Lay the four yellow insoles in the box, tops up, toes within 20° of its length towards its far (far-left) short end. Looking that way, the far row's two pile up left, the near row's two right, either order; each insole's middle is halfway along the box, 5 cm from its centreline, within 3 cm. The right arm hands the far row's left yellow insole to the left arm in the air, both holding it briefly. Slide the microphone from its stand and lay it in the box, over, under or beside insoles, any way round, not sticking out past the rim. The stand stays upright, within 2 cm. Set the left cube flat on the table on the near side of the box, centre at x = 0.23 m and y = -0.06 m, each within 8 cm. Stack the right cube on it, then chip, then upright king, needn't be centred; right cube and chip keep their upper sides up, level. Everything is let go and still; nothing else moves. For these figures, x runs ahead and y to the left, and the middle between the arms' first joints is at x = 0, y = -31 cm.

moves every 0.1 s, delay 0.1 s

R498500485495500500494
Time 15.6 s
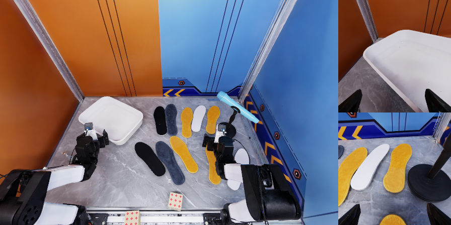C550 R558681363507540591600502492092 L397671363470528591595514527092

R496500470490500500494
R494498457487500501500
R495501463488500501500
R498511459483501500494
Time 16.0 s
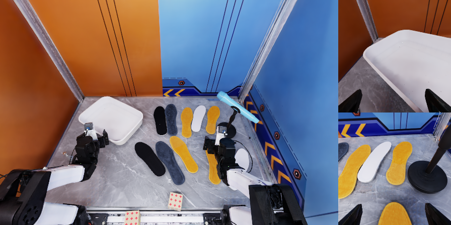C550 R556677356505544590600502494086 L397671363470528591595514527092

R498520454479502500494
R497517447478502500500
R498515456481502500500
R500517454480502500494
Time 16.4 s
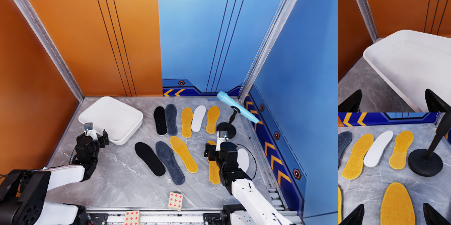C550 R554676344504554584600502495081 L397671363470528591595514527092

R500516452479502500494
R498508448480502500500
R499501460485502500500
R500505463486503499500
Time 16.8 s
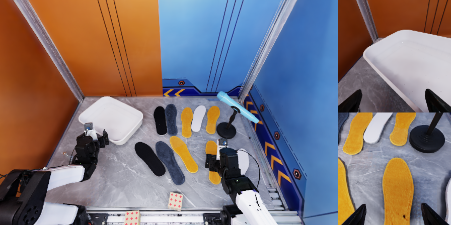C550 R553679331502567574600501495076 L397671363470528591595514527092

R502509464486503499500
R501514465489503499500
R502513471493503499500
R503514477496503499500
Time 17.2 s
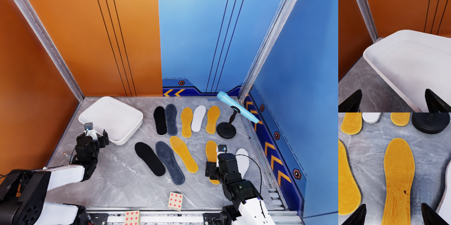C550 R551682321502575566600501496076 L397671363470528591595514527092

R505518481496504498500
R505518484496504498500
R504513488498503499500
R504509491499503499500
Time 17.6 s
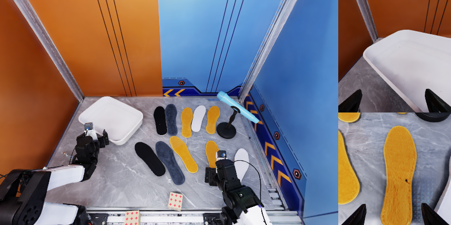C550 R551686316502577564600501495076 L397671363470528591595514527092

R504508492500503499500
R503509493499503499500
R504509493500503499500
R504507494499503498500
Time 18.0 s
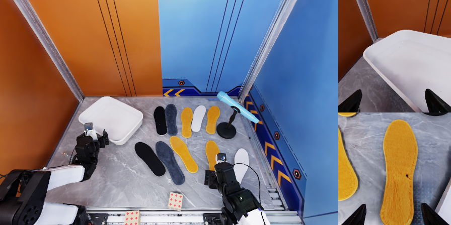C550 R551689314502577564600501495076 L397671363470528591595514527092

R504504496
R504502497
R505501498
R505501498
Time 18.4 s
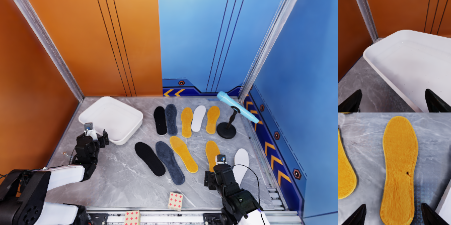C550 R551689313503577564600501494076 L397671363470528591595514527092

R504501498
R504501498
R502501499
hold
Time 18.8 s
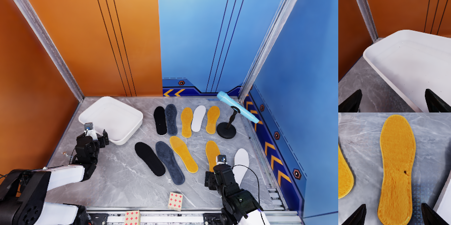C550 R552690313505577563600500493076 L397671363470528591595514527092

hold
hold
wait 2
R500502499
R500504497
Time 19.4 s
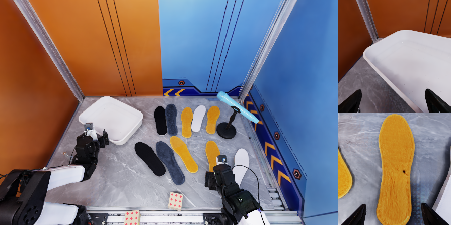C550 R552690313506577563600499492076 L397671363470528591595514527092

R500506496
R500507496
R500509497
R500510498
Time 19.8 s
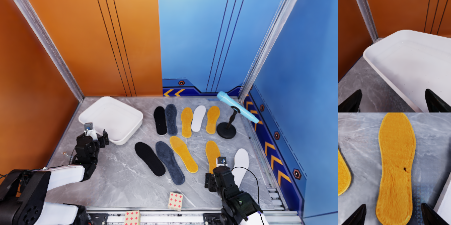C550 R552692312505577563600499493076 L397671363470528591595514527092

R500506499
R500501502
R499497504503500501500
R499497503
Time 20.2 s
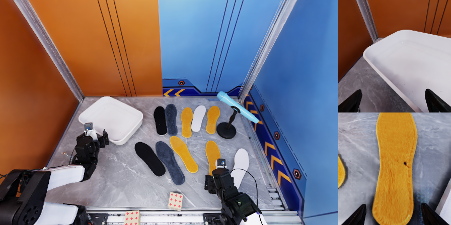C550 R552695310506578562600499493076 L397671363470528591595514527092

R499497503
R499497503
R499498503
R499498503
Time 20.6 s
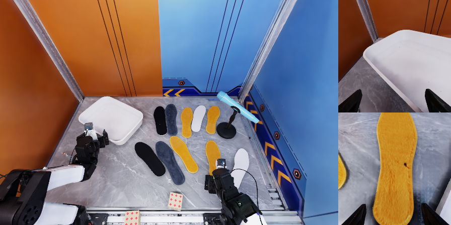C550 R552694311505577563600499493076 L397671363470528591595514527092

R500499502
hold
hold
hold
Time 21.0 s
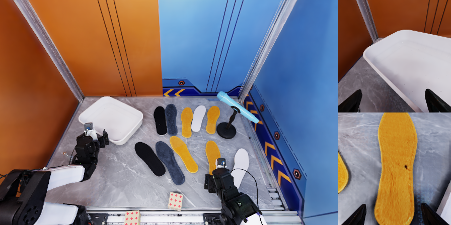C550 R552694311505577564600500493075 L397671363470528591595514527092

hold
R499502501495499500500
R499504503490499501500
R499505504492499501500
R495499507498498503500
R494500504502497502500
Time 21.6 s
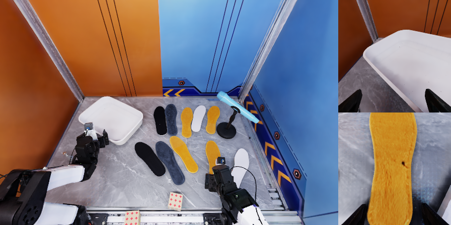C550 R553697311507582557600498491075 L397671363470528591595514527092

R495503502501497502500
R497507501
R497507500
R497507499
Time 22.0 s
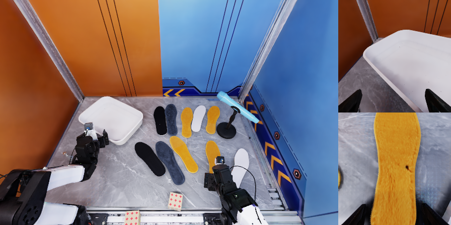C550 R552697313505581559600500493075 L397671363470528591595514527092

R498507496
R499507495497499500500
R499507494497499500500
R499507494497499500500
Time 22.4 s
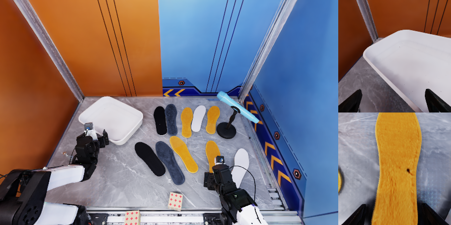C550 R552697314504580560600500493075 L397671363470528591595514527092

R500507494496499500500
R500507494496499500500
R500506493496499500500
R500506493496499500460
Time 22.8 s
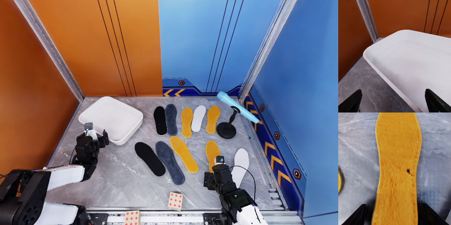C550 R552697314504579561600500493075 L397671363470528591595514527092

R500506494496499500460
R500506493496500500460
R500506493496499500460
R500506493496500500460
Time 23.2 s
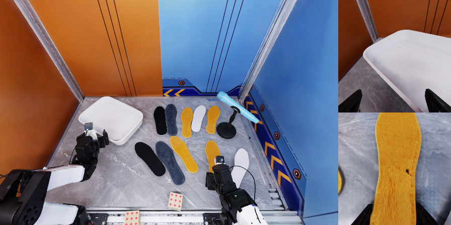C550 R552697314504579561600500493058 L397671363470528591595514527092

R501506494496500500490
R500506494497500500490
R500505495497500500490
R500505495497499500490
R501505495
R500505495
R499505495
R500505495
R500492496502500500490
R500480496507499499490
R500465498512500498490
R501452504518501498490
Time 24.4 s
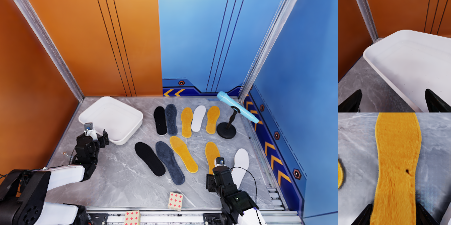C550 R551697311503580560600500496058 L397671363470528591595514527092

R503444510522504498490
R504434515526505499490
R503431515527506499490
R504438515524506500490
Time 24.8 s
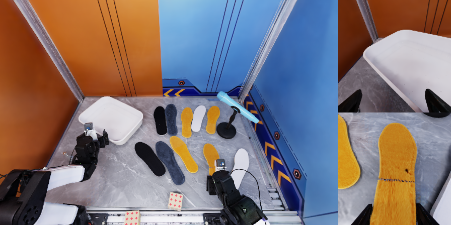C550 R550687310502572569600497500058 L397671363470528591595514527092

R494447514522505502490 L500486500
R486455513519504503490 L500473500
R475461513517501505490 L506462497498499498500
R472463514516503507490 L512458496495498497500
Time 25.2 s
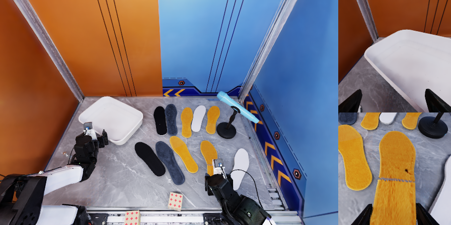C550 R545681310500566576599492507058 L398667362470528591595514527092

R469464516516504510490 L520477488487497494500
R464462517517503512490 L522498481480495492500
R460460518516503514490 L522513475475493492500
R457460518516502516490 L521516472473491492500
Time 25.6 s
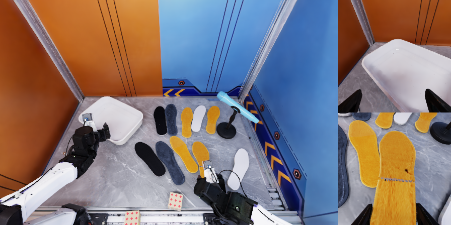C550 R537681309498565576598486514058 L406655361474535590596509525092

R454460518515501517490 L520512471474490492500
R452462517515499517490 L518508470476489492500
R450462516514498517490 L517510469476489492500
R448462516514498517490 L517512468475489493500
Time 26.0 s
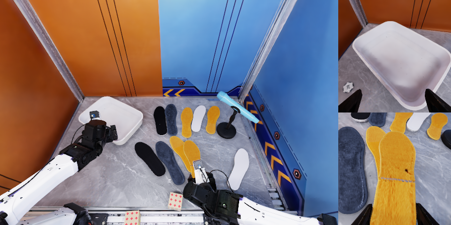C550 R527681310493563577597486520058 L417655355476556579596504527092

R447461515513498517490 L518510468475489493500
R446461515513497517490 L519507468476489493500
R446461514512497517490 L519506467476490493500
R446462514512496516490 L520506466476491492500
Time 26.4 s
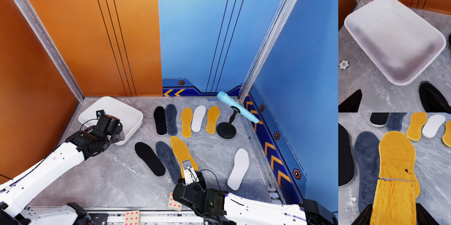C550 R515681311487562577596487526058 L426655349477573564595502532092

R444461513511495516490 L521506466476491492500
R443462512511495516490 L523505466476492492500
R442463511510494516490 L524504466476492492500
R442464510510494516490 L524503467477493493500
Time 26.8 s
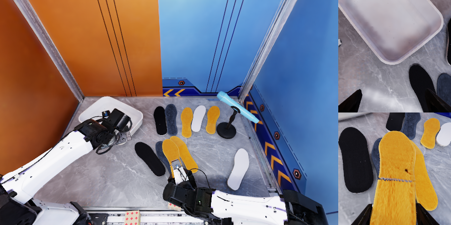C550 R504680312481560578594487533058 L435655343482586547593500537092

R442464509509493516490 L524504470479493494500
R441464508508493516490 L525504473481494495500
R440464508508493515490 L526505478484494497500
R440464507508493515490 L527505482487495498500
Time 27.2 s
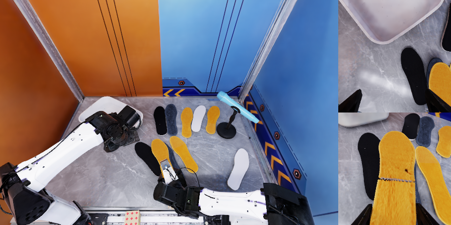C550 R494680313475559577591488539058 L444655338487594533591498541092

R452465507507495515490 L516504486490496500500
R456465507507495515490 L513504489493497501500
R458465507507496515490 L512503492495497502500
R456466507507496514490 L514502495496497503500
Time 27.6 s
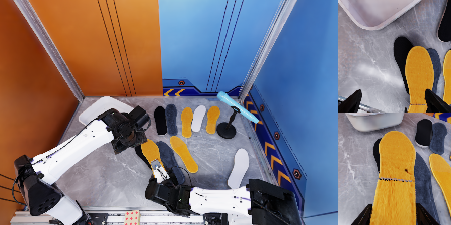C550 R484680313468557575588489546058 L453656335490596525591498542092

R463466506506497514490 L510503495496498503500
R470466506506499514490 L506503495497498503500
R476466506506500514490 L503502495497498503500
R478467506506501514490 L504501496497498503500
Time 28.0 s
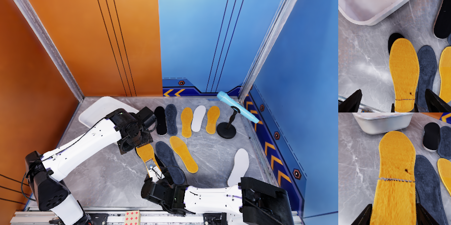C550 R478680313465557574586489549058 L459657335490597524590498543092

R479467506506501513490 L505501497497499503500
R479468506505501513490 L504502496497499504500
R482471506505501512490 L503502496497499504500
R489479505504502509490 L503502496497499504500
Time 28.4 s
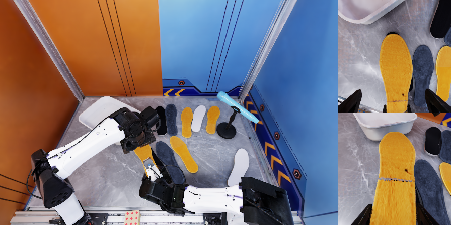C550 R474676314461554575586493550058 L462657336491597524590498544092

R496488503503502505490 L500502496497499504500
R499493502502501503490 L497502495497499504500
R500495502 L495502495497499504500
R500497501 L494501495498499503500
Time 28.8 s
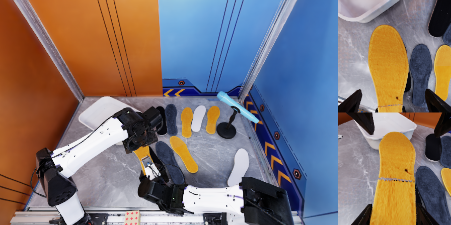C550 R472672314459549577587497549058 L464657336490597523590498544092

R501498501 L494501495498499503500
L495501495498499503500
L495501496498499503500
L496501497498500503500
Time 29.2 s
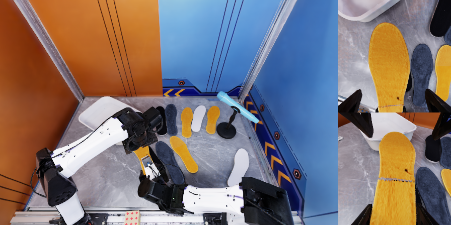C550 R472672315458549577587497549058 L464657335489597523590499544092

L497500499
hold
R501502499
R501502499
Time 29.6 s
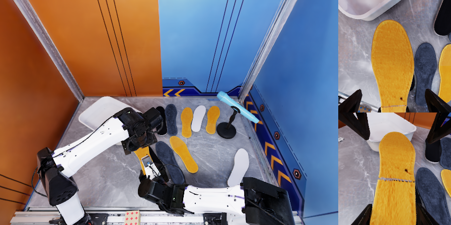C550 R472671315458548577587497549058 L463658334487597521590502544092

R501502499
R501502499
R501502499
R501502500
R501502500
R501502499
R501502499
R501502500
R501502500
R501502499
R501502499
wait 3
L500506501500498500500
L500512503500497500500
L499518503500495500500
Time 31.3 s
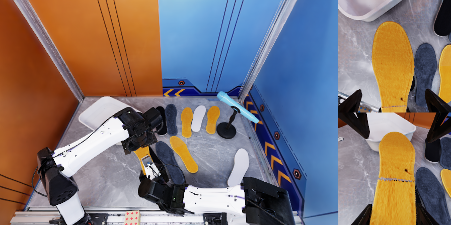C550 R472671315458548577587497549058 L463658335487597521590502544092

L499523503500494500500
L498524504500495500500
L498522505501496499500
L497520505501496499500
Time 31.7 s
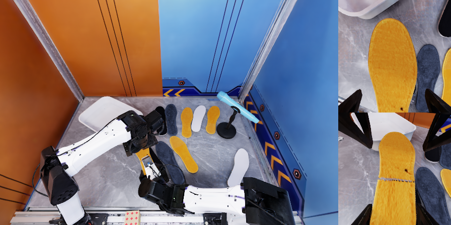C550 R472671314458548577587497549058 L463663335486597520589503546092

L497517505501497499500
L497513506501497499500
L496512506501497499500
L495512505
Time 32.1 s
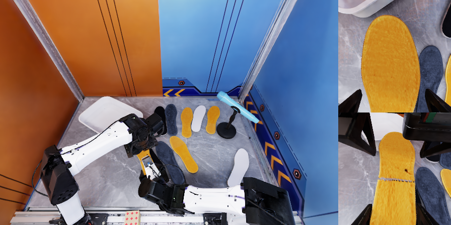C550 R472671314458549577587497549058 L463667336487597521588502547092

L495514504
L495512503
L496509502
L496507501
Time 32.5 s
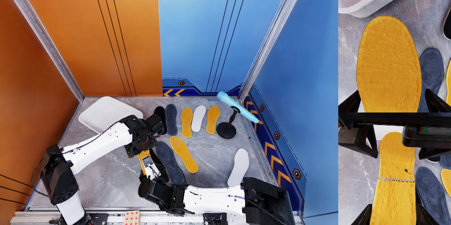C550 R472671314458549577587497549058 L463670337487597521588501548092

L496506501
L495506500
L495506500499498501460
L495505500499498501460
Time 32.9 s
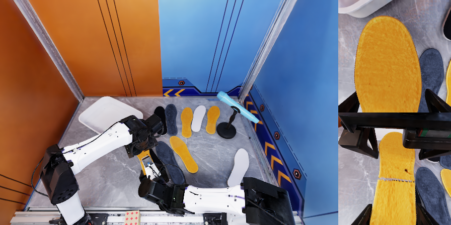C550 R472671315459548577587497549058 L462671337487597521588502548082

L498502500500499500460
R497499498 L502501502500500498460
R497499499 L502500502501500499460
R497498499 L502500502501500499460
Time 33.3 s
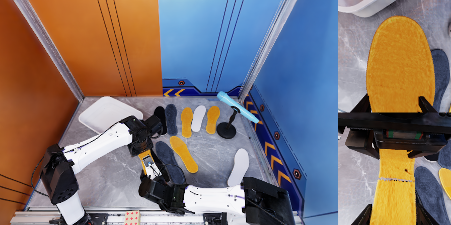C550 R473672315460549577588496548058 L461671337485597520587504549058

R497499499 L502500502
R497499499 L502500502
R497498499 L502500502
R497498499 L502500502
R497498499 L502499502
R497498499 L502499502
R497498499 L502499502
R497498500 L501499502
R497498500 L501499502
R497498500 L502499502
R498498500 L502499501
R497498500 L502499502
R498498500 L501499501
R498498500 L501499501
R498498500 L501499501
R498498500 L501499501
R498498500
R498498500
R498498500
R498499500
R498498500 L501499501500500499534
R498498500 L501500501500500499534
R498499500 L501499501500500499529
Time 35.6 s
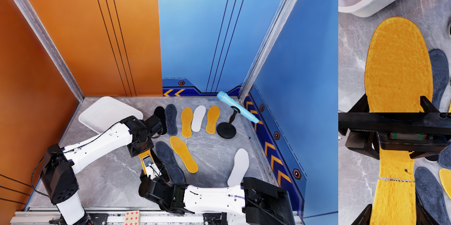C550 R472671315458548577587498549058 L462671337486597521587502549076

R504504500500501497490 L496500495
R504505500500501496490 L496500495498500502500
R504505500500501496490 L496500495
R504505500499501497490 L496500495
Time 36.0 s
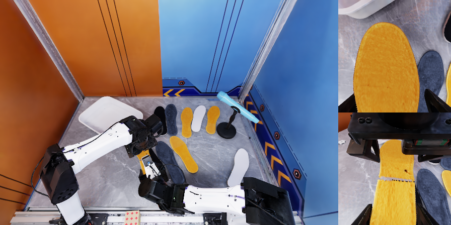C550 R471670315457547577587499549058 L462671338487597522587500549091

R504505500499501497490 L497497495
R504505500499501497490 L499494495
R504505500 L499494496
R504505501 L500494497
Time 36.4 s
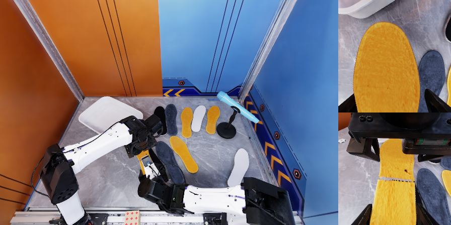C550 R471670314457548577587498550058 L462671338487597522587501549091

R504504502 L500495497
R503502502 L500496497
R502501502 L500496496498500501475
R502501502 L500496497498500501475
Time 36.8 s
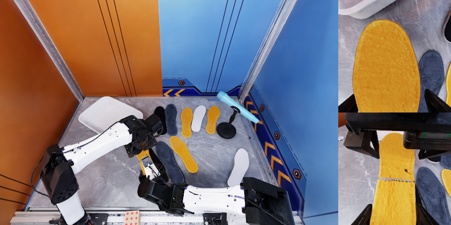C550 R472671314458549577587497549058 L462671338486597522587501549085

L501498498499500500486
L504500500
L504502500
L504502500
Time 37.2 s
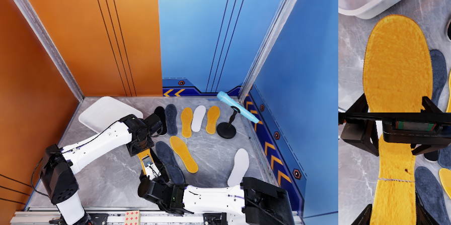C550 R473672315460549577588496548058 L461669337485597520587503549066

L503501500
L503501501
R498499500 L503501501
L503501501
L502501500
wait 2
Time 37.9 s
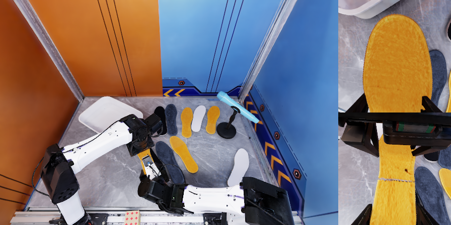C550 R473672315460549577588496548058 L461670337485597520587503550066

hold
L501500501500500499460
L501500501500500500460
R499500498 L502500501500500499460
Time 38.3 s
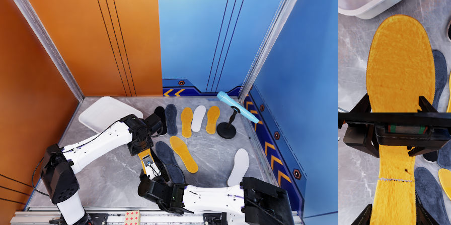C550 R473671315460549578588496547058 L461670337484597520587503550059

R499500498 L502500500500500499460
R499500498 L502500501500500499460
R499500498
R499500498
R499500498
R499500498
R499500498
R499500498
R499499498
R499499498
R499499499
R499499499
R499499499
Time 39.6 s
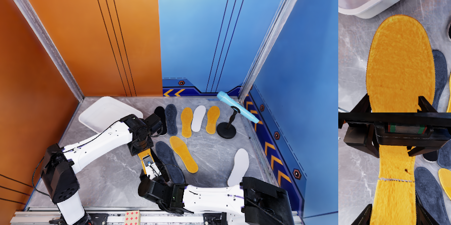C550 R473671315460549578588496547058 L461670337485597520587504550058

R499499499
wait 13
R499500499500499500523
R499500499500499500523
R499500499500500500520
R503501503501503499500 L497500499
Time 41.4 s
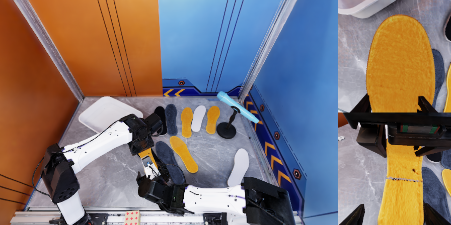C550 R472671314457549576586497550080 L462670338486597520587502549058

R504501504501503499500 L497500499
R504501504501503499500 L497500499
R508492495501503499500 L497500499
R512482487501503499500 L497500499
R521479485500503499500 L497486499503499503490
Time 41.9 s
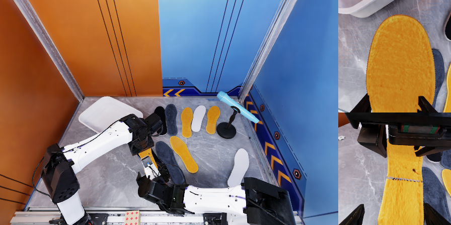C550 R472670313457549576586497550080 L463670337487597520587502548058

R527480487498503498500 L496472501507499505490
R533494498496504496500 L490461508510497506490
R537509506494503493500 L481458514511496508490
R543522512492503491500 L466470523508492509490
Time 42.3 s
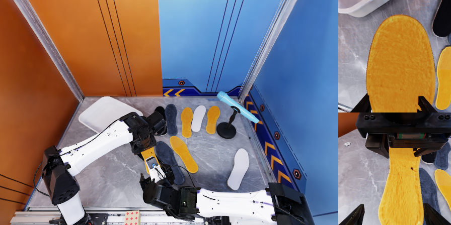C550 R477662310455547576586501550080 L466662337490596524588498547058

R549532514491502488500 L456483529505491510490
R553534516491503487500 L447497531500491511490
R544528513494503488500 L455505518496495513490
R544527513494503487500 L459507516497497512490
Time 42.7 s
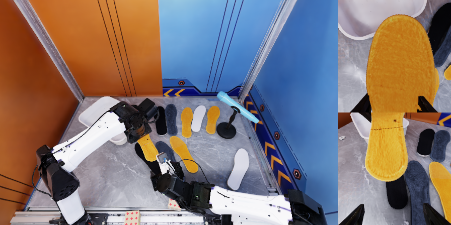C550 R487666313455554571586505551080 L459655349488594533581490558058

R546528514493503487500 L460506517498498512490
R554531517492503486500 L455504523500497511490
R546527512494503487500 L459505518499498511490
R544529508493501487495 L461505519499498511490
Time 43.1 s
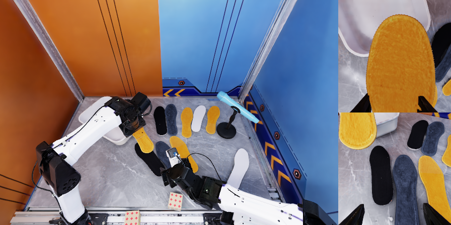C550 R497669318458560568587505549080 L451655357485593535577488563058

R545530509492501487495 L461505520500498510490
R552533512490502487500 L457505525501497510490
R543529507491502488500 L461505518500498510490
R537530502492500488500 L464505516499498511490
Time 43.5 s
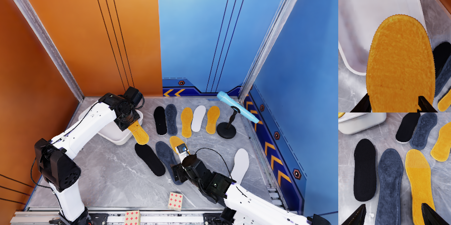C550 R508673323461565565588504548076 L443655367483590539572484568058

R535532500492499489500 L467505515499498510490
R540540501493501490500 L462505520500497510490
R542545501495502491500 L457506524500496510490
R538546500496501493500 L455506526501495510490
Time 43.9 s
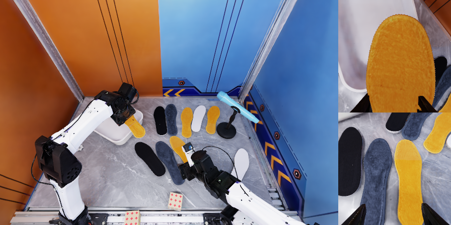C550 R516681324463570561587503549076 L437655375481588543568480571058

R528533501498501494500 L464506518499497509490
R518518502500500496500 L465506517499497509490
R511509502500501496500 L464505519500497509490
R511509500499502496500 L460506524501495509490
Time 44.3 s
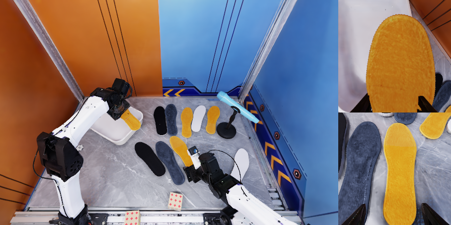C550 R522688325463571560586502550076 L429654385477585548563476574058

R513511499497504495500 L464507517499496509490
R514513498497504495500 L464508517498496509490
R515513498496505494500 L464507519498496508490
R514512497497504495500 L460506524500495508490
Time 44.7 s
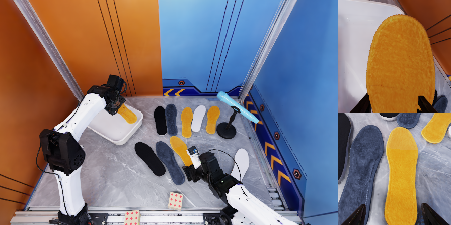C550 R522688325462570560586502551076 L421654395474582552558470576058

R511510497497503496500 L464508516498496508490
R508508497498503496500 L468512511496496508490
R505504498498502497500 L473512510496497507490
R502502499 L475517511495498506490
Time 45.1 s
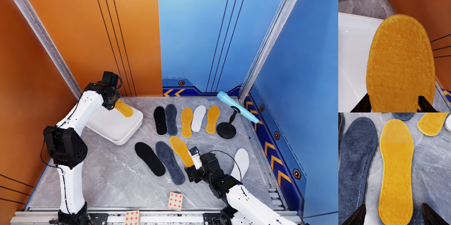C550 R524690325466573560587500549076 L414654404471578555553466577058

L475524510494498505490
L479532506492499503490
R499498501 L485537504490500501490
R498497501 L493544501488502498490
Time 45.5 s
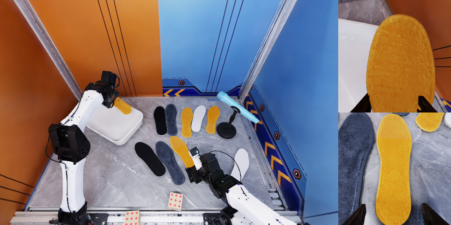C550 R525691324468574559588499548076 L409658410470578555550464579058

R498497501 L497550500487502495490
R498497501 L499555497486503493490
R498497501 L497545494487502494490
R498497502 L497541491487502493490
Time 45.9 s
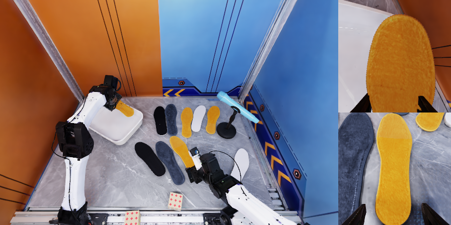C550 R526691324468574559588499548076 L410669413475582551549465580058

R498497502 L496535490487502492490
R499497502 L496530488487502493490
R498497502 L494532485487502495490
R499498501 L494533481486502497490
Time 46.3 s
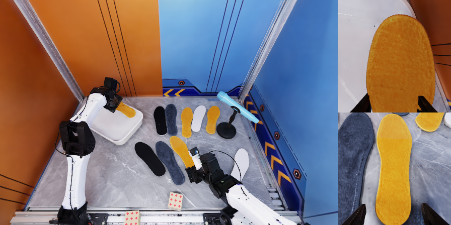C550 R525691324468574559588499548076 L411677415485586548545463581058

L495532480487502498490
L494532480487502500490
L493534480487502501490
L491532482488502502490
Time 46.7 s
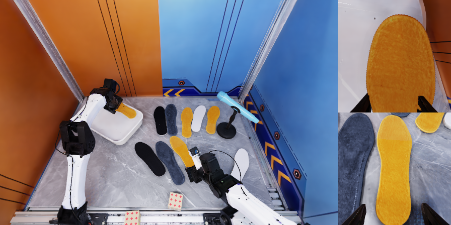C550 R525691324468574559588499548076 L412680415490588546544462582058

L491532482489502503490
L490533483490501503490
L490531482490501503490
L490523484491501503490
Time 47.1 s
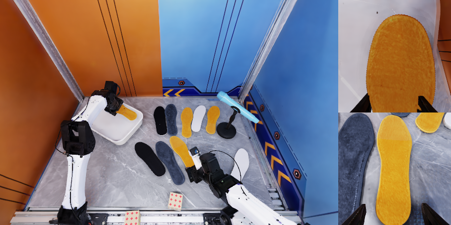C550 R525691324468574559588499548076 L412685414490589544543464582058

L491517485491502503490
L490515485491502503490
L490516484491502504490
L490516484491501504514
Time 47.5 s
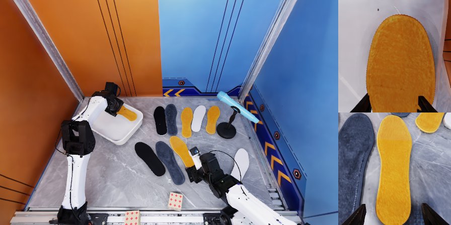C550 R525691324468574559588499548076 L412686414491589544543464582058

L491515485491501504513
L493514486492501503512
L495511489494501503500
L497508493496501502500
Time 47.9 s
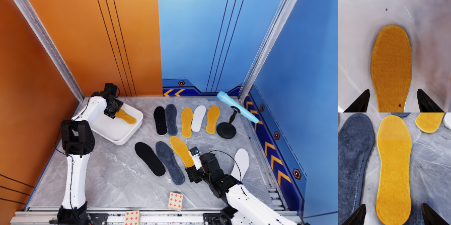C550 R525691324468574559588499548076 L411688412490591540544469584070

L498504497
hold
hold
L500498502
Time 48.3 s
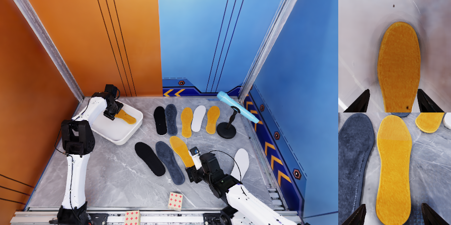C550 R525691324468574559588499548076 L410690410489592537546472584070

L500498502
L500498502
L500498502
L500498502
L500498502
L501498502
L501497502
L501497502
L501498501
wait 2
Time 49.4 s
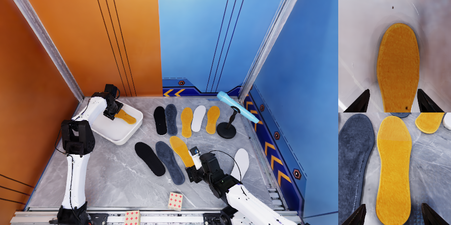C550 R525691325468573560588499548076 L410690410489592537546472584070

hold
R500503500 L498485496502500502500
R500505500 L495471492502500503500
R500507499 L494461489503500504500
R501512498 L492445487505500505500
R501515497 L491435485506500506500
R501515497 L491438485505501507500
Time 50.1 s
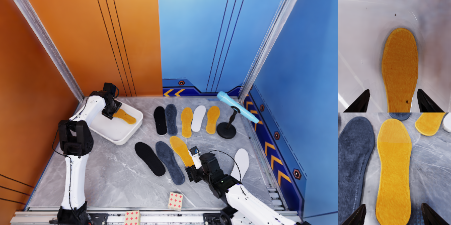C550 R525691325468573561588499548076 L408683408486591538546472584070

R501513497 L492448484504501506500
R501511498 L493458485502501506500
R501510497 L494463487502501505500
R501510497 L495465489502501504500
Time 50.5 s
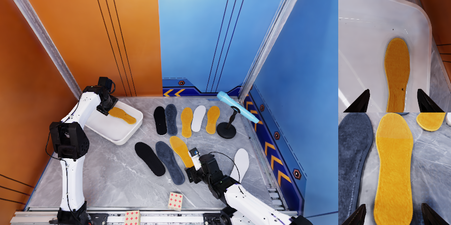C550 R525694325468573560588499548076 L406672405481589541547472584070

R501509497 L496465491503501504500
R501509497 L497464492504501503500
R501509497 L498465493504502503500
R501509496 L499467494504502502500
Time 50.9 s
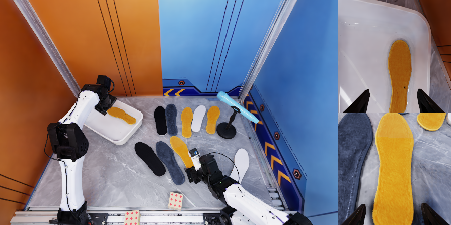C550 R525694325467572561588499548076 L405668403479589540547474584070

R502511496 L499471495504502502500
R502514495 L499475495504501502500
R502515495 L500476495504501501500
R501512496 L500478496503501501500
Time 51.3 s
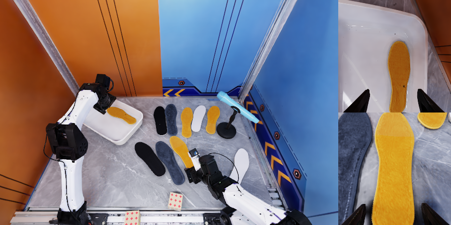C550 R525696325467573561588499548076 L405666403478589541548473584070

R501508497 L500479496503501501500
R501507496 L500480496503501501500
R502507495 L500481497503501501500
R502508495 L500485498
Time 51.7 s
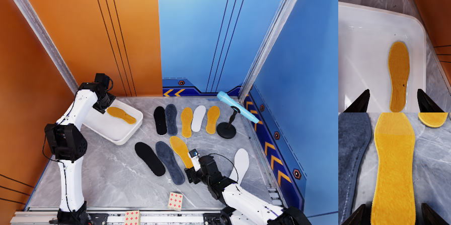C550 R525697326467572561588499548076 L404663402478588542548473583070

R502508495 L501494499
R502507495
R502507495 L501504501
R502507495 L501504501
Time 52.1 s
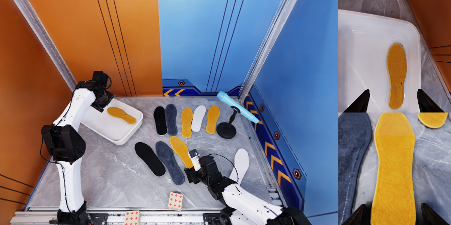C550 R525697326467571562588499548076 L404659402477587544549471582070

R502507495 L501504501
R502507495 L501505501
R503507494 L501505501
R503506495 L501505501
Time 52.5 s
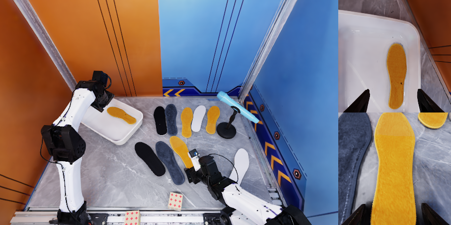C550 R524697326467571562588500548076 L404659402477587544549471582070

R503506495 L500505501
R503506495 L500505501
R502506495 L500505501
R502506495 L501504501
R502506495 L500504501
R502505496 L500504501
R502504496 L500503501
R502504496
R502504496
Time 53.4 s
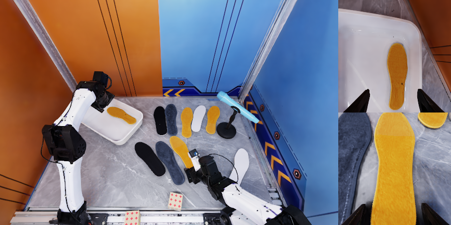C550 R524697326467571562588500548076 L404660402477587543549472583070

R502504496
R502505496498499499460
R502505496498499499460
R502505496498500499460
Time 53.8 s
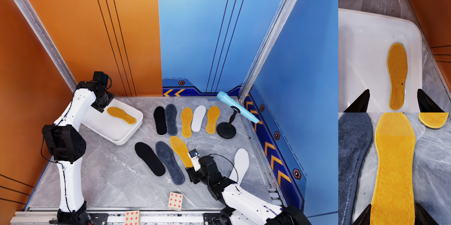C550 R524697326466571562588500548056 L404660402477587543549472583070

R502504497499500499460
R503504497499500499460
R503504497498500499460
R502503497
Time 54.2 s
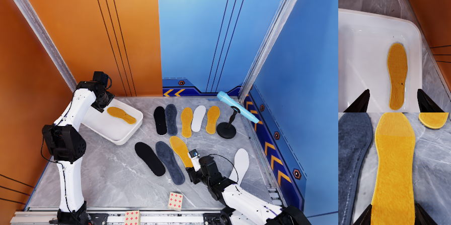C550 R524697326466571562588500548055 L404660402477587543549472583070

R502504497
R502504497
R503503497
R502503497
R502503497
R502504496
R503504497
R502490497502500501490 L508499491499503501500
R502477497505500503490 L516499482497507501500
R500463499509500505490 L519499475496509502500
R497449507514500507490 L520489474498510502500
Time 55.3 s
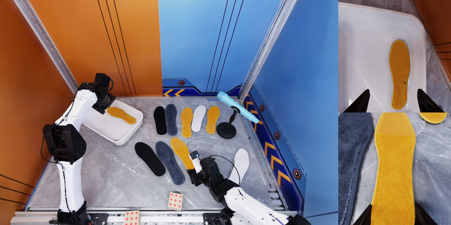C550 R526696322467572560588500548055 L406664400478589540551475582070

R493437514519500509490 L518480477501509501500
R492444518518500509490 L511480485502506500500
R486436521520500510490 L513484482500507501506
R482430522522500511490 L517490476498509501506
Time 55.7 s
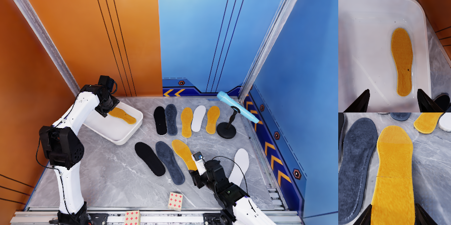C550 R527689320465568564588500548055 L412662394480589541558477579071

R482433522521501511490 L514492477497508501500
R471439522520503511490 L519488472497510501500
R462448522518505511490 L523486468497512502500
R452452522517507511490 L527489459495514502500
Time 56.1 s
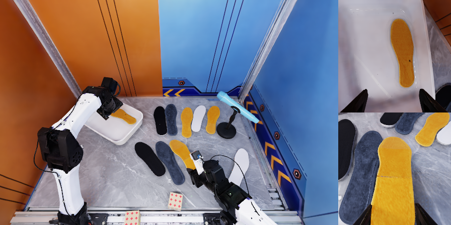C550 R522684320463565567586497551055 L417662389481590539564481575075

R461448527518510514490 L522489464496512502500
R458441531520512517490 L522490464495512502507
R468440531520511519490 L512493473496508501507
R458441529519510520490 L514495468494509502500
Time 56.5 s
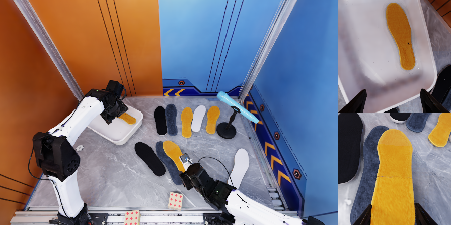C550 R514686319467567567585491551055 L426660380484591539573484567080

R451445526518510520490 L519495462493511502500
R455445524517508520490 L515495467494509502500
R463445525516508521490 L511494472495508501500
R461445524516509521490 L511494470495508501500
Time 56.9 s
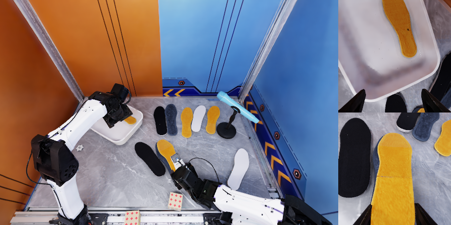C550 R505685320469564570586487549055 L432659374485592537579489560082

R448447522515509521490 L516495462493511502500
R452450520514507520490 L514495466494509502500
R451450520514508521490 L519493463494511502500
R460451520513508521490 L511495469494508501500
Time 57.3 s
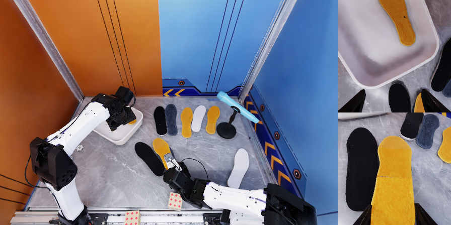C550 R498684321471561574588486546055 L438659367487593535584492553082

R450453519512509521490 L513497463493509502508
R443454516512508521490 L518496459492511502508
R437454516512509521490 L524496453492514503500
R448455516511508521490 L517495461493511502500
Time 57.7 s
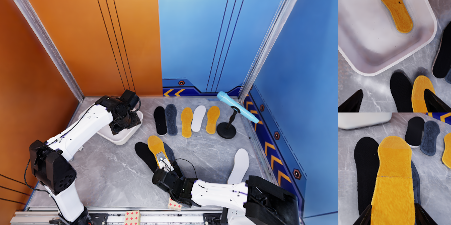C550 R488682322473558577589485542055 L445658360488594532589496545089

R464457515510508520490 L514497466493508502500
R477459514509507519490 L514498471493506502500
R480462513509505518490 L520499474494505502500
R480463512508504518490 L526499477495505501500
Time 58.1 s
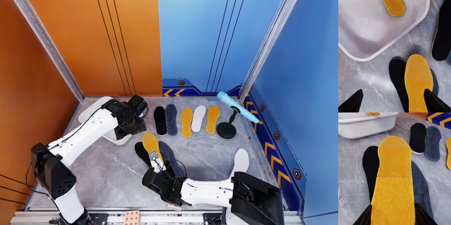C550 R482680324475555579591486539055 L452658352489595529593500536089

R479463511508504518490 L527503484496502501500
R479464511508504517490 L521506488495500502500
R480466510507503516490 L517506491496498502500
R484473508506502514490 L511504491496498502500
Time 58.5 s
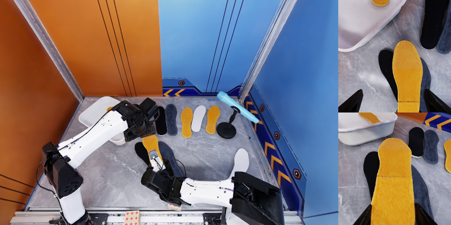C550 R480677325474552582592489536055 L463658349491595529595499531089

R489483505504501510490 L507503492497498502500
R493489503502500507490 L504502492497498502500
R495493501501499504490 L503503492497498502500
R497496500 L503503492497498502500
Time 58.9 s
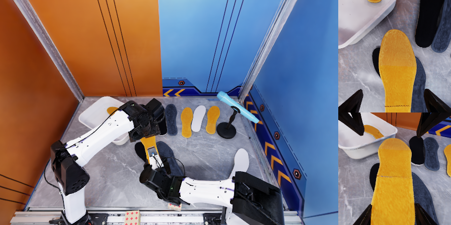C550 R477672326471546584594496535055 L467658349491595529595499532089

R498497500 L503503493497499502500
L503502493497499502500
L500502493497499503500
L498502493497499503500
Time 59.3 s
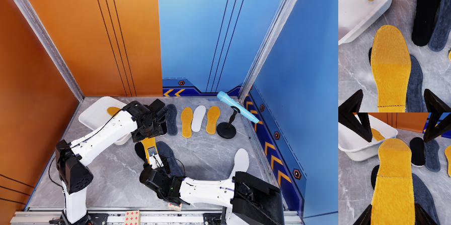C550 R477672327470545584594497535055 L470659349492595529595498532089

L495502493497499503500
L494502493497499503500
L493501493498499503500
L493502494498499502500
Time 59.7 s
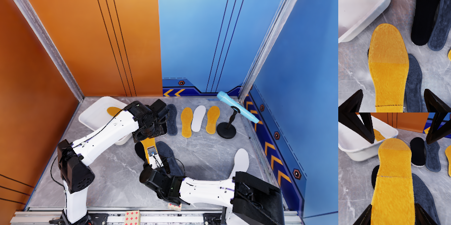C550 R476671327470545584594498535055 L471659349491596528595499533089

L495501495
L495501496
R501502499 L496501496
L497501497
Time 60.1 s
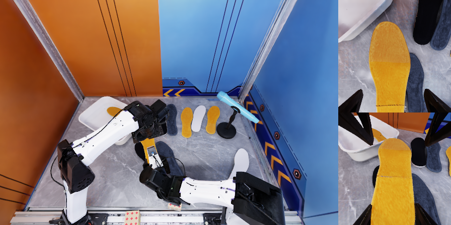C550 R476671326469545584593498536055 L470659348490596527594501533089

R501502500 L498499498
R502502500 L499497500
R501502500 L500496500
L500496500
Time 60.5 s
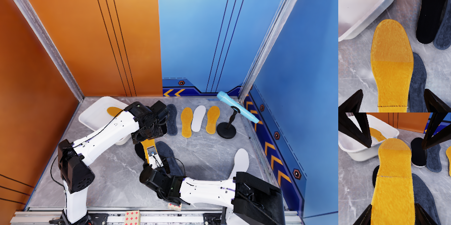C550 R476671326469545584593498536055 L470660347489596526594502533089

L500496500
L500496500
L500497500
hold
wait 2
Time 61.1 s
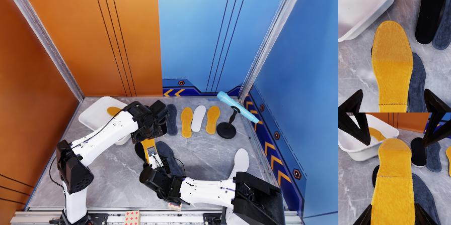C550 R476671326469545584593498536055 L469659347490596526594501533089

hold
L500507502500499500500
L499513503
L498517505500498500500
L500517508501497499500
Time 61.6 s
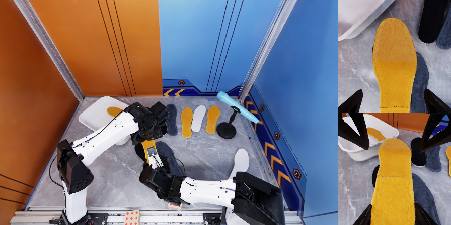C550 R476671326469545584593498536055 L469662346488596525594504534089

L502516510502498498500
L501516511502498498500
L500515511
L500509511
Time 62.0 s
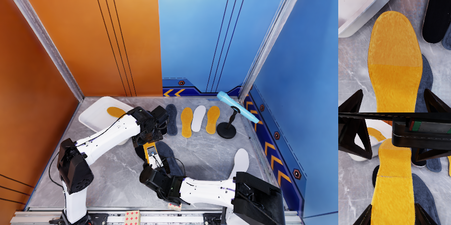C550 R476671326469545584593498536055 L469668347487596524594504534089

L500508510
L499509509
L498511508
L498511509
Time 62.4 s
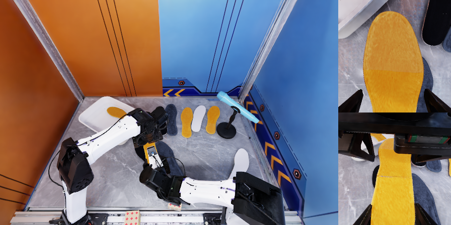C550 R476671326469545584593498536055 L469670348488596525594503535089

L498510509
L499510508
L499507507
L499505507
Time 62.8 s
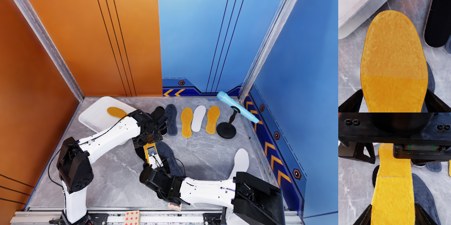C550 R476671326469545584593498536055 L468672349488596525593502536089

L499504506
L498504506
L498504505499500500460
L498504505499500500460
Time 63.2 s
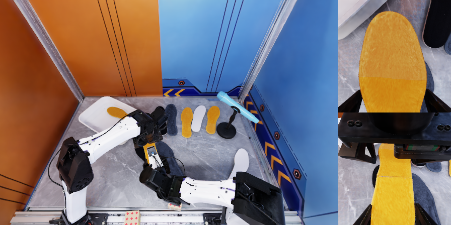C550 R476671326469545584593498536055 L468672349489596526593502536081

L499504504499500501460
L499504504499500501460
L499504504500500501460
L499504504
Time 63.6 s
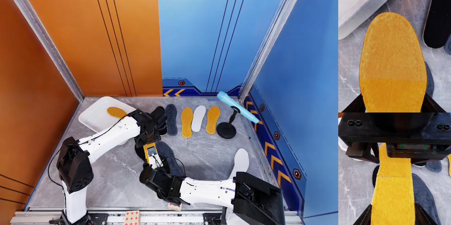C550 R476671326469545584593497536055 L468673349489596525593501536073

L499503504
L499503504
L499502503
L498501503
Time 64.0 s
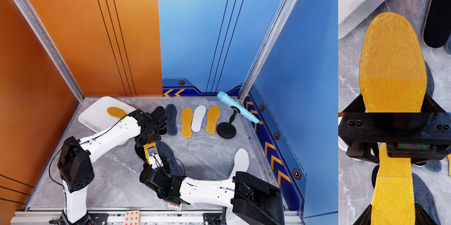C550 R476672327470546584593497535055 L469673349489596525594502535073

L498501503
L498500503
L498500503
R500498500501500500526 L498500502
R500498500501500500526 L498500502
R500498499500500500523 L498500502
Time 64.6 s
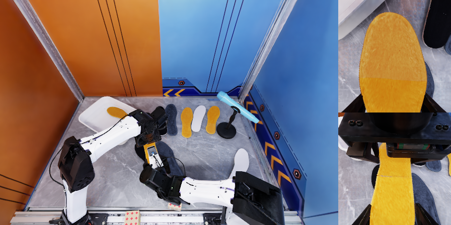C550 R476672327470546584593497535068 L468674350488596525593502536073

L503498496
L507497492498501497490
L507497492498501497490
R504489491 L506497493498501497490
R507479481 L505497494498501497490
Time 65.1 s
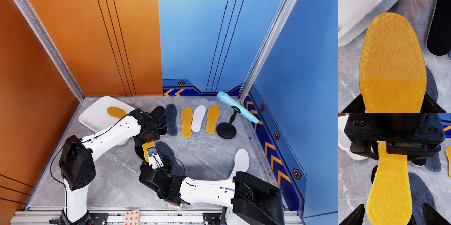C550 R477672326470546584593496536080 L466674352486595526593504537073

R513476485499503501500 L504483495502501499490
R519480495498505501500 L502469497507500501490
R522493512496508500500 L499454500511499502490
R522502521495509500500 L494445504514498504490
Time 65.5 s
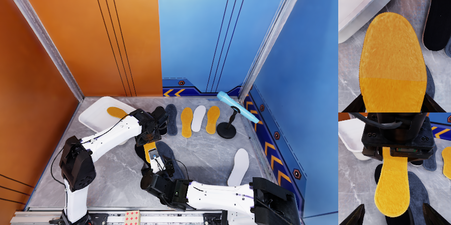C550 R480666321469546583593497536080 L469672351487595527594503535073

R517504521495508500500 L489451506512497504490
R514505522495506501500 L479465511509494505490
R514506524494506502500 L468480514505492506490
R519508532493508502500 L458489521503490506490
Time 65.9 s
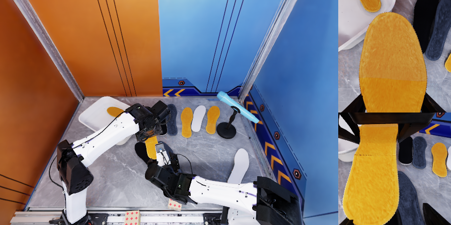C550 R486667327477549584596497528080 L471659353489592538593496537073

R525510538493510500500 L449493525502489507490
R531514541493512497500 L442495526501489509490
R531515534494511495500 L447498516498493512490
R523512530494508498500 L456498517501493508490
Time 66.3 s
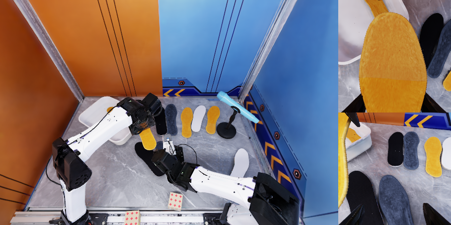C550 R494670339485554583598500517080 L460657362484591539587495549073

R515509530493505500500 L464497522504493504490
R515509534492505501500 L463497528507492502490
R513508529493504501500 L466498527507492501490
R512510527493504501494 L466498527508492501490
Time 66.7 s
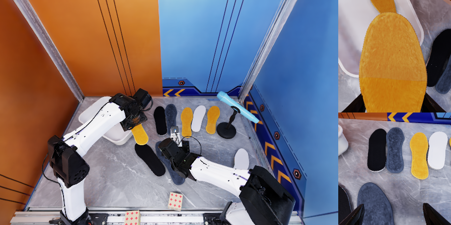C550 R503673349495559581600499507080 L449657367478590539583496555073

R513512529492504501494 L468495529508492500490
R517513535492505501500 L464494532509490500490
R514511530493504501500 L469494528508492501490
R512510526493503501500 L471495528508492501490
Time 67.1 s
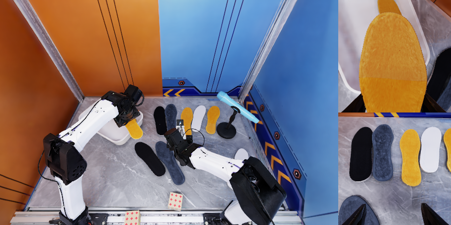C550 R510676358502564577600499498075 L439657375476588541578492563073

R511510526493503501500 L474497528508493501490
R512513528494504501500 L471498532509492500490
R516517528494504501500 L467500534508491501490
R514523524494502501500 L467500535508490501490
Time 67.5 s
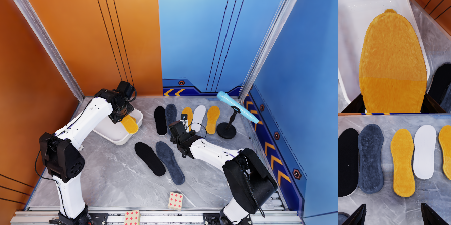C550 R515679366508567574600498492075 L431656381474586544572487568073

R512526523496500502500 L468500534508490501490
R510528523498499502500 L468499533508491501490
R508528524500498503500 L467499532508490500490
R503519518501498503500 L464500535509489500490
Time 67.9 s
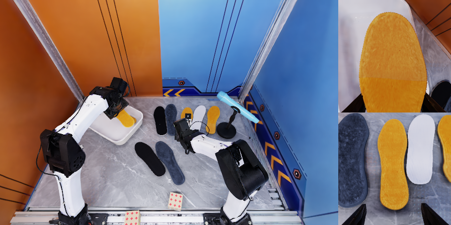C550 R522687372511571569599496488075 L423656389471584546566482573073

R498510512501497503500 L462501537509488500490
R495504507501497503500 L461502539509488499490
R496503505501498503500 L471502529507491500490
R497505504500498503500 L477506524505492499490
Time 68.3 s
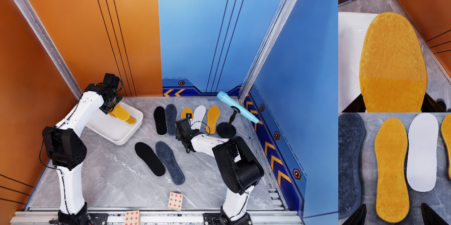C550 R522690375510570570599497489075 L412656398468582548558476578073

R497505503499498502500 L483510521504494498490
R499506502 L487517522502494496490
R500505501 L488526520500495494490
R500502501 L494536518497497491490
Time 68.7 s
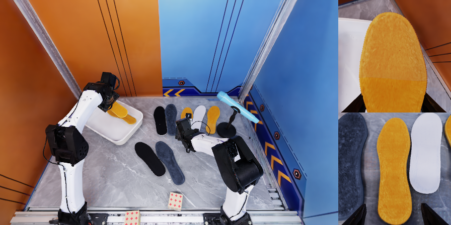C550 R522691375508571570600498490075 L408659404467581549553473580073

L500544515496499489490
L503547514495499488490
L503537512497499490490
L502533510498499492490
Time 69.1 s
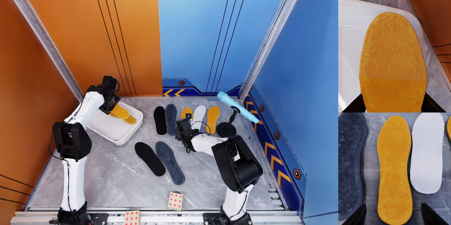C550 R522691375508571570600498491075 L408671406474587543550474583073

L501528508500499494490
L499523507501499495490
L497527505501499496490
L496524505501498497490
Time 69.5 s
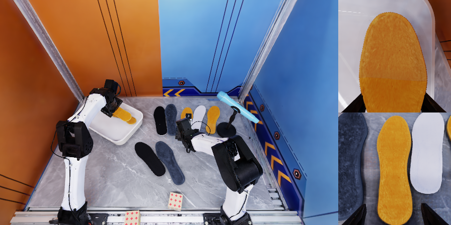C550 R522691375508571570600498491075 L410677407479589541549473583073

L496521506502498498490
L496514507502498498490
L496514506
L495515505
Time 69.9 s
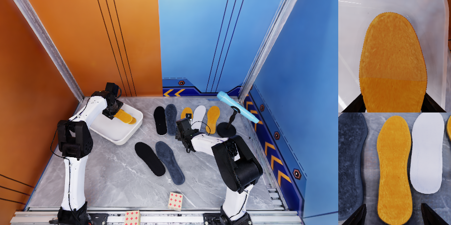C550 R522691375508571570600498491075 L410682407480589541548473583073

L495518503
L495519503
L495517503
L495514504
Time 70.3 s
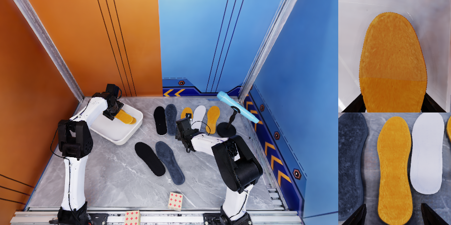C550 R522691375507571570600499491075 L410685407481589541548472583073

L495513503
L495512503
L495512502
L495512502500499500514
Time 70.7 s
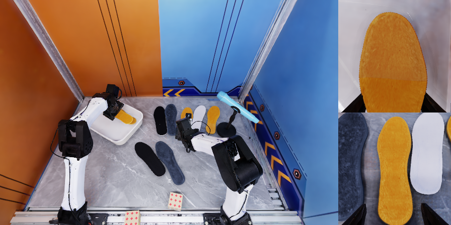C550 R522691375507571570600499491075 L410685408481589541548472583073

L495512502500499500513
L495511501500499500512
L496507501
L498505501
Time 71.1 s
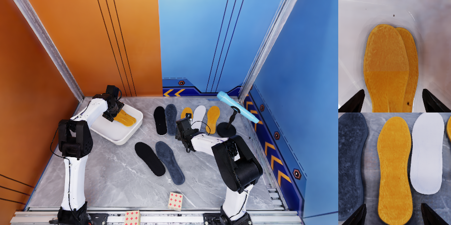C550 R522691375507571570600499491075 L410687408481589542547471583084

L500502500
hold
hold
hold
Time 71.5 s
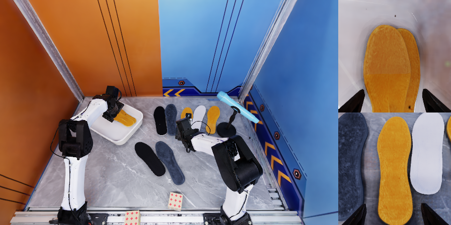C550 R522691375507571570600499491075 L409688408480589541547471584084

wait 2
R501502500 L498485495
R502504500 L495470491
R502505500 L494462489
R502505500 L492448487
R502505500 L491434487503500500500
R502505500 L491432489504501500500
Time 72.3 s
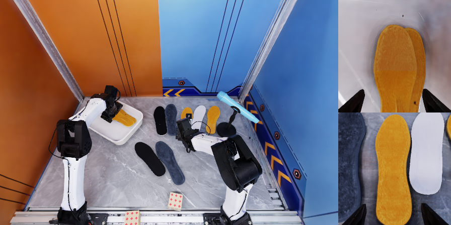C550 R522692376508571570600498490075 L408685405480591538546475585084

R502507499 L492435488504501500500
R501509498 L493445487
R500510497 L494455486
R501511496 L495460488
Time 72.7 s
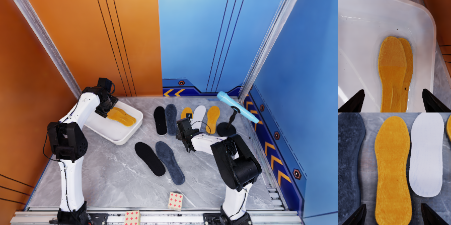C550 R522692377508571570599499490075 L405671403480589540545472585084

R501510495 L496462489
R501509495 L496463491
R501511495 L497468493503502500500
R501513495 L498473493503501500500
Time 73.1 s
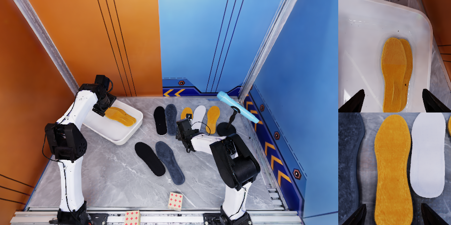C550 R522693377508570571599499490075 L404667401480590539545473585084

R501515495 L498474495503501500500
R501515494 L499475496503501501500
R501514495 L499475496503501501500
R501513495 L499476497504501500500
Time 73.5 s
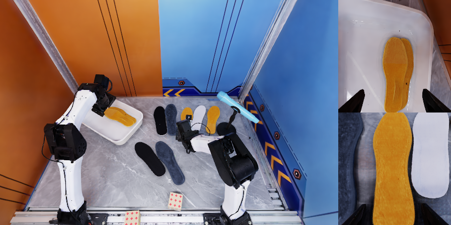C550 R522696377508571570599498490075 L404666401481590538545474585084

R501511496 L499479498504501500500
R501509495 L499484499503501500500
R502508494 L499493499
R502508493
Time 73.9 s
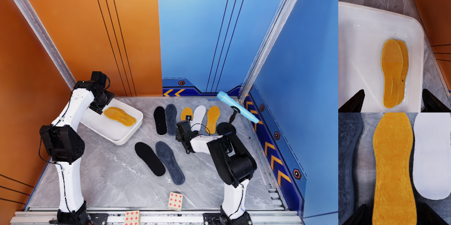C550 R522697377508570571600499490075 L404660400481589542546471584084

R502508493 L500505500
R502508493 L500505500
R502508493 L500504501
R502508493 L500504501
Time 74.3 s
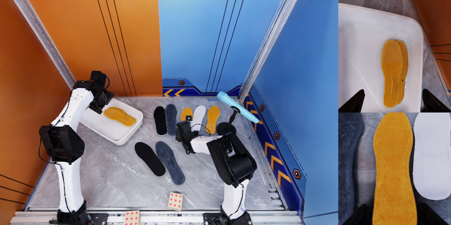C550 R522697377507569572600500490075 L404659400481589542546471584084

R502508493 L500504501
R502508493497500499500 L500504501
R502508493497500500500 L500504501
R502508493496500500500 L500504501
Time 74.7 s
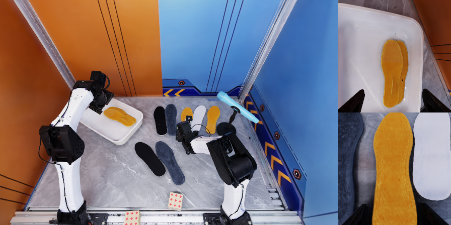C550 R522697377507568573600500490075 L404659400481589542546471584084

R501508493496500499500 L500504501
R501508493496500499500 L500503501
R501508493496500499500 L500503501
R501508493496500499500 L500503501
R502508493496500499500 L500503501
R502508493496500499500 L500503500
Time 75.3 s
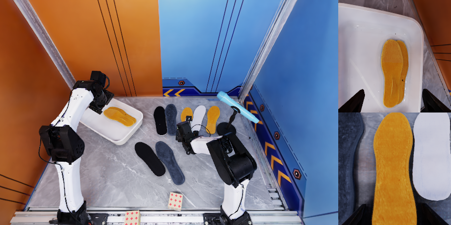C550 R522697377507568573600500490075 L404660400481589542546471584084

R502507493496500499500
R501506494496500500500
R501506494497500500500
R501506494497500500460
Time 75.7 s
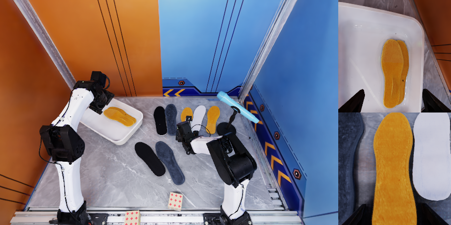C550 R522697377507568573600500490075 L404660400481589541546471584084

R501506494497500500460
R501506495497500500460
R501506495497500500460
R501506495497500500460
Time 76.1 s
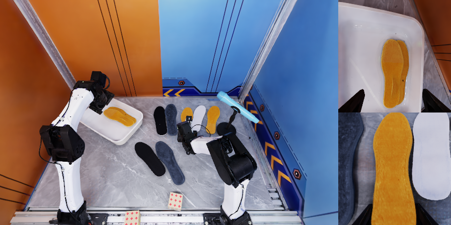C550 R522697377507568573600500490057 L404660400481589541546471584084

R501506495497500500490
R501506495497500500490
R501506495497500500490
R500506495497500500490
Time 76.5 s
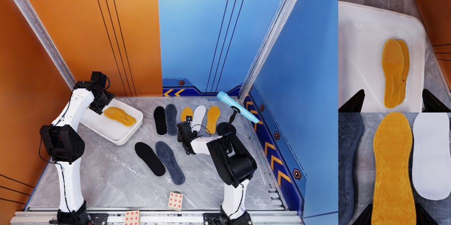C550 R522697377507568573600500490057 L404661400481589541546472584084

R501506495497500500490
R501506495497500500490
R501506495497500500490
R501506495497500500490
R501506495497500500490
R501506495497500500490
R500506495497500500490
R500492495501500499490 L509498492499504502500
R501477496505500499490 L518497484498509503500
R502462498510500498490 L524494480498511503500
R500448504515500498490 L526485483500512503500
R497435511521500498490 L525481487502512503500
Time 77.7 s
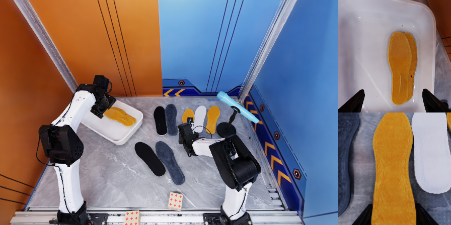C550 R525696373509570571599497490057 L407664395482591537552477583084

R494434519522500501490 L517486491502509502500
R489426519526500502490 L519490486500510503500
R486423516527499502490 L524491483499512503500
R486431516525499503490 L520491486499510503500
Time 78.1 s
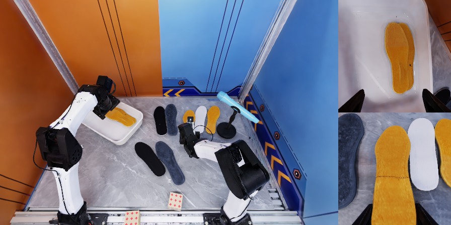C550 R525689371511565575599493491057 L413662391483591538560479577084

R479438511523498505490 L524488484499512503500
R474447505521498506490 L525489480499513504500
R468453497519496506490 L528491474497515504500
R465453495519496507490 L529490472497516504500
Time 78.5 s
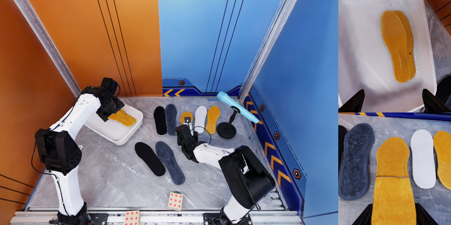C550 R520684367509561579600491496057 L420661386485592537569482570084

R466451496520497509490 L531489473497516504500
R466451496520498510490 L530491471496516505500
R466452495519498511490 L529493471495516505500
R465452495518498512490 L528494470495516505500
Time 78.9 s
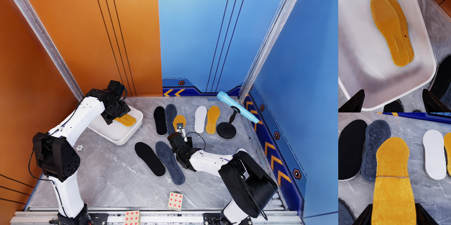C550 R511684359503559580599489504057 L430659379489592537579486559084

R465452494518499512490 L527494469495515506505
R465454493517499512490 L526493469495515506505
R466456491516499512490 L526493469495515506500
R467458490515499512490 L525493469495515506500
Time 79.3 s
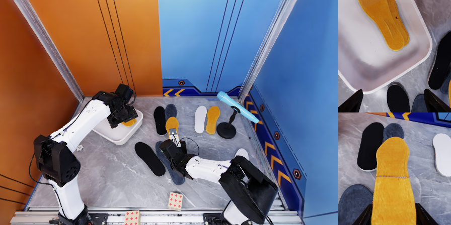C550 R502682351497556583599489511057 L440659371491593535588491546089

R467458490515499513490 L524494468495515506500
R466459489514499513490 L524494469495515506500
R465459489514499513490 L524495471496513506500
R465460488513499513490 L525495473496511505500
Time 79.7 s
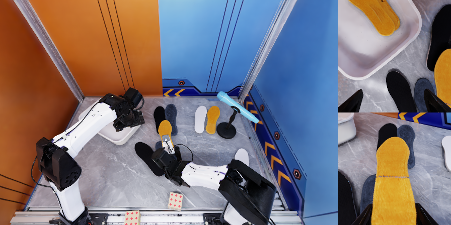C550 R494681343492554584598488517057 L449658363493594532595496532089

R464459488513499514490 L527495478497509505500
R463460489512499514490 L529495482498507504500
R470460497512501515490 L519496490499503503500
R469460499511501515490 L517504493499501504500
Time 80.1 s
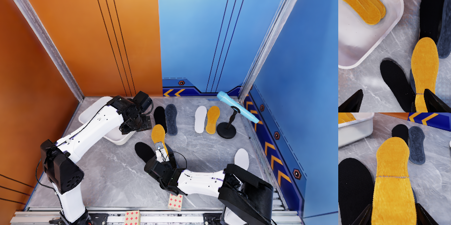C550 R486681335487553584596487523057 L460656356495595531598498521089

R469461500511501515490 L516507495498499504500
R467461498510500515490 L518506497499498504500
R471463501510501515490 L514504497499499503500
R477463507509503515490 L510503496499499504500
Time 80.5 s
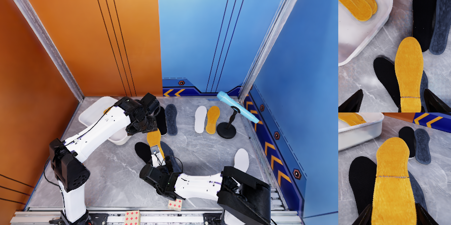C550 R482680331484551584596487526057 L466658355495595530598499520089

R481464510509503514490 L508502496499498504500
R482463511509503514490 L508502498500498503500
R481463511509503514490 L508504497500498504500
R481463511509503515490 L508504496499499504500
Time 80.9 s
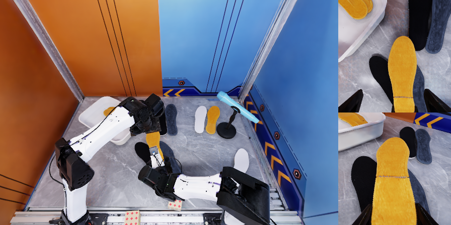C550 R481680330484550585596487525057 L469658355495595530598499521089

R483467509508502514490 L508504497500499504500
R487476506506501511490 L507504497500499503500
R491483503504501508490 L504503497500499504500
R493487502503500507490 L503503499499499503500
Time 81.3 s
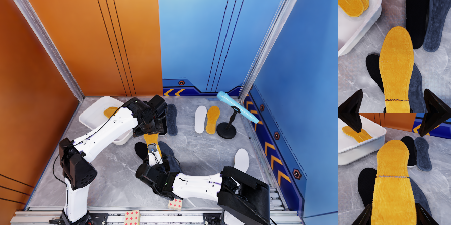C550 R478674332483545588597493523057 L472658354495595530598499521089

R495491502502500505490 L501503500499499504500
R498495501 L500503499499499504500
R500498500 L499503497499499504500
L499503498500499503500
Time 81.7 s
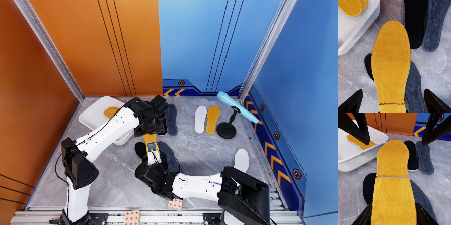C550 R476671333481542589597497522057 L472658354494595530598499521089

L499502499
hold
hold
R501502500
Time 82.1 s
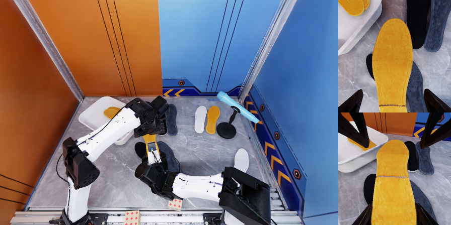C550 R476671333480541589597498522057 L472659354492595530598502522089

R501502500
R501502500
R501502500
R501502499
R501502499
R501502499
R501502500
R501502500
R501502500
R501502499
R501502499
R501502499
R501502499
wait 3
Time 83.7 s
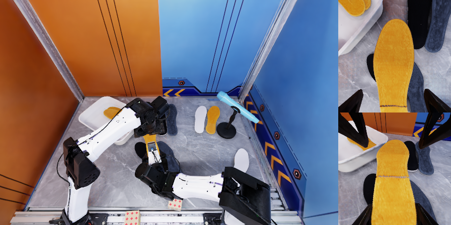C550 R477671333481541589597498522057 L472659354491595530598502522089

hold
L499505502
L498511503500502500500
L497518504
L496521504499503500500
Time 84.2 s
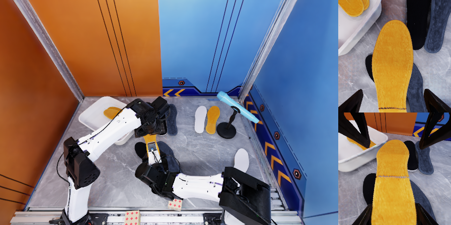C550 R477671333481542589597497522057 L472661354491595530598502521089

L497518506
L497514508
L497511508
L497507505
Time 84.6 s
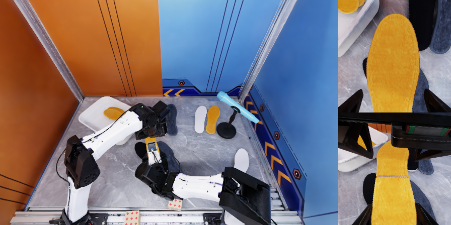C550 R477671333481542589597497522057 L472668355491595530598504520089

L497507503
L496507503
L496508502
L495509503
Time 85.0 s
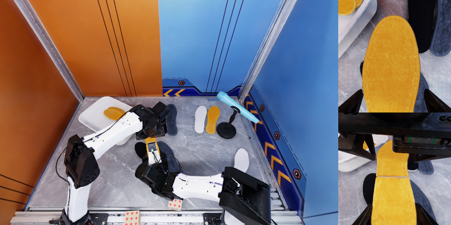C550 R477671333481542589597497522057 L472670357491595531598503519089

L495510502
L496509502
L496507501
L497505500
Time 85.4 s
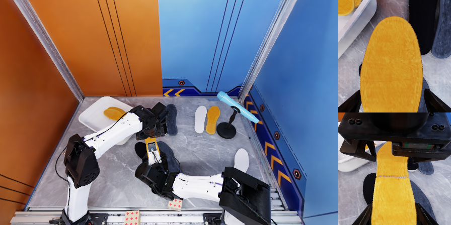C550 R477671333481542589597497523057 L472672358492595531598502519089

L496505499
L495505498
L495505498498500500460
L495505498498500500460
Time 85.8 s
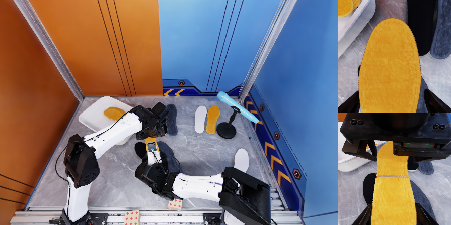C550 R477671333481542589597497522057 L472672358492595531598502520082

R498499500 L498502499498501500460
R498498501 L498501499499501500460
R498498501 L498500499499501500460
R498498501
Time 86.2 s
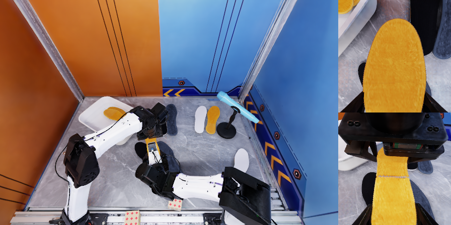C550 R477672333481542589597496523057 L471673358492595530598502520075

R498497501
R498497501
R498497501
R498497501
R498497501
R498497501
R499497501
R499497501
R499498501
R499498501
R499498501
R499498500
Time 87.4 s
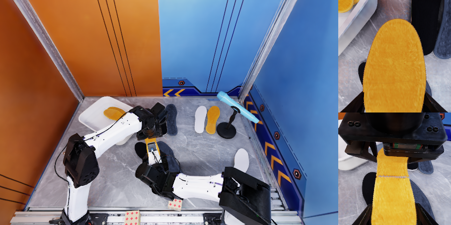C550 R477672333481542589597496523057 L471673358492595530598501520075

R499498500
R499498500
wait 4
R499499501500500501523
R499499500500500501523
R500500500500500500520
R502504499499499496500 L501500501501495498490
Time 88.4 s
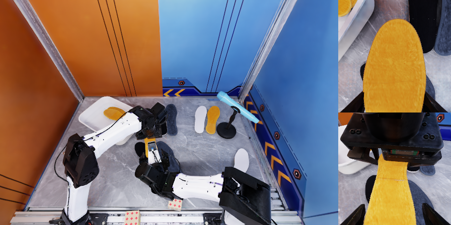C550 R476670333479540589597501522078 L471673357492595529599504513075

R504506499499499495500 L501500501501493497490
R504506498499499495500 L501500501501492497490
R506497488499499495500 L502499502501493497490
R508488479499499495500 L502499502502494498490
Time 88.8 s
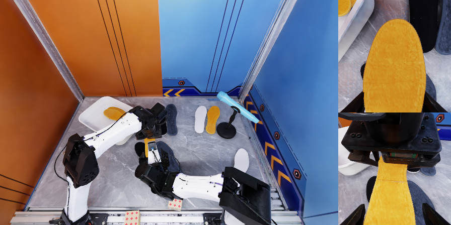C550 R476670333479540589598501522078 L470673357492595529599504514075

R516481479499500493500 L502485502505496499490
R523479486499502491500 L502470502509498500490
R531488500499504487500 L499456504513498502490
R534496509499504484500 L496447506515499502490
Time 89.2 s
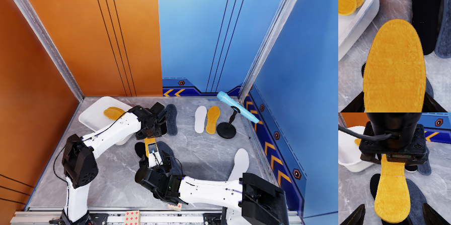C550 R478662327478541588597499525078 L470670358491594532598503519075

R530504511499503484500 L496455505513499503490
R531504514499503483500 L486472508508497504490
R532502515499502482500 L477487510504495505490
R535501516498501480500 L470495514502492504490
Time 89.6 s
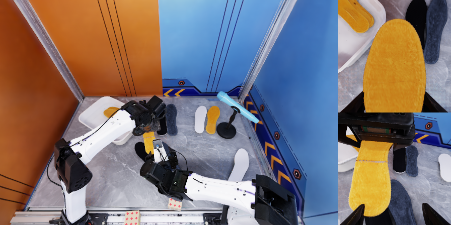C550 R487660331486544589597489521078 L468657360491590543598500522075

R536500516498500480500 L464496518502490504490
R534501516497499480500 L463496518502490504490
R533501515497499480500 L464497517502491504490
R533502515496499479495 L466497516503491504490
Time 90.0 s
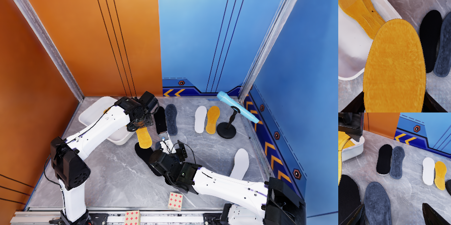C550 R498657337495545589595474518078 L458657365484589543595502532075

R532502515496498479495 L466497516503491505490
R532500516496498480500 L466498517504491505490
R531498516496498481500 L466499518504490505490
R532495516497498481500 L463499520504489505490
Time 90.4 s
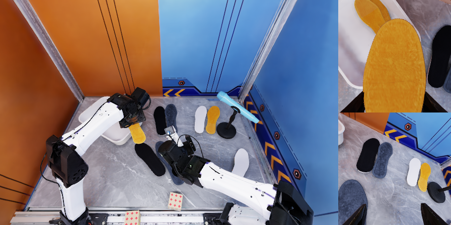C550 R509656343505547588590459517074 L447656370477588542591503542075

R533492517497498481500 L461500522504489505490
R534489517497498481500 L459501525505488506490
R525491513497498484500 L470501522504491505490
R525489512497497485500 L471502523504491505490
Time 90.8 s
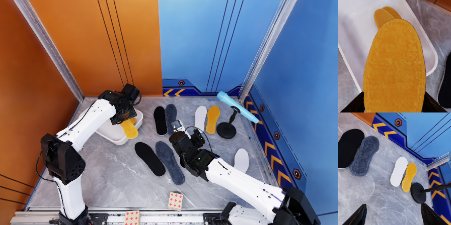C550 R520653349515546587582445515074 L434655375469586542584505553075

R527487511496497485500 L470505525504491505490
R534483513497499484500 L464507528503489506490
R525485510497498487500 L469508524502491506490
R524487510497497487500 L470507524502490506490
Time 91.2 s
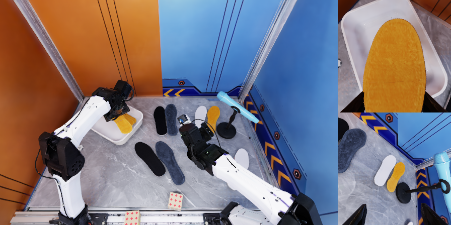C550 R531647353522545587575435515074 L423654381462583541578505562075

R527487511496497486500 L468507523502490506490
R533484513496498484500 L463506526503489506490
R524485511497498487500 L467509520501491506490
R521486510497497488500 L471511518500491506490
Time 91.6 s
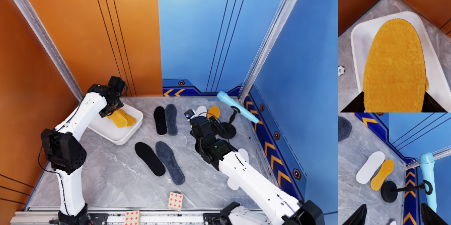C550 R541642356529544585566427515074 L413654387456580540571504571075

R521488510497497488500 L475511517499492506490
R526486512497498488500 L476516515497493506490
R527483513498498487500 L474522510494493507490
R525482514498497488500 L477530504490494507490
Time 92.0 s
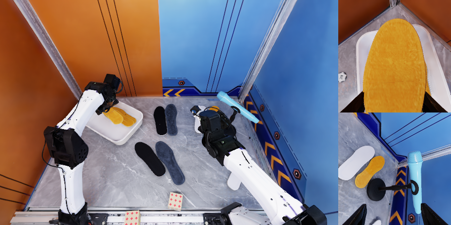C550 R550638359534542584558420517074 L405654392450578537564505577075

R525483515498497488500 L482535501487495508490
R522487519499497489500 L487541496484497508490
R520492523499497490500 L489544492482497508490
R516501529498496493500 L491546490481498506490
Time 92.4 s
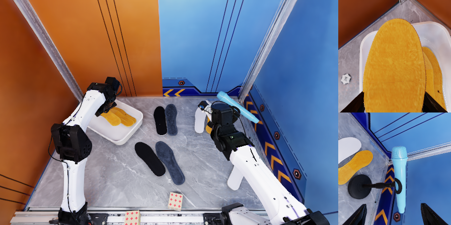C550 R559632362539539583549414517074 L400663392445579527560515579075

R513506533499496495500 L491545491482498505490
R510508535500496497500 L493545492483499501490
R507509534501496499500 L496542493485500498490
R505506529502497500500 L499535494488500496490
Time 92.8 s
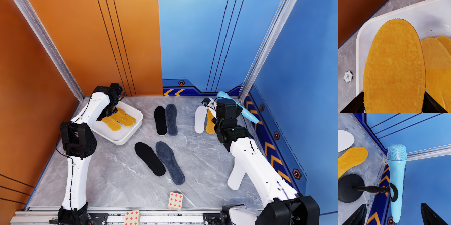C550 R565635370541540582544413520074 L398674391443581514558528577075

R501501520503497500500 L501532495490501495490
R498498513503497500500 L503529497491502495490
R498497510502498500500 L503530497492502495490
R499499508 L503530498492502496490
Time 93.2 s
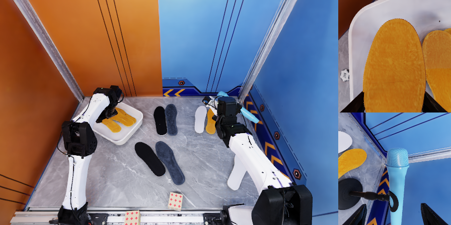C550 R566636374540539583544412520074 L397679390446584510558529576075

R499500508 L503530498492502497490
R499502507 L502530498492502498490
R499503506 L502530498493502498490
R500501504 L502529498493502498490
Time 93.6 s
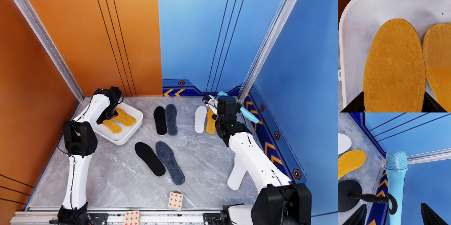C550 R566636376539538584544412520074 L398682389448585508559529575075

R500499502 L501528497493502499490
R500498501 L501525498494502499490
L501524497494502499490
L501523497494502500490
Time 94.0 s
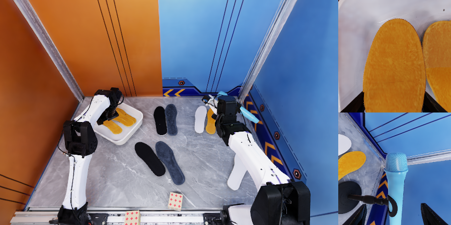C550 R566636376539538584544412520074 L398684390449586507560529575075

L501521497494502500490
L501519497494502500514
L500519497494502500513
L501517497495501500512
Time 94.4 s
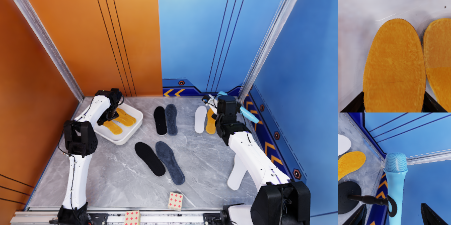C550 R566636376539538584544412519074 L398686389449586507560530574081

L501512498496501500500
L500505499
L500500499
L500497500
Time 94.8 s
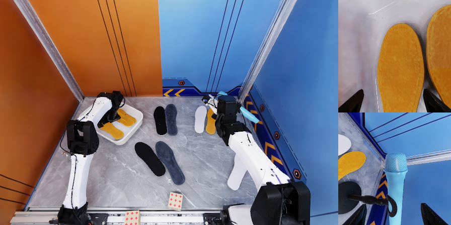C550 R566636376539538584544412519074 L398690389449586503561533572087

L500497500
L500497500
L500497500
L500497500
L500497500
L500498501
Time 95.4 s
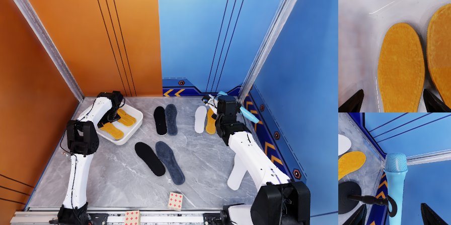C550 R566636376539538584544412520074 L398690389449586503561533572087

L500498501
L500498501
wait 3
R504503505 L500485500504500500500
R508505509 L500470500508500500500
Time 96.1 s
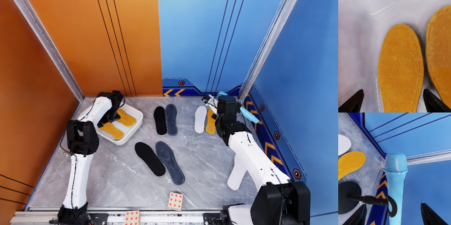C550 R566636376539538584544412520074 L398689389450586504561533572087

R510506512 L500460500510500500500
R510503514 L500446503515500500500
R508500515503498500500 L501441505517500501500
R507498515504498500500 L500447504516500501500
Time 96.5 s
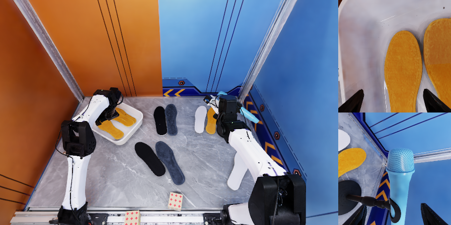C550 R569640379540540582544413521074 L398680388450586509561527574087

R505498514504498500500 L500451504514500502500
R503497513503498500500 L500457503513499503500
R502496512503498500500 L500461502512499503500
R502495510503498500500 L500462503512499503500
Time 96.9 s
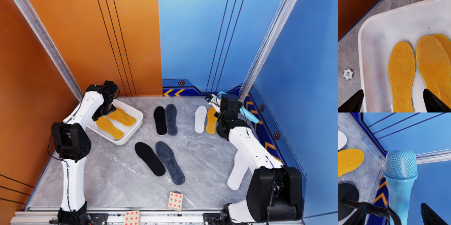C550 R571641383540540583544413521074 L398668389451585518561519577087

R502496508503499500500 L500465503511499503500
R503498509 L500473503509499502500
R503499511 L500479503507499502500
R504499512 L501482503507500502500
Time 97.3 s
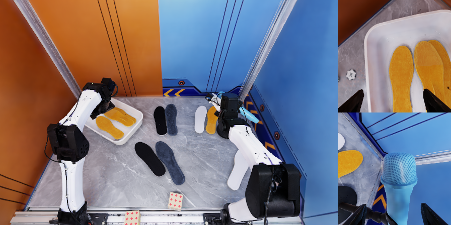C550 R572641385540539583544413520074 L397663389450584522561516578087

R503498509 L501483503506500502500
R503497509 L501483503506500502500
R503497509 L500484503506500502500
R503498510 L501485503506500502500
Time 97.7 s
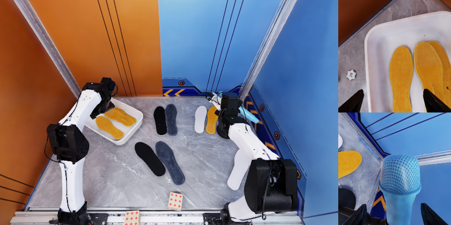C550 R573642387540539583544413520074 L397662389450583523561515578087

R503499510 L500489502505500501500
R502498508 L500496501
R501497506 L499504500
R500496504 L500507500
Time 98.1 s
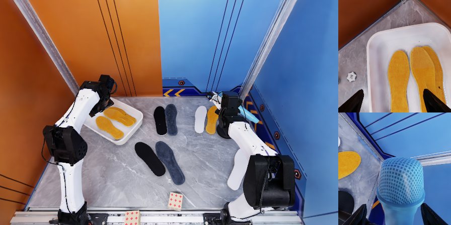C550 R574643389540539583544413520074 L398657389449581528561511579087

R500496503 L500507500
R500496503 L500505500
R500496503502499500460 L500505500
R500497502501499500460 L500505500
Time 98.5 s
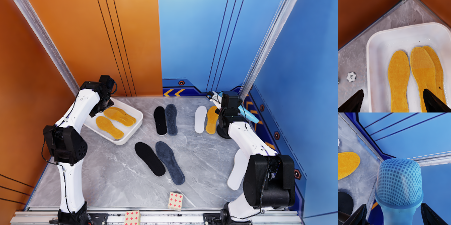C550 R574643390540539583544412520064 L398658389449581528561511579087

R501498501501499500460 L501505500
R500501500500499500465 L501504500
R500500500500500500466 L501504500
R500501500500500500466 L500504500
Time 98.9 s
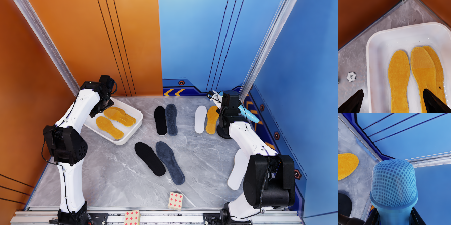C550 R575642390539538584544412519034 L398658389449581528561511579087

R500501500500500500466 L500504500
L500504500
L501504500
L500503500
L500502500
L500501501
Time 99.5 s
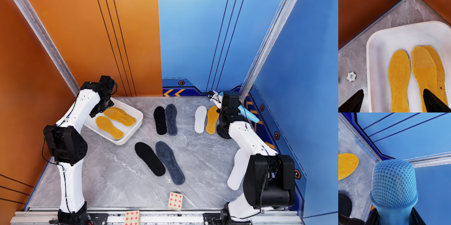C550 R575642390539538584544412519034 L398658389449581527561512579087

hold
hold
R495499503
R490496506 L501498500
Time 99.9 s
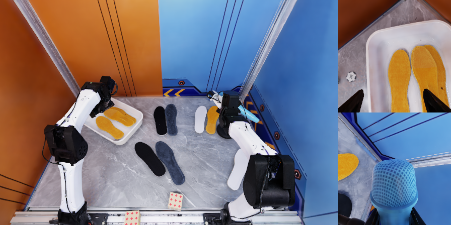C550 R575642390539538584544412519034 L398659389449582526561513579087

R485494510 L501498500
R482492512 L501498500
R474490516 L500498500
R470488520
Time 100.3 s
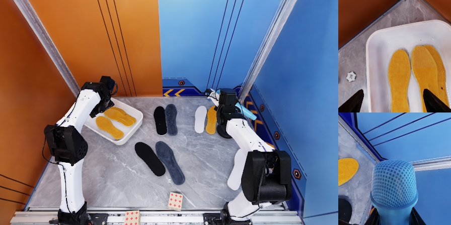C550 R571641394538537585543412519034 L398659389449582526561513579087

R468486521 L500498500
R468486521499503501490
R470487520498504501490
R473488518498504500490
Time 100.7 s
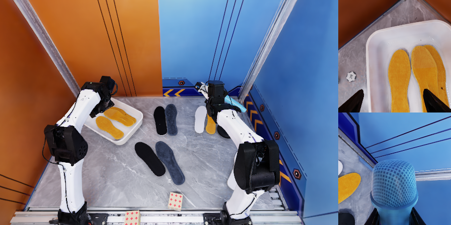C550 R559637403536537586543412519034 L398659389449582526561513579087

R482493510498504500490 L501498500
R485495506498504500490
R488495505498504500490
R487494507498504500490
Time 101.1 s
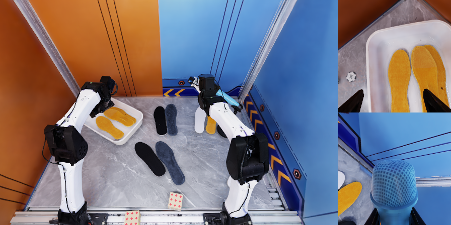C550 R552634409537537586543412519034 L398659389449582526561513579087

R486496505498503500490
R489499503497503500490
R491500501497503500490
R493499500498503500490
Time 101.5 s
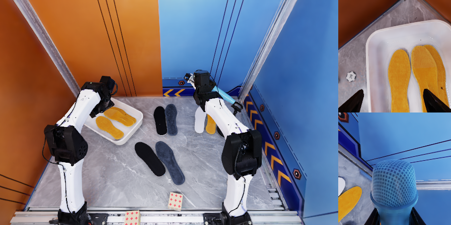C550 R548632413537537585544412519034 L398659389449582526561513579087

R493499500498503500490
R492499500498503500490
R492498501
R494499498
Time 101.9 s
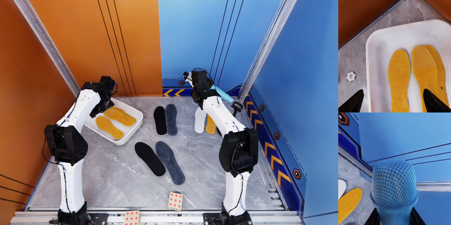C550 R546631415537537585544412519034 L398659389449582527561513579087

R497501497
R499501495
R500500496
R499500496
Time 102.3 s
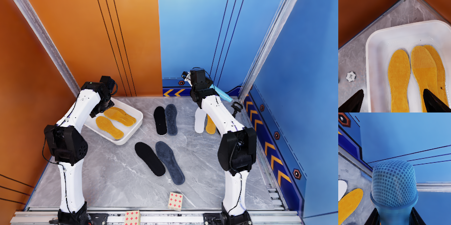C550 R545631415538538585544412520034 L398659389449582527561512579087

R499500496
R499499497
R499500498
hold
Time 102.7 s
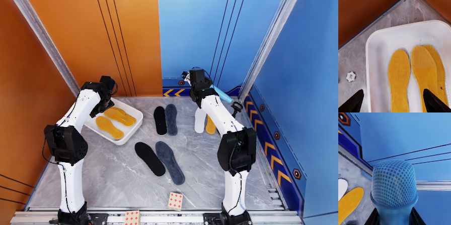C550 R545631414539538584544412519034 L398659389449582527561512579087

hold
hold
hold
hold
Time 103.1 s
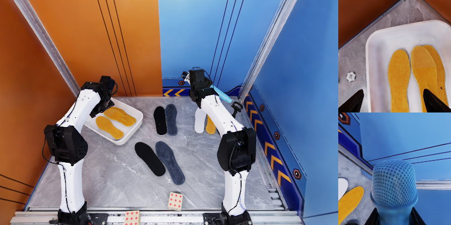C550 R545631414540538583544412519034 L398659389449582527561512579087

hold
L508499488503502498500
L517498476506504495500
L525496466509506492500
L523490479512505492500
L524492484514505491492
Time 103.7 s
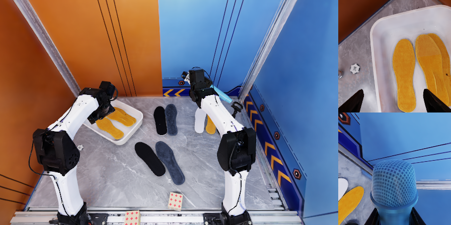C550 R545631414540538583544412519034 L402659379453583530565509576087

L525500483514505491492
L527506474512506491500
L523502482511505492500
R487502492498499503490 L524497484513505491500
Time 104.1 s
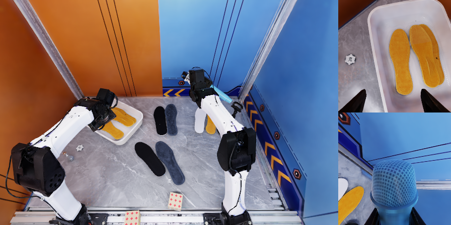C550 R545631414540538583544412519034 L409658369462583541570497572080

R475505484495499506490 L525499482513505491500
R464507476492498509490 L527503473512506490500
R471504478493499508490 L524500481510505491500
R474505476492501509490 L526499484510504491492
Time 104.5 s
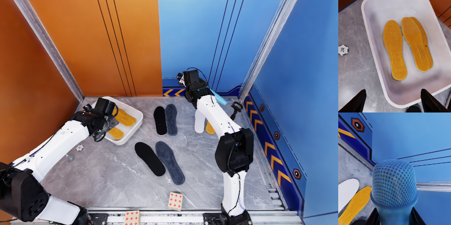C550 R536633410535544583548415524034 L416657360471580552574484566080

R475507473491501509490 L529501484510504491492
R471509470490501510490 L532505477510505491500
R477511475491501508490 L526503482509504492500
R476513475490500508490 L524500487509502492500
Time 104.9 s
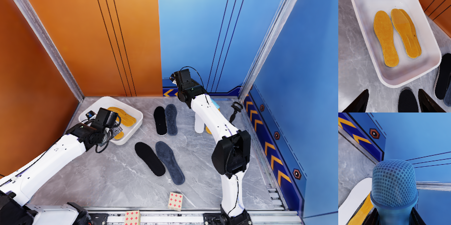C550 R526633404531551580554421529034 L426656352482577561576472558072

R478513476489501509490 L524501490508502493500
R476516475488500511490 L528504488508502493500
R474518473486500512490 L530503487508502494500
R473522470484499513490 L529501489509501494500
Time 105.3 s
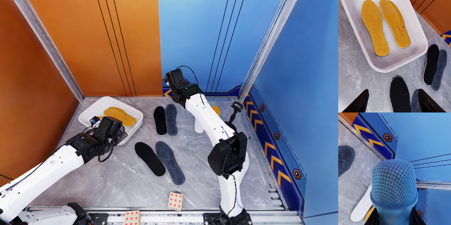C550 R518634398525559577561429534034 L435655346492574567577462552072

R474523469482499515490 L529500490510500494500
R476526467480498516490 L529501491510500494500
R476527466478498518490 L529500492510500494500
R476527465477498519490 L529500493509500494500
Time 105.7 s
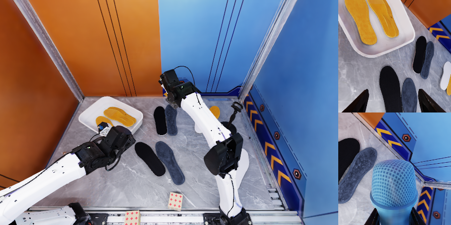C550 R509638391514571569570444544034 L446655341500570572577454544072

R474527464477498520490 L530499494510499494500
R473527462477497520490 L530500493509499494500
R472526462477497520490 L530503493509499494500
R472525462476497521490 L530506494508499495500
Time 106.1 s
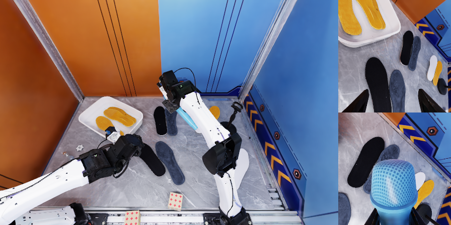C550 R501643383498583556578467553034 L458653336509563577575445536072

R472525461476497521490 L531506494508500495500
R472526460475497520490 L531505494509500495500
R473524459476496520490 L531504493509500495500
R472518459477496522490 L532504493509500495500
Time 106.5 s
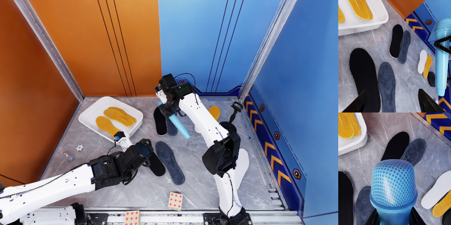C550 R493650376480590539581493558034 L469653332516557580574439529072

R471514459478496522490 L532504493509500494500
R478500469486498518490 L521503498507498496500
R479491472489498518490 L519502499507498496500
R480489473490498518490 L518502499507499496500
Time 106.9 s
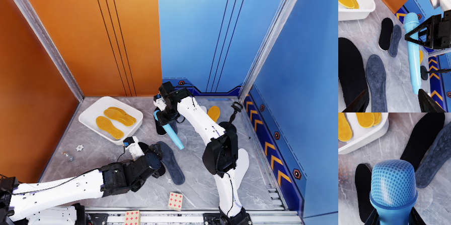C550 R487659367466592520579517558034 L479653328522552583572434522072

R481491473489497517490 L519501498507499496500
R486492477491498513490 L515502499505499497500
R487493479492498512490 L507502502504498498500
R489493479493498511490 L502502504503497499500
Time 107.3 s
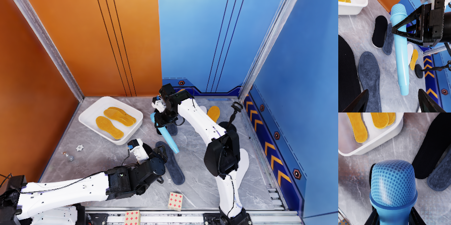C550 R482660363455588513576531557034 L484653326525547584570431518072

R490492479493497511490 L501502504503497499500
R490490480494497510490 L500503504502498500500
R491488481494498510490 L500504504
R492489481494498509490 L500505503
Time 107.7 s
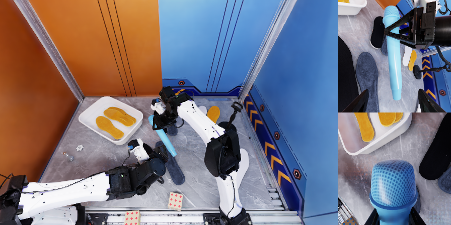C550 R479661361449586508574539555034 L484652327525546585569429518072

R492490480494498509490 L500505502
R494489482495498508490 L499505501
R496488484496498506490 L498504500
R498486486498498505490 L498503500
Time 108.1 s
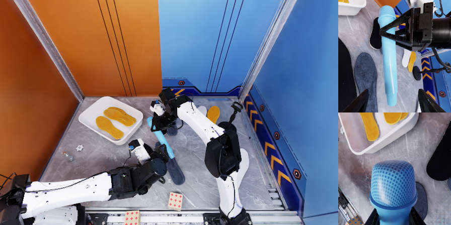C550 R477662359446584504572544554034 L485653327524545586568429518072

R499487487498498505490 L499502500
R499487487498498504490
R500488486498498504490
R500489488498498503490
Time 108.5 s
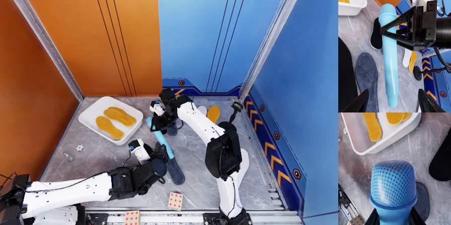C550 R477662359444583504571545554034 L484653327524545586568429518072

R501493491498499502490
R501499495
R501504497
R501505498
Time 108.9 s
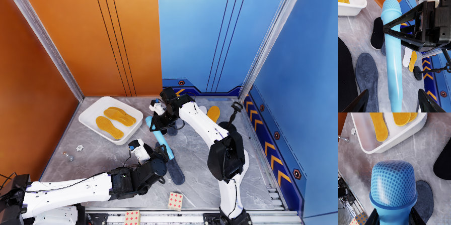C550 R477658356441581503569548554034 L484653327524545586569430518072

R501503499
R501502500
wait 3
L502504509500497500500
L505509518500494500500
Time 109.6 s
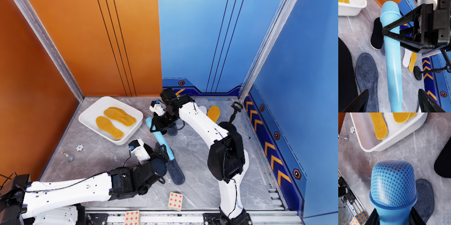C550 R477659356441581502569549554034 L484653327523545586569430518072

L508510524500493499500
L511502526501493496500
L510491519502495493500
L510489517503497493500
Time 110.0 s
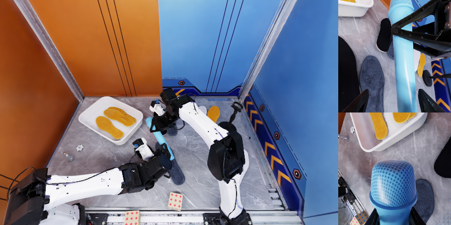C550 R477659356441581502569549554034 L485661333516548586572435524072

L509491515502498493500
L509493515502499494500
L509493511502500495500
L510492509502501495500
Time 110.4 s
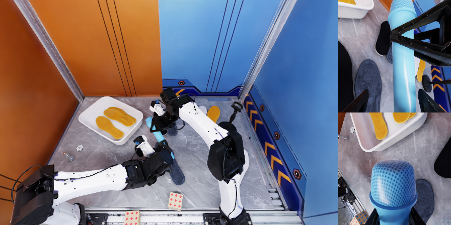C550 R477659356441581502569549554034 L485662338513547587570433525072

L511492509501501495500
L511494510501501495500
L511494511501502495500
L511494510501502495500
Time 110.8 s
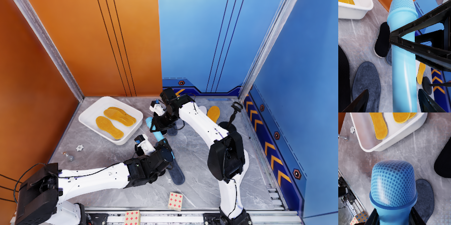C550 R477659356441581502569549554034 L485662340513547587569433526072

L511492508501502495500
L511492505501502496500
L511490503501502496500
L510489503501502495500
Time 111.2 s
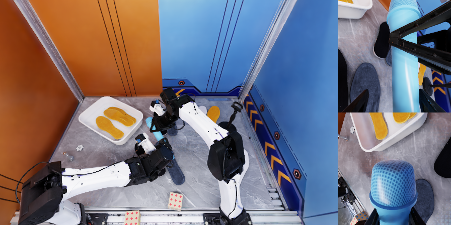C550 R477659356441581502569549554034 L486663342513547587569433525072

L509490503501502495500
L509490502501502495460
L507491502501501496460
L505494502500501497460
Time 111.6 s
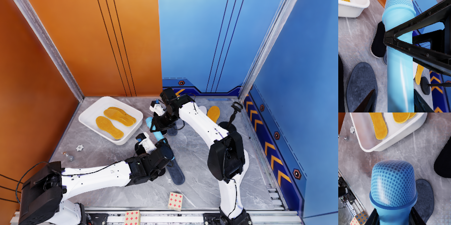C550 R477659356442581502569549554034 L487662342516546588568431524043

L501500500500500500467
L501499500500500500469
L501499500500500500469
L501499500500500500469
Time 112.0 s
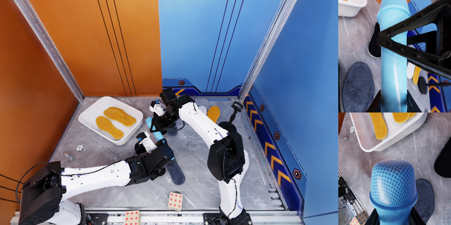C550 R477659356442581502569549554034 L488661342516545588567430524031

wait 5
R499500501500499500530
R499500501500499500530
R499500501500499500526
L499502499
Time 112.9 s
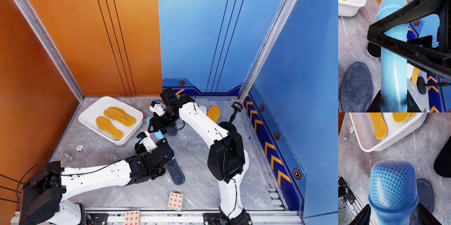C550 R477659356442581502569549553063 L489660342517545588567429524031

L498503499
L498503499
R508490500 L498503499
R516479499 L498503499
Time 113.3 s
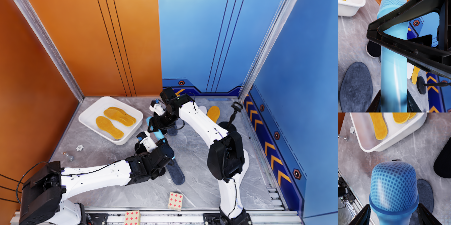C550 R477658356442581502569548554063 L489660342517545588567429524031

R523468497 L498503499
R529463497 L498503499
R531462494 L498503499
R532471493500503499500 L499502499
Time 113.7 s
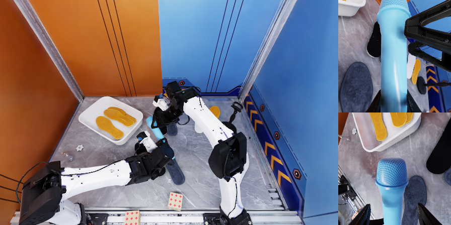C550 R483650357442582503569547555063 L488660342516545588567430524031

R532482493501506498500
R533499495502510496500 L490500508498498501490
R535505499505513494500 L481499516496496501490
R534508506508516494500 L472499523495494502490
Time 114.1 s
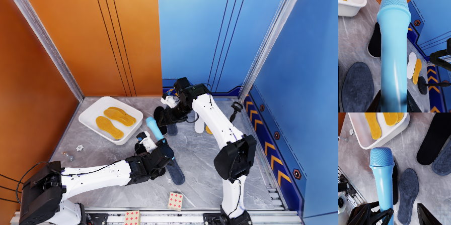C550 R492647356445583506574545550063 L487661343515546587567430525031

R532508513511518494500 L470496525494493502490
R532508517512519494500 L473492523494494501490
R532508518513519494500 L475488523494495500490
R533507519513519495500 L476487524494495500490
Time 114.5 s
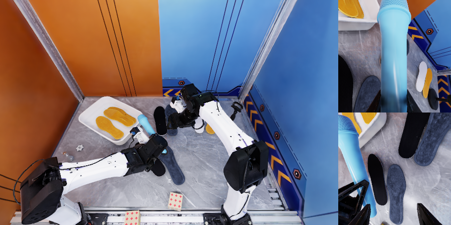C550 R502654357454587517584536541063 L477663351505552585567435535031

R534507519513520495500 L475488523494495500490
R534507520514520495500 L475488523494495501490
R533507519514520494500 L474491522493496501490
R533506519514520494500 L474493523493496501490
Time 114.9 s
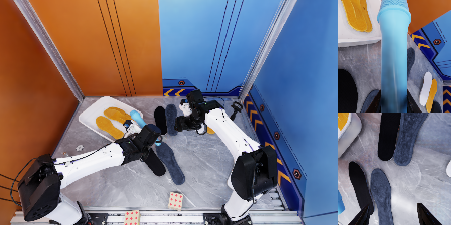C550 R512660360464589530592527529063 L468661359498557582565438544031

R534506519514520494500 L474496523493495502490
R535506519514520494500 L475498523492495502490
R536506519514520494500 L476498523492495503490
R536505519514520494500 L475497523492495502490
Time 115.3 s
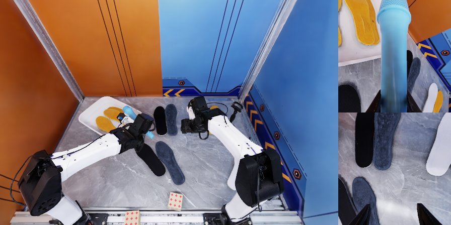C550 R521667363477588541597518516063 L459660367491561579563442552031

R536504519515521494500 L474497523492495502490
R536504518515521494500 L473498522492495502490
R536504518515521494500 L473498522492495502490
R537503518516521494500 L473499522492495502490
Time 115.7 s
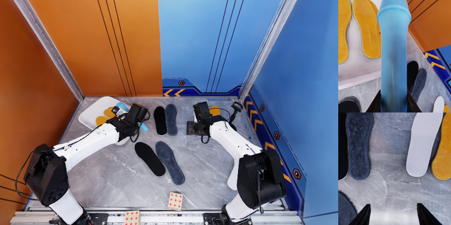C550 R531673366491587549600509501063 L450659375484566573560447560031

R538503518516521494500 L473498522492495502490
R538503518516521493500 L473498522492495502490
R538503518515521493500 L472498522492495503490
R537507517514519494500 L472498521492495503490
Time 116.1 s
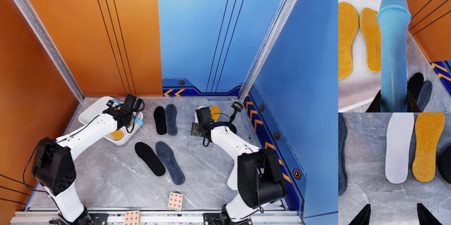C550 R540678369506582557599502486063 L441659383477570568557453568031

R537513515512517495500 L471499520492495503490
R536522513509514496500 L469499522491494502490
R534526512508510497500 L466499524491493502490
R533527512508508498500 L465499525490493503490
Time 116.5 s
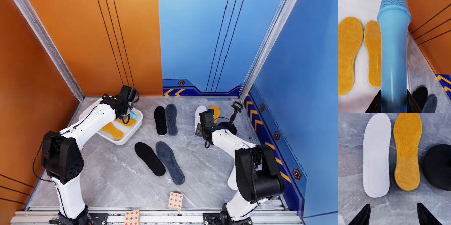C550 R550685372518578560596498473063 L432658392470573562553459574031

R525519510508505499500 L472501515491495502490
R515506509507503499500 L477505510491496502490
R506496508507502499500 L479508508491496502490
R502493507506501500500 L484514510493497501490
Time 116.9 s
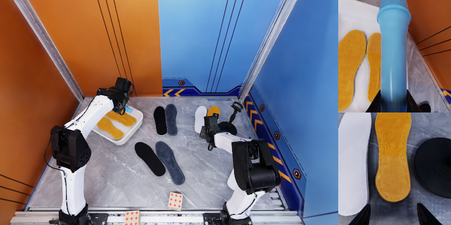C550 R557692374522576561595498469063 L423658400465576555549465580031

R503495504505501500500 L485522509493497500490
R503496503504501500500 L490534505494498499490
R503497502504502500500 L496539506496499498490
R503498501503502500500 L499543507498500497490
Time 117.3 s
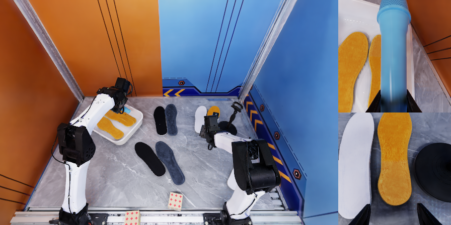C550 R557691375522575563595499469063 L419665403462578549547470583031

R503499499 L500535508
R503498499 L500530509501499497490
R503498500 L499525510502499497490
R502498500 L498517508502499498490
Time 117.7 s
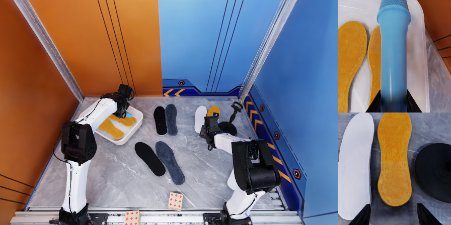C550 R557691375522574564595499469063 L420676403463580547547472584031

R501498500 L498519507
R501498500 L498520505
L497517504
L497517503
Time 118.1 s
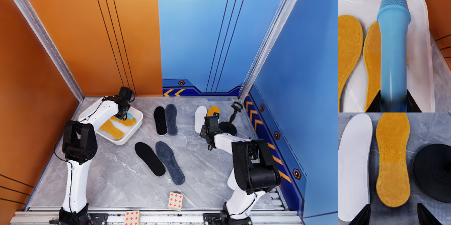C550 R558691375523573564595499468063 L420681405464580548547471583031

L497515503
L497515503
L497512502
L497512502
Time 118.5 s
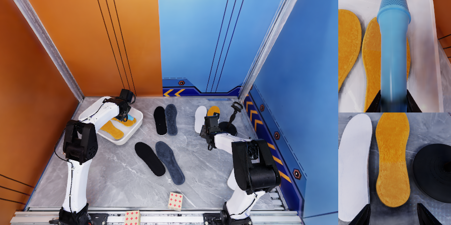C550 R558691375523573564595499468063 L420684405464579549547470583031

L497513501
L497515501
L497515501
L497512501
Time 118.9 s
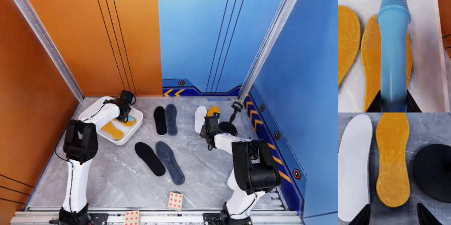C550 R558691375523573564595499468063 L420686405464579549547470583031

L497508502
L497506501
L497506501
L497506501
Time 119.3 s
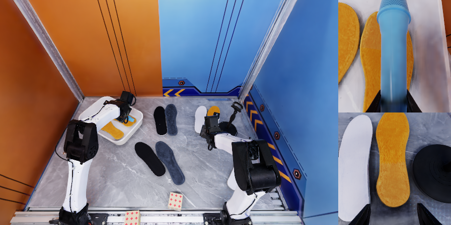C550 R558691375523573564595499468063 L420687405464579549547470583031

L497506500
L498504500499499498527
L500501500500499498527
L500499500500499499524
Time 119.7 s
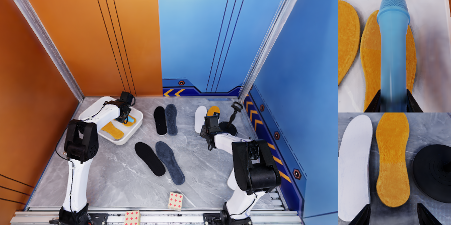C550 R558691375523573564595499468063 L419689405464580548546470584045

hold
hold
hold
hold
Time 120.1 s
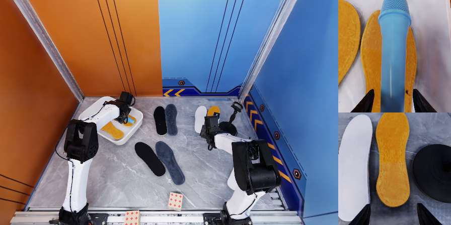C550 R558691375523573564595499468063 L419689405464580548545470584057

hold
hold
hold
hold
hold
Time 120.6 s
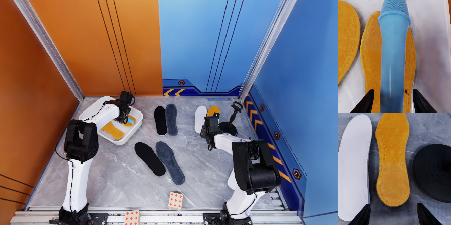C550 R558691375523573564595499467063 L419688405464580548545470584057

hold
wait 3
R500502499 L498486496
R500503499 L496471492
R501504498 L494462490
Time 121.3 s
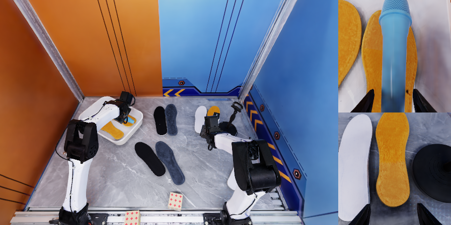C550 R558691375523573564595499467063 L419689404464581547545471584057

R501505498 L493448489
R501506499 L491436488504500499500
R501504501 L490435489505500499500
R500505502 L490440488504501500500
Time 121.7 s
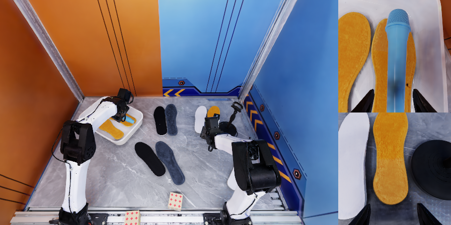C550 R558692374523574563594499467063 L418682402464582545545473585057

R500506502 L491450487
R499507502 L492459487
R499508502 L493464488
R499509502 L493466490
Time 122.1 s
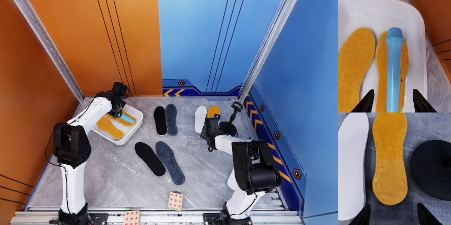C550 R558692374523573564594499467063 L416669399464581547545471584057

R499510501 L493468492
R499513501 L494472494
R499516500 L495476495
R499518500 L496479496
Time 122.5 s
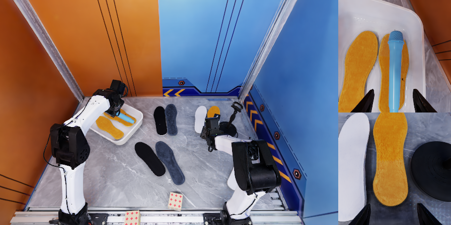C550 R558692374523572565594500467063 L415666398464581546545472585057

R499519500 L497479497503500499500
R499519501 L497479497503500499500
R499517501 L497479498504500499500
R499515501 L497482498503500500500
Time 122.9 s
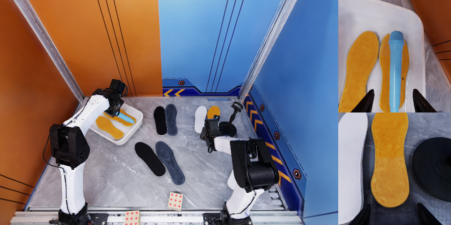C550 R558695374523573565594500467063 L415664397464581546545472585057

R499512500 L498488498
R499511500 L499496499
R499511500 L499502500
R499511500 L500503500
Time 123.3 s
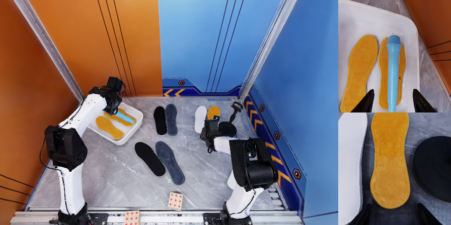C550 R558696375523572565594500467063 L414660397465580548545470584057

R499509500 L500503501
R499507499 L500503501
R499507497 L500502501
R499506496 L500503501
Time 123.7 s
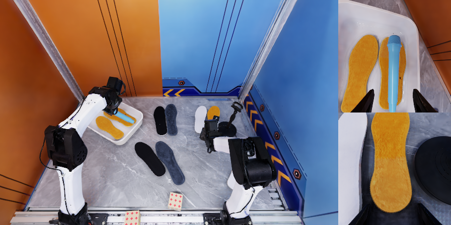C550 R558697376523571566594500467063 L414660397465580548545470584057

R499506495497499500500 L500503501
R499506495497499500500 L500503501
R499506495497499500500 L499503500
R499506495497499500500 L500504500
R499506495 L499504500
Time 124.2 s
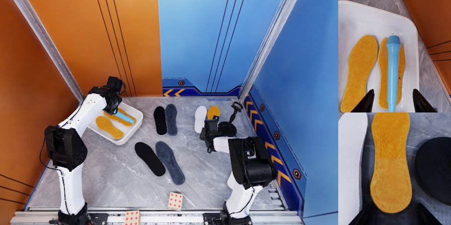C550 R558697376523571566594500467063 L414659397465580548545470584057

R499506495 L499504500
R500506496 L500504500
R500506495 L500504500
R500506495 L499504500
R500506496 L499503500
R500506496 L500502500
R500506496
R500506496
R500505496
R500505496
R500506496
R499505499497500500505
R497504502497500500505
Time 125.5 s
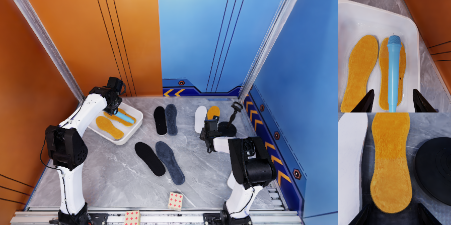C550 R558697376523571566594500467064 L414660397464580548545470584057

R497503504497500500505
R496502507
R498502507
R499503508
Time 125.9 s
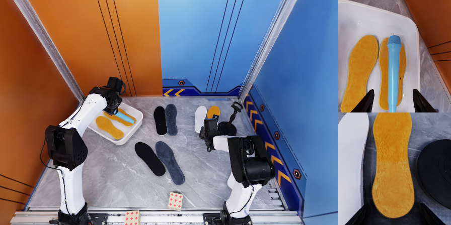C550 R558697378523572566595500467069 L414660397464580548545470584057

R500503507
R501503507
R501503507
R501503508
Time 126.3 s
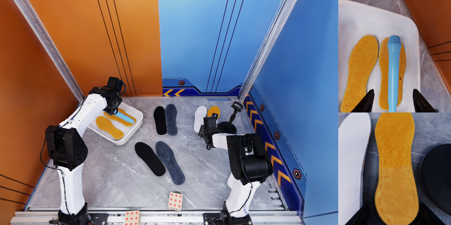C550 R558697380523572566595500467069 L414660397464580548545470584057

R501503506
R501503503
R502504500
R502503500
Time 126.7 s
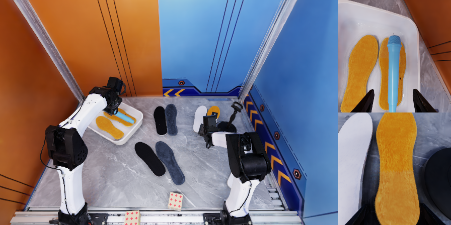C550 R558697382523572566595500467069 L414660397464580548545470584057

R502504500
R502503500498500500460
R502504500498500500460
R502504499498500500460
R502503499498500500460
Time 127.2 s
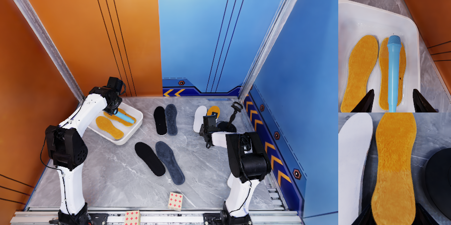C550 R558697382523572566595500468058 L414660397464580548545470584057

R502503499498500500460
R502503499
R502503499
R502503499
R502504499
R502504499
R502504499
R502503499
R502503499
R502489500502500498490
R501474500506500496490
R501460500510500494490
R501445501515500493490
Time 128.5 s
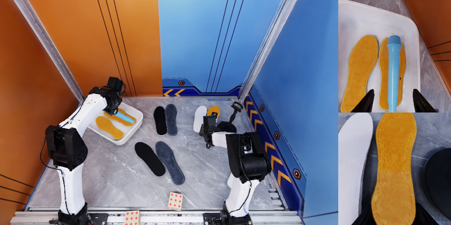C550 R558697381523572566595499468057 L414660397464580548545470584057

R503431507520502493490
R501431515521502494490
R495426515524501494490
R491426510525500494490
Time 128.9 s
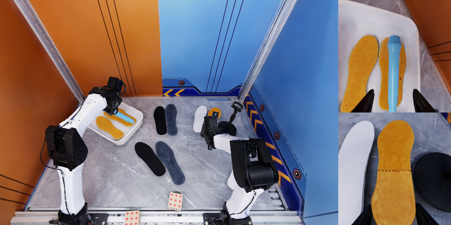C550 R558690378525568568595495469057 L414660397464580548545470584057

R480434501523497496490
R472440496522494498490
R466448493520493500490
R473454497518495501490
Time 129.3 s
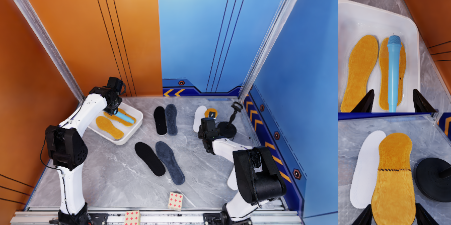C550 R551683373523563574597493476057 L414660397464580548545470584057

R475455499518496501490 L507500491498504500500
R475455499518497502490 L515499482496508501500
R471455495518496503490 L521496474495512501507
R469455494519495504490 L527483472497515500507
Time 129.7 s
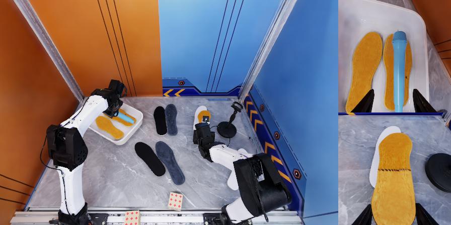C550 R542683367516563576599492485057 L415665394464582543548477585059

R470455494518495504490 L528474472499515499507
R470456494518496505490 L527474472498515498500
R468456495518496506490 L526481471496515499505
R468458493517497506490 L525487469494515499500
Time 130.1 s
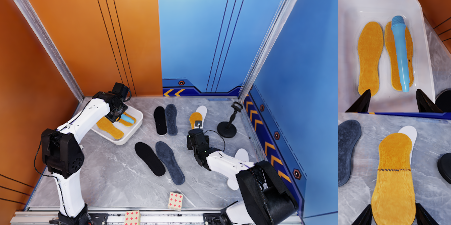C550 R532682360508561579600491496057 L423662386468584545560481578067

R469459493517497507490 L525488468493515499505
R469460492516497507490 L525487467493515499500
R470460491516497508490 L525485467494515499505
R469461491515497508490 L525486466494515499500
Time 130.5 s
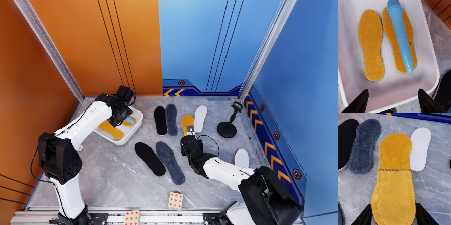C550 R522681353501559581599491506057 L431661377473587542570488570073

R469461491515497509490 L525487466494515499505
R469462490514497509490 L524488466493515499500
R469463489513498509490 L524488465493515499506
R469464489513498510490 L524488465493514499500
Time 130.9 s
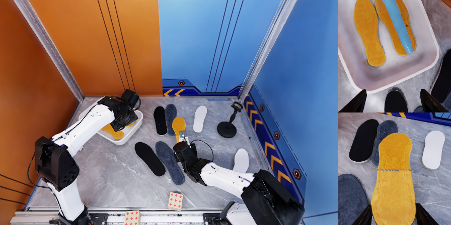C550 R512680346492558581598491516057 L439660368477589540580494560079

R469464489513498510490 L523488464492514499505
R469464489513498511490 L523489464492514499500
R468464489512497511490 L522489465492514498505
R467465489511497511490 L523488466493513498500
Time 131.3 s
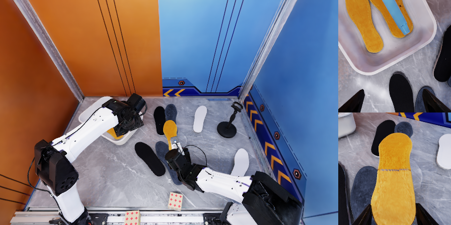C550 R502680339485556581596490525057 L446659359481592535588500548086

R467465489511497511490 L525488470494512498505
R465465489511498512490 L527488473495510498500
R464465489510498512490 L530488479497508497500
R462464490510498513490 L531490485497506497500
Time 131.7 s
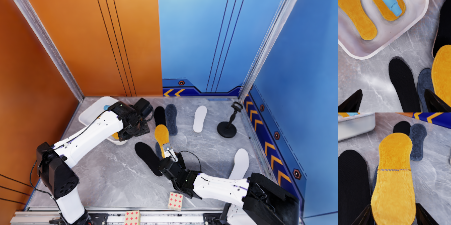C550 R494680332478556580593489534057 L454658351484593532593503537091

R470461498510500513490 L521495490497503498500
R471460499510501514490 L520500493497500498500
R472461500510501514490 L520501494497499498500
R470462498509500514490 L522499496498499497500
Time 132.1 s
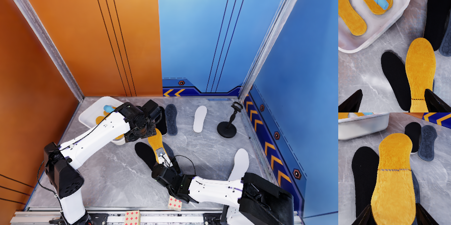C550 R488681327473555579591488539057 L462658349486594532595504532091

R475462501509501514490 L517498496499499497500
R481461506509503515490 L514497495499499497500
R484460508508504515490 L512496496499498498500
R485460509508504515490 L512496497499498498500
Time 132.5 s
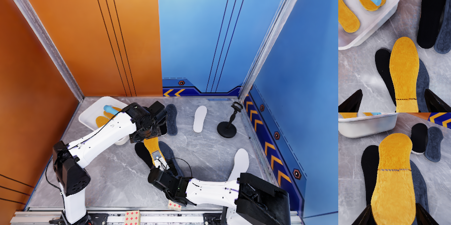C550 R484681324471555578590487543057 L467659348486594532595503531091

R485461509508504515490 L511498497
R486462509508504515490 L510499496
R486462509508504515490 L510497496
R487464507508503514490 L510497497
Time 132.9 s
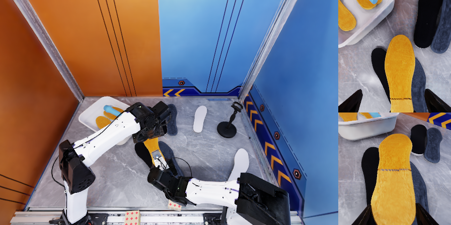C550 R483679325470554579590489541057 L471659349486594531595503532091

R490471505506502511490 L507497497
R494480503504502508490 L504497497
R497490502502501504490 L502496497
R499498501 L501495498
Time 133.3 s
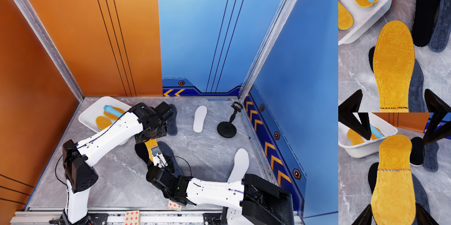C550 R480671327467546583592496539057 L472659348486594531594503533091

L501496498
R500502499 L501499498
R500502499 L501500498
R500502499 L502500499
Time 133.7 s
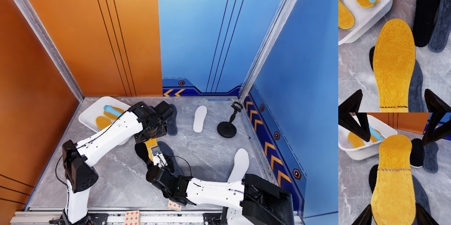C550 R480671327467545583592497538057 L472658348486594531594503534091

R500502499
R500502499
R500502499
R500502499
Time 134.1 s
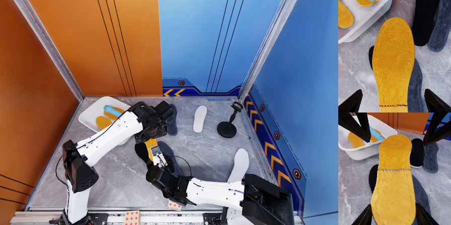C550 R480671327467545583592497538057 L473658348487594531594502534091

R500502499
R501502499
R501502499
R500502500
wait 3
L498505502500501500500
L497511503
L495517504500502500500
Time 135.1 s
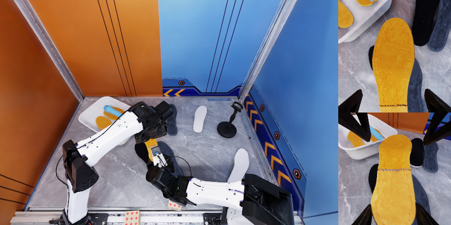C550 R480671327467545583592496538057 L473659348487594530594502533091

L495518505500503499500
L496514508501503498500
L496509510503502497500
L497505510503501497500
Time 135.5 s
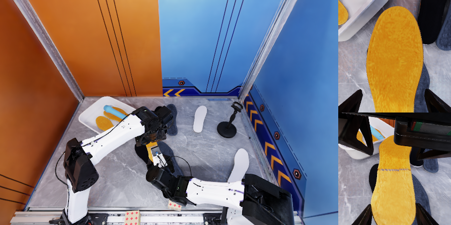C550 R480671327467545583592496539057 L472667348485595528595506531091

L497504508503501497500
L497501508503501497500
L495502506503501498500
L495501506502500498500
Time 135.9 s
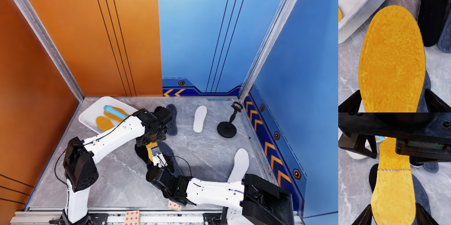C550 R480671327467545583592496539057 L472671350486595529595505531091

L495501506502500498500
L496499506502500498500
L495499504
L495498502
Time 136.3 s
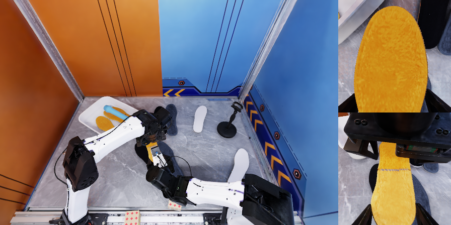C550 R480671327467545583592496539057 L472672351487595529595504531091

L495498502
L495497501
L495496502501500499460
L495496501501500499460
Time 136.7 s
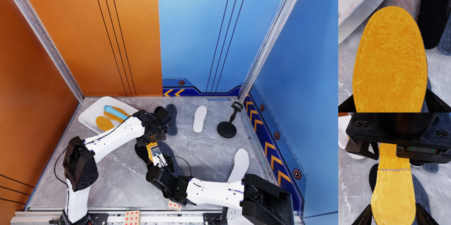C550 R480671327467545583592496539057 L472673351487595529595504531081

L495495501501500499460
L497494502502501499460
L497494502502501499460
L498495501502501500460
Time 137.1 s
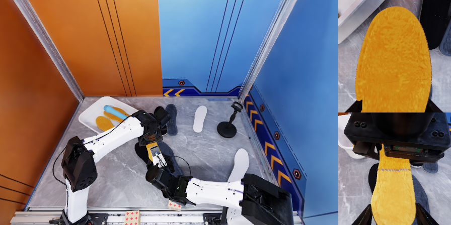C550 R480671327467545583592495539057 L471673351488595529595503531067

L499496501
R501501499 L500496501
L500496501
L500496501
L500496501
L500497501
L500497501
R501501499 L500497502
R501502499 L500497501
R501502499 L500497502
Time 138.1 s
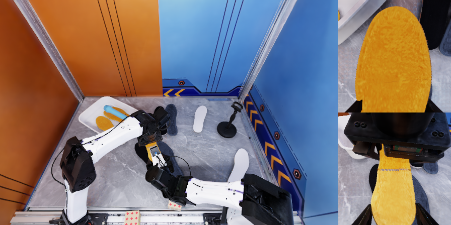C550 R480671327467545583592494539057 L471673351488595530595502532067

R501502499 L500498502
R502502499 L501498502
R502502499 L501498502
R502503499 L501498502
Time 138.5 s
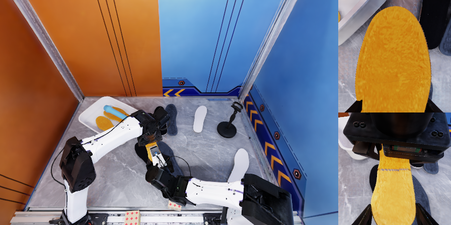C550 R480670327467545583592495539057 L470672351488595530595503530067

R501502498 L501499502
R501502498499500500522 L501499502
R502503499499500500522 L501499502
R502502499499500499520 L500499502
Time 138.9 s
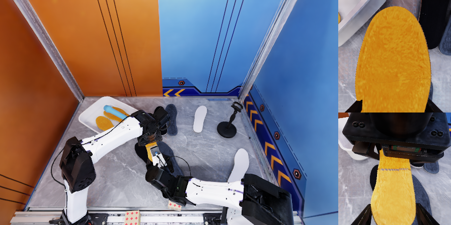C550 R479671326466545583592498538068 L471672351488594531596503529067

R503501500501499496500 L501503499499496498490
R502500500502498496500 L501507498497496499490
R502499501502499496500 L501508497497496499490
R505489491502499496500 L501508497497497499490
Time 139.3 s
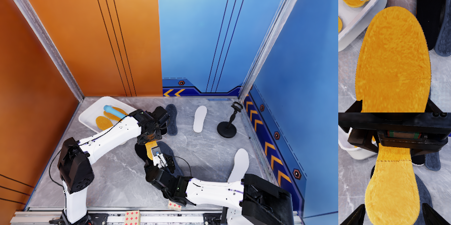C550 R480671326466546582592500538078 L471670352489593534596502528067

R507479482502499497500 L500510496496498500490
R506474474500495496500 L500495496500499502490
R503477470499492494500 L500480497505499503490
R498488473496488491500 L496466500509499505490
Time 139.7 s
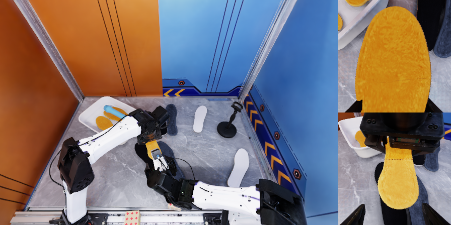C550 R481666320463546581590497543078 L471669352489594533595501531067

R492496475495484489500 L491457503513498506490
R492501483495486490500 L490464502511499506490
R488501480495483490500 L481473506508497505490
R484499476494480490500 L473481510505495503490
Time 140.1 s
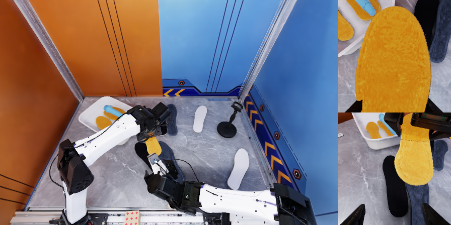C550 R480665313457553573584492554078 L470660354485590541595501533067

R480496472494477490500 L466486515504493503490
R479495470493475490500 L461487518504491503490
R480497469493474489500 L461488518504492503490
R481499468492474488500 L464490516504492504490
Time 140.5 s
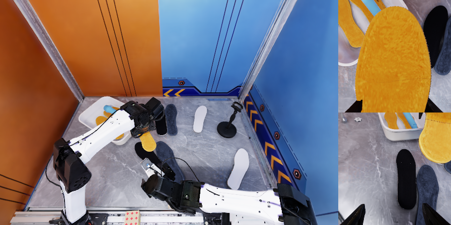C550 R476665306449562560570489571078 L461659359480589541591502541067

R481500467492473488500 L464490515505493504490
R481503467492473487500 L464491516505493505490
R483506466492473486505 L464492517505493505490
R483506466492473486505 L464492518506493505490
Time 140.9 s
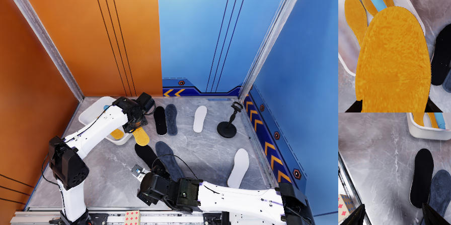C550 R471664297444571542550489586079 L450658365474588540586503551067

R484505466492473487500 L465493519506493505490
R484504466492473487500 L465494519506493505490
R485504465492472487500 L465495519505493505490
R485504465491472487500 L465496519505493506490
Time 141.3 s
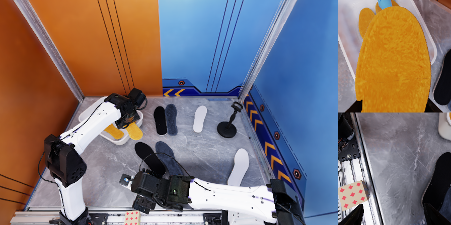C550 R466665289445580522526491596083 L439657371468586541581502559067

R487507465492474488500 L466497520504493506490
R488509465492476489500 L467498521504493506490
R490516465494481491500 L468499523504493506490
R490519467495486493500 L467500523504493506490
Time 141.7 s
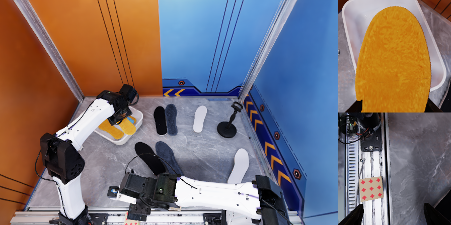C550 R461666280451587504503496600083 L428656376462583540574502567067

R490523469496491495500 L467500524504493506490
R488526471497495497500 L467499524504492506490
R489519481 L465500525504492507490
R492514490 L462500525503491507490
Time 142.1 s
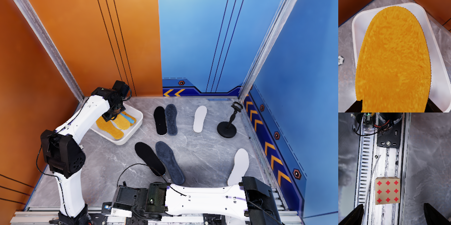C550 R459672270455589497492499600083 L417656383456581538567501574067

R495508498 L460501525503490507490
R496506499 L469501519502493506490
R497507499 L474506511499494507490
R498507500 L478510507496495508490
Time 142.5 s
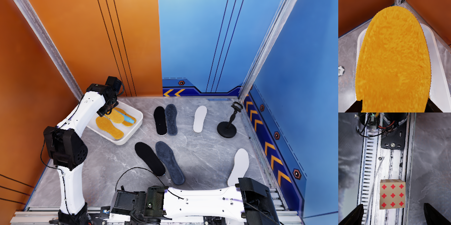C550 R458673268454589496491500600083 L406656390449578536558500581067

R499507500 L481516505493495509490
R499505500 L480524501489495510490
R500502499 L483531493485496512490
R500501500 L486534488483497512490
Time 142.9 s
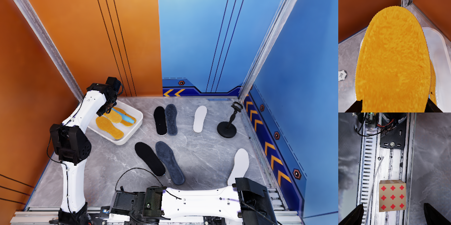C550 R457674268455589496492500600083 L401661392444577529554508584067

L489536486482498510490
L491535487482498508490
L493535489484499502490
L495532490485499498490
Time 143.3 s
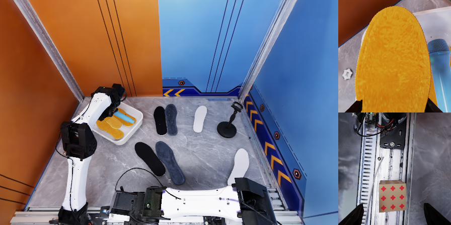C550 R457675268455589496492500600083 L399672390438577516551524582067

L496526491488500496490
L499523493490501494490
L502522493491502494490
L503522494491502494490
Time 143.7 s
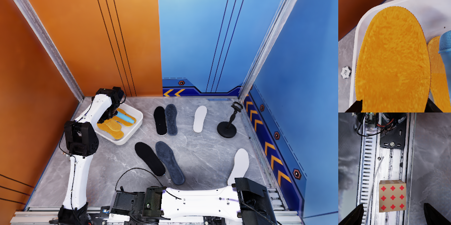C550 R457675268455589496492500600083 L397679389441580509551529581067

L504522494491502495490
L503521495492502496490
L502518495493502496490
L502516496493502497490
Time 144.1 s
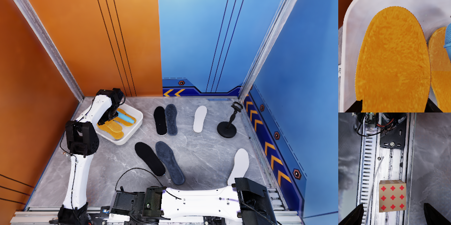C550 R457675268455589496492500600083 L398683389445583505552529580067

L501517496493502497490
L501517496493502497490
L501514494494502498490
L501510495495502499490
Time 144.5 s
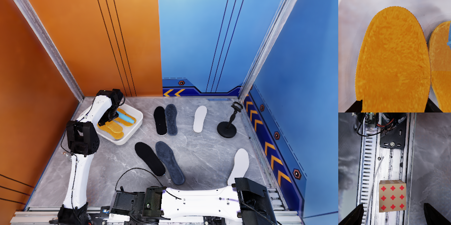C550 R457675268455589496492500600083 L398686389448585503553529580067

L501508495495502500490
L501508495496502500490
L501508495496502500514
L501508495495502500513
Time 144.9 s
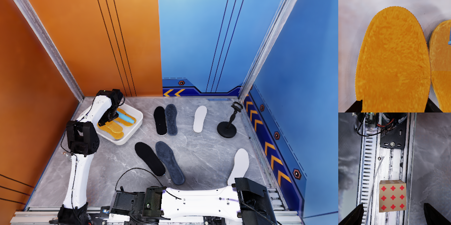C550 R457675268455589496492501600083 L398686388448585503553530579067

L501506496496502500512
L501505497497502500500
L501504498
L501504498
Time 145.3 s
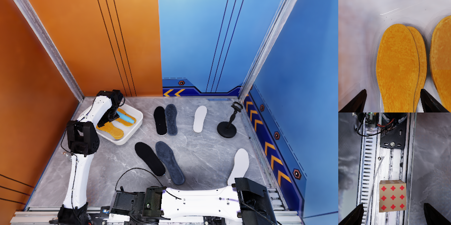C550 R457675268455589496492501600083 L398687388448586502554531578079

L500503498
L501502498
L500501498
hold
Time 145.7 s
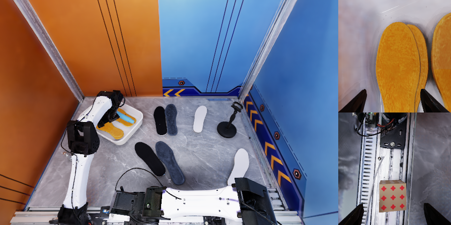C550 R457675268455589496492501600083 L398688388448586501555532577079

hold
hold
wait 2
R500511498 L500485501504500500500
R500521497500499500500 L501470501509500500500
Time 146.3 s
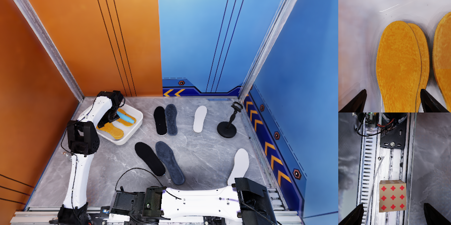C550 R457675268455589496492501600083 L398688387448586500555533577079

R499525498 L501455502513500501500
R496521498 L501437507519500501500
R493515498501499504500 L500427511522500501500
R492507498501499504500 L499441510519499501500
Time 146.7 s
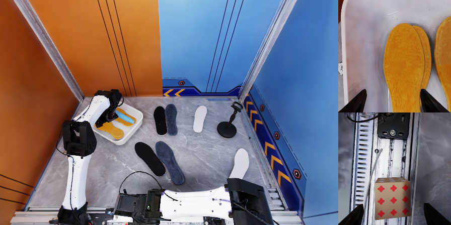C550 R459683268458591496492501600083 L398681386449586505555529578079

R493510498501499504500 L496448504517499502500
R493515499501500503500 L494450500517498503500
R495514499 L494456500515498503500
R495517500 L489457496516497503500
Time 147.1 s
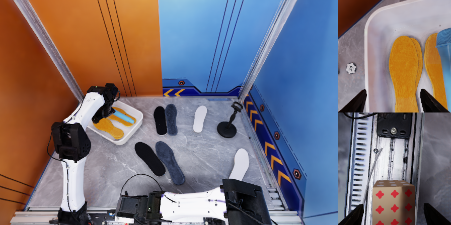C550 R459688268457590496492501600083 L397670385449585513555520581079

R493517500501500503500 L484464491516496504500
R493512501501500503500 L479474482514495504492
R494506500 L474477482515494504492
R493498500501500503460 L471478483516493504492
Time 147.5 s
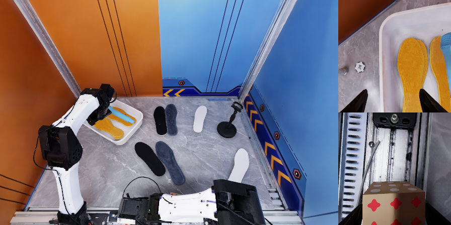C550 R459694268458590496492501600083 L395666377447583517554517582074

R494496500501500503460 L470480484516493504500
R495483500501500502460 L471480485515493504494
R498472501501500501460 L472481484515494505495
R496457502501500501460 L473481486514494505493
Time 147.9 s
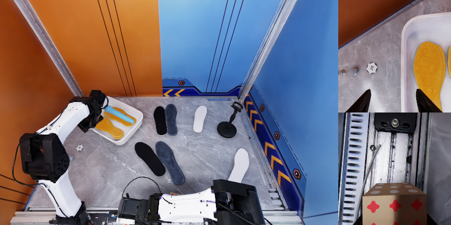C550 R459693267457590495491501600055 L387666368445582518549514586065

R494444504501501503460 L475481486513495505500
R493443505501501504490 L478480492513496505500
R492455512501501503490 L477482489512496505500
R492468518501502501490 L475483485512496505500
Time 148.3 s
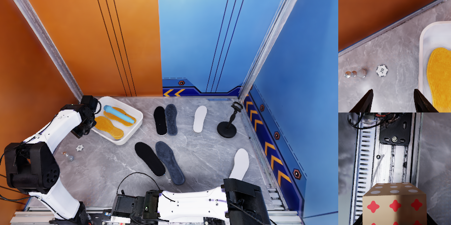C550 R456681267456590495491501600055 L381666360443580519544511589060

R488481527501503500490 L474486483512495505492
R484489531501503500490 L474487483512495505492
R481495532500502500490 L480495492511497505500
R481496531500502501490 L485504498510498505500
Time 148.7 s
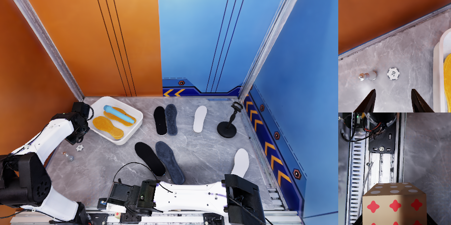C550 R453677276456590498496500600055 L374668352441579519540508591052

R477493533500502502490 L491515505510499505500
R475491535500502503490 L494522508510499504500
R473491537500502503490 L495525511510498504500
R479492529 L495516514510498504500
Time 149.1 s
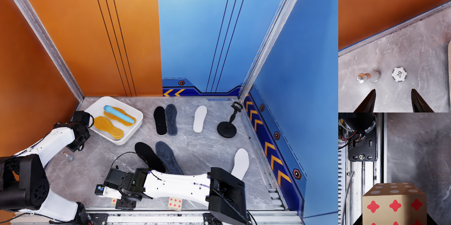C550 R446678287456590499500501600055 L373678348441578519540508591052

R480493529500501502490 L495505515510498504500
R479493530500502501490 L495494515510499504500
R475493537500503502490 L495488513509498504500
R481493530 L495489511507498503500
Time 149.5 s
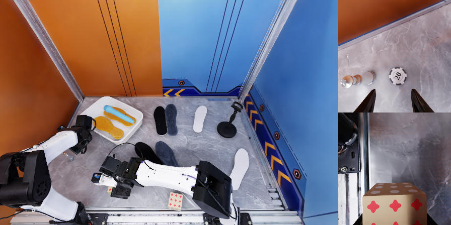C550 R440679297456590501503501600055 L373683349440577521540506591052

R484494527500502501490 L495489509506498503500
R484494525 L496489508506499503500
R482496525500501501490 L496490508506499503500
R485500525 L497492506505499502500
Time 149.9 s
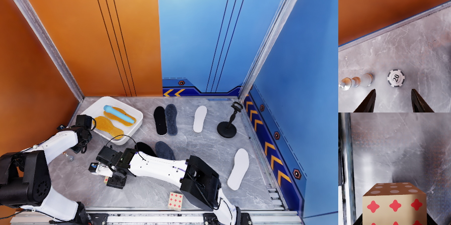C550 R434679306456590503506500600055 L372682351439576523540504592052

R492508516 L498493504503499501500
R495513509 L499495502
R496514505 L500496501
R496514504 L500496501
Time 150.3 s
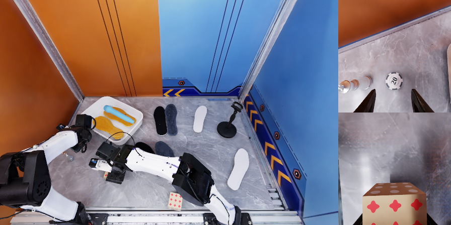C550 R432683310457590503508500600055 L372681351438574524539503592052

R496514504 L500496501
R496512504 L500497501
R495509504500500503490 L500497500
R495507504500500503490
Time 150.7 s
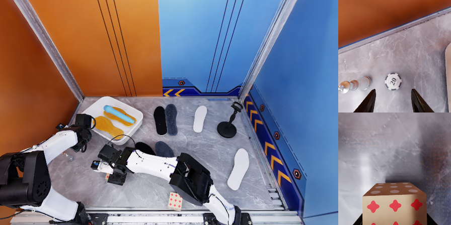C550 R432688310458591503507501600055 L372681352438574525539502592052

R495505504500500503490
R496506504
R496507504
R497507504
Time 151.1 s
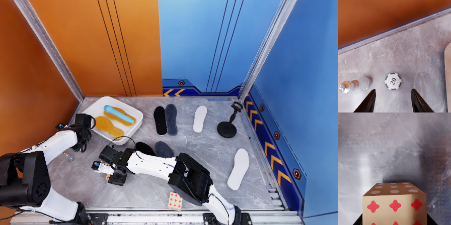C550 R432690310457590503507500600055 L372680352438574525539502592052

R497505504
R497502503
R497500504
R497500504
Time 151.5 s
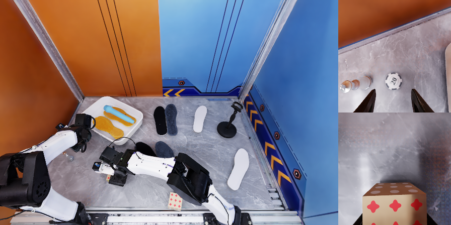C550 R432692310456590503507500600055 L372680352438574524539502592052

R497500503500501502526
R498500503500501502526
R498500503500501501523
R500501502
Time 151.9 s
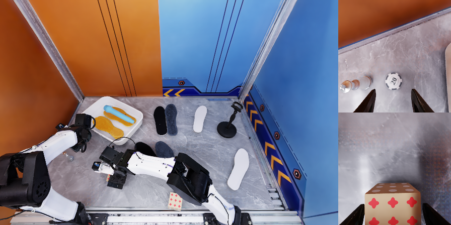C550 R431692311455589503507500600079 L372680352438574524539502592052

hold
hold
hold
hold
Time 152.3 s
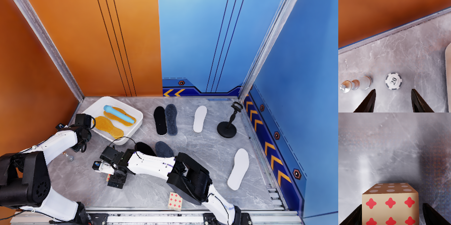C550 R431692311455589503507500600079 L372680352438574524539502592052

hold
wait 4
R503485500 L499507501
R506472499 L497513502
R510458499 L497517502
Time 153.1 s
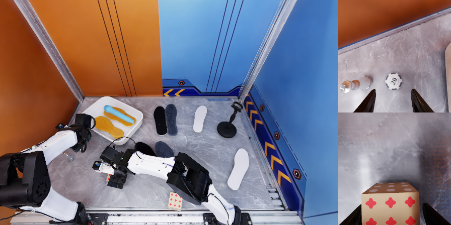C550 R431692311456590503508501600079 L372680352438574525538502592052

R512447499 L497522501
R513440499 L498526499
R518441496502500504500 L498529498497501500500
R525448492501499503500 L498530499497502500500
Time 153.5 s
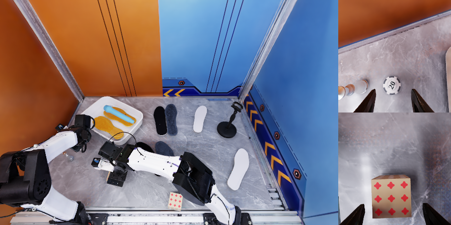C550 R434682311457590503509501600079 L370683353437573526537500593052

R536464486501500502500 L498530499497502500500
R544478482 L498529499
R548487481500501500500 L499528499
R532487488 L500523499
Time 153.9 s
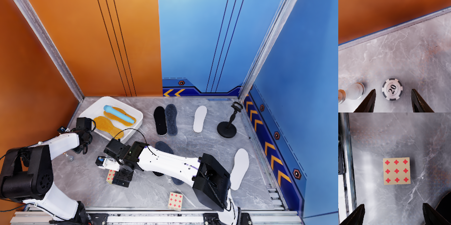C550 R445673307457590503509502600079 L369688353437573525538500593052

R528484490502502504500 L500523498
R530484489502502504500 L500524498
R539485485502502503500 L500527497
R529484490503502504500 L501525496497501499500
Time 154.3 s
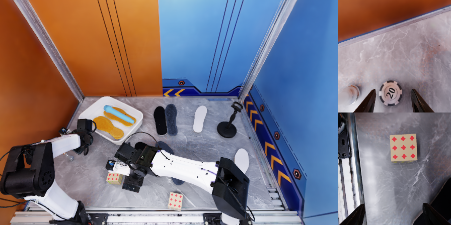C550 R456672302458591502511502599079 L369691354437573526538500593052

R529484491503502504500 L502519496497501499500
R533488490503503503500 L502514496
R542491487502503502500 L502513496
R532490491502503502500 L502513495497501499500
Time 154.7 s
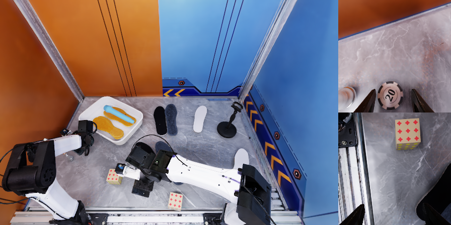C550 R466670298457590503512502599079 L368694354437573526538500593052

R532489491503503502500 L502513495497501499500
R536493489502503501500 L502512495497501499500
R545496485502503500500 L501509496
R536494489502502500500 L500504499
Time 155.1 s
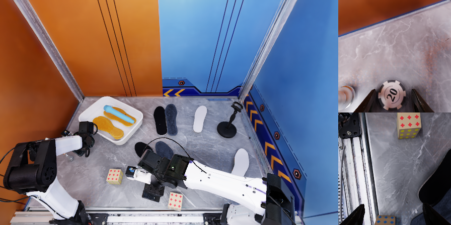C550 R476667294455589505514502599079 L369696353437574525538501592052

R532494490502502500505
R532498490501503499505
R538504488501503498500 L500501498
R539505488501503499500 L500501498
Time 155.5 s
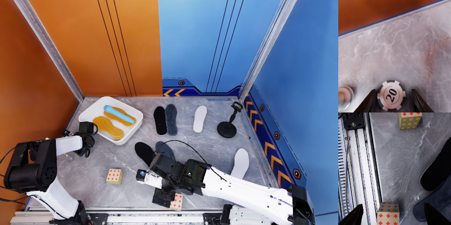C550 R485665290454589506516502599084 L369697354438574525539501592052

R535509490 L500502498
R530513492 L500501498
R524514494 L500501498
R519513495 L500502498
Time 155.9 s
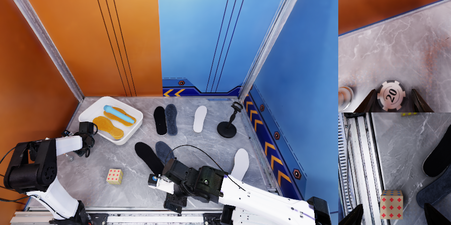C550 R494667287454589507518502598084 L369697354438574525539501592052

R515511496 L500501498
R512510497 L500501498
R510508498 L500501498
R509507499 L500501498
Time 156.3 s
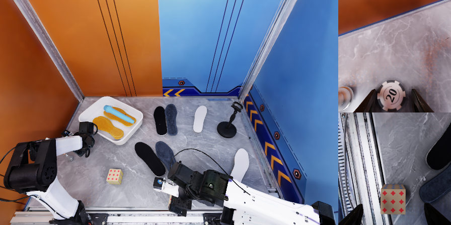C550 R498670285456589506518502598084 L369697354438574525539501592052

R509507499 L500501498
R508507499 L500501498
R506505500503500501500 L500501498
R503502501503499502500 L500501498
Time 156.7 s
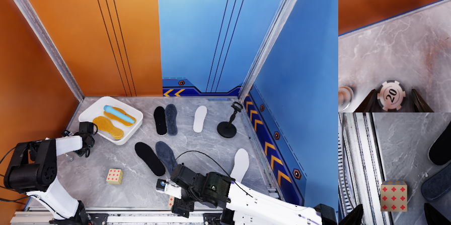C550 R501673284456590506519502598084 L369697354438574525539501592052

R502500502503499502500 L500501498
R502501502503499502500 L500501498
R501501501503500501500 L500501498
R501501501503499501500 L500501498
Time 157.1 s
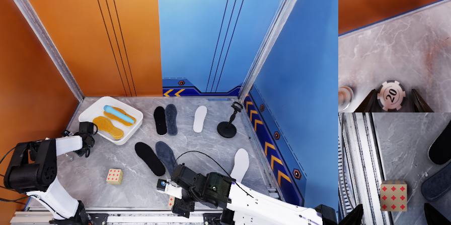C550 R501673284456590506519502598084 L369697354438574525539501592052

L500501498
L500501498
L500501498
L500501498
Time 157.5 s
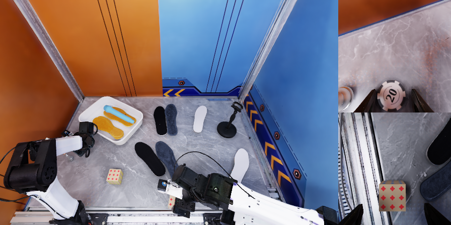C550 R501673285455589508519501598084 L369697354438574525539501592052

L500501498
L500501498
L500501498
R500511498 L500501498
R500521497499501500500 L500501498
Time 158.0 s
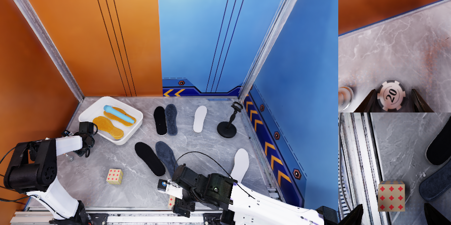C550 R501673285455589509519500598084 L369697354438574525539501592052

R500528497 L500501498
R497527498 L500501498
R494523500501502503500 L500501498
R493522501501502503500 L500501498
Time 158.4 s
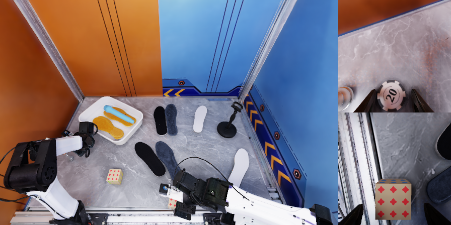C550 R503683284457590508518500598084 L369697354438574525539501592052

R493522502501502503500 L500501498
R493522503500502503500 L500501498
R493514502500501503500 L500501498
R493505502500501503500 L500501498
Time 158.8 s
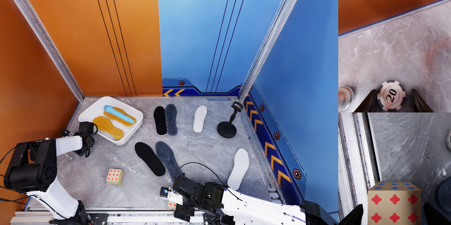C550 R503691283457590508518500598084 L369697354438574525539501592052

R493498502500501503460 L500501498
R495498502500501502460 L500501498
R497499500499501501460 L500501498
R499500500499501500460 L500501498
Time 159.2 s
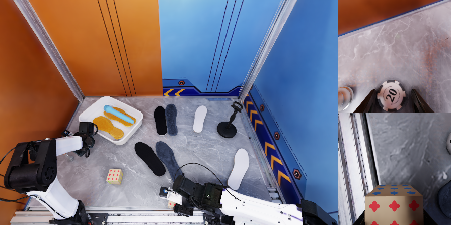C550 R502692284455589509518499598055 L369697354438574525539501592052

R499500500499501500460 L500501498
R499499500499501500460 L500501498
R500486500 L500501498
R500472500 L500501498
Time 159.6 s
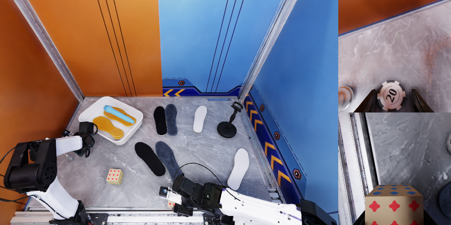C550 R502692284455589509519500598055 L369697354438574525539501592052

R499457500 L500501498
R499448500 L500501498
R502449498 L500501498
R507467496 L500501498
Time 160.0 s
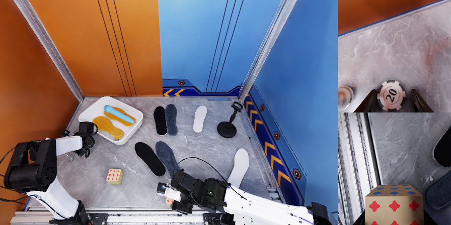C550 R499679285453588510519499598055 L369697354438574525539501592052

R508469495498499497490 L500501498
R507466496498500497490 L500501498
R503458497 L500501498
R494463501 L500501498
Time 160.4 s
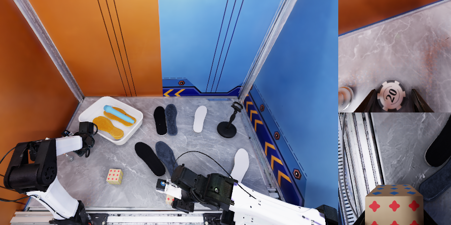C550 R500668285454588509519500598055 L369697354438574525539501592052

R490473502 L500501498
R479487506499499497490 L500501498
R470493510 L500501498
R462496513 L500501498
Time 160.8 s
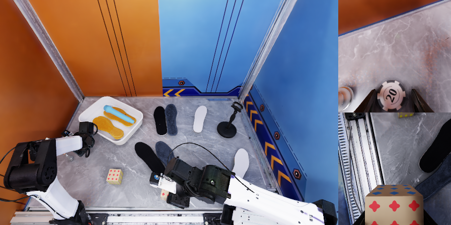C550 R495661287456589508520501598055 L369697354438574525539501592052

R468493512 L500501498
R464490513502500504490 L500501498
R461489514503500505490 L500501498
R453490517502500504490 L500501498
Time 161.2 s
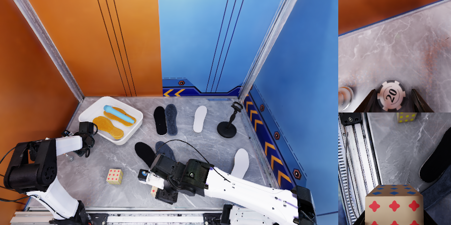C550 R485663290459591507520501598055 L369697354438574525539501592052

R463492513502500504490 L500501498
R463491514502500504490 L500501498
R462491513503500504490 L500501498
R454491516503499504490 L500501498
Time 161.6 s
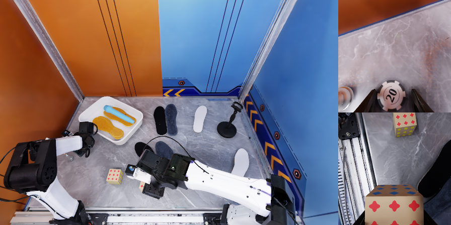C550 R474664294458591507520502598055 L369697354438574525539501592052

R463493513502499503490 L500501498
R464493513502500503490 L500501498
R463492513502500503490 L500501498
R456492515502500503490
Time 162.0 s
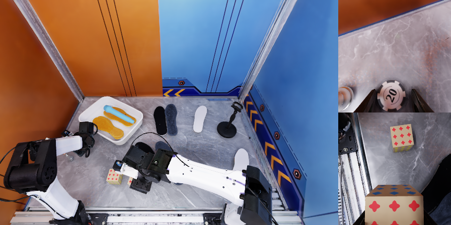C550 R462664299457590507520501598055 L369697354438574525539501592052

R466494511 L500501498
R470496510 L501501498
R471495510 L500501498
R466494511 L500501498500500500460
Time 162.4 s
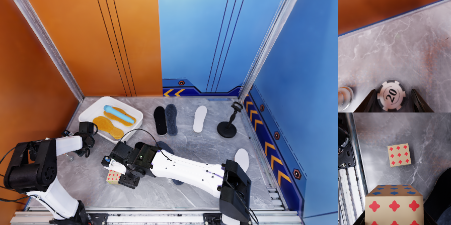C550 R451664303456589508520501598055 L369697354438574525539501592052

R465497511 L500501498499500500460
R468499510 L502491499500500499463
R468499510 L503482499500500499463
R473502509 L504467499500500499463
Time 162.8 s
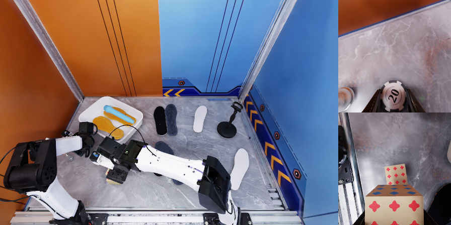C550 R438664308454589509520501598055 L369696353437574525539502592038

R478505506 L504453502
R489505502 L503453508505500501490
R494509500 L503446511507500501490
R497513499 L504446509506500501490
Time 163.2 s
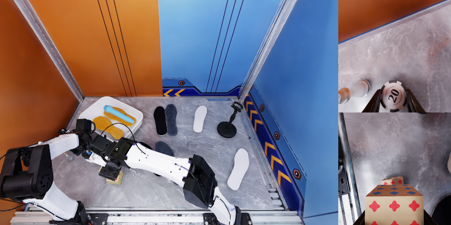C550 R431666310454589509520501598055 L369690350439576521539506592038

R497511499 L504452510506500501490
R498518499 L505448510507501501490
R498522499 L506447507506502501490
R498524500 L511451504506509501490
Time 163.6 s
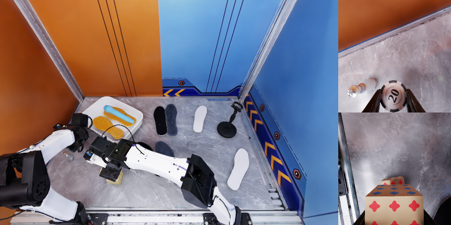C550 R431670310456589508520501598055 L369679350439576521539506592038

R496519500 L515456503507516501490
R494514501 L518466501506522501490
R494512501 L520474500505525501490
R496509500 L521477503506527501490
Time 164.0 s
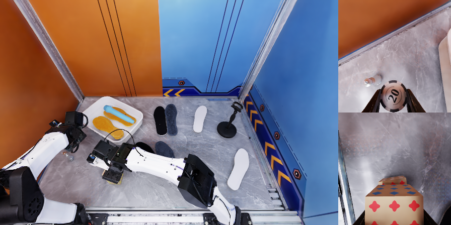C550 R432676310456590508520501598055 L372671347443577529551505586038

R497506500 L521475506507528501490
R497504499 L521473508509529501490
R498503499 L521472509509530501490
R498504499500499499525 L520472508509530500490
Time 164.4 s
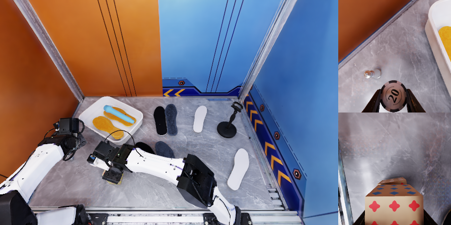C550 R431677310455589508520501598055 L378669343454578541572506570038

R499504499500499499525 L519472508509529500490
R502491498500499499523 L521472507509529500490
R505476498 L522473506509530501490
R510461498 L522475504508527501490
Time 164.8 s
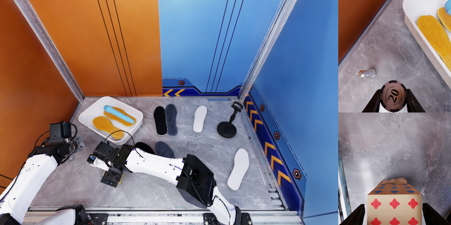C550 R431677310455589508520501598079 L382666341466579552586503551038

R513450498 L521477502508524501490
R517448497501500500500 L520479501507520500490
R526452498501502500500 L522480497507519500490
R533456500501503501500 L524479494507519500490
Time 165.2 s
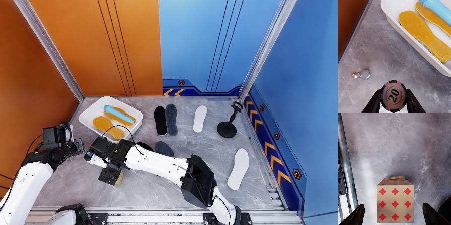C550 R432668310456589508520501598080 L388664338481578559596502529038

R543467504501506501500 L530480488507519500490
R551481508501508501500 L535481484508519500490
R554491512501510501500 L539484480507518500490
R537490511502508503500 L532485486507514500490
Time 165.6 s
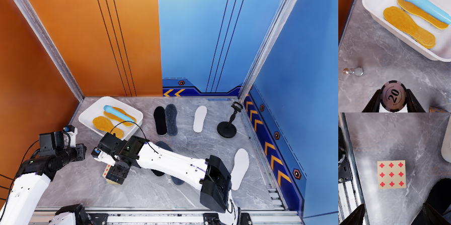C550 R444661309457590510524501597080 L396662332491578562599501512038

R532487512502508505500 L530486486506513499490
R533486512503508506500 L531487484506513499490
R543489512502510505500 L536487479506514499490
R534487511502508505500 L530485485506511499490
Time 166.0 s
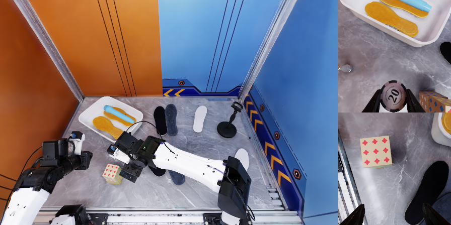C550 R457662312458590514532501595080 L406662325501578563600501497038

R532486511503508506500 L527486485506509499490
R534489511503508506500 L527487483505508499490
R541493510502509504500 L530487480506509499490
R534490510502508504500 L523486485506506498490
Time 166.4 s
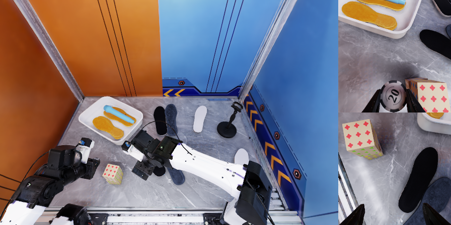C550 R468662315457588518540501592080 L417662317512578562598501480038

R527489508503507505500 L517486488506503497490
R524491507502506504500 L514488491505501497490
R524494506502505503500 L515486492506501497490
R517492505502504503500 L509485497507499497490
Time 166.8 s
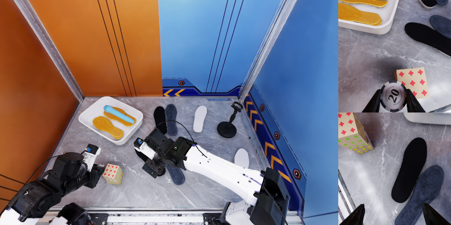C550 R477662317456587523547500589080 L423662310518578560595501470038

R510492502502502502500 L507485500507498496490
R505492501 L506484501508498496490
R504493501 L509483500508499495490
R504493501 L509484500507500495490
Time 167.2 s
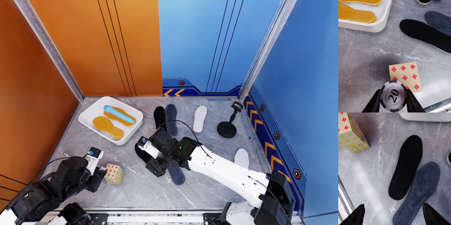C550 R480661318456587524548500588080 L426662308519578559594502467038

R504493501 L508484501507499495490
R503494501 L508484501507499495490
R503496500 L510483501507499495490
L507483503507498494490
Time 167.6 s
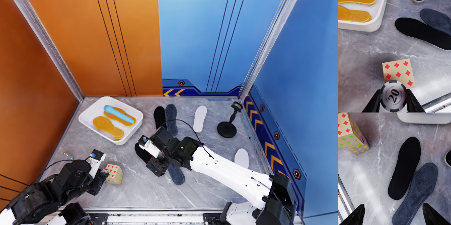C550 R480660318455586525549500587080 L428662305520578559593503464038

L505482506507497494490
L503482507507497494490
L503482507507497494490
L504482507507497494490
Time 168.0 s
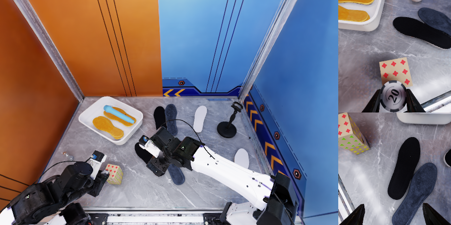C550 R480659318455586525549500587080 L429663305520578559593503464038

L504482507507497494490
L504483507507498494490
L505484506506499495490
L505487505505500496490
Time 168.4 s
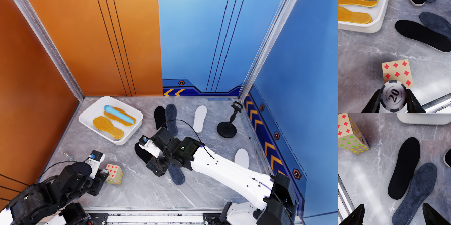C550 R480659318455586525549500587080 L428661305520576561594502466038

L504492503503500498490
L502497502
hold
L500501500
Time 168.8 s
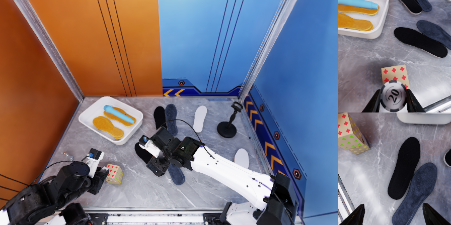C550 R480659318455586525549500587080 L429658307522573564594500467038

hold
hold
L502506505
L505510510
L508515513
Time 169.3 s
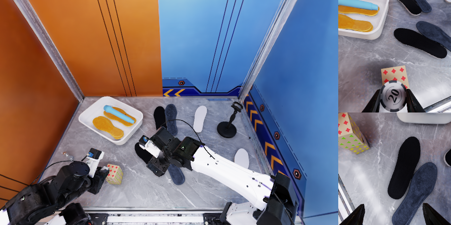C550 R481660318455586525549500587080 L430658307522573565594500467038

L509521513498502501490
L508522508497503501490
L506519505498503500490
L505518501499503500490
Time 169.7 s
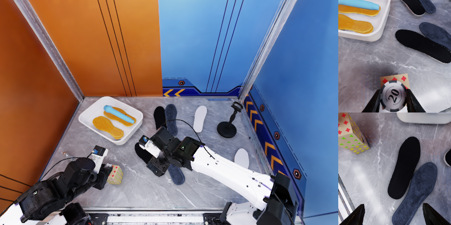C550 R481660318455586525549500587080 L431661311521573565595501469038

L504519499498503500490
L502519498498503500490
L502518498499503500490
L502515498
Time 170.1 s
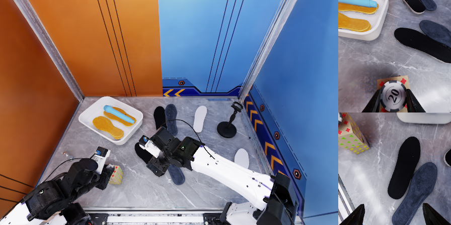C550 R481660318455586525549500587080 L432665312521573565595501468038

L502512498
L502509498
L501508497
L501509496498502501515
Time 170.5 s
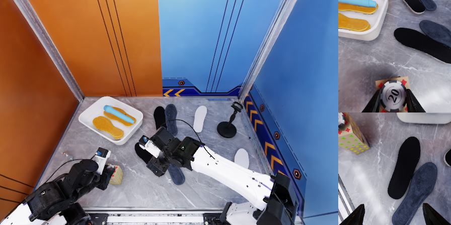C550 R481660318455586525549500587080 L432666312522572566595500468038

L500509496497502501515
L500508497498502501514
L501505497
L500503498
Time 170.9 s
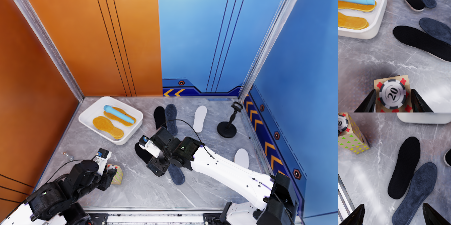C550 R481660318455586525549500587080 L432668312522573564594501467052

hold
L500487500
L500473500
L493463502498500500500
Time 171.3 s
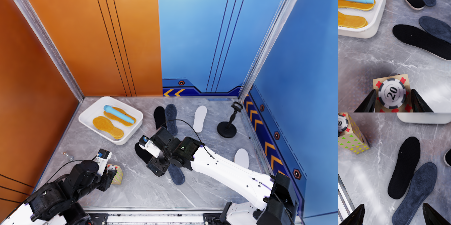C550 R481660318455586525549500587080 L432668311523574564594500466052

L486461504
L471479505494500503500
L464494503491503505500
L462503503489505505500
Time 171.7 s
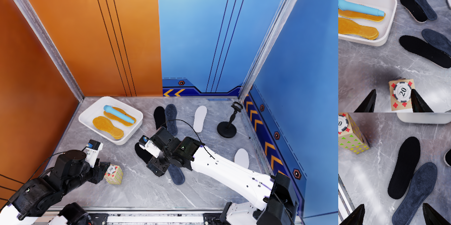C550 R481660318455586525549500587080 L425656315519573566596500472052

L478503499491509503500
L482500500493512502500
L480498502494512501500
L469496506494509501500
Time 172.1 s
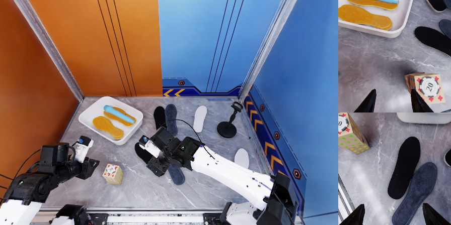C550 R481660318455586525549500587080 L413658317515580558597501474052

L480496505495510500500
L481496505495511500500
L478495506495510500500
L468495508495507501500
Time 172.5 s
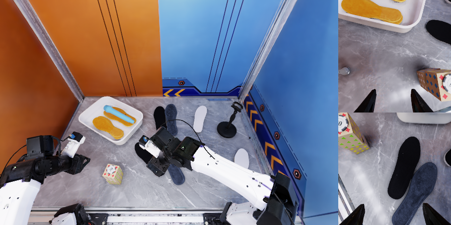C550 R481660318455586525549500587080 L402659320514584552596501472052

L477495506496507500500
L478497505495507500495
L475495506495506500495
L466494509495504501500
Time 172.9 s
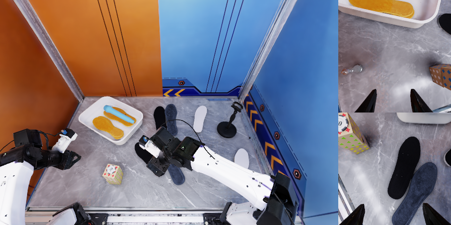C550 R481660318455586525549500587080 L391659324514588546595501470049

L475497506496504500500
L475498505495504500500
L473497506494504500500
L464497509493502500500
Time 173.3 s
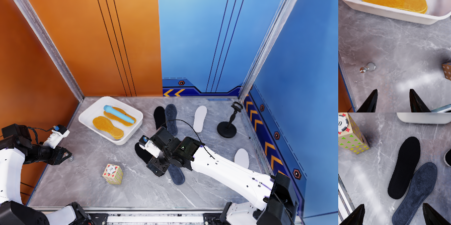C550 R481660318455586525549500587080 L380659327513590542595501468048

L473499505494502500500
L476500502493502500500
L476499501493502500500
L475504502493501500500
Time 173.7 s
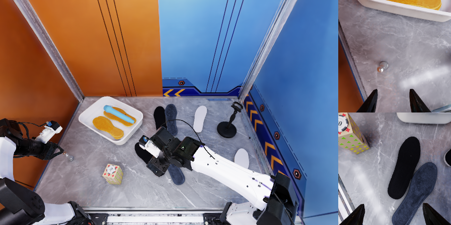C550 R481660318455586525549500587080 L369659331512592538594502467048

L478511501492500500500
L488519498493501499500
L493520499495500499500
L495519498
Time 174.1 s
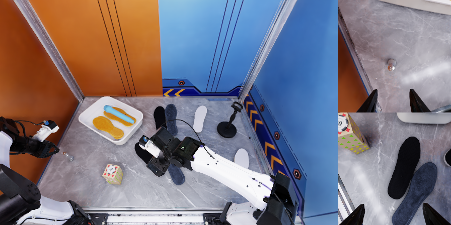C550 R481660318455586525549500587080 L363662333511594533594501466048

L498520497
L499519497
L499517498
L500515498
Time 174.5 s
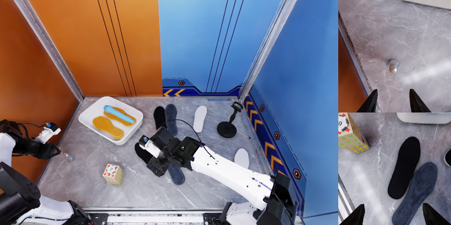C550 R481660318455586525549500587080 L362667333511594533594501466048

L500514498
L501514497498500498500
L501515497497499498500
L502512497497499498500
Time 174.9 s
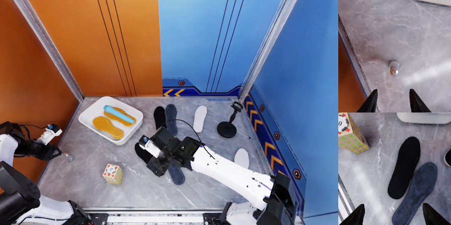C550 R481660318455586525549500587080 L362670333510594533594502466048

L501509497497499498500
L502507497497499497500
L502506496497499497500
L503506496497499497500
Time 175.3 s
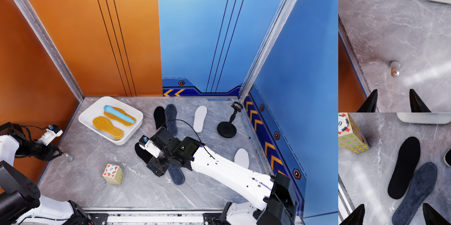C550 R481660318455586525549500587080 L361671333509594534594503466048

L503506496497499497500
L503505496497499497500
L503504496497499497500
L503502496
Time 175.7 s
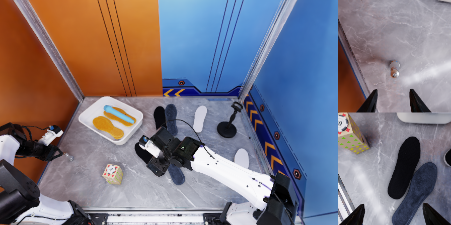C550 R481660318455586525549500587080 L362672333511594532594501466048

L502501497
L501500498
hold
hold
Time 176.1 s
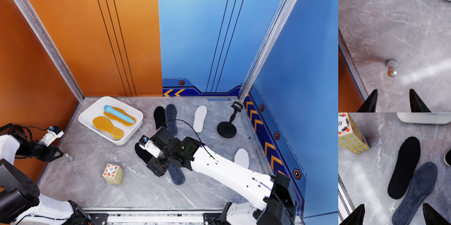C550 R481660318455586525549500587080 L362673332512594531594499466048

hold
L499505503
L499510506
L500516508
L501519509
L501518511
L501517512503501503500
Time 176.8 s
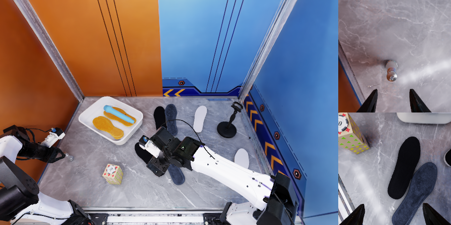C550 R481660318455586525549500587080 L362678333513595529595497468048

L500517513503501503500
L500517512503501503500
L499517513502501503500
L500517513502501502500
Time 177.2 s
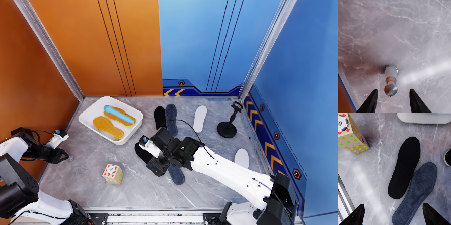C550 R481660318455586525549500587080 L363683334513595530595497468047

L499512511502501502500
L499506508502501502500
L499501507502501502500
L499500506502501502500
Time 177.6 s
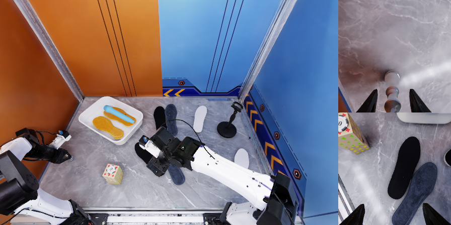C550 R481660318455586525549500587080 L363687336513595530595497468047

L500500505502501502460
L500500505502501502460
L501501504501501502473
L501500502501501501484
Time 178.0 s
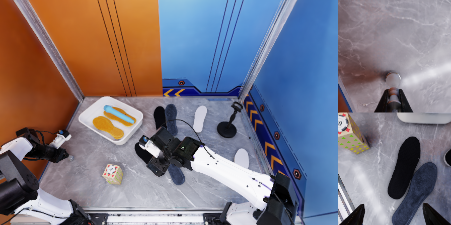C550 R481660318455586525549500587080 L363687337512594531595498467016

L500500501501501501484
L500500500500501501484
L499491498
L498482495
L497467491
L495451488
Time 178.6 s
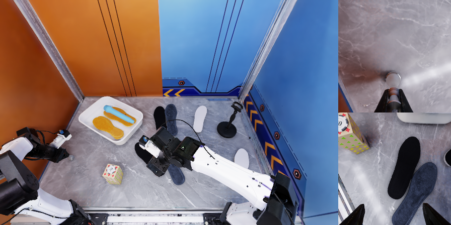C550 R481660318455586525549500587080 L363686337512595530594499467016

L497439487502503501490
L501437484501505500490
L517440481499511498490
L529442479498516497490
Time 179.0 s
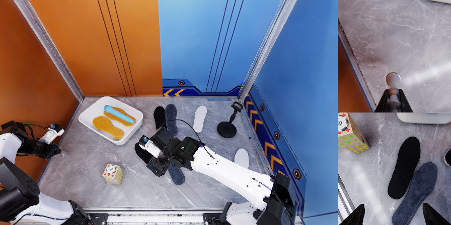C550 R481660318455586525549500587080 L361671335510594532593503464016

L538454477498515497490
L543464477499513496490
L547476475499509496490
L548483474499506496490
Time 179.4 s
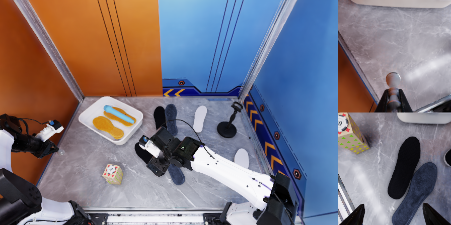C550 R481660318455586525549500587080 L370658330513595530588503453016

L549488473499504496490
L536491479499501496490
L533491480499500496490
L535492480499499496490
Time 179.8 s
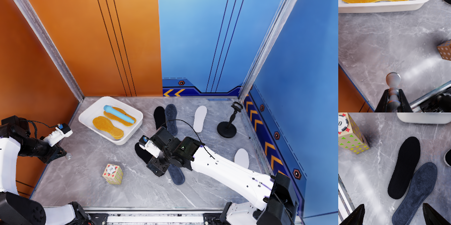C550 R481660318455586525549500587080 L383655324515594529585503447016

L542491476498500497490
L533491480499499497490
L531491479498498498490
L531494478497497498490
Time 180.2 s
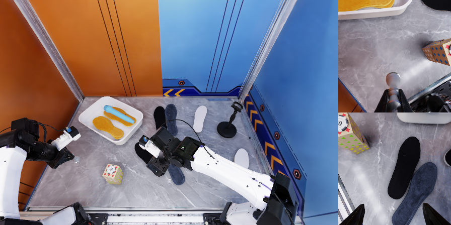C550 R481660318455586525549500587080 L394653319517594530583503444016

L539494475497499498490
L529493479498497498490
L527493478498496498490
L529494478497496498490
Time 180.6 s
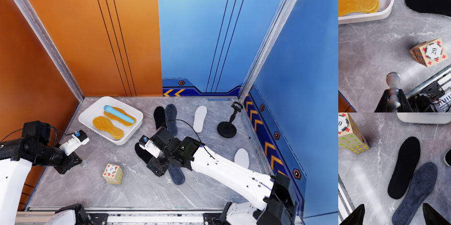C550 R481660318455586525549500587080 L405651314518594530581503442016

L534495476497497499490
L525494480497495499490
L518495483497493499490
L514497486497492500490
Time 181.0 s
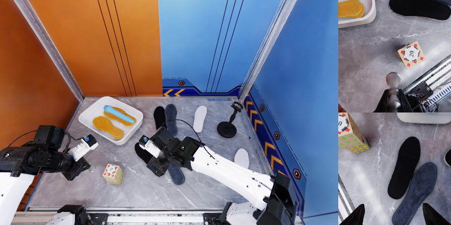C550 R481660318455586525549500587080 L416649308520594529579502439016

L515496486498495500490
L512496488498495500490
L507496490499494500490
L505496492499494501490
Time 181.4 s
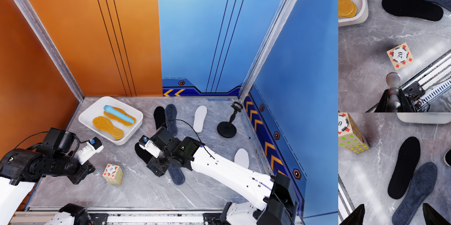C550 R481660318455586525549500587080 L421649305520594527579501439016

L504496493499495501490
L504495493500496500490
L503495494500496500490
L504494494501497500490
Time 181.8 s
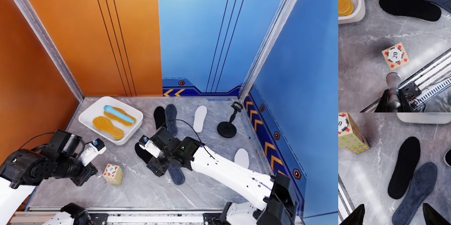C550 R481660318455586525549500587080 L425649303519595526581500441016

L501494496501497500490
L499494497501497500490
L497495498501497500490
L497495499
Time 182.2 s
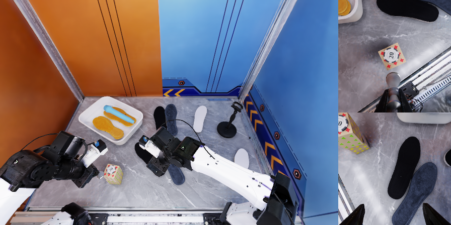C550 R481660318455586525549500587080 L426649302519595526581500441016

L496494499
L497495499
L498495499
L498495499
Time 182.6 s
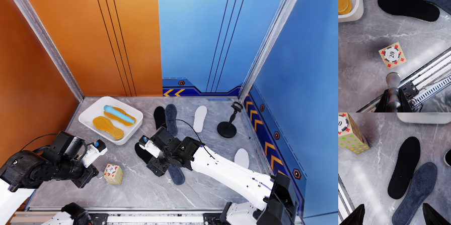C550 R481660318455586525549500587080 L426649302519595526582500442016

L499496500
L499497500
hold
hold
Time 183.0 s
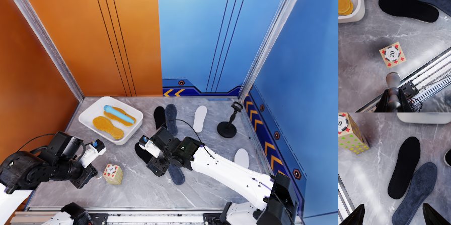C550 R481660318455586525549500587080 L426648301519594527582500442016

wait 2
L504503506
L507505512
L511507517
L513509521
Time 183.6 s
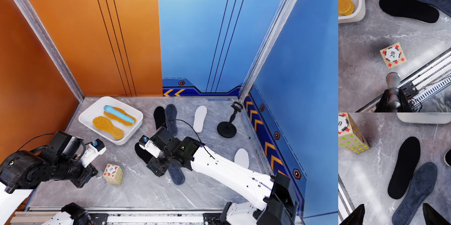C550 R481660318455586525549500587080 L426648302519594527582500443016

L514510522
L514510521
L513512518
L511512516
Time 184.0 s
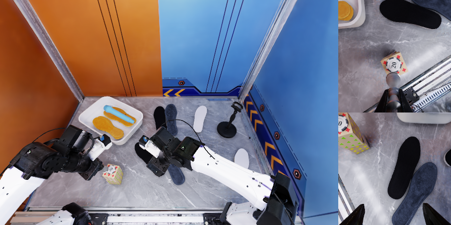C550 R481660318455586525549500587080 L429650308518595526582500443016

L508514511
L506515508
L505515504
L504514503
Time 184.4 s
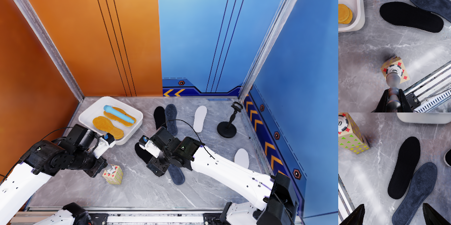C550 R481660318455586525549500587080 L431653311518595527582500443016

L504511502
L503511502
L503511501
L503511501
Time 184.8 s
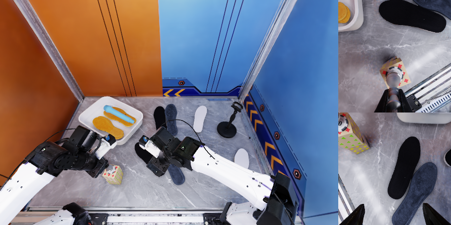C550 R481660318455586525549500587080 L431656311518595527582500443016

L503508501
L503506501
L503505501
L503505500
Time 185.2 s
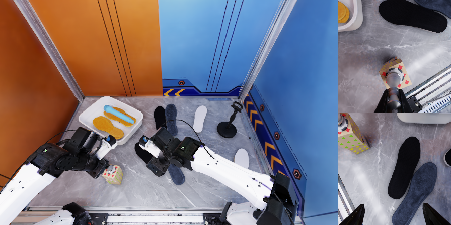C550 R481660318455586525549500587080 L431657312518595527582500443016

L503505500500500500529
L502505500500500500529
L502504500500500500523
L501502500
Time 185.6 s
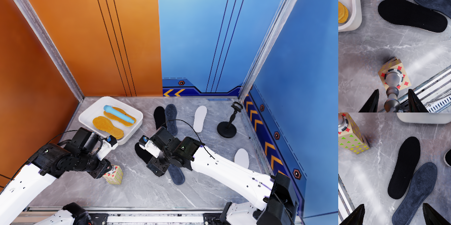C550 R481660318455586525549500587080 L431658312518595527582500443044

hold
hold
hold
hold
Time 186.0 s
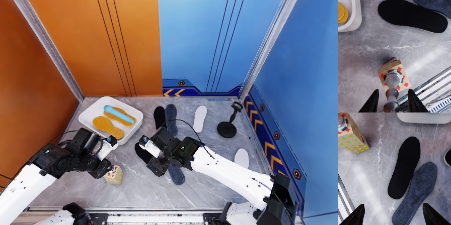C550 R481660318455586525549500587080 L432658312519594527582500443044

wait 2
L497489496
L495477493
L491467490
L489463488502500499500
L483474485504500498500
L481484483504501497500
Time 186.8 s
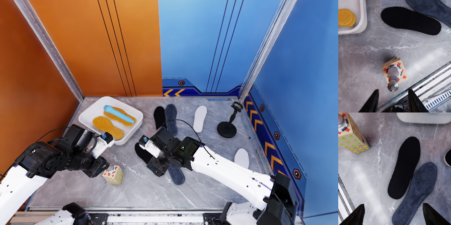C550 R481660318455586525549500587080 L430649310520593531583501444044

L483490485504502496500
L488496487503504496500
L492502490502505496500
L495503491502505496500
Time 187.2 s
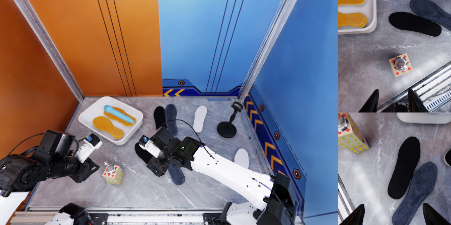C550 R481660318455586525549500587080 L423645307522589539585503447044

L497502492502505496500
L498500493503505495500
L497499494504505495500
L499500495503505495500
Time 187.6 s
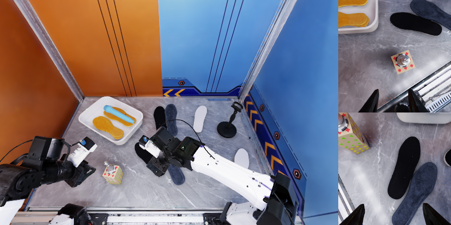C550 R481660318455586525549500587080 L420646305524587543585503447044

L503499496501505496500
L506500497500506497500
L506500497499505498500
L504500498499503498500
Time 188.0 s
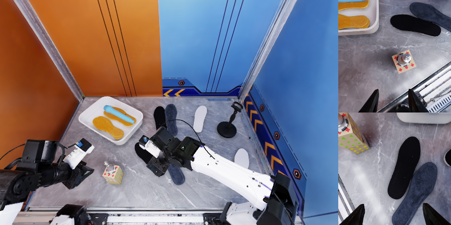C550 R481660318455586525549500587080 L419646305527585545584502446044

L504500498499503498500
L503500498
L502500498
hold
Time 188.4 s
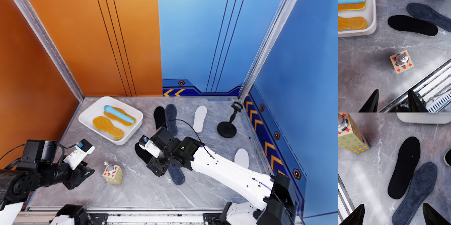C550 R481660318455586525549500587080 L420645304529585544582501443044

hold
hold
hold
hold
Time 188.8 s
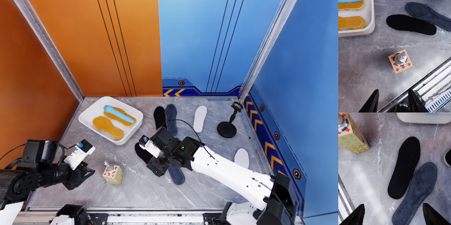C550 R481660318455586525549500587080 L421646304530585543582500443044

hold
hold
hold
hold
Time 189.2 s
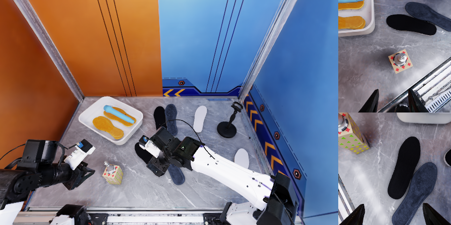C550 R481660318455586525549500587080 L421646304530585543582500443044

hold
hold
hold
hold
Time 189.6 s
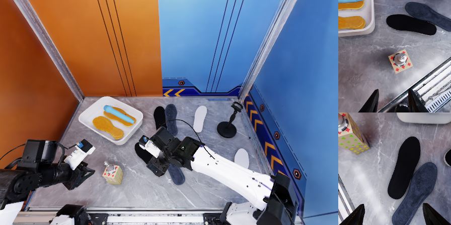C550 R481660318455586525549500587080 L421646304530585543582500443044

hold
hold
hold
hold
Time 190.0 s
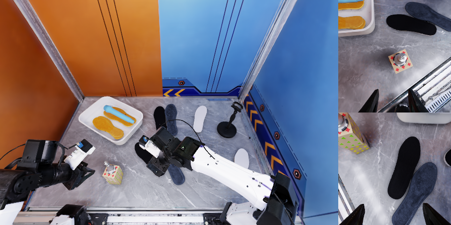C550 R481660318455586525549500587080 L421646304530585543582500443044

done
